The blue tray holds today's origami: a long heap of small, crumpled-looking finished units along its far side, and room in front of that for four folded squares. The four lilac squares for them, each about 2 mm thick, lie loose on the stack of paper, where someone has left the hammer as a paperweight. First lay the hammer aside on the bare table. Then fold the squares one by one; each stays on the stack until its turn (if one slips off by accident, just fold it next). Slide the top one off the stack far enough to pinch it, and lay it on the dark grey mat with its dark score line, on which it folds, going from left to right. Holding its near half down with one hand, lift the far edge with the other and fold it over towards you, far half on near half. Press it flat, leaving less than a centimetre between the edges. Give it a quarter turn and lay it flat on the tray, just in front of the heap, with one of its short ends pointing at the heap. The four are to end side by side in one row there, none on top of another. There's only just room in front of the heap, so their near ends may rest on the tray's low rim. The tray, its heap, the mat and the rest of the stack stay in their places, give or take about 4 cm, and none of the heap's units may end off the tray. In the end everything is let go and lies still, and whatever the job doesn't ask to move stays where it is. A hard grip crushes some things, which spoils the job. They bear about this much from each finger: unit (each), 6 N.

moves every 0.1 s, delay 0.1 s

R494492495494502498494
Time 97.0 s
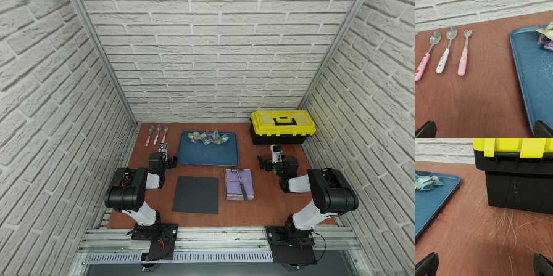C550 R582699382476538589597507524092 L438702389497544590599514496092

R489485490487505497494
R476465480474510493482
R470454473463516490485
R464468456450517487479
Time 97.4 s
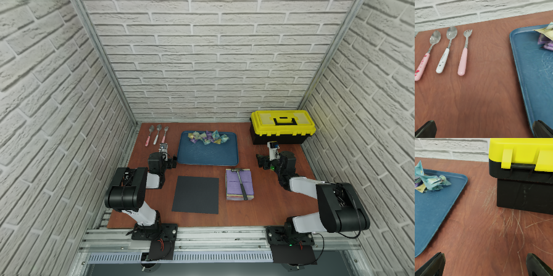C550 R575689381477546586597506522077 L438702389497544590599514496092

R464494437437517484487
R459517418430512482483
R453520408429507481490
R451518404432503481486
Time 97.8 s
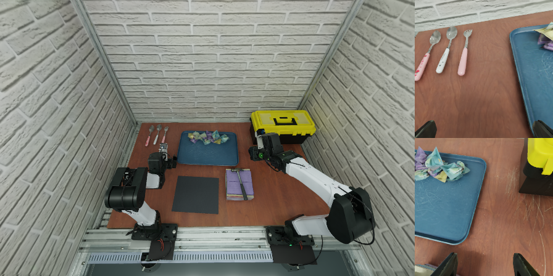C550 R557678375484577562599508515053 L438702389497544590599514496092

R456516405436501482491
R476514419449503484492
R494511435462504487500
R507503455476505491500
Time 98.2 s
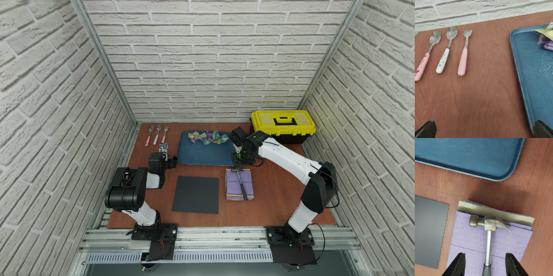C550 R537682356494599513599504517040 L438702389497544590599514496092

R507497473486504495500
R506497483492502497500
R504497489495501498500
R503497492496501498500
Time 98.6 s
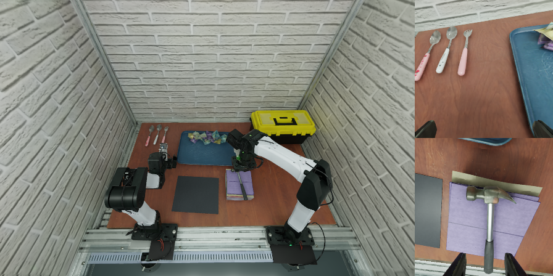C550 R538682349498600500599502513039 L438702389497544590599514496092

R502498493497501498500
R502498495
R501500496
R500500498
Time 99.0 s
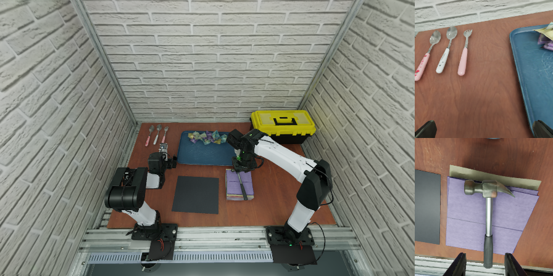C550 R539682348499600498599501512039 L438702389497544590599514496092

hold
hold
hold
hold
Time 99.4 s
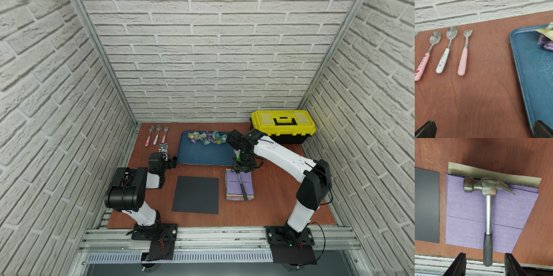C550 R539682347500600497599501512039 L438702389497544590599514496092

R500509504
R501518508
R502532513
R504543517
R503540515500500500495
R502532513501500501495
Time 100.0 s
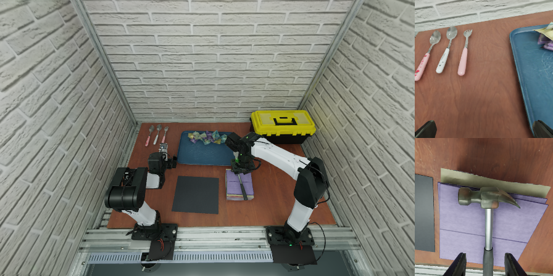C550 R539690349501600496599500512038 L438702389497544590599514496092

R500523509502499502493
R500520507
R502516505
R503511504
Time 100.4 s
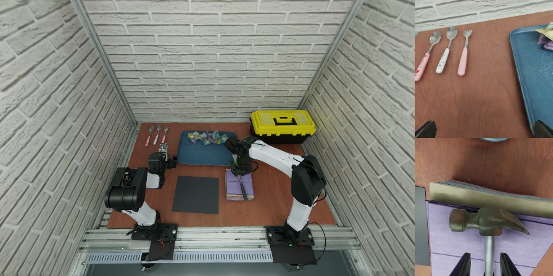C550 R538697351500600497599500512031 L438702389497544590599514496092

R504507503500500500470
R504506502500500500470
R505506502500500500488
R505506502
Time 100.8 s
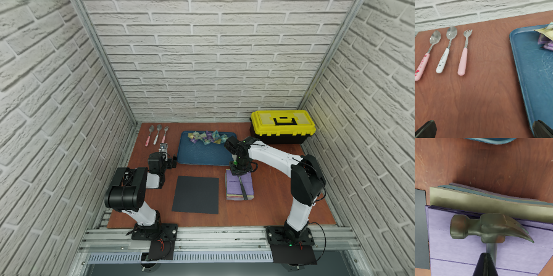C550 R538698352499600497599501512000 L438702389497544590599514496092

R505505501
R505505500
R505493500
R505481500
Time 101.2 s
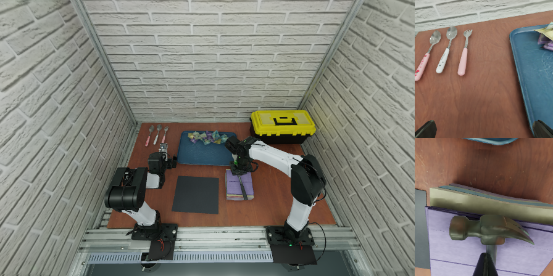C550 R538698352498600497599502512000 L438702389497544590599514496092

R527474507
R548468514
R571475519
R579479519
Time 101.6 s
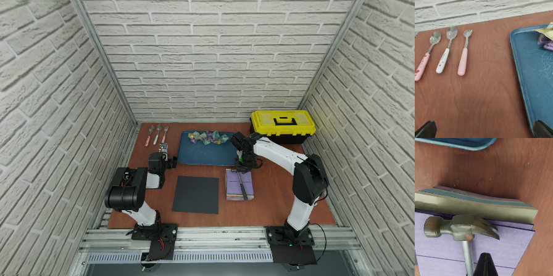C550 R547694355499600495600501509000 L438702389497544590599514496092

R580489517502495500500
R579497515501493499500
R559523511501492499500
R539544509502491500500
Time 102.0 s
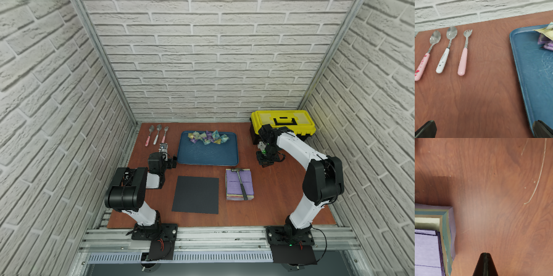C550 R575693362498600495600502504000 L438702389497544590599514496092

R516552506502491500500
R503548510504493501500
R498534514506496501500
R498523514507498501500
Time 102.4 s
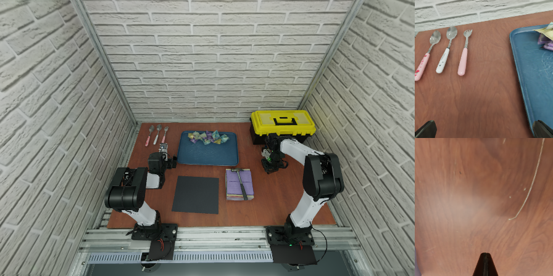C550 R582709360499600491599502510000 L438702389497544590599514496092

R498511513506499501500
R498504509504499501500
R498501506
R499500503
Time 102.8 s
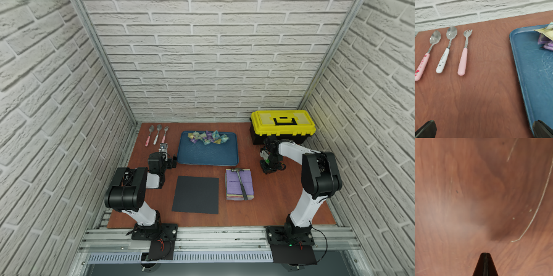C550 R582714362499600496599502511000 L438702389497544590599514496092

hold
hold
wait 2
R499490499500500500514
R499480498501500500507
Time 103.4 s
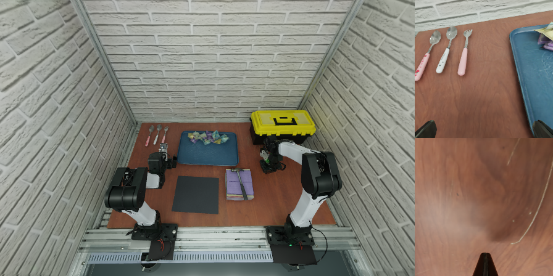C550 R582714363499600496599502512001 L438702389497544590599514496092

R497455496501500500511
R495432495
R479421492503500500514
R464424482502500500509
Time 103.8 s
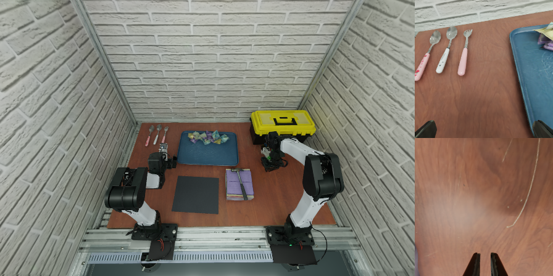C550 R582703363499600497599502512015 L438702389497544590599514496092

R443451471498500499509
R433474467495502499500
R430488469496505499506
R429492475498507499500
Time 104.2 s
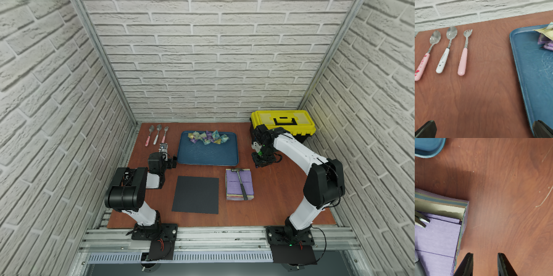C550 R562689358498600498598502518026 L438702389497544590599514496092

R438501483499508499505
R447507487500508499500
R470516493500508499500
R485521499502507500500
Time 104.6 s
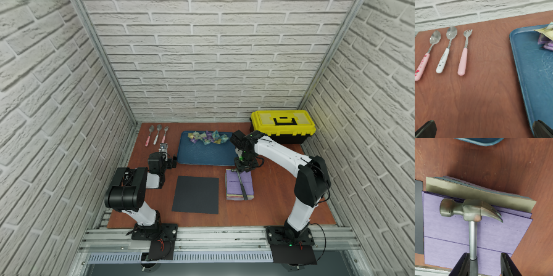C550 R542691352500600495598501517032 L438702389497544590599514496092

R495519503502506501500
R498518501502504500500
R498509503502503500500
R497504502502502500500
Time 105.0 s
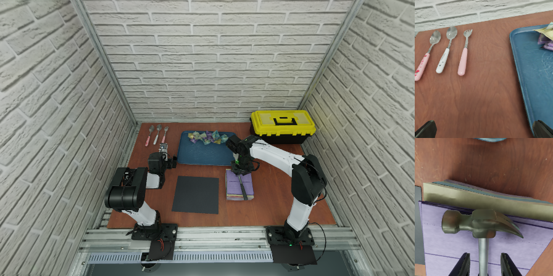C550 R540697352500600495599501514032 L438702389497544590599514496092

R499501502
hold
hold
hold
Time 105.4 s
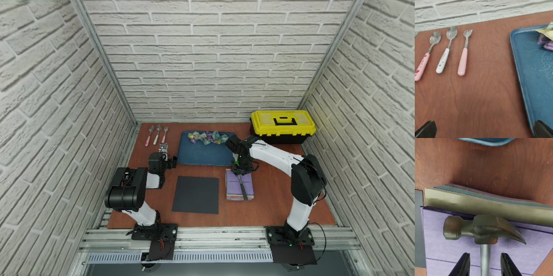C550 R540697352499600496599501513032 L438702389497544590599514496092

R501503500
R501505499
R501506499500500500492
R500505500500500500492
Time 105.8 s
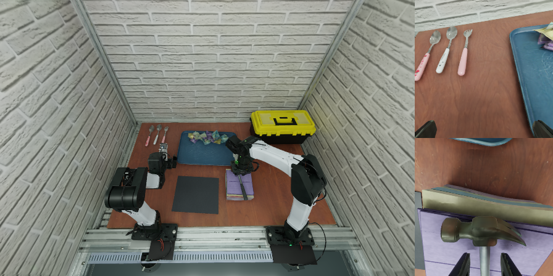C550 R540698352499600497599501512030 L438702389497544590599514496092

R499503500501500500471
R499502501501500500476
R500501500500500500491
R501501499500500499492
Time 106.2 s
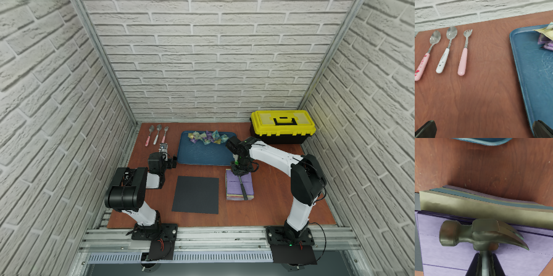C550 R540699352499600497599501512010 L438702389497544590599514496092

R501501499500500499492
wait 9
R501489499
R501477499
R522469506
R542462514
R564468521501499503492
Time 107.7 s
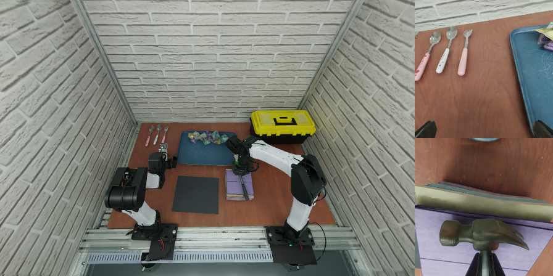C550 R543697352502600495599498511010 L438702389497544590599514496092

R578471525503498504492
R580479523504495504492
R578489519502492503492
R557516515502491503492
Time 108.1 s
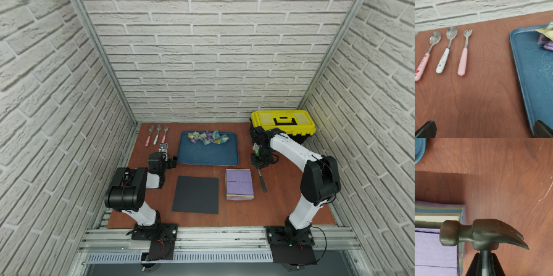C550 R569693360501600495600499504010 L438702389497544590599514496092

R538539512503490503492
R515548509503490503492
R501545513505492504492
R496529519508495505492
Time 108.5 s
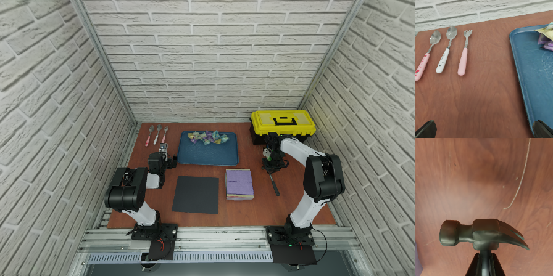C550 R583707358503599489600498508010 L438702389497544590599514496092

R495518520509496505492
R495505518508497505492
R495499515506498505492
R495495511505498504492
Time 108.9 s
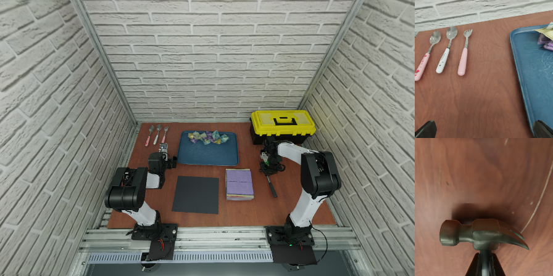C550 R583715360502600493599498510010 L438702389497544590599514496092

R496494509503498504492
R496494507502498504492
R497494506502498504491
R497494506502499504492
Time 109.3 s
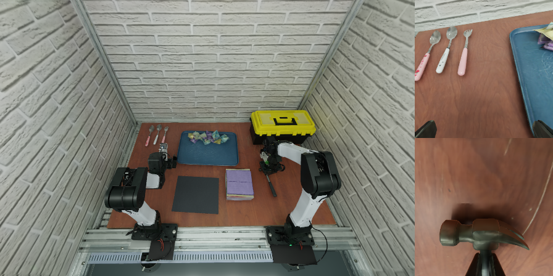C550 R583715361502600495599499511010 L438702389497544590599514496092

R498494506502499503491
R498494506502500502492
R499495505
R499496503
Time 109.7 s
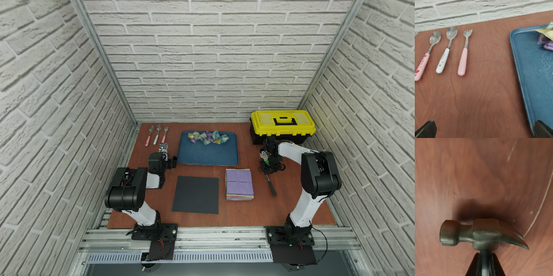C550 R582714362500600496599501512010 L438702389497544590599514496092

R500498501
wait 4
R500501500
R500504500
R500506500
R500509500
R500511500
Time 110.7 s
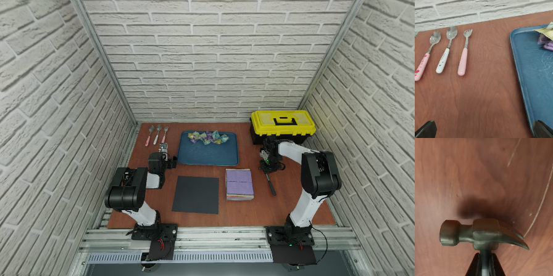C550 R582714363499600497599501512010 L438702389497544590599514496092

R501514498
R501516496
R501519495
R501519495
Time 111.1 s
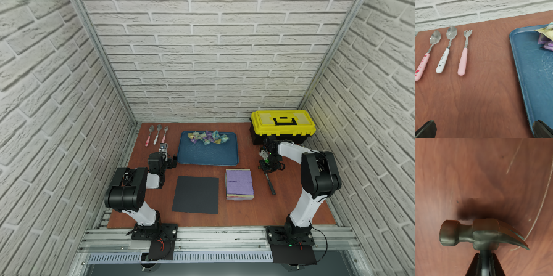C550 R582715364499600498599501512010 L438702389497544590599514496092

R501519495
R501517495
R501517495
R500500500500500500491
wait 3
R500500501501500500515 L508496498498504499500
R500500501501500500515 L517493497495508498500
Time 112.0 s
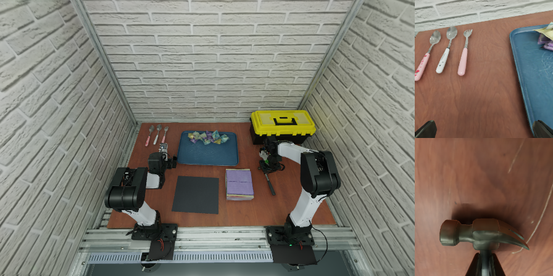C550 R582716364499600498599501512010 L438702389497544590599514496092

R500499501500500500525 L537483493490519495491
R500498501500500500513 L555473491485528492491
R500486501500500500507 L570472485480536490488
R500475498 L576480477474539490493
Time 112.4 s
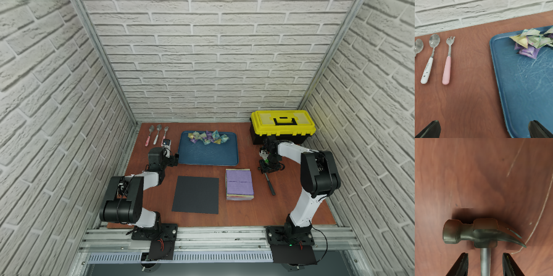C550 R582715365499600499599501512035 L447693390513548587598510480082

R492455487501494499505 L579492468470541490490
R485439475502488499505 L578496463468542490493
R470445454504476497511 L578498461467543490489
R456458438505466495509 L578500460467544490492
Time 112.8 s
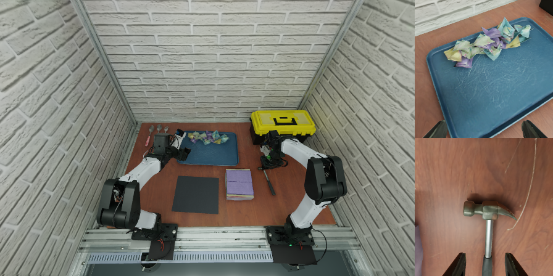C550 R579701364498600504598501518042 L470683387547561564583495444069

R450476427505460493514 L579501458467545489488
R452488424504460491510 L578500456467546489492
R452499433507462484520 L577499456467546488488
R449508441511465478515 L575498456468545488492
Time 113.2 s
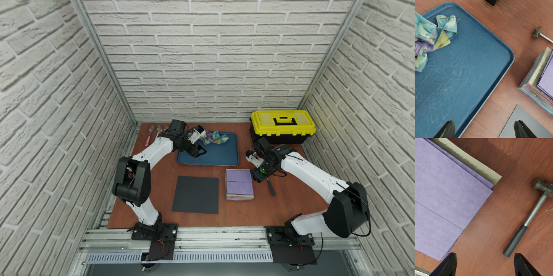C550 R559689342497599514581494558061 L496682382570568520551471419054

R449520451514470474523 L569497455469542488490
R453527461517476472515 L562495455469540488494
R469526478516485476513 L543493459473531490494
R477516490516491483506 L527491463476522492500
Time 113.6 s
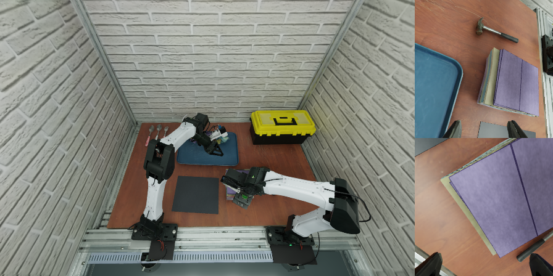C550 R539694323512596525546472584087 L520683377574562474511451414042

R489503503513498493500 L508490466481512495500
R496498506510501497500 L500489475485506497500
R501499505507501497500 L497491482488503497500
R502500503505501497500 L499493488490501497500
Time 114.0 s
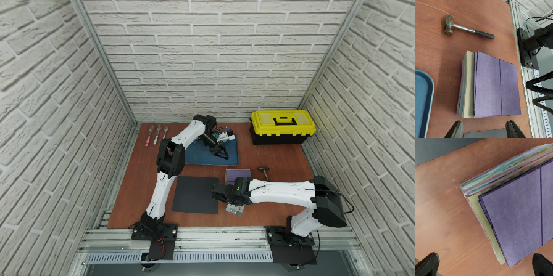C550 R534696322518592534539461584092 L525682370570557457497442419040

R501501502504500497500 L501495490491501497500
R501502502503500497500 L501497491491500498500
R502502501502500497500 L500498493493500499500
R502502501 L500499496495500499500
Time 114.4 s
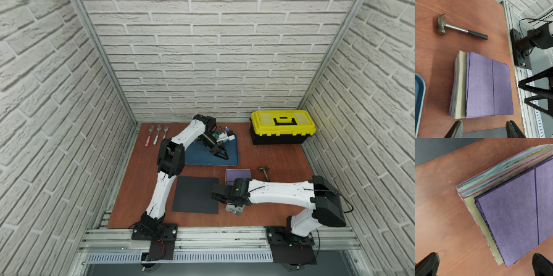C550 R534697323519591537539459582092 L525681368571553453495438422040

L500499498
hold
hold
hold
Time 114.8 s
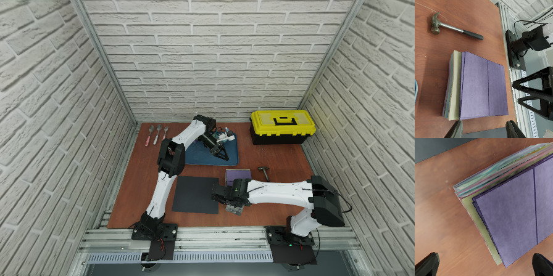C550 R535697323520590538538457582092 L525681367571551451495435424040

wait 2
L504508502495498500500
L509516502489496500500
L517530502478493500500
L523540503470491500500
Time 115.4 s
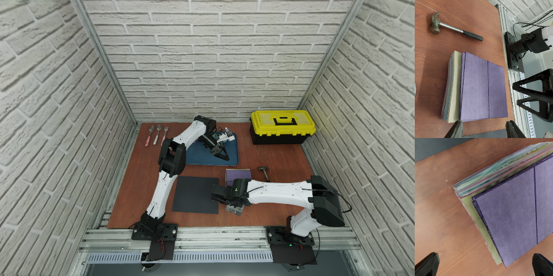C550 R535697323520590538538457582092 L526683368572548450496430428040

R509502498500497500500 L525539502469491500500
R518504497500495500500 L526533501471491500500
R531507494500492500500 L525516497481494499500
R538506494500490502500 L524504497490496498500
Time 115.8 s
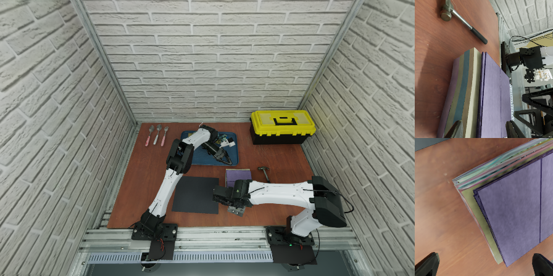C550 R538698322521590538536457583092 L532698368575534444504412453040

R531507497501490503500 L521498496496498498500
R522508499501492503500 L518499496
R510511502501495502500 L512501495
R503512503501497501500 L509500494
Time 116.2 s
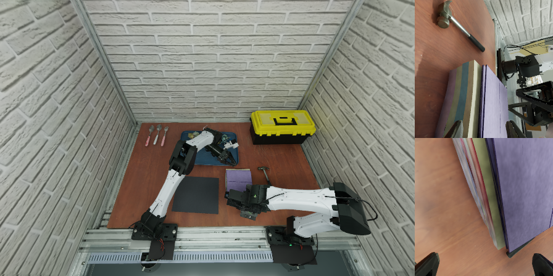C550 R549700319517590539528458586092 L537699367577530444504410458040

R500509504 L505498495
R500505504 L504495496
R501504503 L504491497
R503504503 L503490497
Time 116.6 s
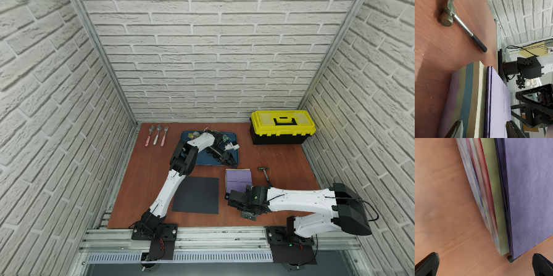C550 R548702319516591540527458586092 L538702366577529444505409459040

R504504503 L503490496
R504504503 L503490496
R503503502 L503489497
L502488499502500498500
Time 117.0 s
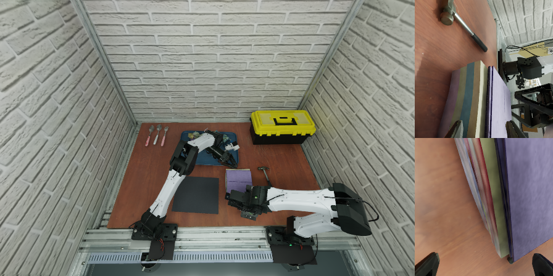C550 R549703319516590540527457586092 L539702365577529443505408460040

L501491500
L499496501
hold
L499504501
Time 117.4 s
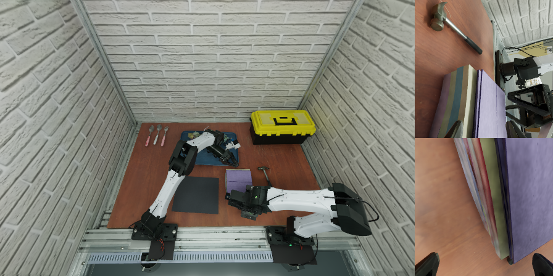C550 R549703320516590540527457586092 L539698365578529444503409458040

L499504500
L499504500
L499504500
L500503500
L500503500
L500503500
L500503500
L500503500
L500503500
L500502500
L500502500
L500502500
L500502500
R491499500 L501503499500500499500
R482498501 L503503499
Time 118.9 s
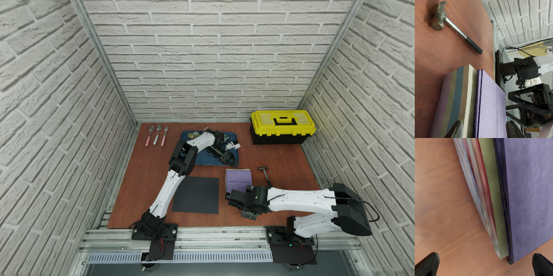C550 R549703320516590540527457586092 L539698365578529444503409458040

R468498502500504501500 L504504498500501498500
R457497503500508501500 L506502498500501497500
R459498501500510502500 L507503497500502496500
R467500499500512501500 L508504497500502496500
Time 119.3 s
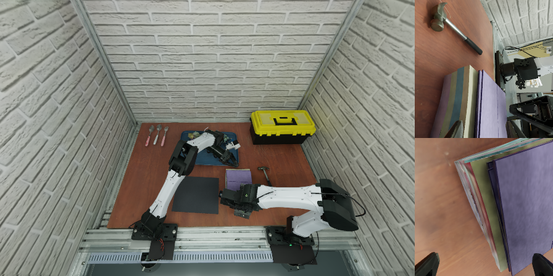C550 R540703322517590540530457585092 L540699365578528444502409458040

R483500497500509500500 L506503497500502497500
R492500496499506500500 L504501498
R498500496499503500500 L503499500
R498500496 L503499500
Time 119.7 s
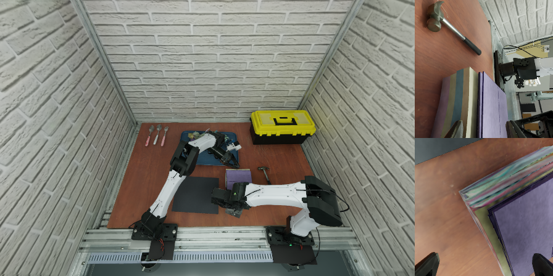C550 R535703322519590539537457582092 L541700364578526443500409458040

R497500496 L502500499
R497500496 L502501499
R497500496 L502501499
R497500497
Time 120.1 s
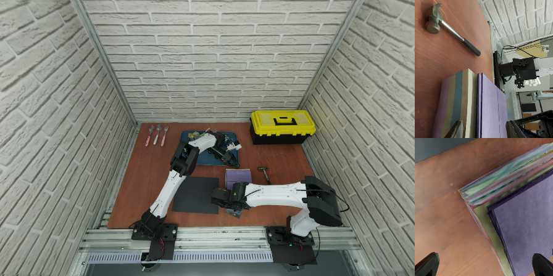C550 R535703322520590539538457582092 L541700365578525443499409458040

R498501498
hold
hold
hold
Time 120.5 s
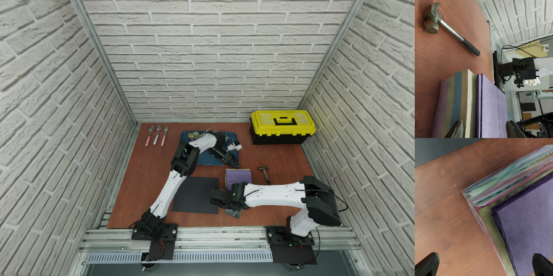C550 R534703321520590538538457582092 L542700364578525442498409458040

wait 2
R500502500
R500505500
R500507500
R500510500
R501511500
R502513500
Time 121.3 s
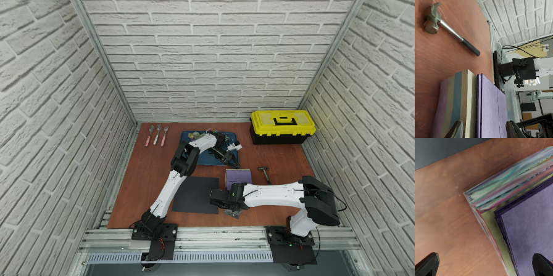C550 R533704321520590538538457582092 L542700364578525442498409458040

R503513500
R503513500
R503511500
R503508500
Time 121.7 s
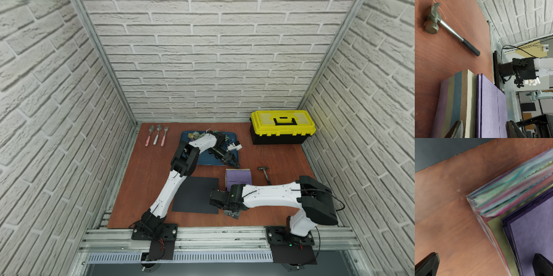C550 R533706321519590538538457582092 L542700364578525442498409458040

R503506500
R503506500
R503506500
R503506500
R500500500
R500500500500500500500
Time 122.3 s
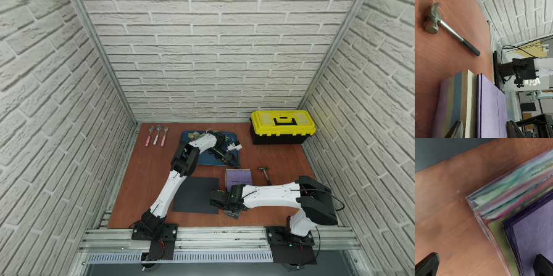C550 R533706322519590539538457582092 L542700364578525442498409458040

R500499499
R499498499
R499498499
R500498502
R500498506
R501498513
R501498518
R500498517
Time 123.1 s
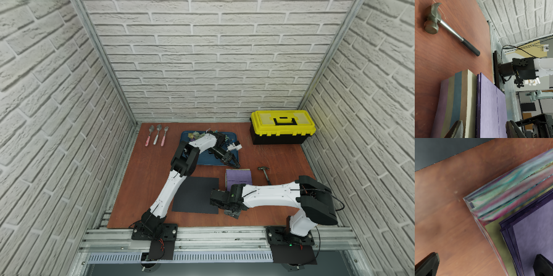C550 R534706323520590539538457582092 L542700364578525442498409458040

R499498516
R498498514
R498499514
R498499514
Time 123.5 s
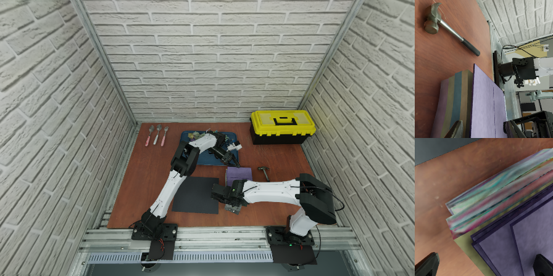C550 R535706327520590539538456581092 L542700364578525442498409458040

R497501511
R497501510
R497501511
R497500512
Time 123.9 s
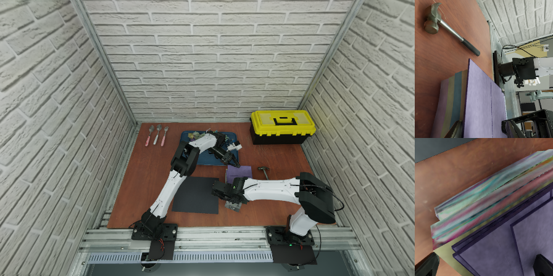C550 R535707330520590539538456582092 L542700364578525442498409458040

R497500510
R497500507
R496500505
R496500504
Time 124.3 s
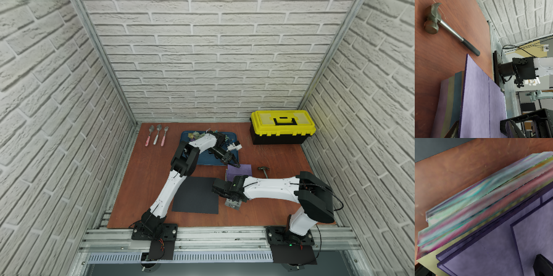C550 R535707332520590539537456582092 L542700364578525442498409458040

R496499504
R500500500500500500500
R500500500
hold
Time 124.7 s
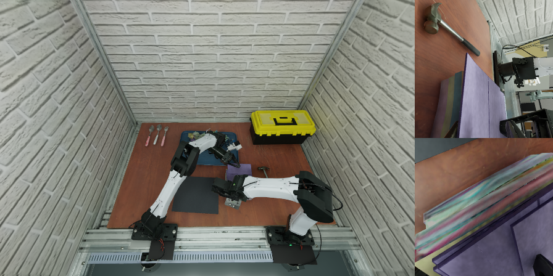C550 R535707332520590539537456582092 L542700364578525442498409458040

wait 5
L500501507504500500500
L500501514509501500500
L500501514512502501488
L498503509514503502488
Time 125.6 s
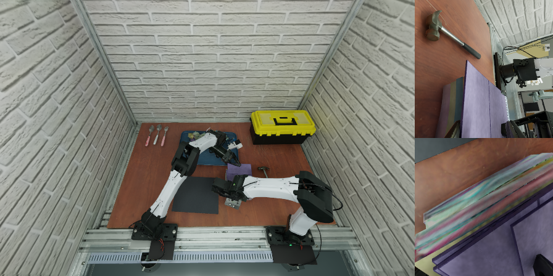C550 R535707332520590539537456582092 L543699367578526443496411454037

L495506504510503504479
L494509502507502504485
L495509503505502504478
L494510502503501504486
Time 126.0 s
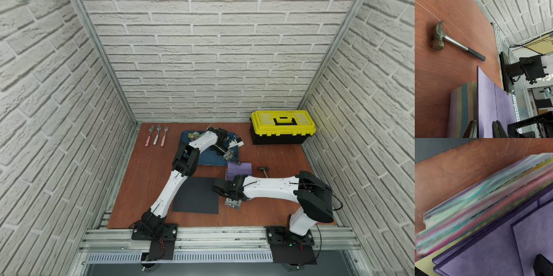C550 R535707332520590539537456582092 L544698369577530444494416447009

R503493499 L495509502502501504500
R505486497 L495507501503500503500
R505486497 L495506501503501503500
R504487498 L495506501503501503500
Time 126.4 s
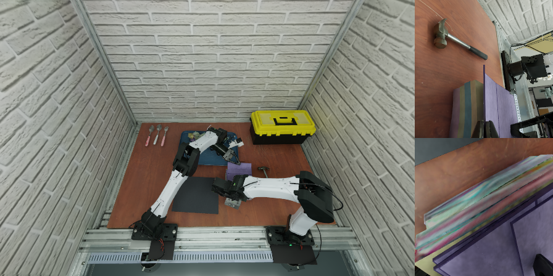C550 R535706332520590539537456582092 L544699369577531444495416447001

R502489501 L495505501503500503500
R501489502 L495505501
R500489502 L496504500
R500489503 L498499501
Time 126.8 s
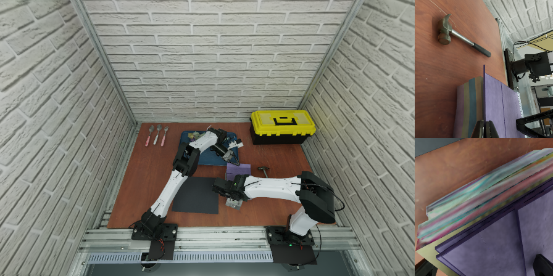C550 R536706331521590538537457582092 L543701369576533444497416446001

R499490503 L499497501
R498492503 L499496500
R498495503 L500495500
R499497503 L500495500
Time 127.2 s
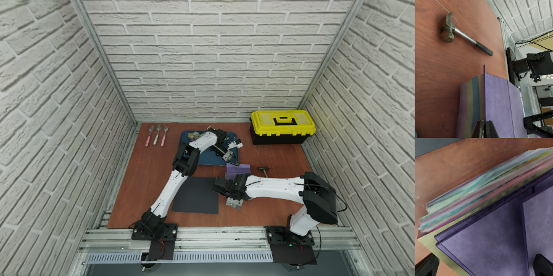C550 R536704331520590538537457582092 L543702369576534444497416445001

R500498503 L500495500
R500499502 L500495500
L500495500
L500496500
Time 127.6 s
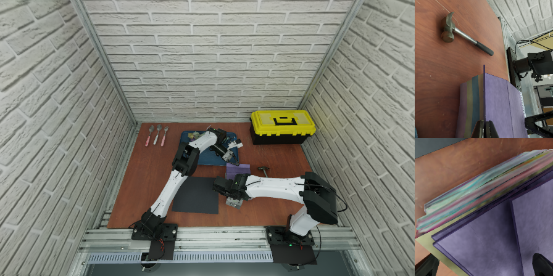C550 R536703332520590539537456582092 L542702369576535445498417444001

L500498499
L500498499
L501498499
L501498500
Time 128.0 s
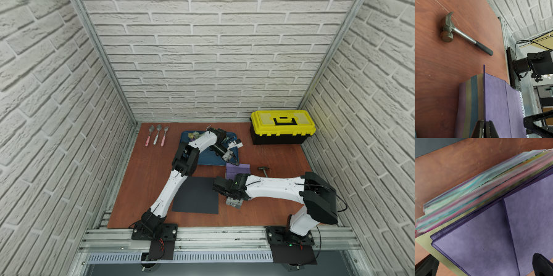C550 R536703332520590539537456582092 L542701369576535445498417444001

hold
hold
hold
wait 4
R500495497 L500488498
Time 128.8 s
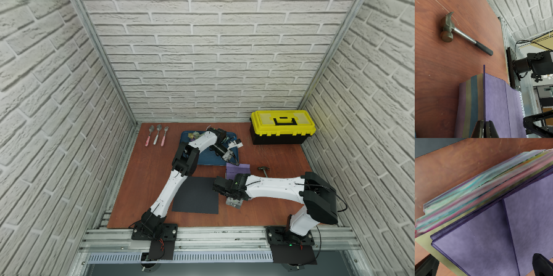C550 R536703332520590539537456582092 L542701369576535445498417444001

R500490495 L499477497501500499500
R499475489 L496451492503500499500
R498461483 L494431487505501499500
R491457480502495500493 L475432479507501499500
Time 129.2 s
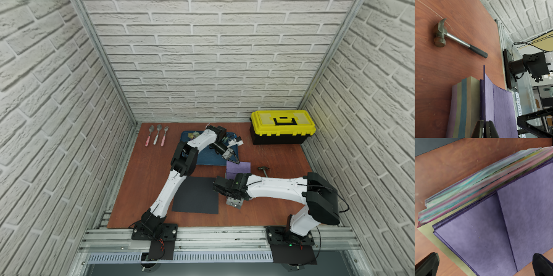C550 R536699331520590539537456582092 L542693369576535446497418442001

R490460480503491499493 L458444472509500501500
R485476485506481498481 L437472468509500502500
R480489491508473498484 L426493471511500502500
R473496496511466498476 L423510474513501502500
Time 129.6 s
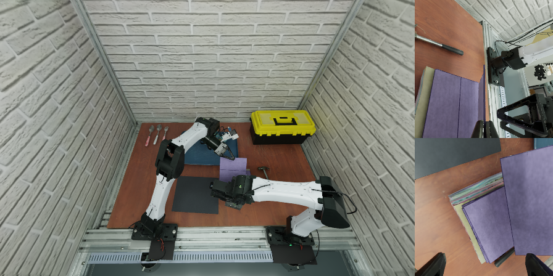C550 R530688325511588545528453584075 L528672360578538450495424435001

R467501498513462499484 L424519472515502502500
R460503499514460500476 L428529468517504501500
R456502500514459502484 L430535467519505501500
R453500500514459503476 L435541469520505500500
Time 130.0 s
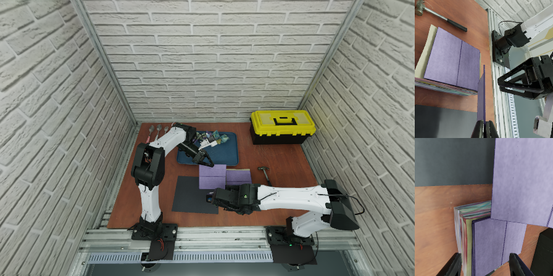C550 R524689324495583555497445583044 L503676351579544457498432427001

R451498499514458504484 L439544472520506500500
R450499498514457505477 L454537480517506500500
R450501496513456506485 L467528486514507500500
R449509497511462506489 L483526496512507500500
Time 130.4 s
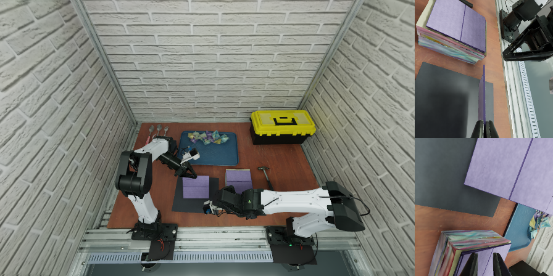C550 R514691324472577558466436569013 L484686344580549465498443418001

R446513499509468506500 L492529502509506501500
R447526503506478506500 L497537509508504501500
R451540505504486505500 L498545514506503501500
R462542506502491504500 L498553516504502502500
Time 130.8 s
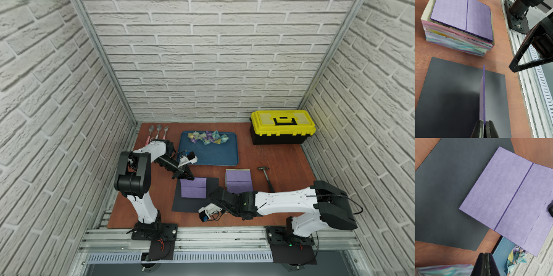C550 R502698325456572554450430552003 L482692345579552468495454411001

R468536506501494505500 L498555517504502502500
R475523505500496507500 L498547513506502502500
R480517503500497507500 L498539510507502501500
R486514500499498505500 L498531506508501501500
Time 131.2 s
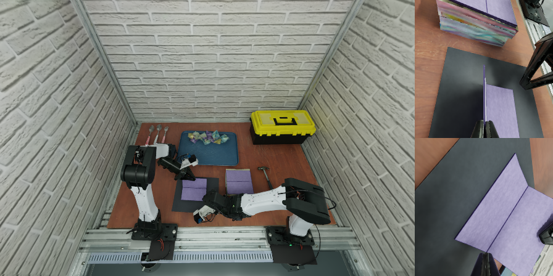C550 R495709327454571553448430549003 L482704350579554471494460409001

R490515499499498504500 L498529505507501501500
R494514498499498502500 L497524502504501501500
R496512498499498502500 L497519498
R496509498 L497516496497501502500
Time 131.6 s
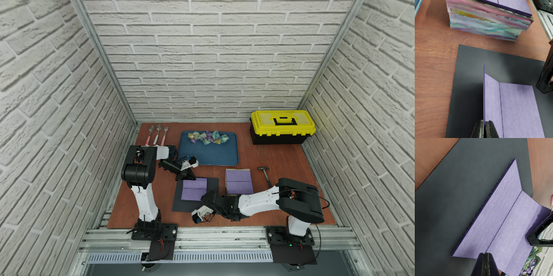C550 R494711328451569553450428548003 L482709353580556477493470405001

R496509498 L497515494496501502500
R497509498 L497515493495501502500
R497509498 L497515493495501502500
R498509498 L497512493495501502500
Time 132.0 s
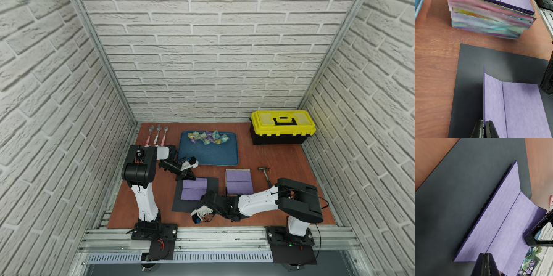C550 R493712328450569553451427548003 L482710354580556477493470405001

R499505499 L498507495497501502500
L499503497
L499501498
hold
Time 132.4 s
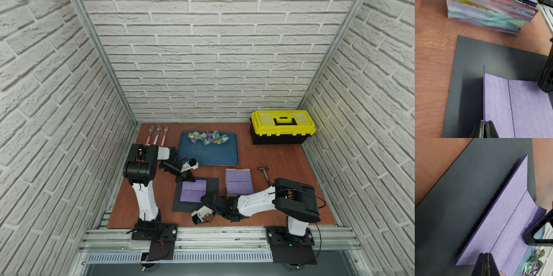C550 R493714327450569552450428548003 L482712353579557475493468406001

hold
hold
hold
hold
hold
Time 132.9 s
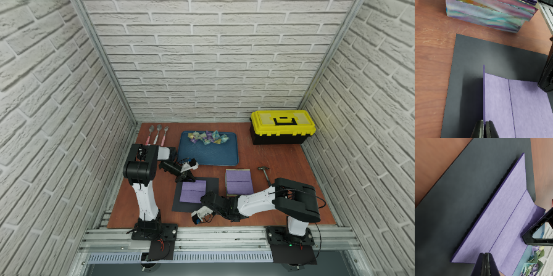C550 R492713327449569552450428548003 L482713352578557474493467406001

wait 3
L501502500
L501504500
L501507501
L501508501
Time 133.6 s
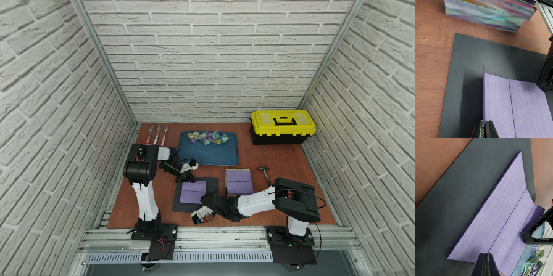C550 R492713327449569552450428548003 L482713352578557474493466406001

L501509502
L501509503
L501509504
L501509504
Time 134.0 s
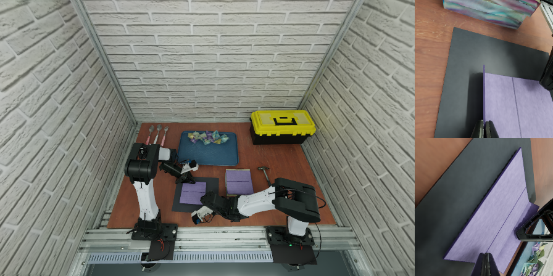C550 R492713327449569552450428548003 L481715351578556473493465407001

L500500500500500500500
hold
hold
hold
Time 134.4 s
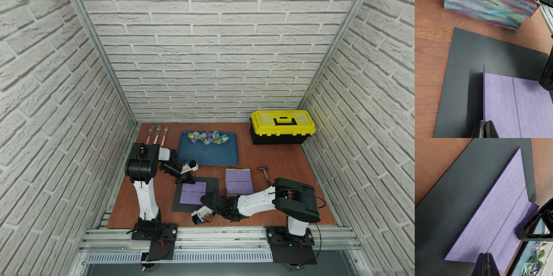C550 R493714327450569552450428548003 L481716351579555473493464407001

R500503500
R500506500
R499508500
R498510500
R497507500
R497507501
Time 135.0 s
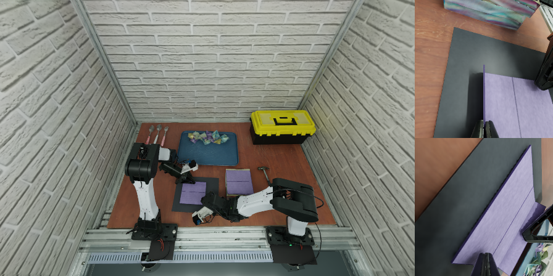C550 R493716327451570551449429548003 L481716351579555473493464407001

R497506501
R497506501
R497507501
R497508501
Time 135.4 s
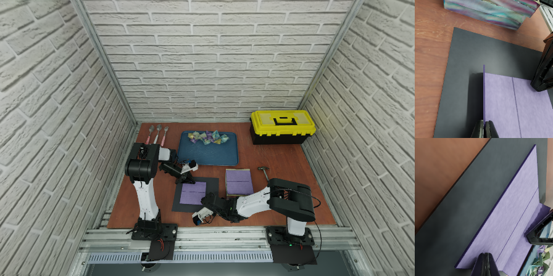C550 R493718327450570552450428548003 L481716351579555473493464407001

R498509500
R500500500
R500500500500500500500
hold
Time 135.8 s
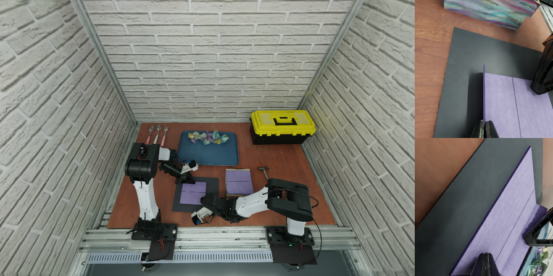C550 R492718328449568552451427548003 L481716351579555473493464407001

hold
R502503499499500499500 L500495501
R503505497499500498500 L500490501502500501500
R503505498 L500482499498500501500
R503505498 L500475497493500500500
R503505498 L500471490488500499500
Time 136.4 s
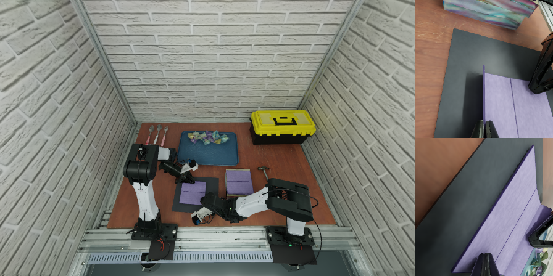C550 R492718328449568552451427548002 L481713351577557473494464407001

R503505498 L500469484484499499500
R503505497 L501472476486499498500
R503505498 L501476469487499498500
R503505498 L501486466490499498500
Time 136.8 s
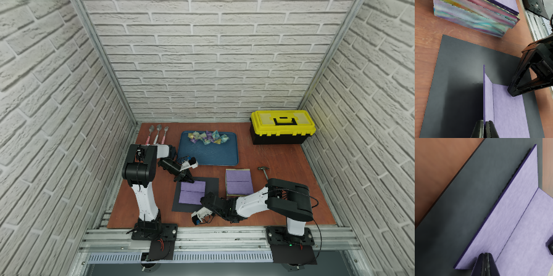C550 R492718328449568552451427548002 L480706347576555467494455411001

R503505498 L501494465492499498500
R503505498 L501502471496499498500
R503504499 L501507477500499498500
R509498496 L502509485506499497500
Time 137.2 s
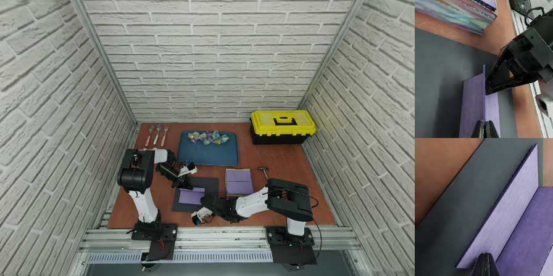C550 R492718328449568552452427548002 L479705337576553463494449414001

R515491492 L502509490511499497500
R531475483 L502509492517499497500
R541459476 L503510493522499496500
R541439477501499503500 L504511496525499495500
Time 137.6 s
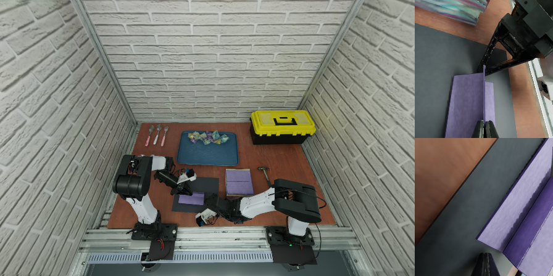C550 R500717324453572551447431550002 L479708331576557469494459409001

R537426484501500506500 L505511499527499495500
R540436492499504504508 L505510503526499495500
R547453494497507499508 L505508504524499494500
R544476496492515494531 L506505507519499494500
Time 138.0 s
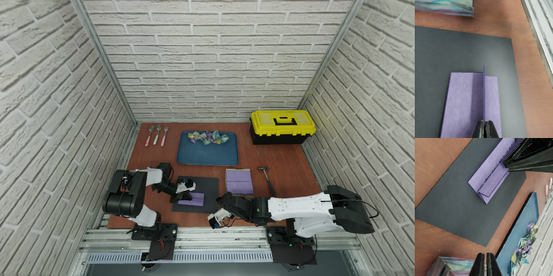C550 R513696319451570551451429550007 L478713327577562484493483402001

R539487499488523492527 L506503508515500495500
R533492502485529492540 L506499508511500495500
R532495502484531493527 L505499507508500495500
R533498503485531494536 L505499507505499496520
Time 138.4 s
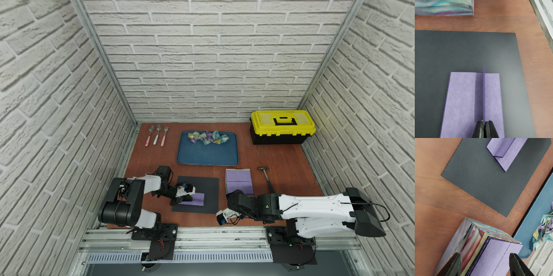C550 R526694318470582550455442568055 L478714327578562491492495400001

R533499503485531494523 L505499507504499496520
R524497503488525498520 L505498506503500505532
R514495501491519500509 L505496503502500514519
R503493500495511503505 L504497503502500526524
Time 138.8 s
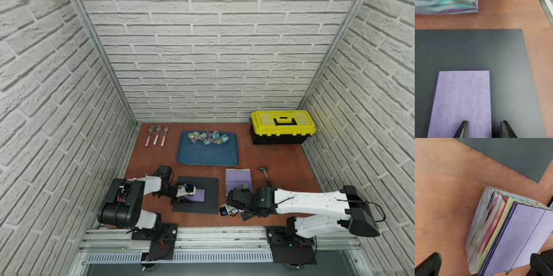C550 R537696318494590543472457586089 L479715328575566493491500400032

R495491500498506505500 L501498507502497535514
R490490501500503507500 L498506508500494537507
R488489502500502507500 L494513507499491536500
R486489503501501508500 L491517505498491524500
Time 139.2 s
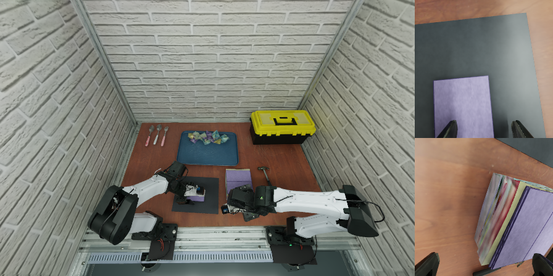C550 R540696317500592540477461589092 L482714329551586495485503401051

R486489503501500507500 L491517505498492512500
R487490503501500507500 L494510505499493504500
R490493503501500506500 L497507503499495501500
R493495502501500504500 L497506503499496501500
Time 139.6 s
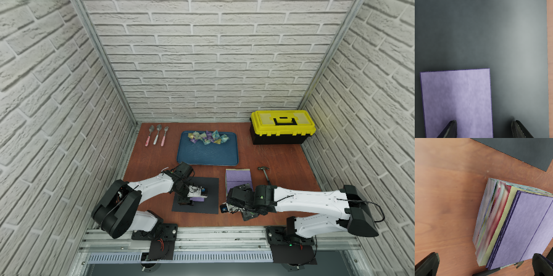C550 R538695318497591540479460589092 L480717329538592496488500401051

R496497501 L497506502499496501500
R498497501 L497497502499496501500
R499498500 L497488503499496501500
L497488504499497501513
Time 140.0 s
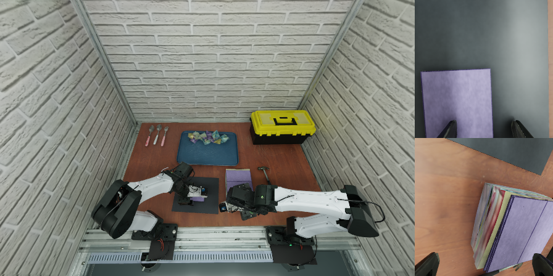C550 R537694318494591541480459589092 L480717329538593497490501401051

L499488507499498499513
L500493510499498498530
L500496512500499498524
L502500511500500498517
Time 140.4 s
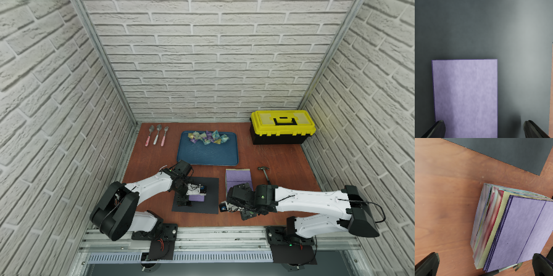C550 R537694318494591541480459589092 L478715331536593498493501400080

L503502508499501497505
L504501506500501497500
L505499506500501497500
L507497505500501496500
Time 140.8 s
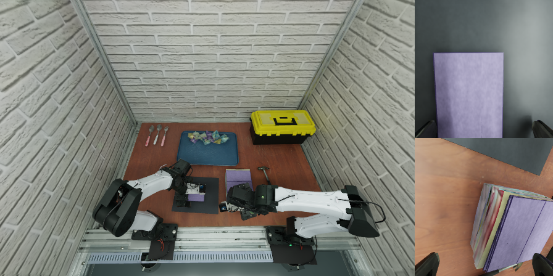C550 R537694318494591541480459589092 L477716332534594497493499400091

L507497505500501496500
L507497505500500496500
L507497505500500496500
L507497505500500496500
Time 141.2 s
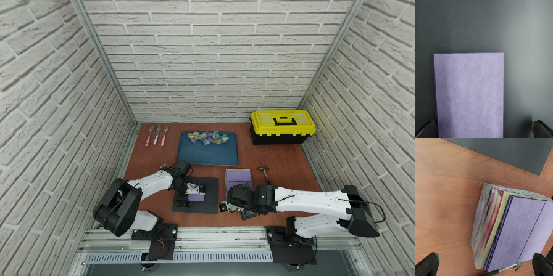C550 R537694318494591541480459589092 L477716332534594497493499400091

L506497503500500496500
L505497501
L503499499
hold
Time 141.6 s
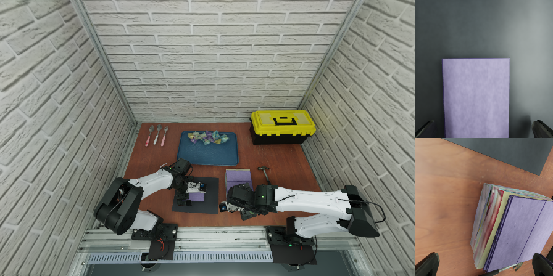C550 R537694318494591541480459589092 L478716333537593497493500400091

hold
hold
hold
hold
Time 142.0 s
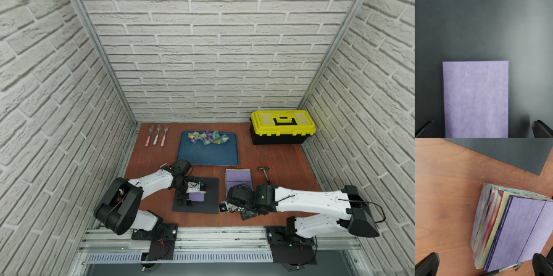C550 R537694318494591541480459589092 L479715333538593497493500400091

L499500503
L499500506
L500500507
L500503505
L500506502
L500508500
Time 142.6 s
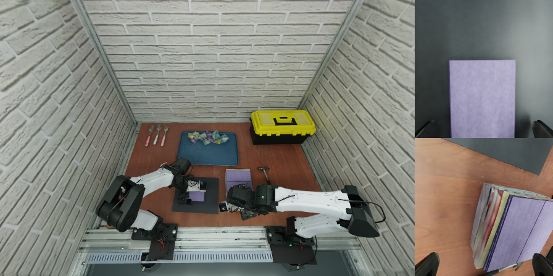C550 R537694318494591541480459589092 L479716335538593497493500400091

L500510499
L499511498
L498513496
L497513495
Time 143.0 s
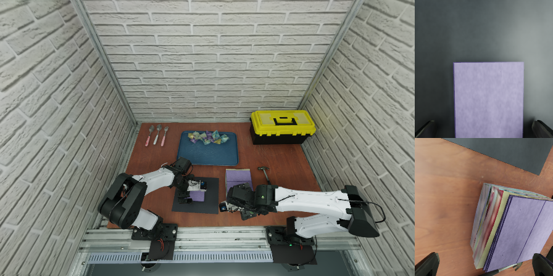C550 R537694318494591541480459589092 L479717336538592498493501400091

L497513495
L500500500500500500500
hold
L500499500
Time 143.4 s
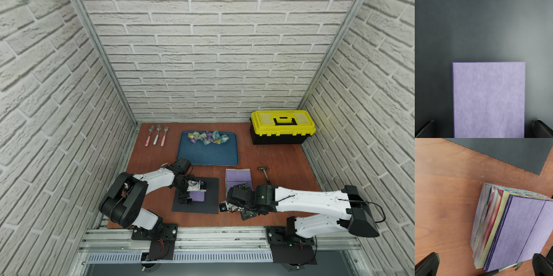C550 R537694318494591541480459589092 L479718336539592498493500400091

hold
L499500500499500501467
L499500500499500502467
L499500499499500502482
L499501499499500502495
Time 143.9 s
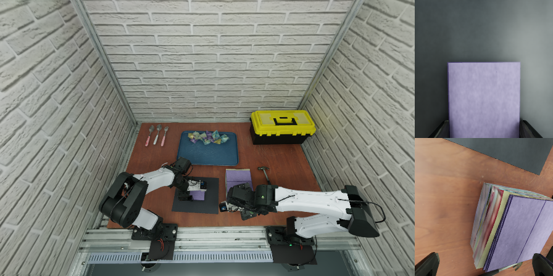C550 R537694318494591541480459589092 L480718337539592498493501400064

L498490499499500502495
L498478500499500502495
L497470527500486502505
L496468551500473501500
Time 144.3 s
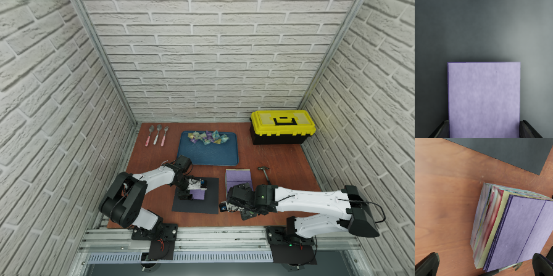C550 R537694318494591541480459589092 L480714338538592497494499400064

L492475572500460502500
L489484579498454502500
L487493575497449502500
L486495575498446502500
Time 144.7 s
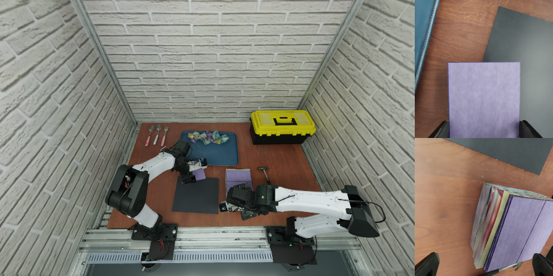C550 R537694318494591541480459589092 L480705359537592511528500404064

L484497573499442502500
L482499572500438502500
L479501570501436501500
L477502570502434502500
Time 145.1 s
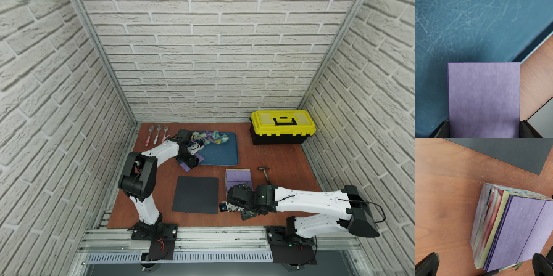C550 R537694318494591541480459589092 L478705381526593525573498432064

L477505562503441502500
L478508553503447502500
L481516531502463502500
L484522517502476502500
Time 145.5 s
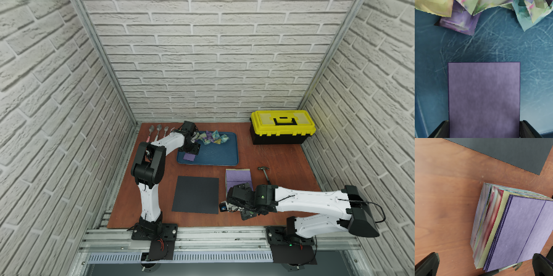C550 R537694318494591541480459589092 L475707398510593535597498477064

L487517507502486503500
L490511506503492503500
L491507505502494503500
L491506504502495503500
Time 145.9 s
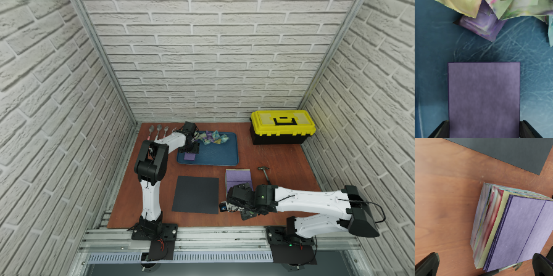C550 R537694318494591541480459589092 L474710401506593536599498490064

L491507503501496503500
L491507503501496503500
L493506502501497503500
L495505500501498502500
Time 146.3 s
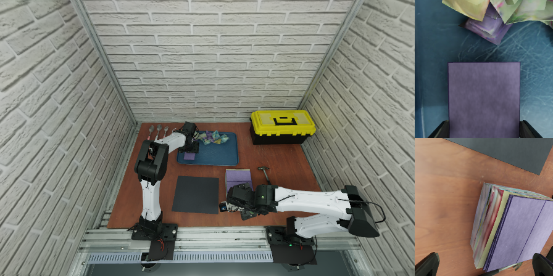C550 R537694318494591541480459589092 L473711401504593537600499492064

L497502500
hold
L500498501
L501498501
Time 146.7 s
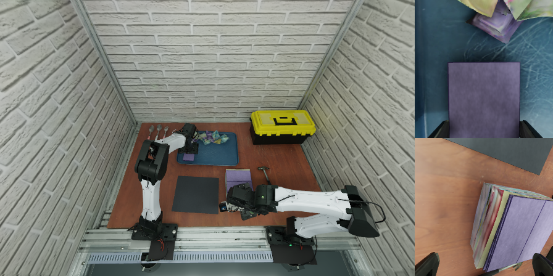C550 R537694318494591541480459589092 L471712401501593537600501494064

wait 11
L500501500
L501504500
L501507500
L500510500
L500510499
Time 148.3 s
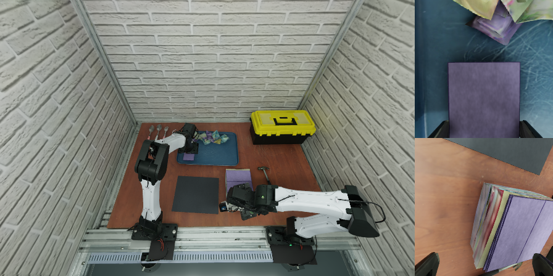C550 R537694318494591541480459589092 L472712402502593538600501494064

L500513498
L500515498
L500515498
L500517497
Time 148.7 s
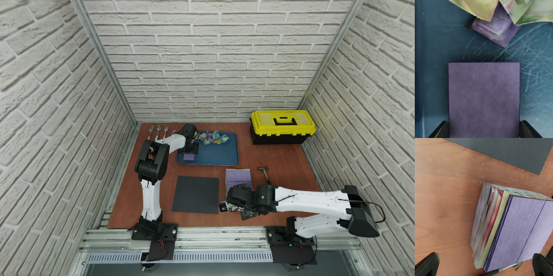C550 R537694318494591541480459589092 L472713402502592539600500494064

L499517497
L499515497
L499515498
L500516498
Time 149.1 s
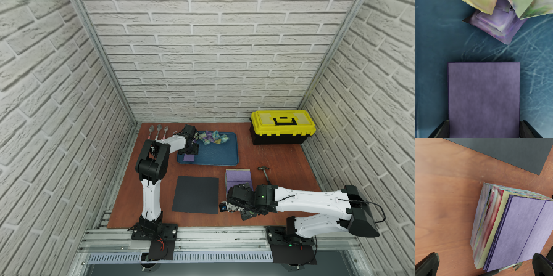C550 R537694318494591541480459589092 L472716402502592538600500494064

L500515498
L499516497
L499516497
L499515496
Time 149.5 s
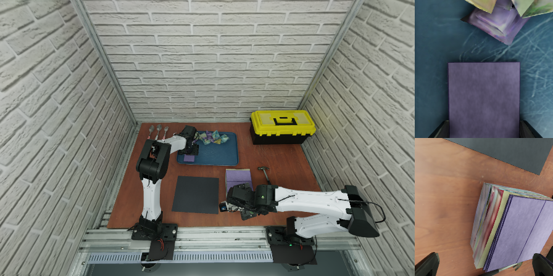C550 R537694318494591541480459589092 L472717402502592539600500494064

L499515495
L500500500500500500500
hold
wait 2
L500500500500500500514
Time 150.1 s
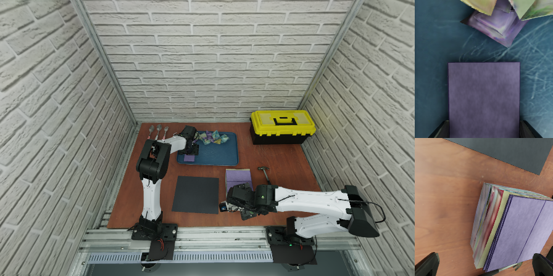C550 R537694318494591541480459589092 L472717403502592540600500494064

hold
hold
L500500500500500500496
L500497500
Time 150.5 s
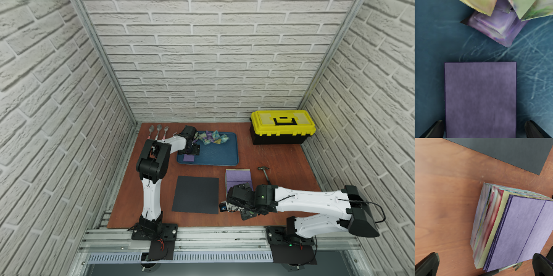C550 R537694318494591541480459589092 L472717403502592540600500494076

L500494500
L500483500
L500472500
L519460493497507492500
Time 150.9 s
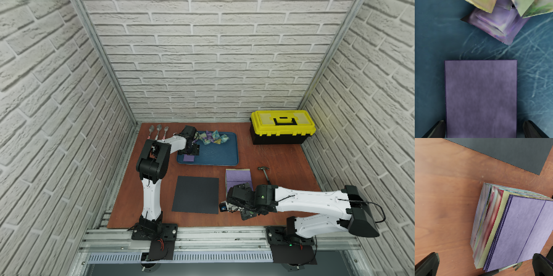C550 R537694318494591541480459589092 L472717402502592538600500494073

L538450484495515483500
L560451474491523474500
L574457464488530468500
L579469458485533466500
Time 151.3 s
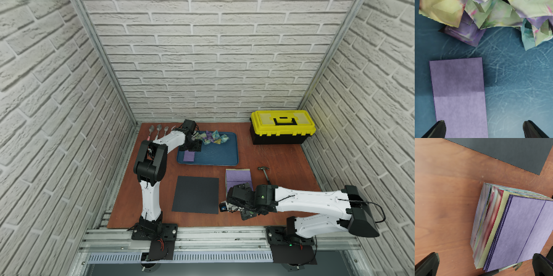C550 R537694318494591541480459589092 L480705400519593533598486484073

L578476454484534466500
L570482458484532466491
L564490461484532467491
L559497460484531468488
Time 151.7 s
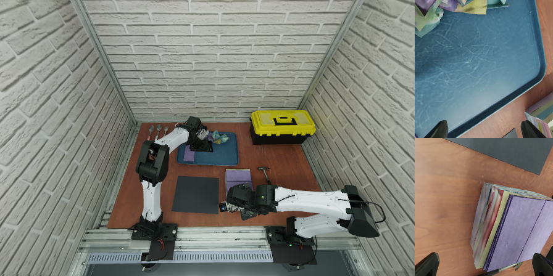C550 R537694318494591541480459589092 L501698391553584511581455462067

L557498459484531468493
R500502502500506500500 L557493459485530467490
R499504503500512500500 L557490461486530466493
R498506505500520500500 L555488461486530465489
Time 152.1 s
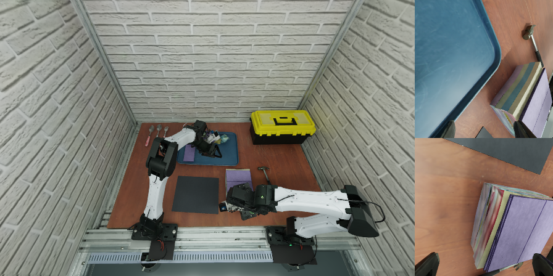C550 R537694318495591541482459589092 L516701381572567482553430452053

R497507507501526501500 L553488460485529465493
R498507507501530501500 L546488462485526467492
R499508507501532502500 L539487463485523470495
R500507506502533502500 L529487468487515479500
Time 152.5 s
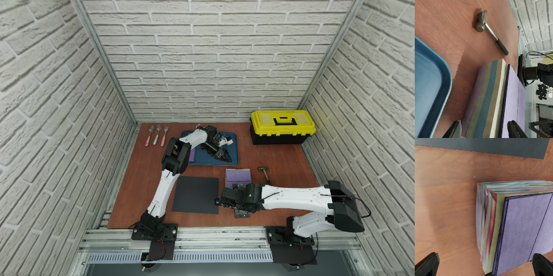C550 R535697320506591540503460591092 L532702374578543454517415450042

R501507506502533501500 L521487473489508486500
R503507505502527501500 L514488477491503492500
R504508504502521500500 L514491484493501493500
R507508503502514500500 L512492487494500494500
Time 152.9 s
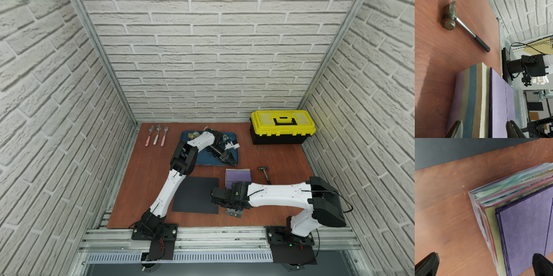C550 R533701321516591538528459587092 L538702367576532444503411455040

R505509503501508500500 L511487490496499494500
R504506503501505500500 L508484492497499494500
R504505502501503499500 L507479495498500494500
R505505501 L507475497499500493500
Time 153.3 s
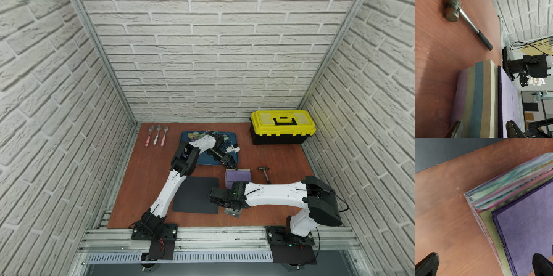C550 R533702322518591537536459584092 L540706365576530443505410458040

R505504501 L507475497499500493500
R505503501 L506477496498500494500
R505503501 L505479496499500495500
R505503501 L503485497499500496500
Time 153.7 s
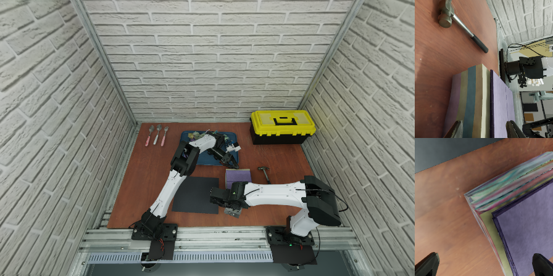C550 R533702322518591537536459584092 L541703365577528443502409458040

R505503501 L501493498
R504502500
R502501500 L499505499
L498506499
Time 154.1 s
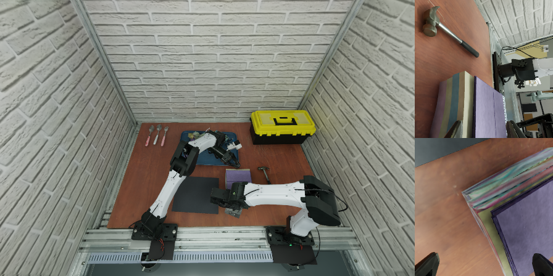C550 R534703322520591537536458583092 L542698364578525443498409458040

L499506499
L499505499
L499504500
L499503500
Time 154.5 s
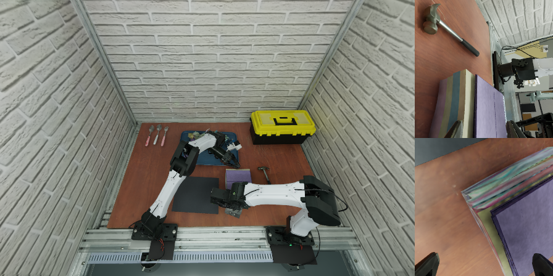C550 R534703322520591538536458583092 L542699364578525443499409459040

L500503501
L500503501
L500502501
L500502501
L500502501
L500502501
L500502501
L500502501
L500502500
L500502500
R500504500 L500502500
R500509500 L500502501
R500512500 L500502500
R498512501 L500502500
R496509504 L500502500
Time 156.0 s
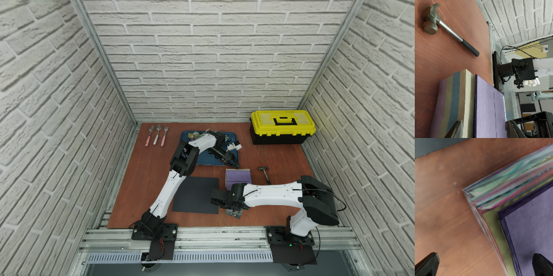C550 R535706322521590537536457583092 L542699364578525443499409459040

R495506506 L500502500
R495506511 L500502500
R496507514 L500502500
R497507511 L500502500
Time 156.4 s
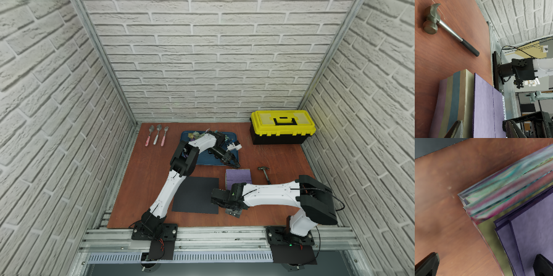C550 R535707324521590539537456582092 L542699364578525443499409459040

R496506509 L500502500
R496505507497498501500 L500502500
R496505507497498501500
R495504507497498502500
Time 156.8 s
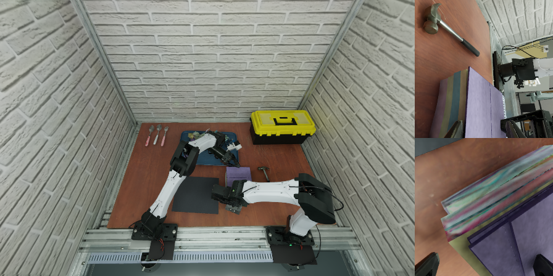C550 R536707328522589540537455581092 L542699364578525443499409458040

R495504507497498502500
R494504507497498502500
R494503506497499502500
R493503503496499502500
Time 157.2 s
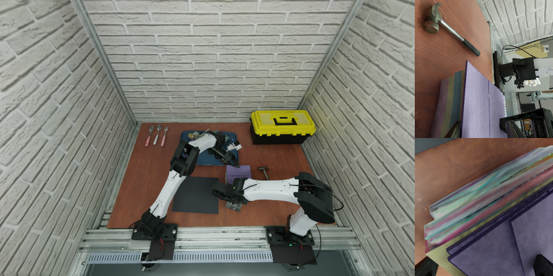C550 R536707330522589540536454581092 L542700364578525443499409458040

R493503501496499502500
R493502500496499502500
R493502499496499502500
R500500500500500500500
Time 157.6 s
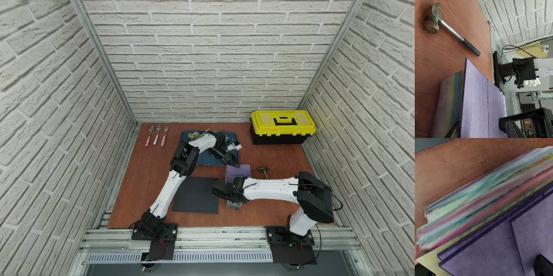C550 R537707331522589540536454581092 L542700364578525443499409458040

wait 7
L500501505504501501500
L500501510509502501500
L500500510512502502488
L498498506513503502488
L498499503510502502479
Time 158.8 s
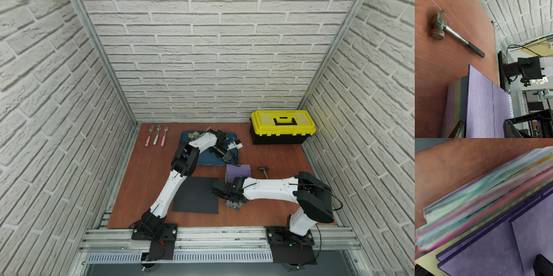C550 R537707331522589540536454581092 L542700367577530444499412452032

L498496504509502501485
L499496504506501500478
L500495504505501499485
R503493499 L500496502503501499500
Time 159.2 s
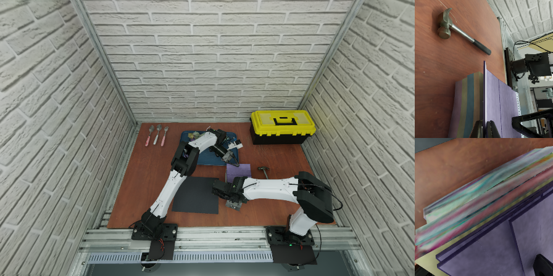C550 R537707331522589540536454581092 L542701367576534445500415447002

R504486498 L500497502
R503486498 L499499502
R503487498
R500488500
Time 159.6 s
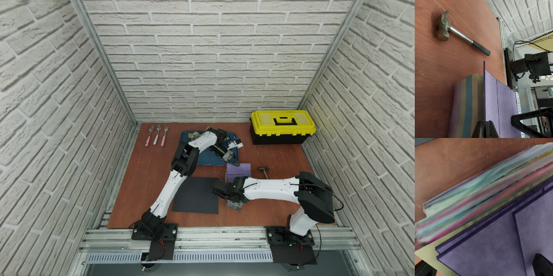C550 R537707331523589539535455582092 L542700368576535445499416446001

R499489501
R498489502
R498489502
R497490502
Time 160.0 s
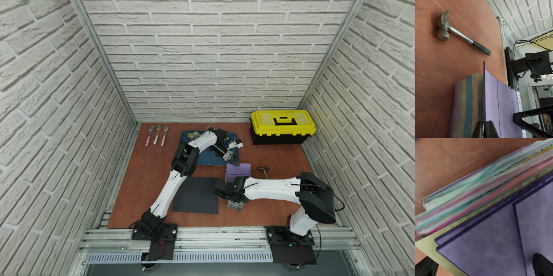C550 R538706330524589539535455582092 L542700368575535445498417445001

R497493502
R498496502
hold
hold
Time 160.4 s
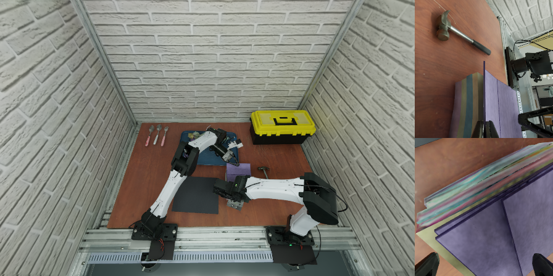C550 R537704330522589539536455582092 L542700368575535445498417445001

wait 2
R500495499 L500489498501500500500
R499489497 L499477496
R500474490 L496451491504500500500
R500462484 L494425487507500500500
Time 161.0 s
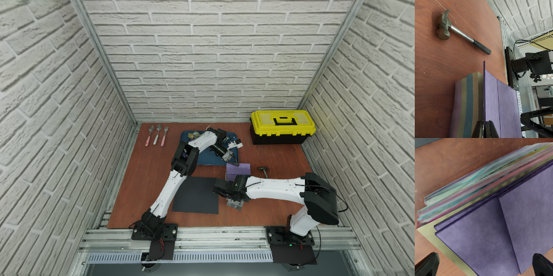C550 R537702330522589539536455582092 L542700368575536444499416445001

R495459480502495500493 L476414479511500498500
R492463480503490498493 L458417472513501497500
R486479486506480497480 L437444466513502498500
R479492492509472497484 L425471467514502499500
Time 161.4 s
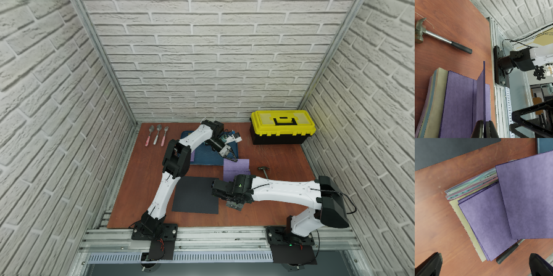C550 R533689325515589543532454583082 L534679362576540448498422438001

R472500497511465499476 L420495466514503500500
R465504500513462500484 L422503464516504499500
R459505501514460501476 L428513464520505498500
R454503502514459503484 L432522463522505497500
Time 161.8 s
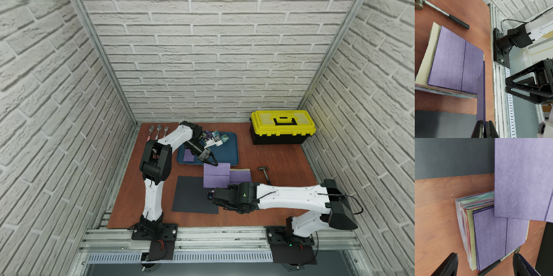C550 R526688323501585553504447585051 L508678354576545453500427431001

R452503501514458504476 L437531465523506497500
R450501500514457505483 L442536470524506497500
R450503499514456506477 L457529479521506497500
R449505498513455506485 L469520484518505498500
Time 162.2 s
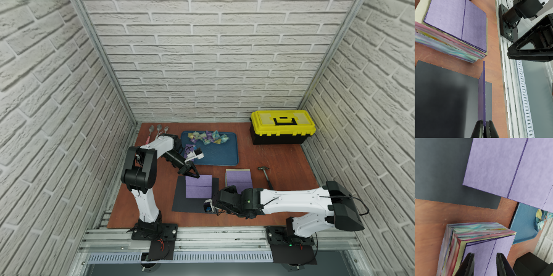C550 R516690324478578558472438573020 L486688344576550459499437422001

R449513499511462506490 L485517496516505498500
R447518501509470507500 L494519502513504499500
R449532504506480506500 L499527509512503499500
R455546506504487505500 L501536513510502499500
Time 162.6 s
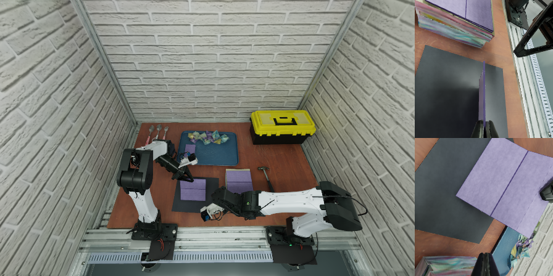C550 R505695324457573554452431554002 L481695344576554463495449414001

R465546507502493505500 L501543514508501500500
R471539506501495506500 L501544516509501500500
R477526504501497507500 L501535513510501499500
R483519503501497507500 L501528511511500499500
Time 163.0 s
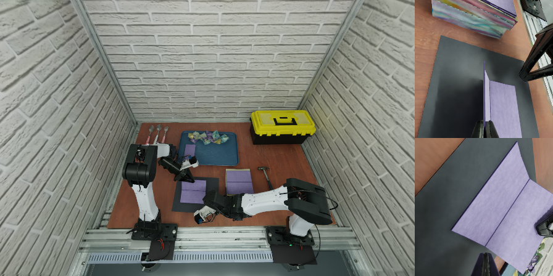C550 R496710327455572552447431550002 L481707349575556466494454411001

R489516501500498506500 L501521507511500499500
R493516500500498504500 L500518505511500499500
R497515499 L500512502507500500500
R498513499 L500508500505500500500
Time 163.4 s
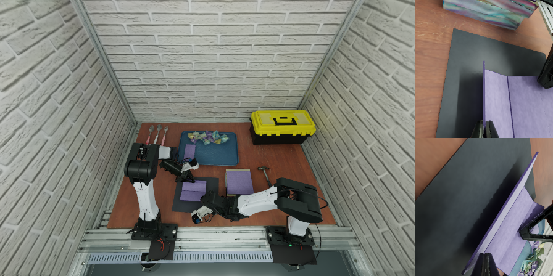C550 R493713327451570552450428548002 L481714352576558472493464407001

R500511499 L500504499
R500511499 L500502497
R501512498 L500501496
R501512498 L500501495
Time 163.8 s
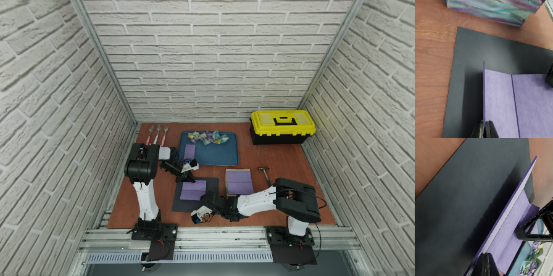C550 R492713328450569553450428548002 L481715353576559474493467406001

R501510498 L500500496
R500505499 L500499497
L500497499
L500497500
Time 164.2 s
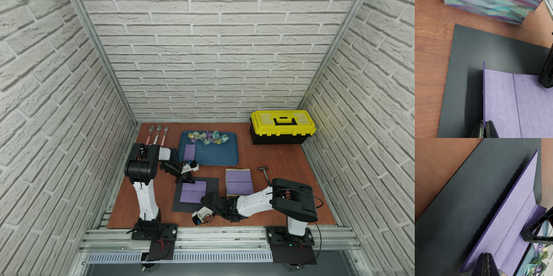C550 R493716327450570551449428548002 L481716352576559473493466406001

L500497500
L500497500
L500497500
L500498500
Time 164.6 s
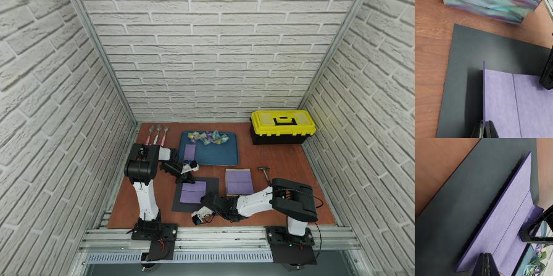C550 R492715327449569551450428548002 L481716351576559473493467406001

hold
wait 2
R501504500
R501507500
R500509500
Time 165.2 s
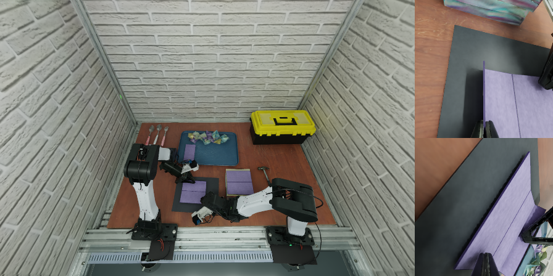C550 R493716327450570551450428548002 L481715352576559474493467406001

R499509501
R498504501
R500507501
R501510500
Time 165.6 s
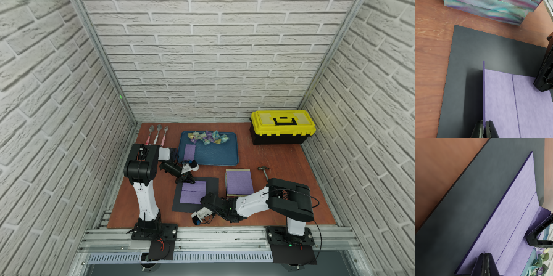C550 R492718327449569551450428548002 L481715352576559474493467406001

R502510500
R500500500500500500500
R500500500500500500500
hold
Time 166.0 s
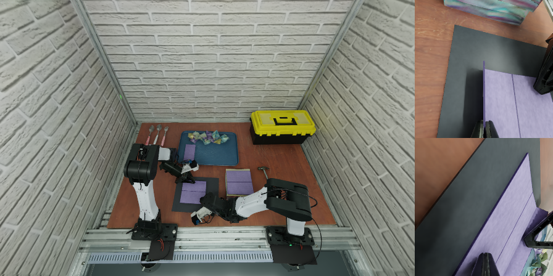C550 R491718328448567552452426548002 L481715352576559474493467406001

hold
R502503499499500498500 L501497500499500500500
R503505498499500496500 L501494500497500500500
R503505498499500496500 L500485498494500500500
R503505498499500496500 L500478496490500500500
R503505498499500497500 L500473490486500500500
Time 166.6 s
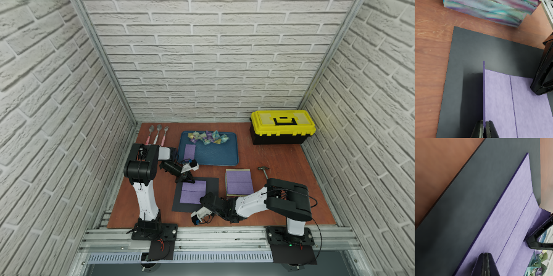C550 R491718328448567552452426548002 L481714351576559472493464407001

R503505498499500496500 L500470484484500500500
R503505498499500497500 L499474477487500500500
R503505498499500497500 L499478473489500500500
R503505499 L499488471493500500500
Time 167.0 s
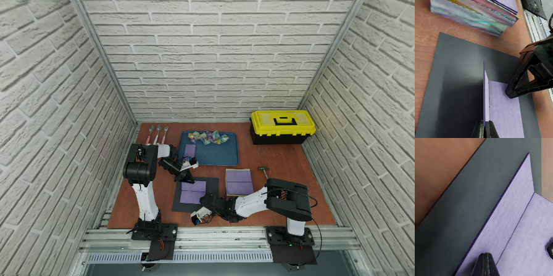C550 R491718328448568552451427548002 L481707347575555464494452412001

R504505499 L500496470495500500500
R504505499 L500504474499500500500
R504505499 L500508480503500499500
R509498495 L501510486508500499500
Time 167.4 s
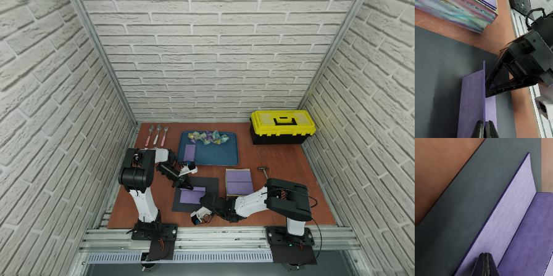C550 R491718328449568552451427548002 L480705337575554462494448415001

R515491492 L501511490512500499500
R531475484 L501512492518501499500
R544460475 L501513494523501499500
R545440477 L501515497527501499500
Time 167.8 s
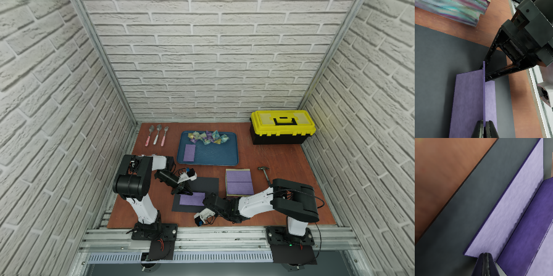C550 R498717325453572550447431549002 L479708331576557468494457410001

R539425483502501507500 L501517501529500499500
R541433492500506506509 L502516505528500499500
R547450495497509501509 L502515508526501499500
R547476498492517495531 L502511511522501499500
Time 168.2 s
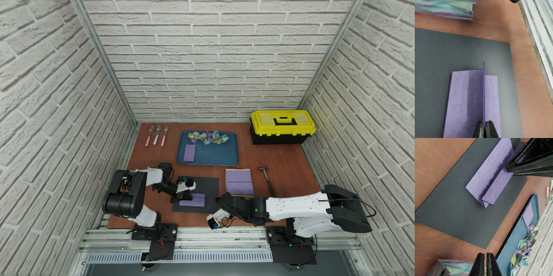C550 R512697319451571551450429550007 L479712327577561482494480402001

R541488500488524493526 L502509513519501500500
R535492503485529494540 L502506513514501500500
R534494504485532495527 L502504512511501500500
R534496504485532496536 L502503510508500500520
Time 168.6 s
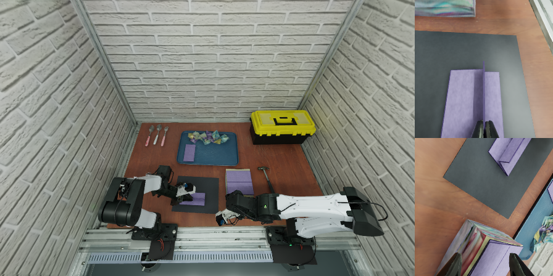C550 R526695317471582549454443568055 L479714328578562491493494400001

R534498504486532496523 L502502508506500500520
R524496502489525499520 L502502507505501509532
R514494501492519501509 L502501508504501518519
R503492500495512504505 L501501509504500529524
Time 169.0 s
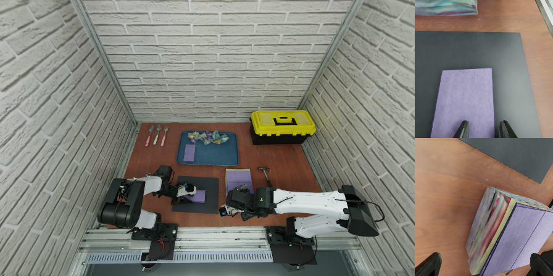C550 R537696318495590543471458586089 L479714328575565492492497400032

R495490501498507507500 L499502512504498537515
R490490502500504508500 L495508511503495538507
R488489503501502509500 L491514510502493537500
R487489504502501509500 L488517509501492525500
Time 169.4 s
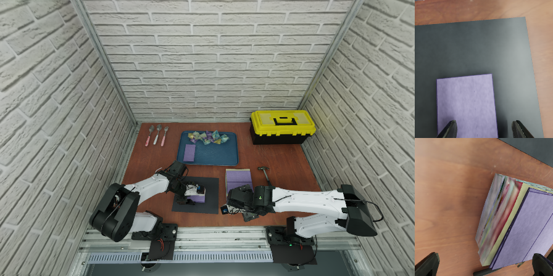C550 R540697317501592539476462589092 L482714329552585493486501401051

R486489504502501509500 L489517509501492514500
R487489504502501509500 L493511509501494506500
R489490504502501508500 L496508507501496503500
R493493503501500505500 L495507506501497503500
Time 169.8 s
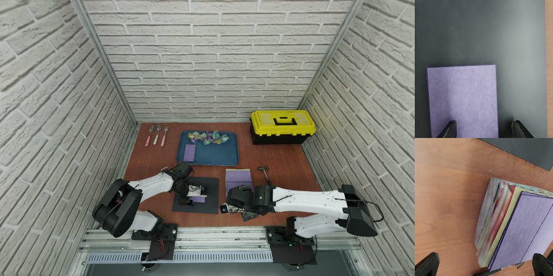C550 R538695317497592540478460589092 L481717329540592494490498401051

R496497501 L495507506501497503500
R498500500 L496498506501497503500
L496489506501497503500
L496488509501497503513
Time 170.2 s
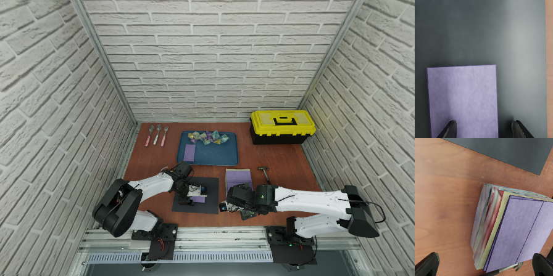C550 R537694318494591541481459589092 L480717329539592494490498401051

L497487512502498502513
L499491515502499500530
L501495518502500499523
L502499516502501499517
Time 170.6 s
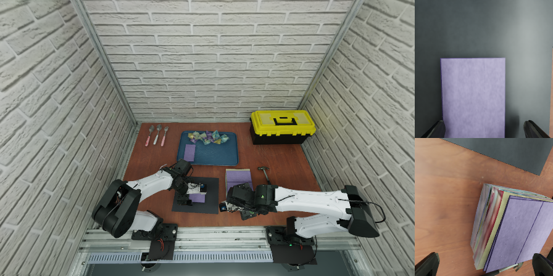C550 R537694318494591541481459589092 L479715332537593496494498400080

L503502513502502499506
L504500509502502499500
L505498509503502498500
L505496509503502498500
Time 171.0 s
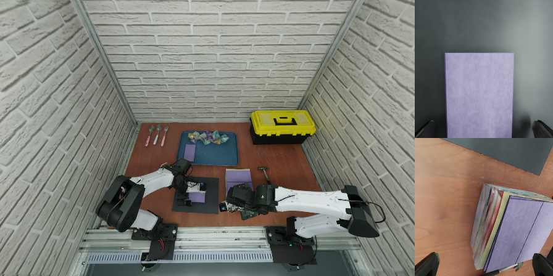C550 R537694318494591541481459589092 L478716333536593494494496400091

L505496509503502498500
L505496509503501498500
L505496508503501498500
L504496508503501498500
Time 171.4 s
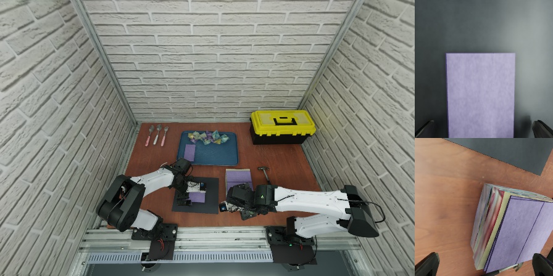C550 R537694318494591541480459589092 L478716333536593495494497400091

L503497505
L502498503
hold
hold
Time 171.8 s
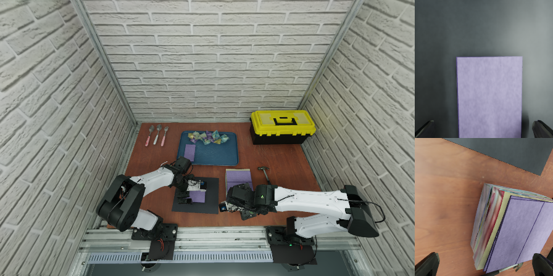C550 R537694318494591541480459589092 L479715335537593497493499400091

hold
L501503496
L501506493
L500508493
L499510492
L499509492498500500492
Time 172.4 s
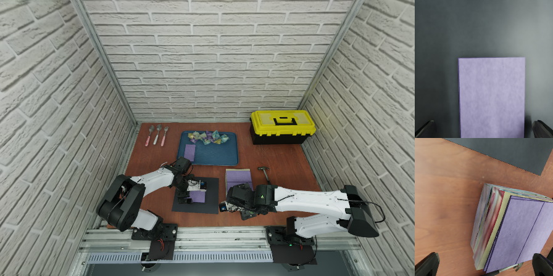C550 R537694318494591541480459589092 L479716335538593498493501400091

L499507493498500500492
L499506493498500501495
L499505492
L499505492
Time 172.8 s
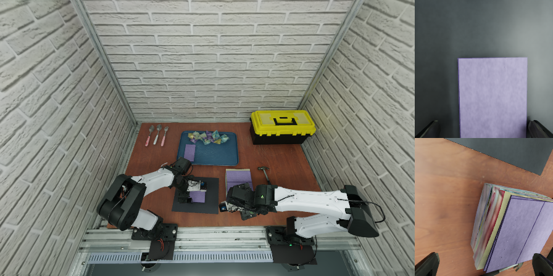C550 R537694318494591541480459589092 L479717336538592498493501400084

L498505492
L498504493498500501476
L499503495498499500476
L500501497499499500488
L500501498
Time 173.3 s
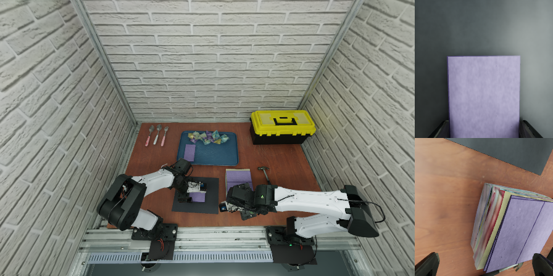C550 R537694318494591541480459589092 L479718334537593497493500400064

L500501498
L500501498
L500501498500500500507
L500501498
L500489499
L500477500
L502470527500486500500
L505465557501473499500
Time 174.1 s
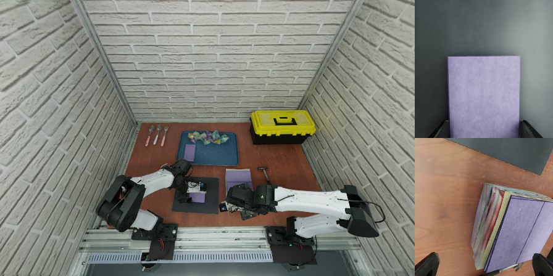C550 R537694318494591541480459589092 L479716334537593496494498400064

L507471580501461500500
L503479588500454501500
L503487585500449502500
L504489585501446502500
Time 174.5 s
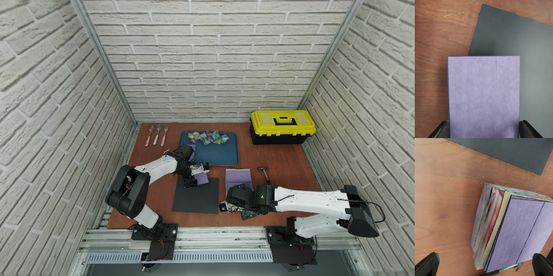C550 R537694318494591541480459589092 L483708355537593508528497404064

L506491582503441502500
L507493580504438501500
L507494577504436501500
L508494577504435501500
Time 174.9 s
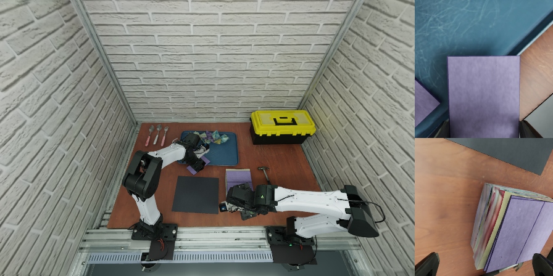C550 R537694318494591541480459589092 L487708377525594524574497432064

L505498569505441502500
L500502557504447502500
L493512533502463503500
L489518518502477504500
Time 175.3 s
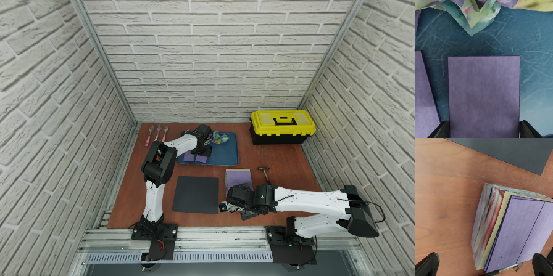C550 R537694318494591541480459589092 L493710396510593535598497479064

L488513508502487504500
L491505508503493503500
L493501509503496503500
L494500509503497503500
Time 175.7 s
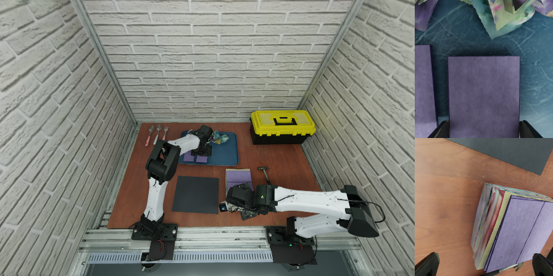C550 R537694318494591541480459589092 L491713397505594534600498492064

L494500508503498503500
L494500508503498503500
L495499508503499503500
L497498507503499502500
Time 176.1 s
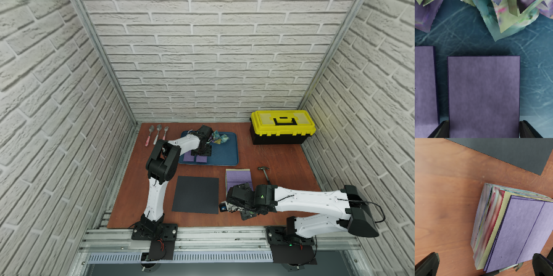C550 R537694318494591541480459589092 L491714398503594535600499493064

L498498505
L500497504
L501497503
L501497501
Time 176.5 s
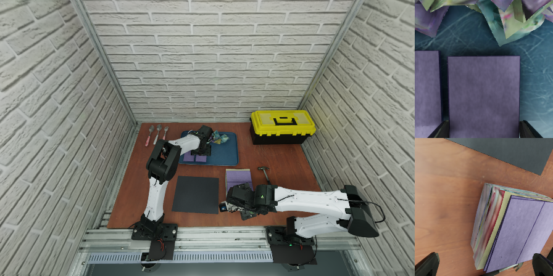C550 R537694318494591541480459589092 L490714399501593537600501494064

L501498501
L501498501
L501498501
L501498500
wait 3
L500502499
L500505499
L500508499
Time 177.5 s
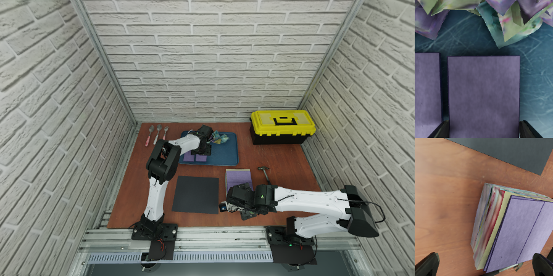C550 R537694318494591541480459589092 L490714399501593538600501494064

L500511498
L499512497
L498515495
L497519494497500501500
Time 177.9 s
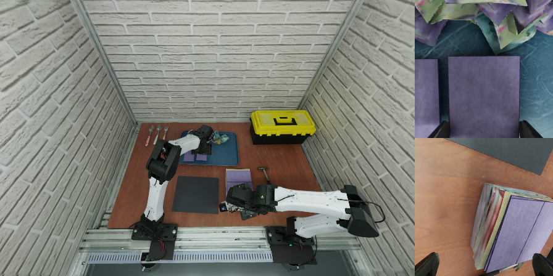C550 R537694318494591541480459589092 L491713401503592540600500494064

L497518493497501502500
L497519493496501502500
L498519494497500501500
L498517494497500501500
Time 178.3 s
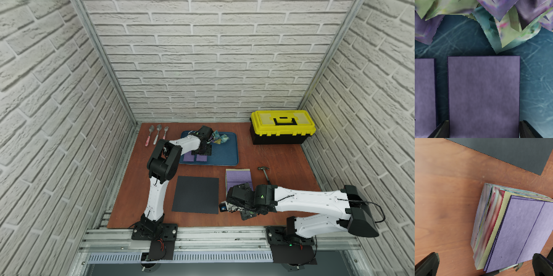C550 R537694318494591541480459589092 L491715400502592539600500494064

L497518493
L497519493
L497517493
L500500500500500500500
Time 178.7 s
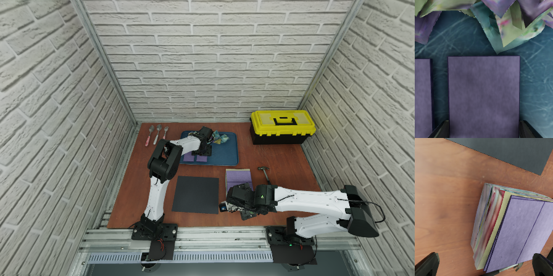C550 R537694318494591541480459589092 L491717401502592539600500494064

hold
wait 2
L500501500500500500514
L500500499
hold
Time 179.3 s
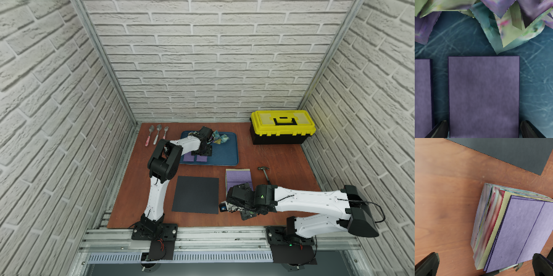C550 R537694318494591541480459589092 L491717401502592539600500494073

L500500500500500500496
L499497500500500500495
L500494500
L500482499
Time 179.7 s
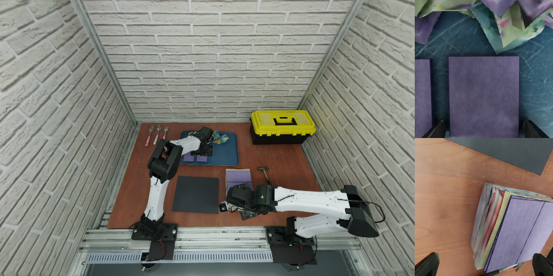C550 R537694318494591541480459589092 L491717401502592539600500494073

L500470499
L517460489495509490500
L534452477491519480500
L552452464486529469500
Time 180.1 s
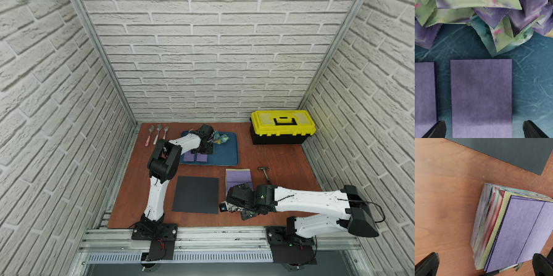C550 R537694318494591541480459589092 L493712400506593537600497491073

L563456456483535462500
L561468455482536461494
L554477455482535462494
L547483458483533464490
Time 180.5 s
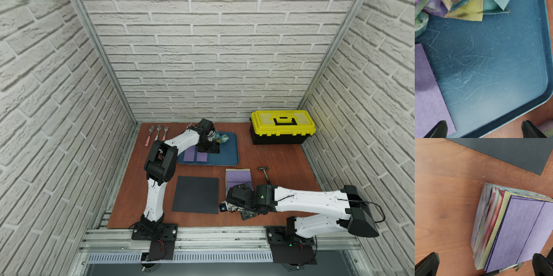C550 R537694318494591541480459589092 L509702391543589517587465466069

L543489461483532464493
R500502501500506500500 L541495461482532465489
R499504502500512500500 L539495460482531465492
R499507504501520500500 L538492460482531464489
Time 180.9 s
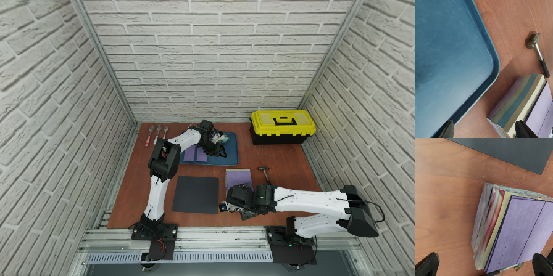C550 R537695318495591540481460590092 L521701382568572488559436452055

R498505507502527501500 L538488460483531464493
R497504507503530502500 L536486461483529465490
R497503507503532503500 L534485458482528466494
R498504506503533503500 L526486461484520474500
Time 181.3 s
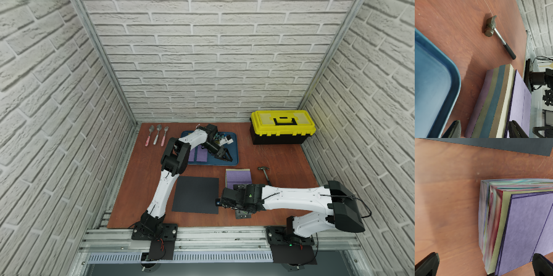C550 R536699320507592539502460592092 L533703376577548458523418448043

R499505506503533502500 L518486467486511482500
R501505505503527501500 L512486472487504490500
R503505505503521501500 L512487482490501492500
R504505504503513501500 L510488486492500494500
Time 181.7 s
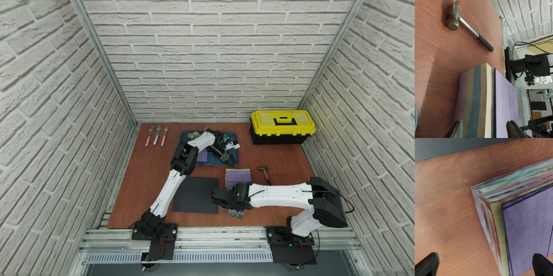C550 R534702320516592537527460588092 L539703368576534444504412452041

R503506504503508501500 L509488489493499495500
R502504504503505500500 L506487491494499495500
R503503504502504499500 L504483494495498495500
R504502503502503499500 L504478496496498494500
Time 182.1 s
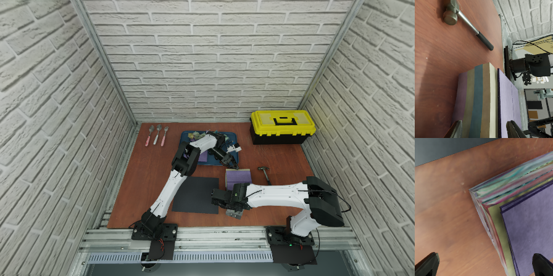C550 R534703321517591537533460585092 L541706365575532443504411455041

R504501503502503499500 L503476496496499494500
R504501503502502499500 L504474496496499494500
R504501503502502499500 L503474496496499494500
R504501503 L503477496496499495500
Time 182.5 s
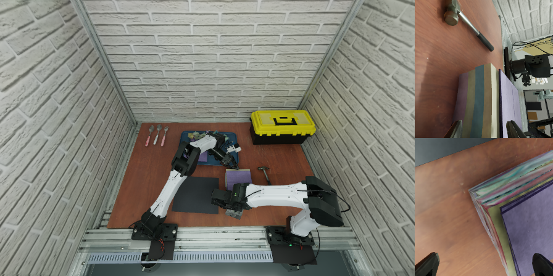C550 R534703321518591537534459585092 L541705365576531443503410456041

R504501502 L502483496497500496500
R503501501 L500494496497500499500
L499503497497500501500
L499505499
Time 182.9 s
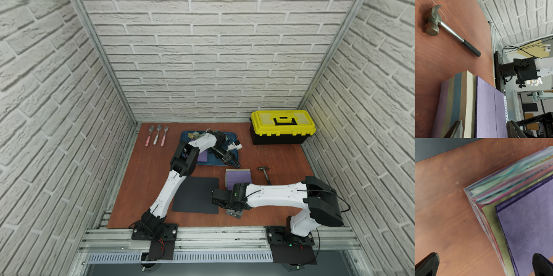C550 R535703321519591538535458584092 L542699364578526443499410457041

L499505500
L499505500
L499505500
L500504500
L500504500
L500504501
L500504501
L500504501
L500504501
L500504501
L500503501
L500503501
L500503501
L500503501
R500504500 L500503500
R500510500 L500503501
R500513500 L500503501
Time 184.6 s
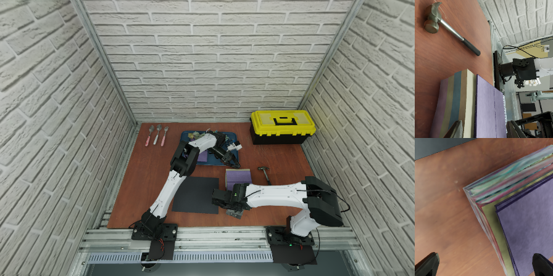C550 R535704321519591538535458584092 L542699364578526443500409458041

R498513501 L500502500
R495509504 L500501500
R494506507
R494505511
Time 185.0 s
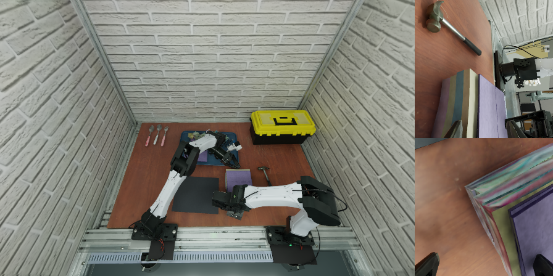C550 R536707321521590538535457583092 L542700364578526443500409459041

R495505514
R495506510
R494505509
R493505507497498502500
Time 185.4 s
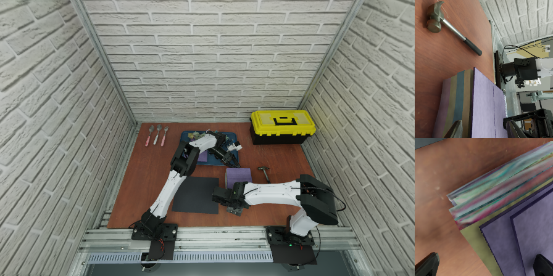C550 R537708326521589540535455582092 L542700364578526443500409458041

R492504508497499502500
R491503507497499502500
R491503507497499502500
R491502507497498503500
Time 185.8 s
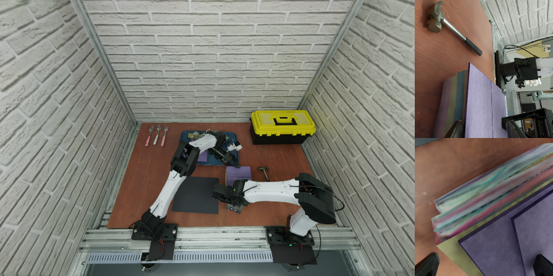C550 R537708329522589540535454582092 L542701364578526443500409458041

R490502506497498503500
R490502504497498503500
R490502501497499503500
R490501500497499503500
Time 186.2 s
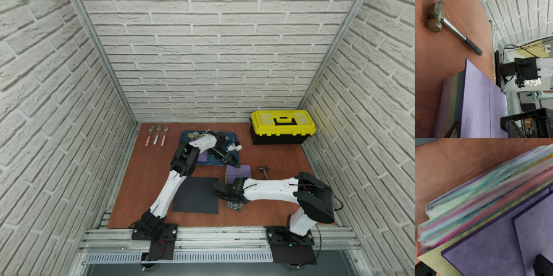C550 R537708330523589540534454582092 L542701364578526443500409458041

R490501500497499504500 L500498500
R500500500500500500500 L500498500
R500500500 L500498500
L500498500
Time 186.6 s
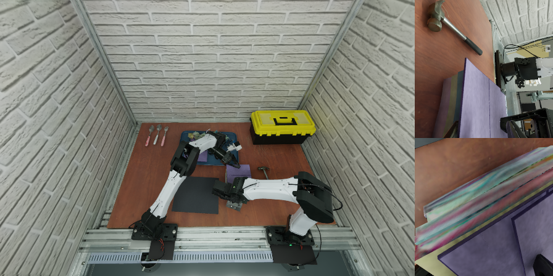C550 R537708331523589540534454582092 L542701364578526443500409458041

L500498500
L500498500
L500498500
L500498500
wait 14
L500499506504501500500
L500500511508502501500
L501500513512502501487
L500508510513503502487
L498518504508502504479
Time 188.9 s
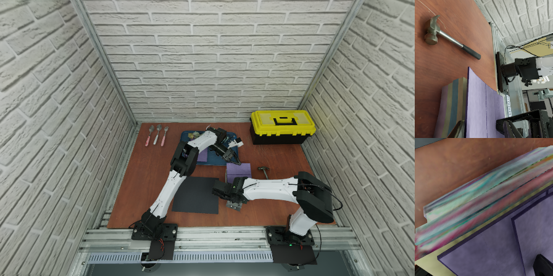C550 R537708331523589540535454582092 L543696367577530444498413450032

L498516504506502503485
L499514505504501502478
L500513506503501501485
R502493499 L500514505
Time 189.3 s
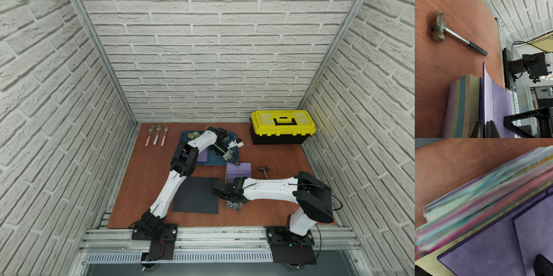C550 R537708331523589540535454582092 L542697367576535445499416445002

R504486498 L500514504
R503486498 L500517504
R503487498 L500517504
R502487499 L500517504
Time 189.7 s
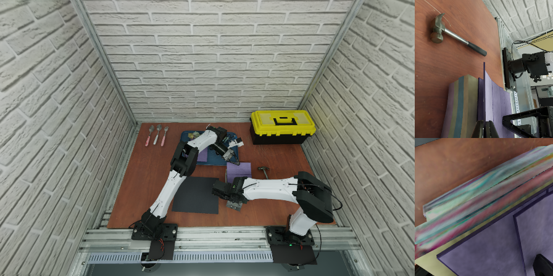C550 R537708331523589540534454582092 L542697367575536445499417444001

R502487500 L500516504
R501487500 L500514503
R501487500 L500508503
R500488501 L499503502
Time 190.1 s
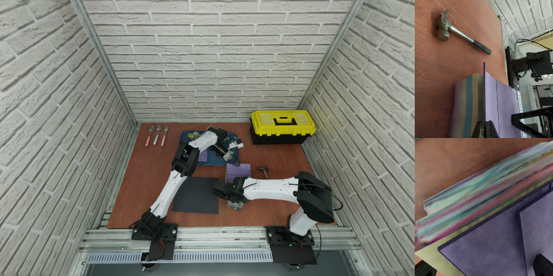C550 R538707330524589539534455583092 L542701368575536444499417445001

R498492502
R498496502
R499499502
R499500502
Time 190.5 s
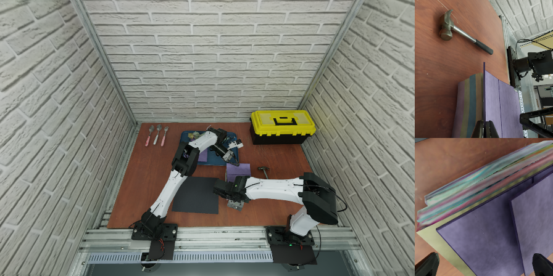C550 R538705330523589539535455582092 L542701368575537445499417444001

R499500502
R499500502
R499500502
R499500502
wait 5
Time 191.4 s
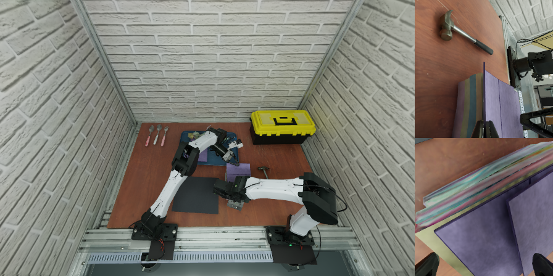C550 R538704331522589540535454582092 L542701368575537445499417444001

hold
R500495498 L499488497
R500490495 L499477496501500500500
R501475489 L496451491503500500500
R503462482 L494425487506500500500
R498457479501495500493 L475416478509500499500
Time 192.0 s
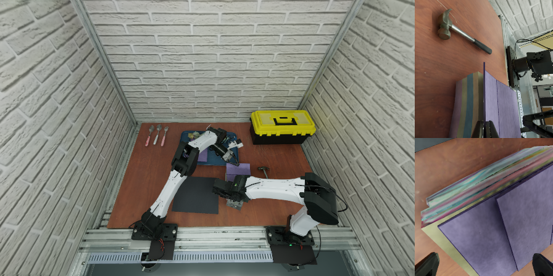C550 R536701330522589540535454582092 L542698368575537445500417444001

R495459479502490499493 L458421472512501499500
R488475484505480498480 L437449466512502500500
R482489489507472497484 L426474469513503500500
R474497495510465498476 L420497468514504501500
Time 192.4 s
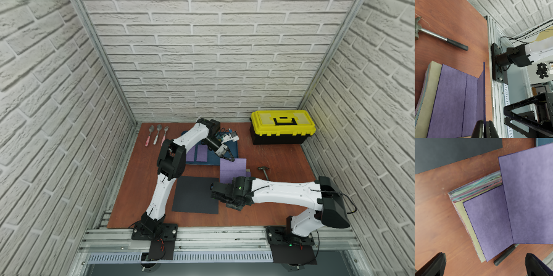C550 R531689325513588546527452584074 L528676360575541449499423436001

R468502498511462500484 L421505467516505500500
R462503499512460501476 L426515465519506499500
R457502500513458503484 L431522465521506498500
R454501499514457504476 L437530467522506498500
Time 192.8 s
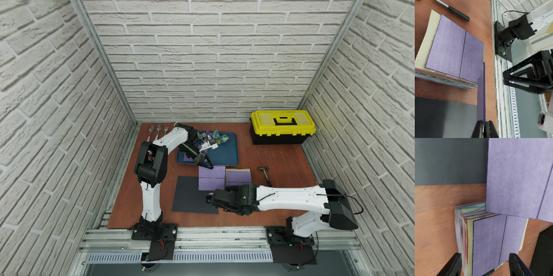C550 R524690324496583555496444583044 L502680351575547454500430428001

R452500498514457505483 L442535472523506498500
R451501498514456506477 L456528481521506498500
R450502496513455506485 L469520488518506498500
R450510497510462506490 L485518499515505499500
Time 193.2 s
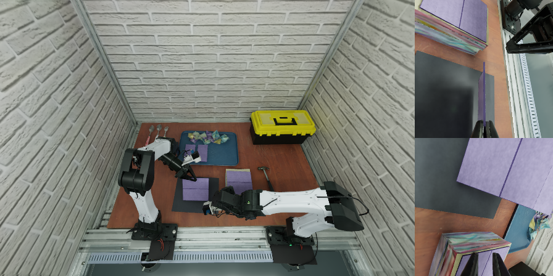C550 R513692324472576558466435568012 L484691342575552460498441419001

R448515500508469507500 L494520505512504499500
R450530502505479506500 L498527512511503500500
R457544504503486504500 L499535516509502500500
R466544504501491504500 L500542518507501500500
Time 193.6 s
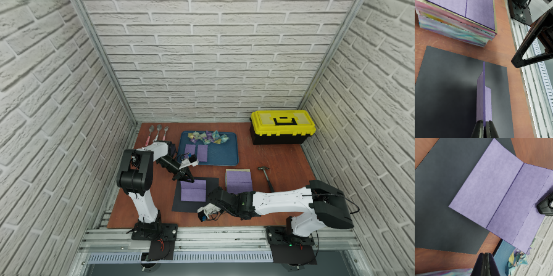C550 R501699326456572554451430552003 L481697344575556464494452413001

R472537504500494505500 L500544519507501500500
R479524502500495506500 L500536516509501500500
R484517500500496506500 L500528514510501500500
R490513499500497505500 L499521510511500500500
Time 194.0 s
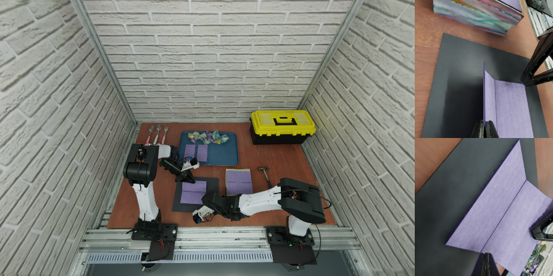C550 R495712327454571553449430550003 L482710349575557467493457410001

R494514498499497504500 L499519508510500500500
R498513498499497502500 L499513505507500501500
R499512497499497501500 L499508503504500501500
R500509497499497501500 L499504502
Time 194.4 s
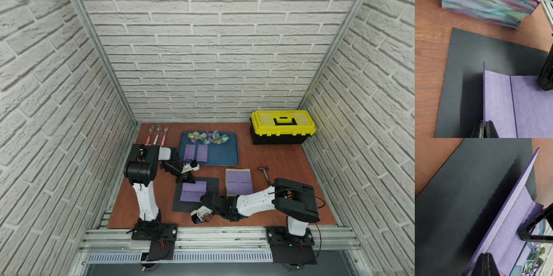C550 R493713328451569553451428549003 L482714351576560473493466406001

R500509497498497501500 L499503500
R501509496498497500500 L499502499
R501510496498498500500 L499502498
R502509497 L499502498
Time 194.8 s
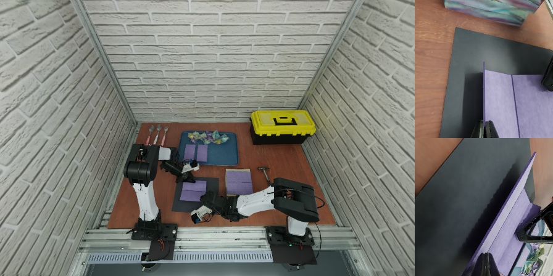C550 R492714328450569553451427549003 L482715352575560474493468406001

R501506498 L499501498
hold
R499499500
hold
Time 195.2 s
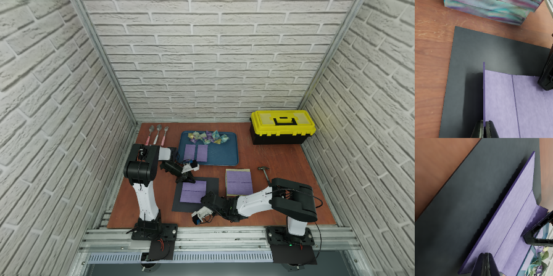C550 R493716327450570551450428549003 L482715352575561474493468406001

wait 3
R500503500
R500506500
R501509500
R501510500
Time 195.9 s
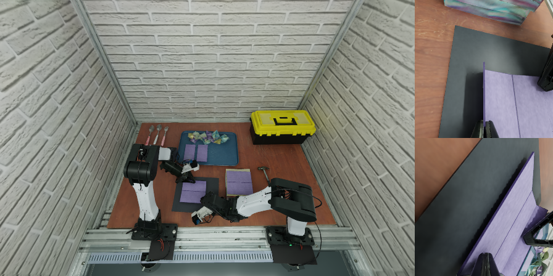C550 R492717327449570551451428549003 L481715352575561474493468406001

R500507500
R500507500
R502510500
R503511500
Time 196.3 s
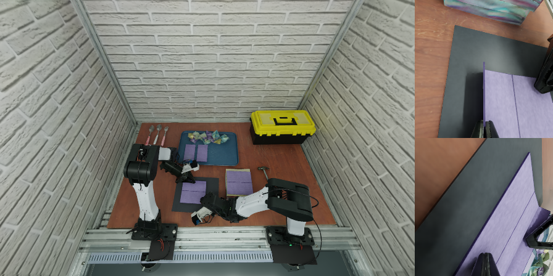C550 R492718327448568552452427549002 L481715352575561474493468406001

R500500500500500500500
R500500500500500500500
hold
hold
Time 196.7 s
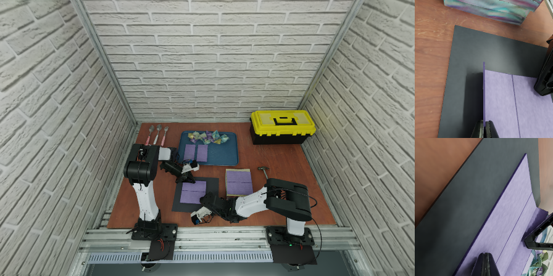C550 R491718328447567552453426548002 L481715352575561474493467406001

R502503499500500497500 L501497499498500500500
R503505498499499495500 L501494499
R503505498499499495500 L500486497494500500500
R503505498499499495500 L501478496490501500500
R503505498499500496500 L500472489486501500500
R503505498499500496500 L500470484485501500500
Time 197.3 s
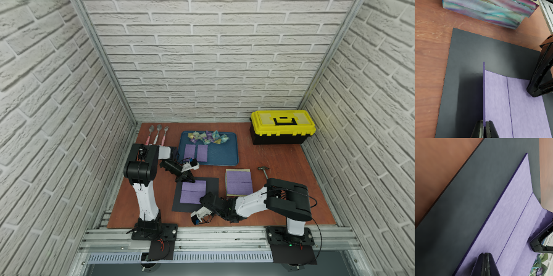C550 R491718328448568552452426548002 L481712351575559470494461408001

R503505498499500496500 L500474477487501500500
R503505498500500497500 L500477471490501500500
R503504498 L499485467494501500500
R504504499 L499492466496501500500
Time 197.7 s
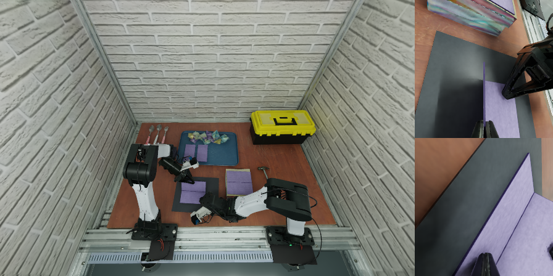C550 R491718328449569552451427548002 L481706345574555463495449414001

R504504500 L499501473501501500500
R504504500 L500505482507501500500
R511497496 L501506490514501499500
R518489491 L501506494517501499500
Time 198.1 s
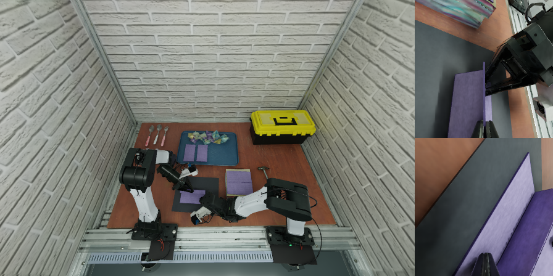C550 R491718328449569552451427548002 L480707334574554460495445417001

R535472482 L501507496523501499500
R545453474 L501509497527501499500
R547434477500500503500 L501510501532501498500
R545424484501501506500 L502511506534501498500
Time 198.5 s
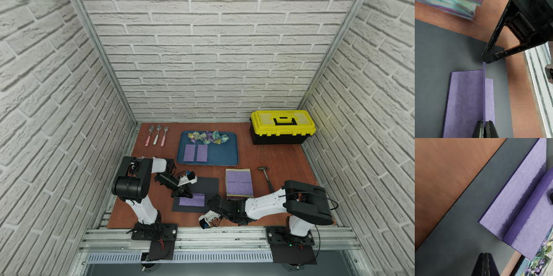C550 R503711322453572550446431548002 L479710328575558469494458409001

R549440497494511502507 L503511510533501498500
R554462504487519496507 L504509513532501498500
R554485512478530491516 L504506516527500498500
R552492518472539490513 L504503517523500498500
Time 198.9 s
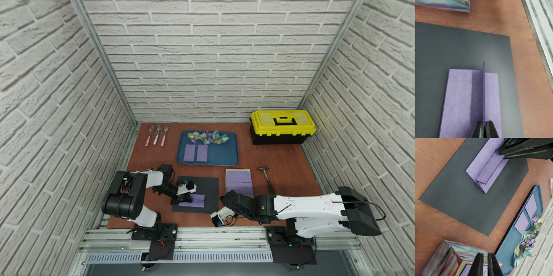C550 R517693320457575550451434557010 L478714325576563483494481402001

R550496518469544491519 L504499518518500498500
R549499516467546492512 L504497518515501499500
R548501512467545492517 L504496516512501499520
R546500510468543493511 L503496516511501499520
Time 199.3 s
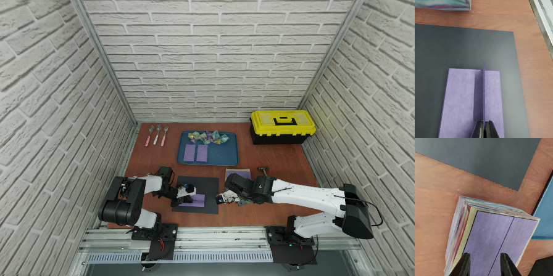C550 R533692328489592538478461589034 L479715326576564488493490401003

R532497504474533496510 L503496515510501508532
R521496500481525499505 L503496513509501516519
R508495495489514502500 L503496514509501526524
R499494496495507504500 L501497516508498534514
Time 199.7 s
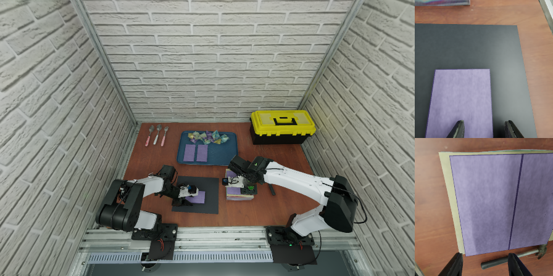C550 R545693332508599514510485598046 L480716327569571490490496401041

R495493499499503505500 L498503515506496535507
R492493502501502505500 L494507513505494533500
R491492504502502505500 L492511512504493522500
R491492505502502506500 L493512512503493511500
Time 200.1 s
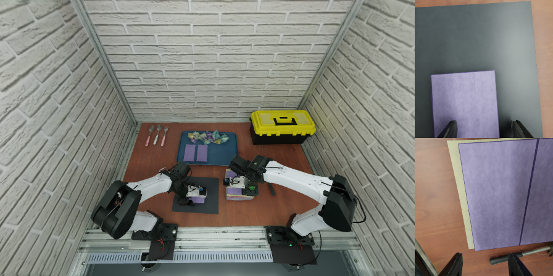C550 R546693330509599510513489599046 L481716328544590492487498401051

R492493505502501505500 L495508511503494504500
R494496504502501504500 L495507509503496503500
R496497503502500503500 L495507509503496503500
R497497502 L495507509503497503500
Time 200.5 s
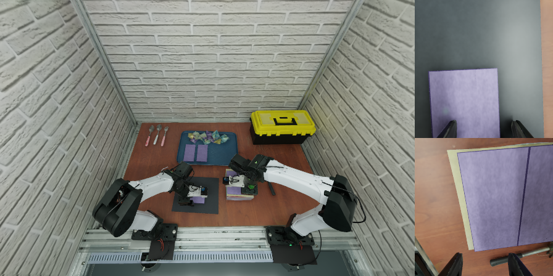C550 R545692330507599510514489598046 L481717328541591493489497401051

R498497502 L495498509503497503500
R499497501 L495489509503497503500
R500498501 L495488511503497503513
L496488514504497503513
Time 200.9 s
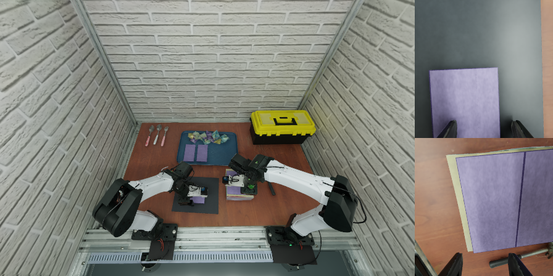C550 R544691331506599511515489598046 L480717328539592493490497401054

L499490517504498501530
L501492520504499499523
L502496520504499498517
L503499516504500498506
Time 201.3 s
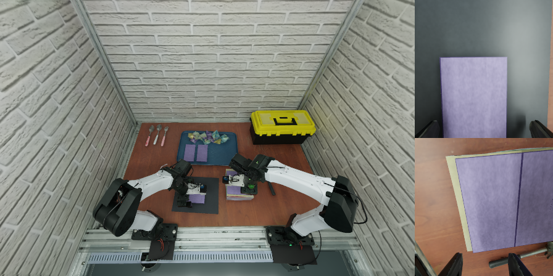C550 R544691331505599511515488598046 L478716331536593494493496400087

L505498513505501498500
L505496512505501497500
L505495512505501497500
L505495512505501497500
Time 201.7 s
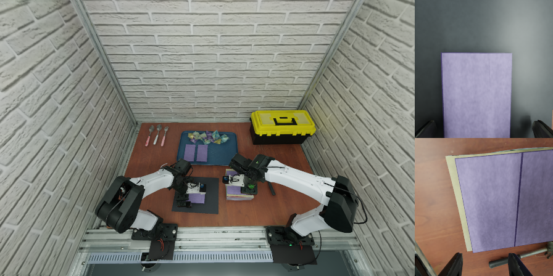C550 R544691331505599511515488598046 L478717331535593493494495400091

L506495511505501497500
L506495511505501497500
L505495510504501498500
L504496508503501498500
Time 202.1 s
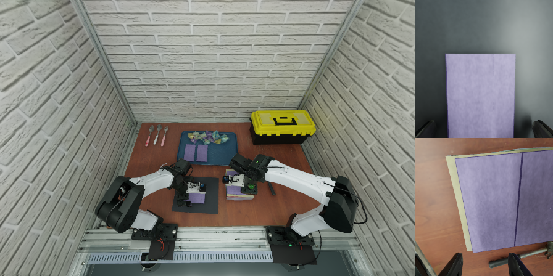C550 R544691331505599511515488598046 L478716332536593494493497400091

L503496506
L502498502
hold
hold
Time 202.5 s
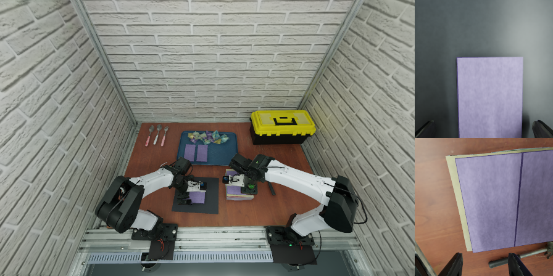C550 R544691331505599511515488598046 L479715334537593497493499400091

hold
L501503496
L501506493
L500508493
L499510492
L499509493499500500492
L499507493499500501492
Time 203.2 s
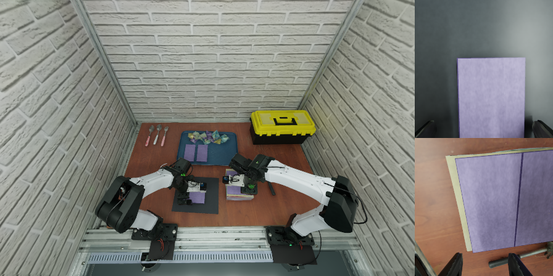C550 R544691331505599511515488598046 L479716334538593498493501400090

L499506493
L498506492
L497506493
L497506493
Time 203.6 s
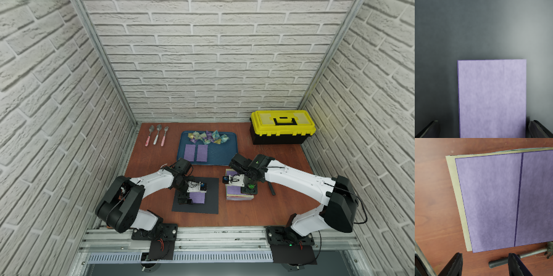C550 R544691331505599511515488598046 L479717334538592498492501400084

L498505493498499501477
L499503496498499501477
L499501499499499500488
hold
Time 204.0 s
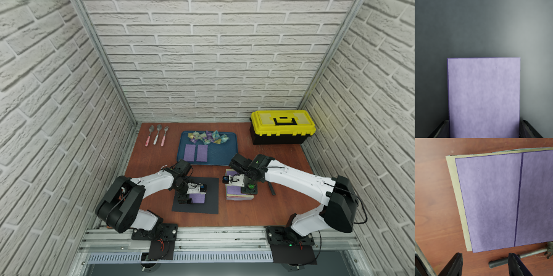C550 R544691331505599511515488598046 L479718333538593497493500400064

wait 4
L500489500
L500477501
L506469528500487500500
L512464556502473499500
L516470579502461500500
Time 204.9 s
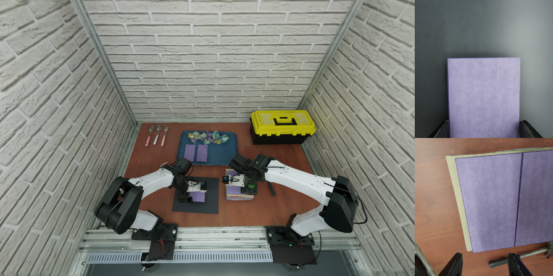C550 R544691331505599511515488598046 L480713336537593497498498400064

L515479586501455501500
L518486585501450501500
L522487585502445501500
L530489582503441501500
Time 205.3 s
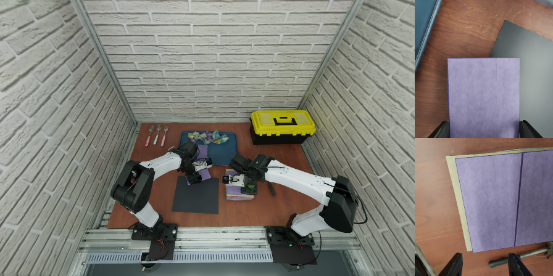C550 R544691331505599511515488598046 L487708360534593511539497408064

L536491579504438501500
L539493576505436501500
L537494575505434501500
L529498565504439501500
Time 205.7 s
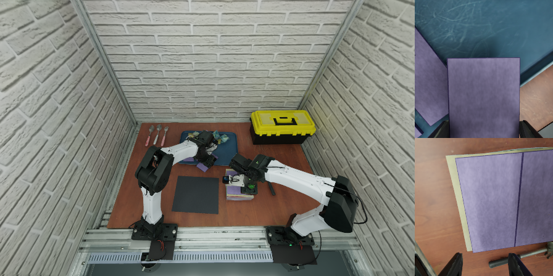C550 R544691331505599511515488598046 L501708382521594527582498443064

L520503554503445502500
L503512530502462503500
L493519514501476504500
L487514502501487504500
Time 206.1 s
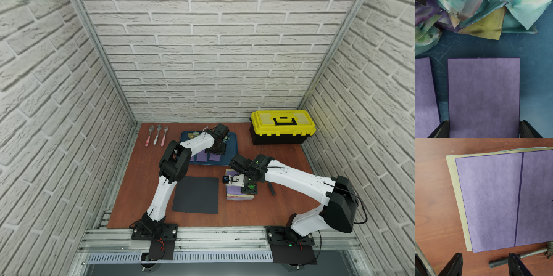C550 R545691331505599511515488598046 L512711397508593535599497485064

L491507503502493504500
L493502505503496504500
L495500506503498503500
L495500506503498503500
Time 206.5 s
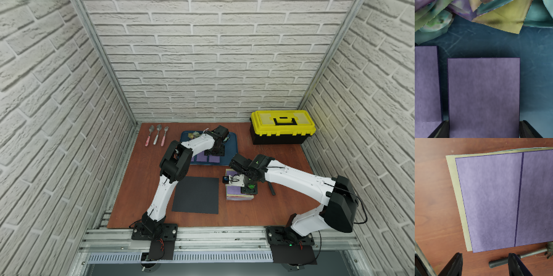C550 R545691331505599511515488598046 L510713397504594534600498493064

L496500506503499503500
L497500505503499503500
L498500504502499502500
L499499504
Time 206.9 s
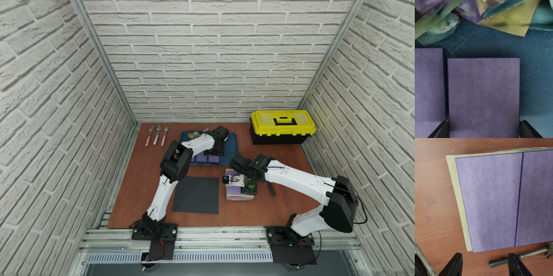C550 R545691331505599511515488598046 L509714397501593536600501494064

L501498503
L502497502
L502497502
L502497502
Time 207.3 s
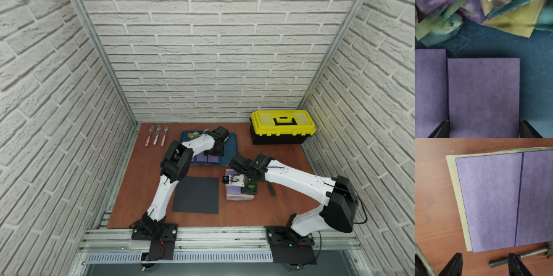C550 R545691331505599511515488598046 L509714398500593536600502494064

L502497502
L502498501
hold
hold
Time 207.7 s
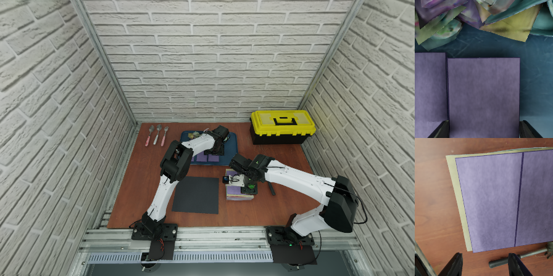C550 R545691331505599511515488598046 L509713398501593537600501494064

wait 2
L501504499
L502506499
L502507499
L502509499
L501510498
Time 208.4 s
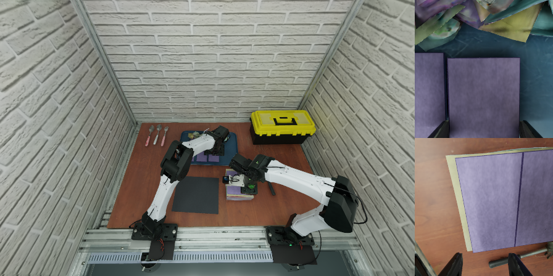C550 R545691331505599511515488598046 L509714398501593537600501495064

L501510498
L500512497
L499515496
L498515495
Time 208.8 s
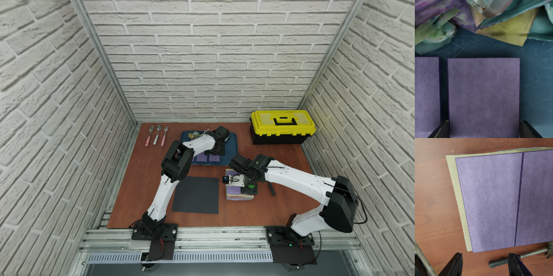C550 R545691331505599511515488598046 L510715399502592538600500495064

L497516494
L497516494
L497515495
L500500500500500500500
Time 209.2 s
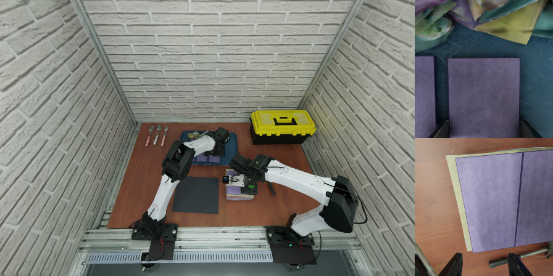C550 R545691331505599511515488598046 L510717399502592538600500495064

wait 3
L500500500500500500504
hold
L500500500500500500508
L500499500500500500506
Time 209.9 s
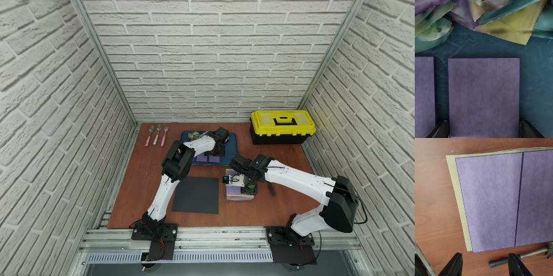C550 R545691331505599511515488598046 L510717399502592539600500495068

L500496500
L500493500
L500482499
L500472498
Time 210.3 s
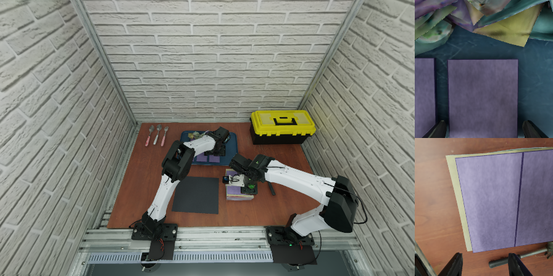C550 R545691331505599511515488598046 L511716400502592539600500495072

L510463488495510490500
L520457477491519480500
L531457464486529469500
L537457458484536462500
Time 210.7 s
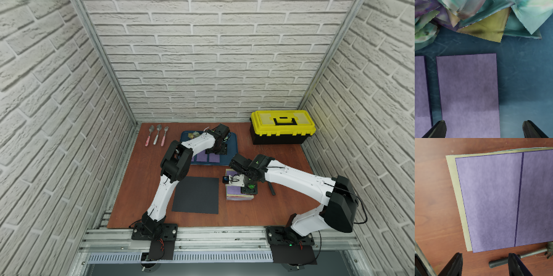C550 R545691331505599511515488598046 L515710397513593533599491486072

L535467459484536461495
L534476460485536461495
L532481461486535462490
L531480462487534462492
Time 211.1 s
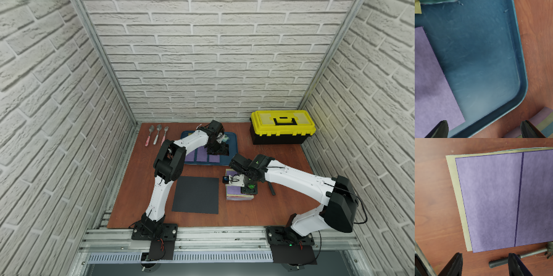C550 R545691331505599511515488598046 L522704388549587508583456465067

L529483464487533462489
L526491463486533463492
L524491463485533463489
L521487463485532462492
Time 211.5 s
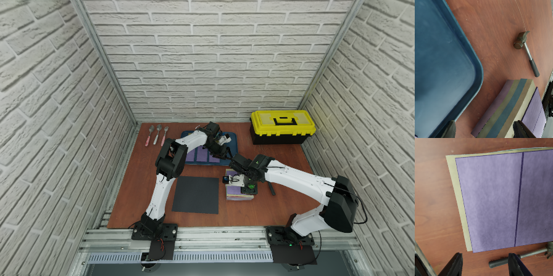C550 R545691331505599511515488598046 L530703379571567479552429452052

L519482464486530462490
L516480464485527463494
R493505501 L513480468487519472500
R486511502500501500500 L511482470488512480500
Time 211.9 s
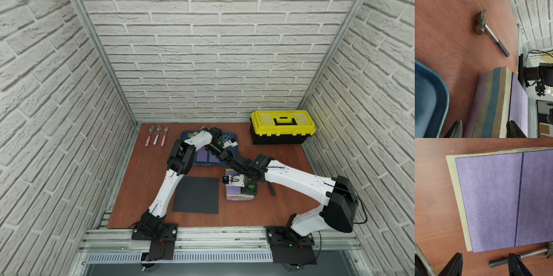C550 R545691331505599511515488598046 L537705373577542451515415450041

R483516502 L511481472490506487500
R482517502 L514482480493502490500
R486514501 L512485486494500492500
R491513500 L508486490495499493500
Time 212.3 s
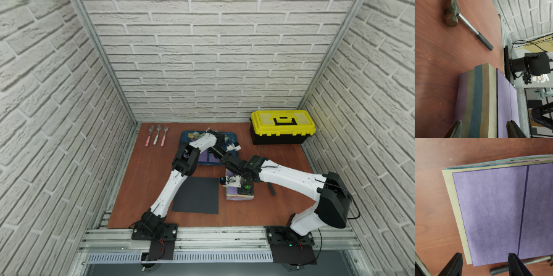C550 R541695331506599510515489598046 L540706366575532442503411455041

R494509500 L505480495497498493500
R495506500 L504476498498498492500
R495503500 L503473499498498492500
R496503499 L503472499499499493500
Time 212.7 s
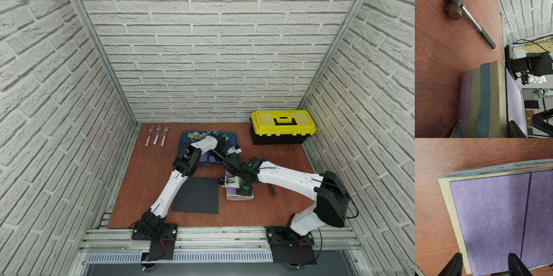C550 R541698332505599511516488598046 L541709364575531441504410457041

R496503498 L503472498498499493500
R497503498 L502472498498499493500
R497502498 L502474498498499494500
R498501499 L501482498498499495500
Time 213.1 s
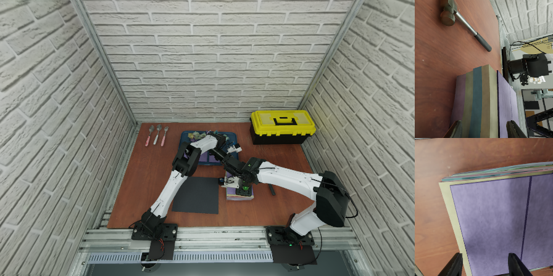C550 R540698332505599511516488598046 L542705365576529442501410457041

L500492498498500498500
L500501498
L500504499
L500505500
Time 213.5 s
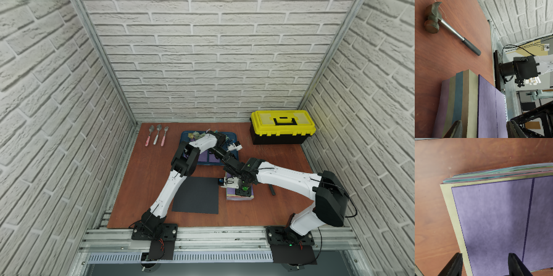C550 R540698332505599511516489598046 L542700364577525442499409458041

L500505501
L501505501
L501505501
L500507500
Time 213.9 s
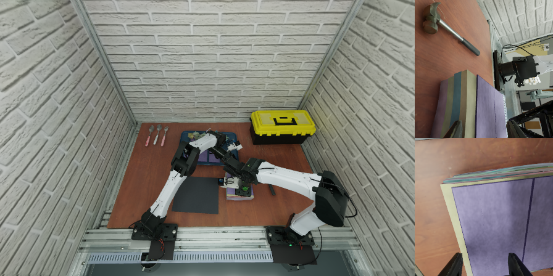C550 R540698331505599511516489598046 L542699364577525442498409458041

L500508500
L500508499
L500507500
L500504500
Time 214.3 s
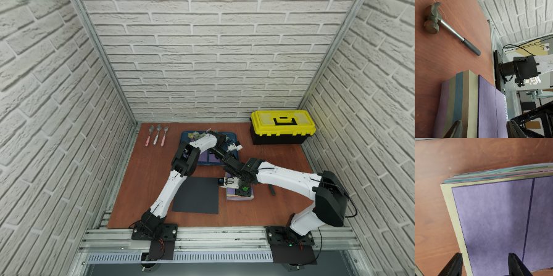C550 R540698331505599511516489598046 L542700364577525442498409458041

L500502500
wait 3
R500502501
R500505501
R500508501
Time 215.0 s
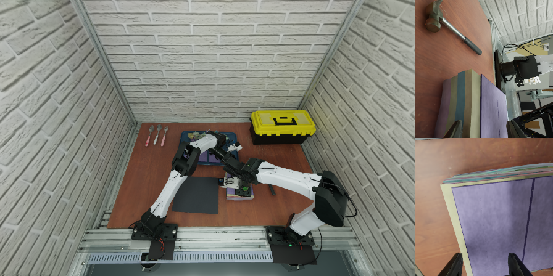C550 R540698332505599511516489598046 L542701364577525442498409458041

R500510500
R502512499
R503512499
R502512499
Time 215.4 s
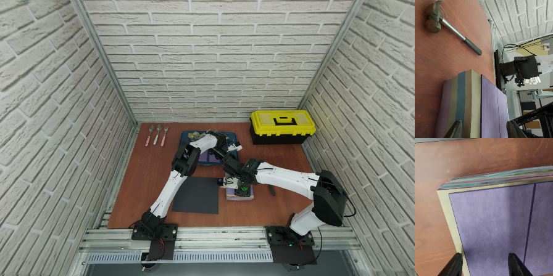C550 R539700332505599511516488598046 L542701364577525442498409458041

R502512499
R502509499
R502507499
R502506499
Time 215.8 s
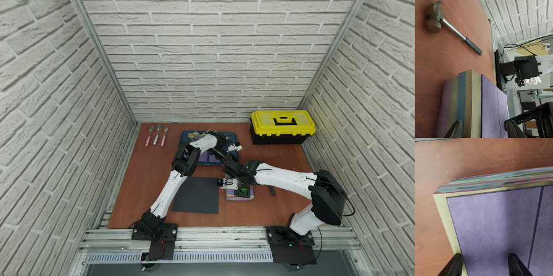C550 R539702332505599511516488598046 L542701364577526442498409458041

R502506499
R502506499
R502506499
R500500500
hold
R500499500
R500498500
R500497500
R500496499
R501495500
R500495500
R500495503
R500495506
R500495512
R500497517
R500497516
R500497517
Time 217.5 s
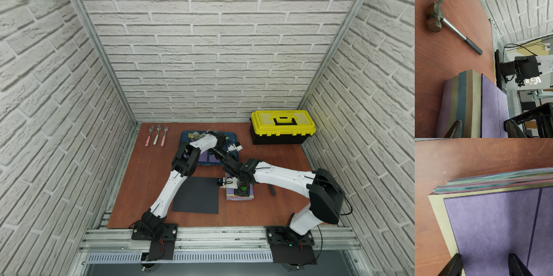C550 R539702333505599509516490598046 L542701364577526442499409458041

R500498518
R500498519
R501498520
R500497517503500501500
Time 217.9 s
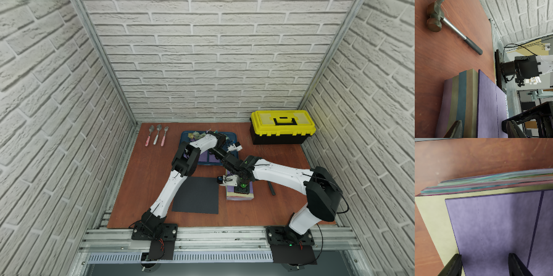C550 R539702335505600508515492598046 L542702364577526442499409458041

R500496518504501501500
R500496519504501500500
R500498520504501500500
R500498518504500500500
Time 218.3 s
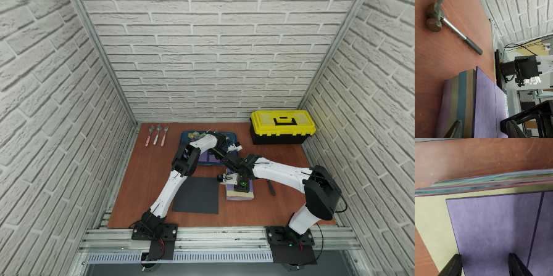C550 R539702337504600507515492598046 L542702364577526442499409458041

R501498515504500500500
R501497514504501500500
R501497513504501500500
R500500500500500500500
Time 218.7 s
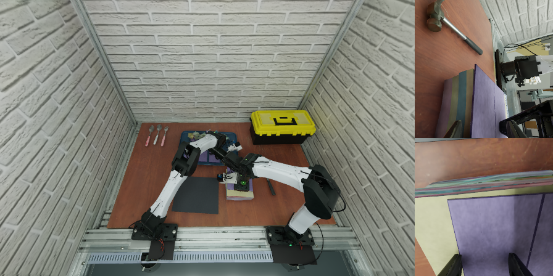C550 R539702338504600507515492599046 L542702364577526442499409458041

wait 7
R500500502
R500500503
R501500506
R501500509
R501499509
R501499511
R501498513
R501498513
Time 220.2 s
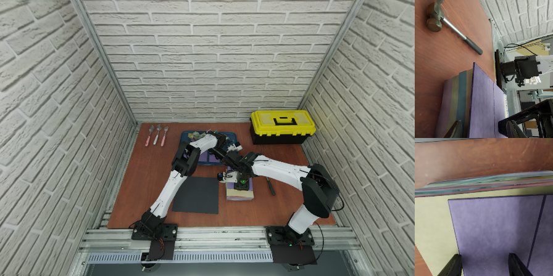C550 R539702339504600506515494599046 L542702364577526442499409458041

R501498514
R501499513
R501499511
R501499509
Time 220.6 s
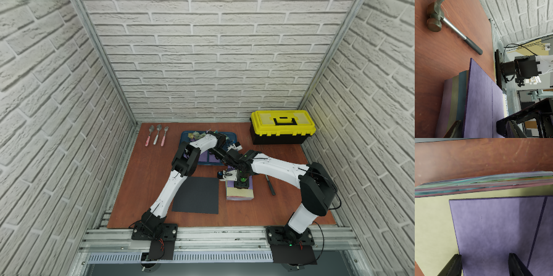C550 R540702341504600505515494599046 L542702364577526442499409458041

R501499508
R501499508
R500500500500500500500
R500500500
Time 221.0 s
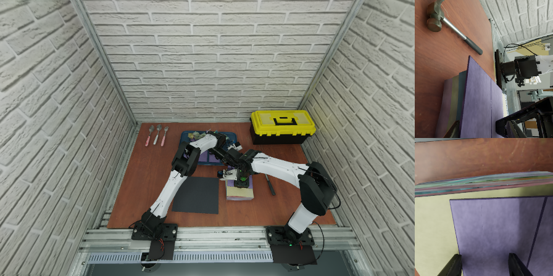C550 R540702342504600506515493599046 L542702364577526442499409458041

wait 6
L500500505504500499500
L500500509508501498500
L500499511512501497487
L501497511515502497487
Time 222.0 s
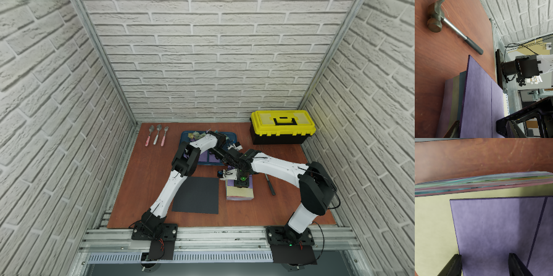C550 R540702343504600506514493599046 L542701364577527442498410456038

L500500509512502498479
L500498509510501498485
R501496497 L500497509508500497478
R501492495 L500500508505500498485
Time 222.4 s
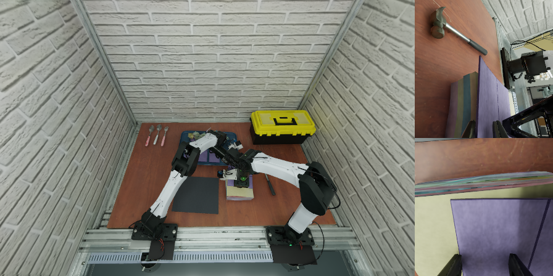C550 R540702343504600506514494599046 L543702366576531443496414449009

R502485493 L500499507504500498500
R503479491 L500500506504500499500
R503481491 L500500506503500499500
R503483492 L500501505
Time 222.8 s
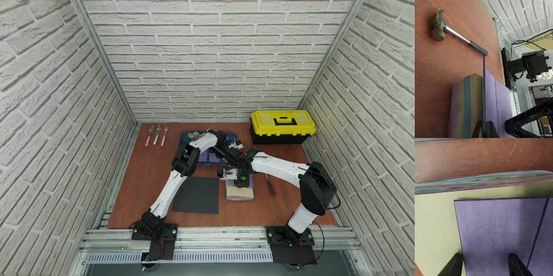C550 R540701342504600505514494599046 L543701366576531443495415447001

R503486494 L500501505
R501487495 L500501505
R500488496 L500502504
R500488496 L499503504
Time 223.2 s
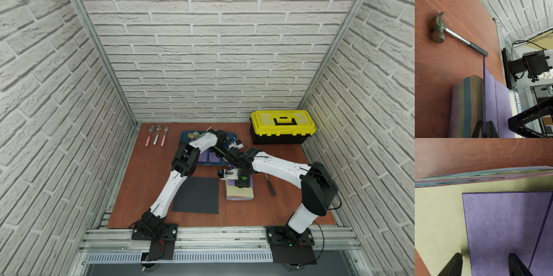C550 R541700342505600505514495599046 L543701367577531444494416445001

R500489497 L498505502
R500493497 L498505502
R499498497 L498505501
R499501498 L499505500
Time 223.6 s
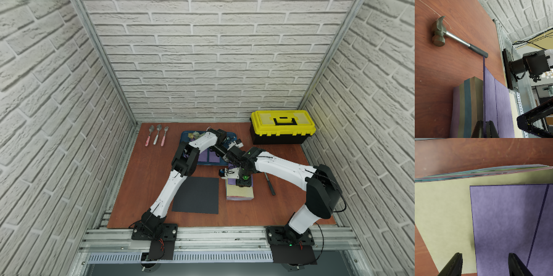C550 R541697341503600506515493599046 L543700368577532444494417444001

R499502499 L500506499
L500505499
L500504499
L500502499
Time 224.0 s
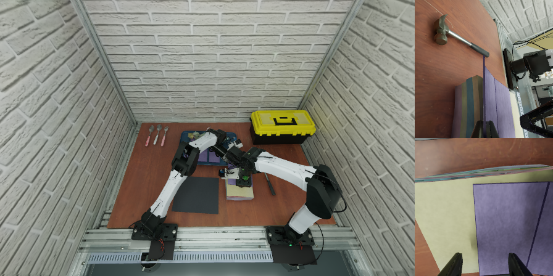C550 R541697341503600506515493599046 L543701368577532444494417445001

hold
hold
L500500498500500500514
L500498498500500500510
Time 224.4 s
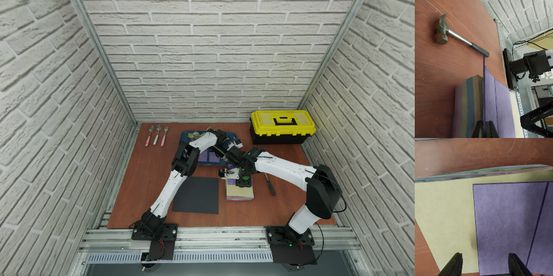C550 R541697341503600506515493599046 L543701368577531444494417445002

L500498499500500500507
L500497500
L501497502
L501497504
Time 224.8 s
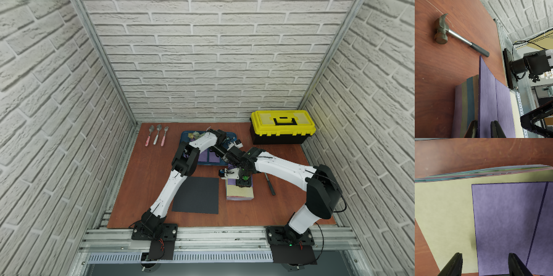C550 R541697341503600506515493599046 L543701368577532444494417445011

L501498504
L500500501
L499502501500500500489
L499503501500500500489
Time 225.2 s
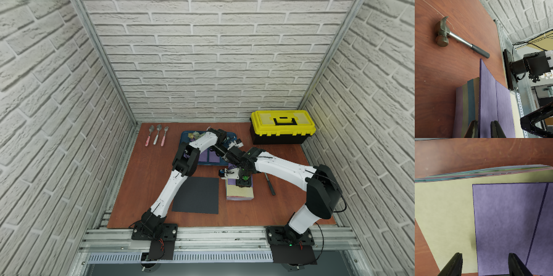C550 R541697341503600506515493599046 L543701369577532444494417445006

L499502502
L499501502
hold
L499499501
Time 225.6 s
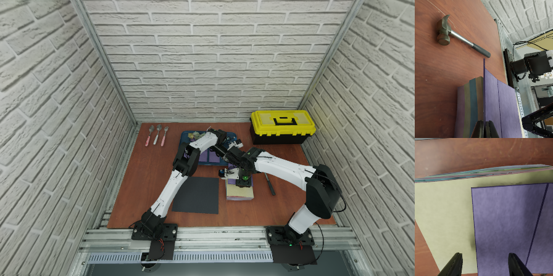C550 R541697341504600506515494599046 L543702369577532444494416445001

L499499501
L499499501
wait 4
R500496496 L499488498
R500492493 L498476496502500500500
R497482485 L495450491504500500500
R495471478 L492424487507500499500
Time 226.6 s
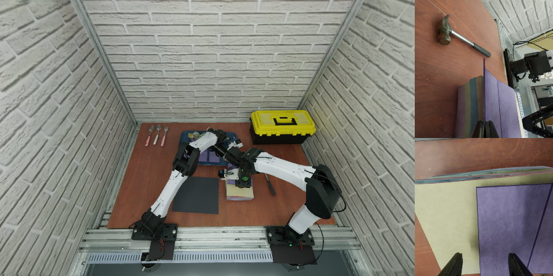C550 R540697340504600505514494599046 L543701369576532444495416446001

R486469478508494504493 L474415480510499498500
R477469482515487508493 L456421473512498497500
R470478487521481510488 L436450467512497499500
R467489492523478510492 L427474470514497498500
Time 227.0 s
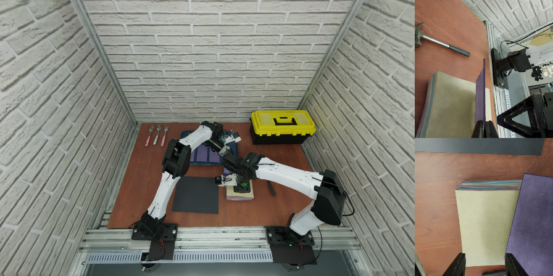C550 R535691331501599512503488599038 L534680362577535448495421439001

R462494497524476510488 L424494470516498498500
R458493501526475512492 L426503469518499498500
R453489502527474514488 L429514467520501497500
R451486502528474515492 L432522466521503497500
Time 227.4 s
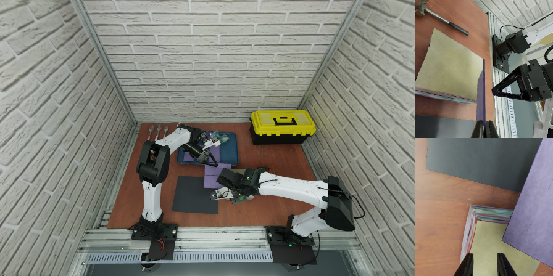C550 R526694326490595529477470593023 L508679354580540456499428431001

R450484502528474516488 L437530468522504497500
R449484503528473517492 L440534469521505498500
R451486504528473518492 L455526475519506498500
R450486505528473519500 L468518482518506498500
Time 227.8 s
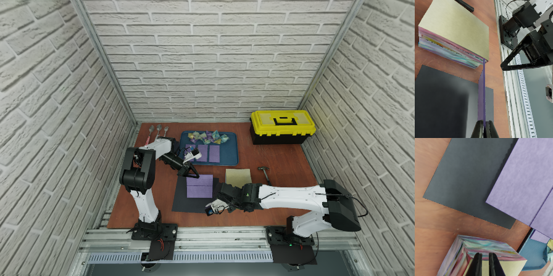C550 R515697323472586543455449573008 L486689345582545464499438422001

R449494508522480517500 L484516494516506499500
R445501510516488515500 L494518501513505499500
R448512514510494512500 L499527510511503499500
R456521514507498510500 L500536515509502500500
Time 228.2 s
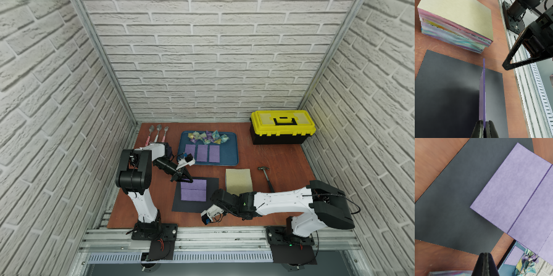C550 R504704323457576548445436553002 L480695343581548467495450414001

R464514514505499511500 L500543516507501500500
R468506514504500512500 L500544518508500500500
R474499513504501512500 L501535516509500500500
R478496511503501511500 L501528513510500499500
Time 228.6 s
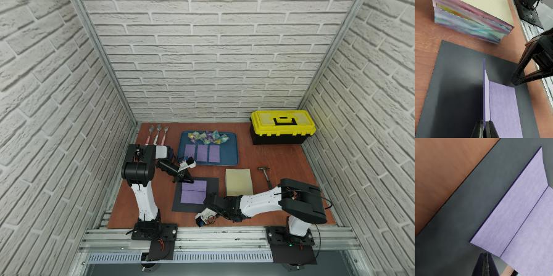C550 R497715325456575549444434550002 L480707348581550469494455411001

R483495509503501509500 L501521510510500499500
R487496508502501508500 L501519506510500499500
R489494508502501507500 L500513504507500500500
R491493507502501506500 L500508502504500500500
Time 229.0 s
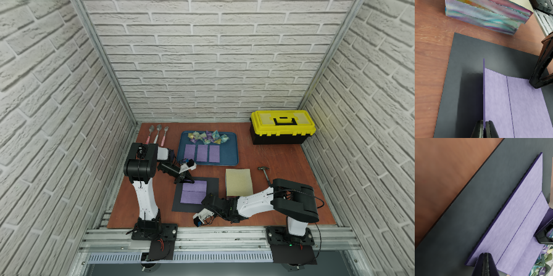C550 R494717325453573550446431549002 L480714351581552474493464407001

R493492507502501505500 L500504501
R494492507501501505500 L500503499
R495493507501501504500 L500502498
R495493506501501504500 L500502497
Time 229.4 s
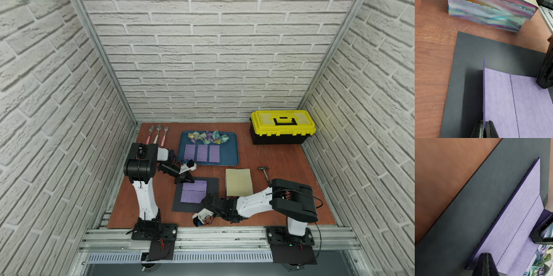C550 R494717326452572550447431549002 L480715352581553476493468406001

R495494506501501504500 L500502497
R496495504501501503500 L500501497
R497497502 L500501498
R499498501
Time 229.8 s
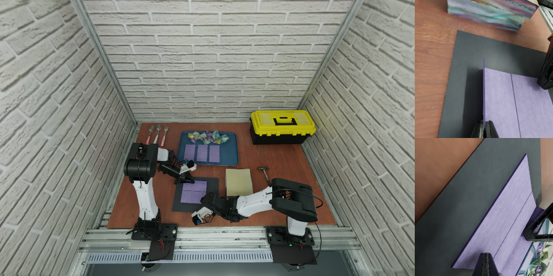C550 R493716327450570551450428549002 L480715352581553476493467406001

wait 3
R500503500
R500506500
R500508500
R500510500
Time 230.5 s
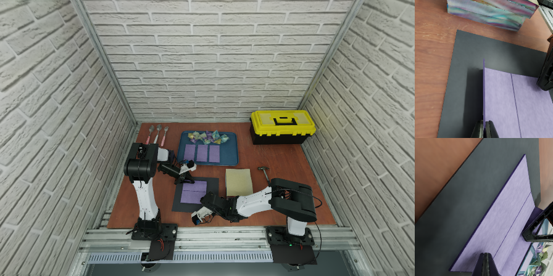C550 R492716327450570551450428548002 L480716352581553476493467406001

R501507500
R501508500
R502509500
R503510499
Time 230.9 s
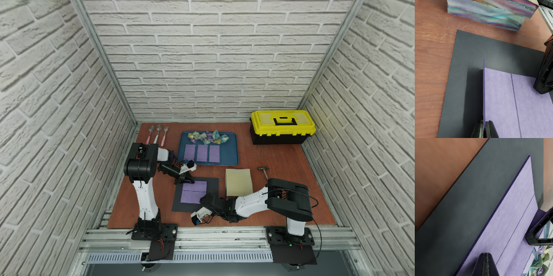C550 R491718327449569552451427548001 L480716352581553476493467406001

R505513499
R506515498
R500500500500500500500
R500500500500500500500
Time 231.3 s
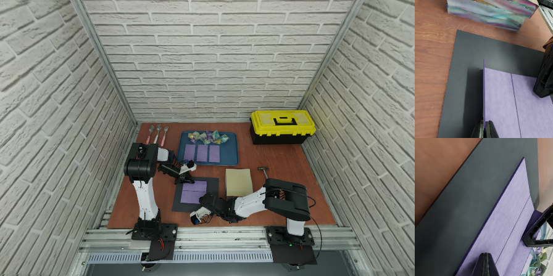C550 R490718328447567553453425548001 L480716352581553476493467406001

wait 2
R502503498499499497500 L500496499499500500500
R503505497498499495500 L500493499498500500500
R503505497498499495500 L500485497494500500500
R503505497498499495500 L500477496490500500500
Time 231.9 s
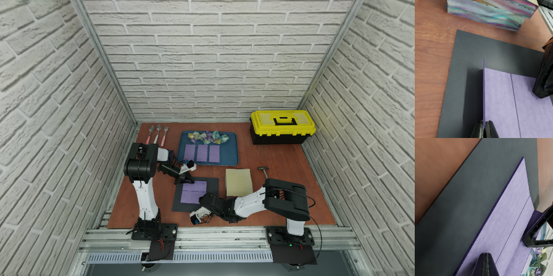C550 R490718328447567553453426548001 L480715352581553475493466406001

R504505497498499496500 L500471489486500501500
R504505497498499496500 L500468483485500501500
R504505497498499496500 L500471476487500500500
R504505497498499496500 L499474469489500500500
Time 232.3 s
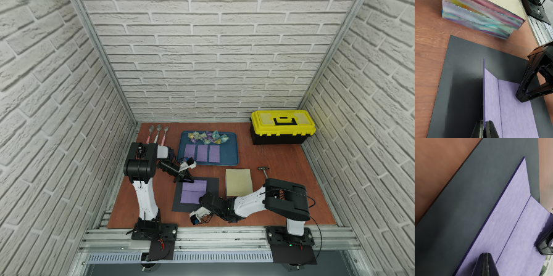C550 R490718328448567553452426548001 L480710349581550469494455411001

R504505498499499496500 L499484467492500500500
R504504498499500497505 L499492467495500500500
R504504498499500497505 L500501475501500500500
R504504498 L500505482506500500500
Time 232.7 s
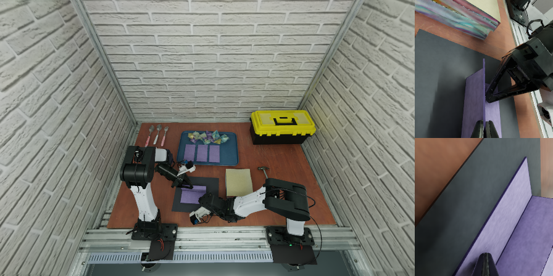C550 R490718328449568552452427548001 L479706338581547464494445417001

R511497494 L500506490513500499500
R518489490 L500506494516500499500
R535471482 L500507496522500499500
R544453476 L500509498528500498500
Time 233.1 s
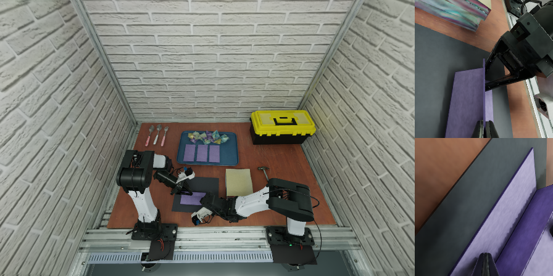C550 R494717326452572551448430549001 L479709331581548466494449414001

R546433478501501505500 L501511501532500498500
R545426484502502506500 L501512505534501498500
R555442492502503504500 L501511510534501498500
R565460494 L501510513532501498500
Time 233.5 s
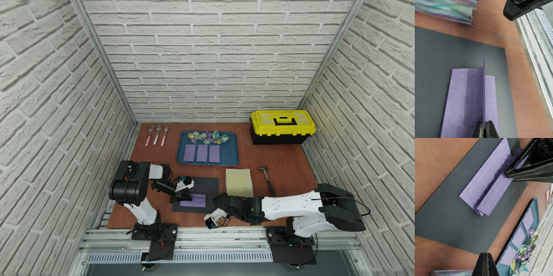C550 R509697319448570550450428548001 L478712326582553477494469405001

R558483495501502497500 L501507515528501498500
R544493498501501497500 L501504516524501499500
R522500501 L501501517520500499500
R509501502 L501499516516500499500
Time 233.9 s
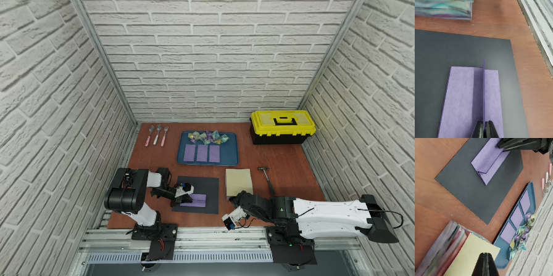C550 R526689316450570550449429549001 L478715326582555487493487401001

R499497502 L501498515513500499520
R494494503501501505500 L501497514510500499520
R493492503502501506500 L501497512510501510532
R492491504502501506500 L501497511509501520519
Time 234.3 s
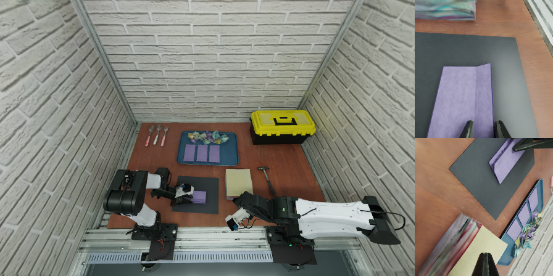C550 R529691316453573550446432549001 L478716328582556490493493400023

R492491503502501506500 L501498511508501533524
R493491503502501506500 L499501511505498543514
R495493503501501505500 L495507512503495544507
R497495502501501503500 L491511513503492542500
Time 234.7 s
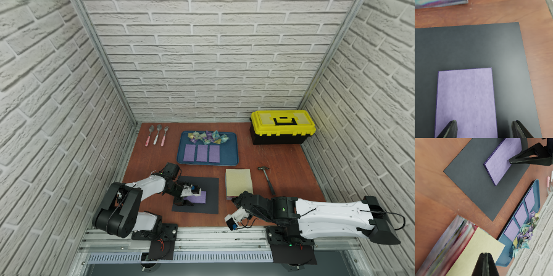C550 R528690316451571550448430549001 L481714328562578491485500401051

R499497502 L488514512503491528500
L489514512503492515500
L492508510503494506500
L492508509503495505500
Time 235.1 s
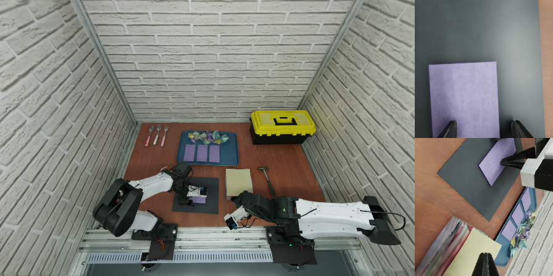C550 R527689317450570551450428548001 L481717328542590492488497401051

L492508508503495505500
L492507508503496505500
L492499508503496505500
L492490508503496505500
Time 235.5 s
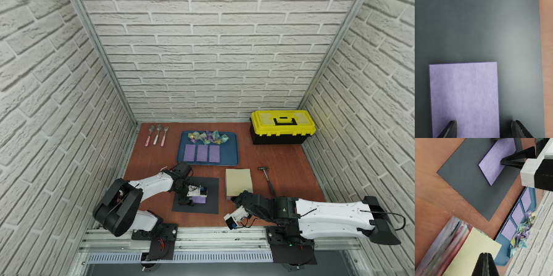C550 R527689317450570551450428548001 L481717328542590492489497401051

L493489510503496505513
L494488512504496504513
L500491515504498502530
L502493517505498500524
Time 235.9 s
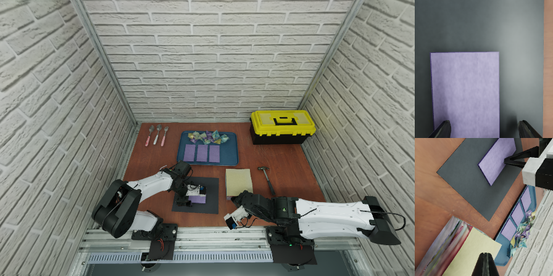C550 R527689317450570551450428548001 L478716329537593493491496400069

L504496517505499499517
L504499515504499499505
L505499514504500499500
L505497514505500499500
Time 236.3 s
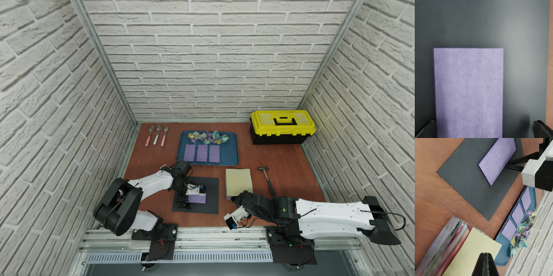C550 R527689317450570551450428548001 L478716330536593492493495400091

L505496514505500498500
L505496514505500498500
L505496514506500498500
L505496513506500498500
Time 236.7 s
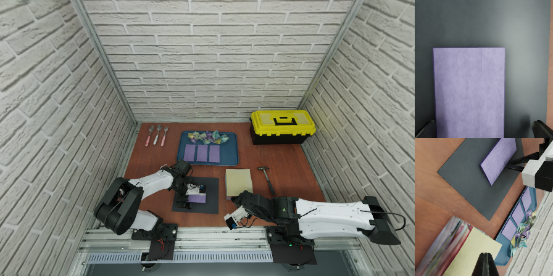C550 R527689317450570551450428549001 L478716330536593492493494400091

L505496513505500498500
L505496513505500498500
L503497509504500499500
L501498501
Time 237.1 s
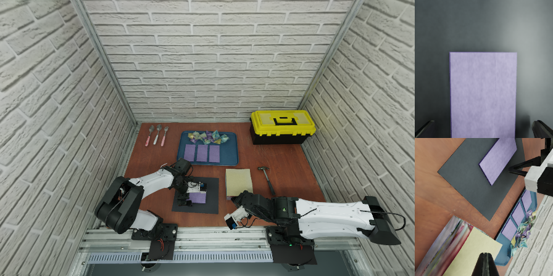C550 R527689317450570551450428549001 L479716333538593496493499400091

L499500497
L499500496
L499500495
L499500495
L499500496
L499500496
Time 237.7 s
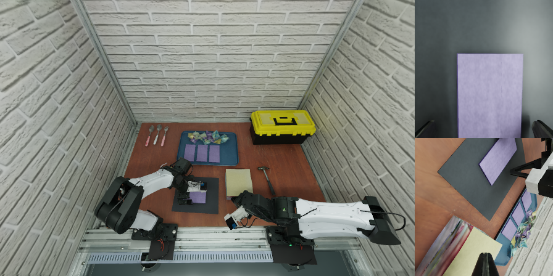C550 R527689317450570551450428549001 L479715334538593498493501400091

L499501497
L499501497
L499501498
L499501498
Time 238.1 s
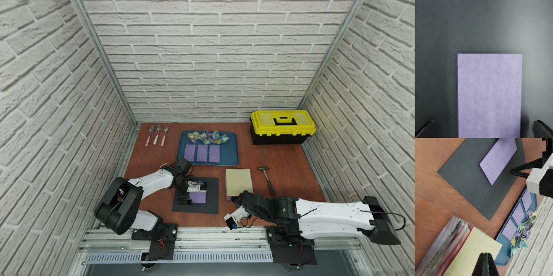C550 R527689317450570551450428549001 L479715334538593498493500400091

L499501498
hold
hold
hold
hold
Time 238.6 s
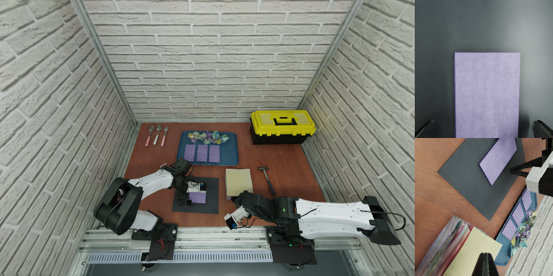C550 R527689317450570551450428549001 L479715333538593497493500400091

L500503498
L500506495
L500508496
L502507499
L503503504501499499493
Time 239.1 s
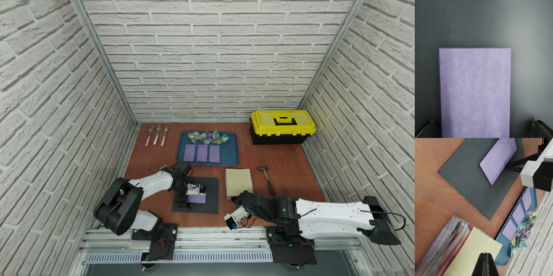C550 R527689317450570551450428549001 L478717331537593495492498400091

L503502505501499499493
L502502504501499499495
L502502503
L501502502
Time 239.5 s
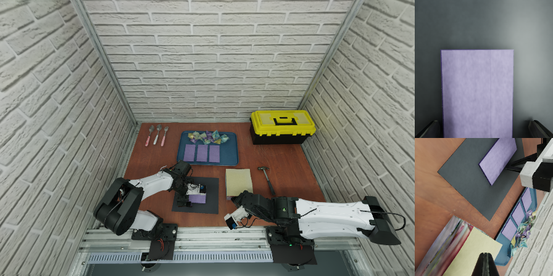C550 R527689317450570551450428549001 L478718331537593496492499400084

L501501502
L501501502500499500477
L501501501499499500477
L501501500499500500487
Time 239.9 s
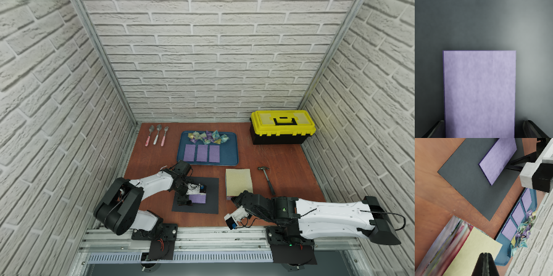C550 R527689317450570551450428549001 L479718332538593497493500400069

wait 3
L500501500499500500507
hold
L500489500
L501477499
L506461519500493500500
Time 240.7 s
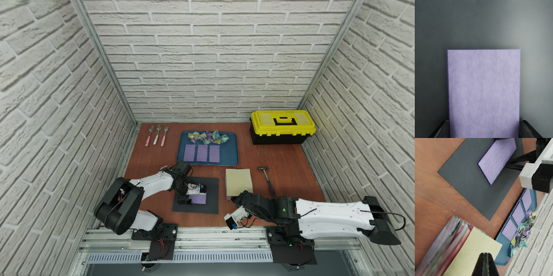C550 R527689317450570551450428549001 L479717332537593497493499400064

L511448539501486499500
L515450560501477500500
L513461569499471501500
L512471571496467502500
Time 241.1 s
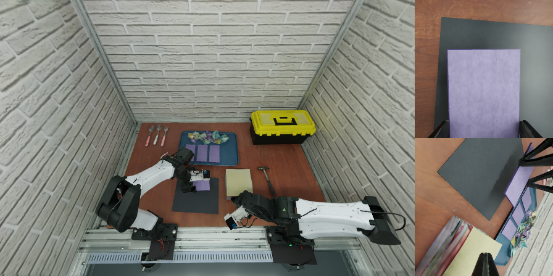C550 R527689317450570551450428549001 L484703346540592504506502400064

L512473572497464502500
L522474571498460502500
L530476568499456502500
L544485559499449502500
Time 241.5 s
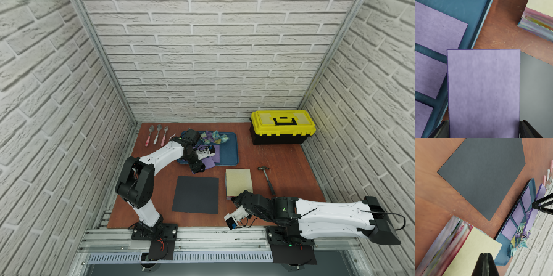C550 R527689317450570551450428549001 L492695369535592515540500408064

L554492551499443501500
L559497546499438501500
L559498547500434501500
L549502543501436502500
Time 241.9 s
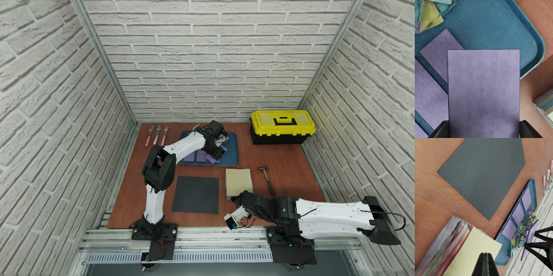C550 R527689317450570551450428549001 L514694385524593528578498438064

L537506536501438503500
L514519520500455504500
L497530510499471505500
L483539498498484507500
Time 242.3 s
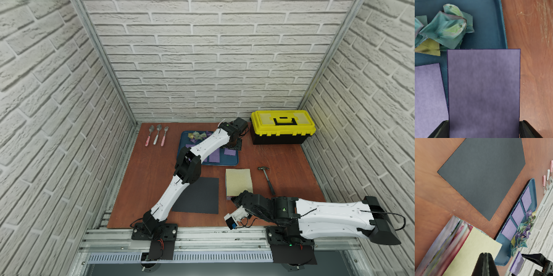C550 R527689317450570551450428549001 L533698396510592537598496483064

L487540503501491505500
L492537505503495504500
L497524510505497501500
L501508514507497499500
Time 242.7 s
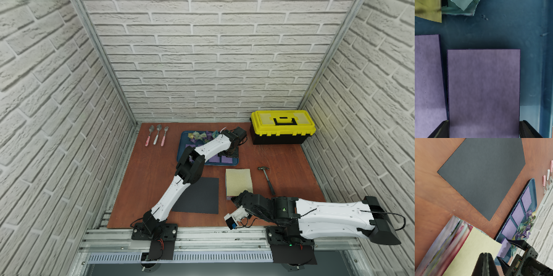C550 R527689317450570551450428549001 L529712392501595532600502491064

L500501513507498499500
L498499510505498501500
L496498508504498502500
L496496508504499502500
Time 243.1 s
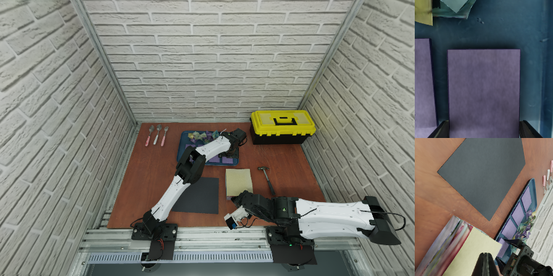C550 R527689317450570551450428549001 L530715393503594534600500492064

L496496508504499502500
L497496507504499501500
L497497506503499501500
L498497504
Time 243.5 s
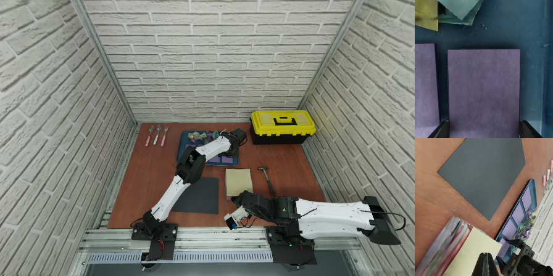C550 R527689317450570551450428549001 L530714395502593536600501493064

L498498502
hold
hold
hold
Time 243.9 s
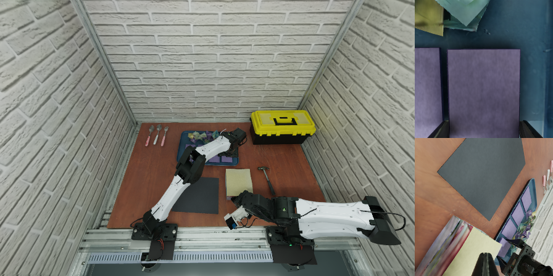C550 R527689317450570551450428549001 L529714396501593537600502494064

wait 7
L501502499
L501504499
L501507499
L501510499
L500511498
L499513498
L499514498
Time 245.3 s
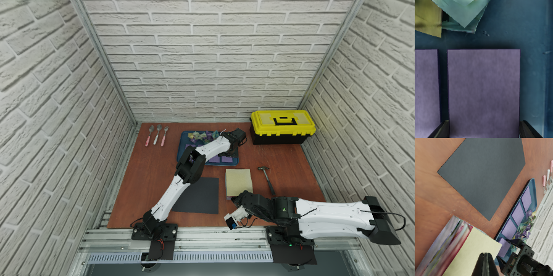C550 R527689317450570551450428549001 L529715396501592538600501494064

L499513498
L499514498
L499515498
L499514497
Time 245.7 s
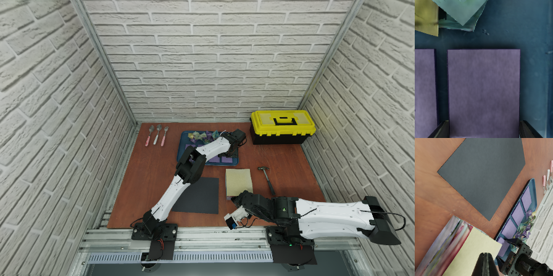C550 R527689317450570551450428549001 L530716396502592538600501494064

L499516497
L499517498
L498517497
L498519497
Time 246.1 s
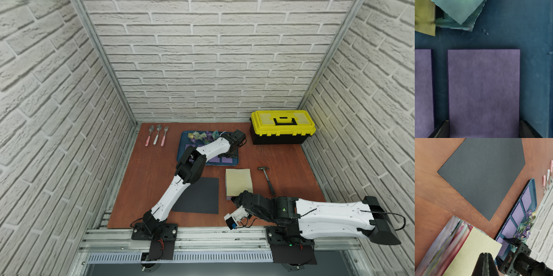C550 R527689317450570551450428549001 L530717396502592539600500494064

L500500500500500500500
hold
hold
hold
L500500500500500500514
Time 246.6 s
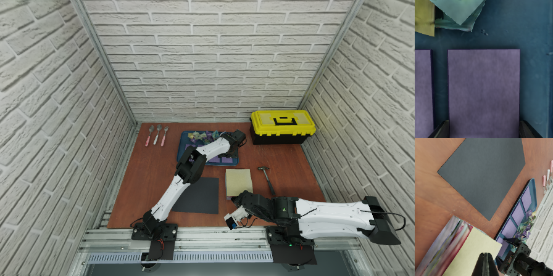C550 R527689317450570551450428549001 L530717396502592539600500494064

hold
hold
L500500500500500500496
L500497500
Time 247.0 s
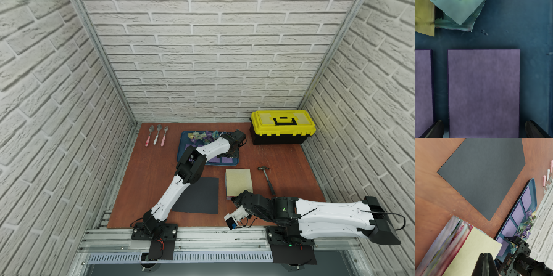C550 R527689317450570551450428549001 L530717396502592539600500494076

L500494500
L500484500
L500475500
L491457496
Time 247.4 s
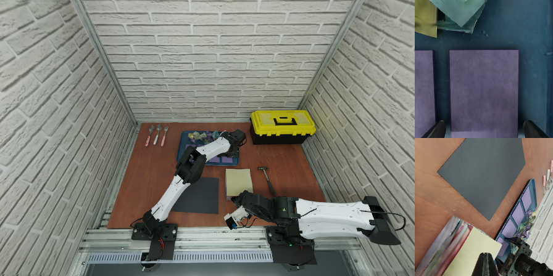C550 R527689317450570551450428549001 L530715397502592539600500494074

L480445491
L461446482
L448448478
L452464479
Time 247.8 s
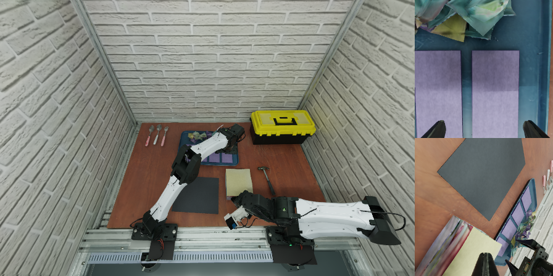C550 R527689317450570551450428549001 L523703394501592538600501495074

L469477488
L491491495501502497500
L500499495500503498500
L504499496500503498500
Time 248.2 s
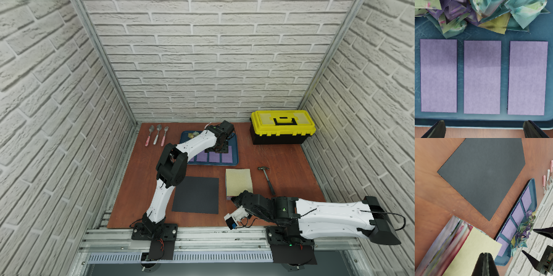C550 R527689317450570551450428549001 L511696391499592539600502496074

L504497497500502498500
L504496497500502498500
L504496497500502497500
L504496497
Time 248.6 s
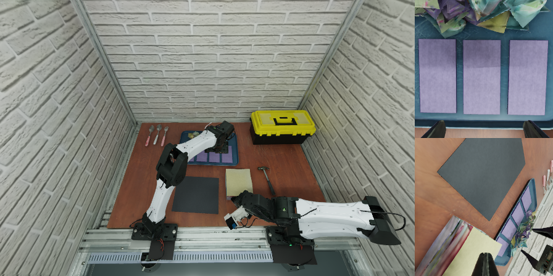C550 R527689317450570551450428549001 L511696391500592539600502495074

L503496497
L502495499
L501496500
hold
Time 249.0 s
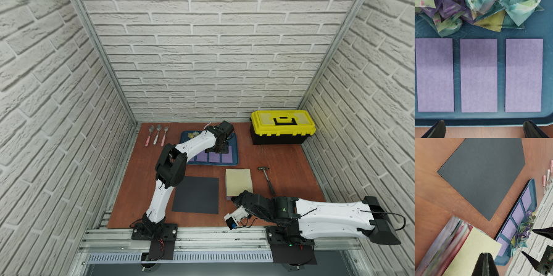C550 R527689317450570551450428549001 L512695390502592539600500494074

hold
L500502499
hold
hold
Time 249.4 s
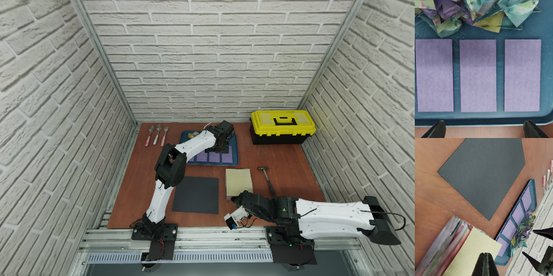C550 R527689317450570551450428549001 L512695390503592539600499494074

hold
hold
hold
hold
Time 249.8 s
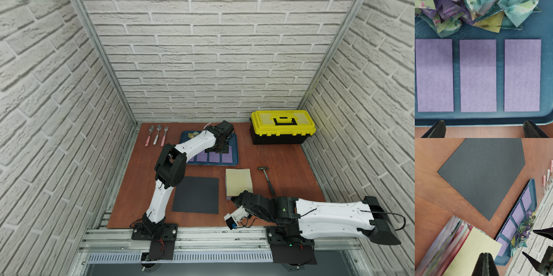C550 R527689317450570551450428549001 L512695390503592539600499494074

hold
hold
hold
hold
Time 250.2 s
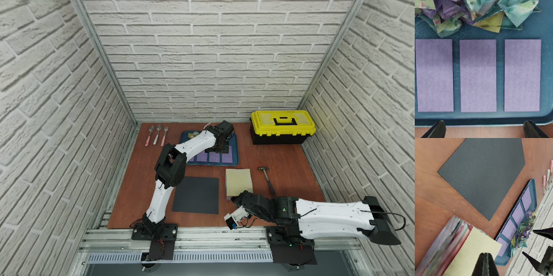C550 R527689317450570551450428549001 L512695390503592539600499494074

done
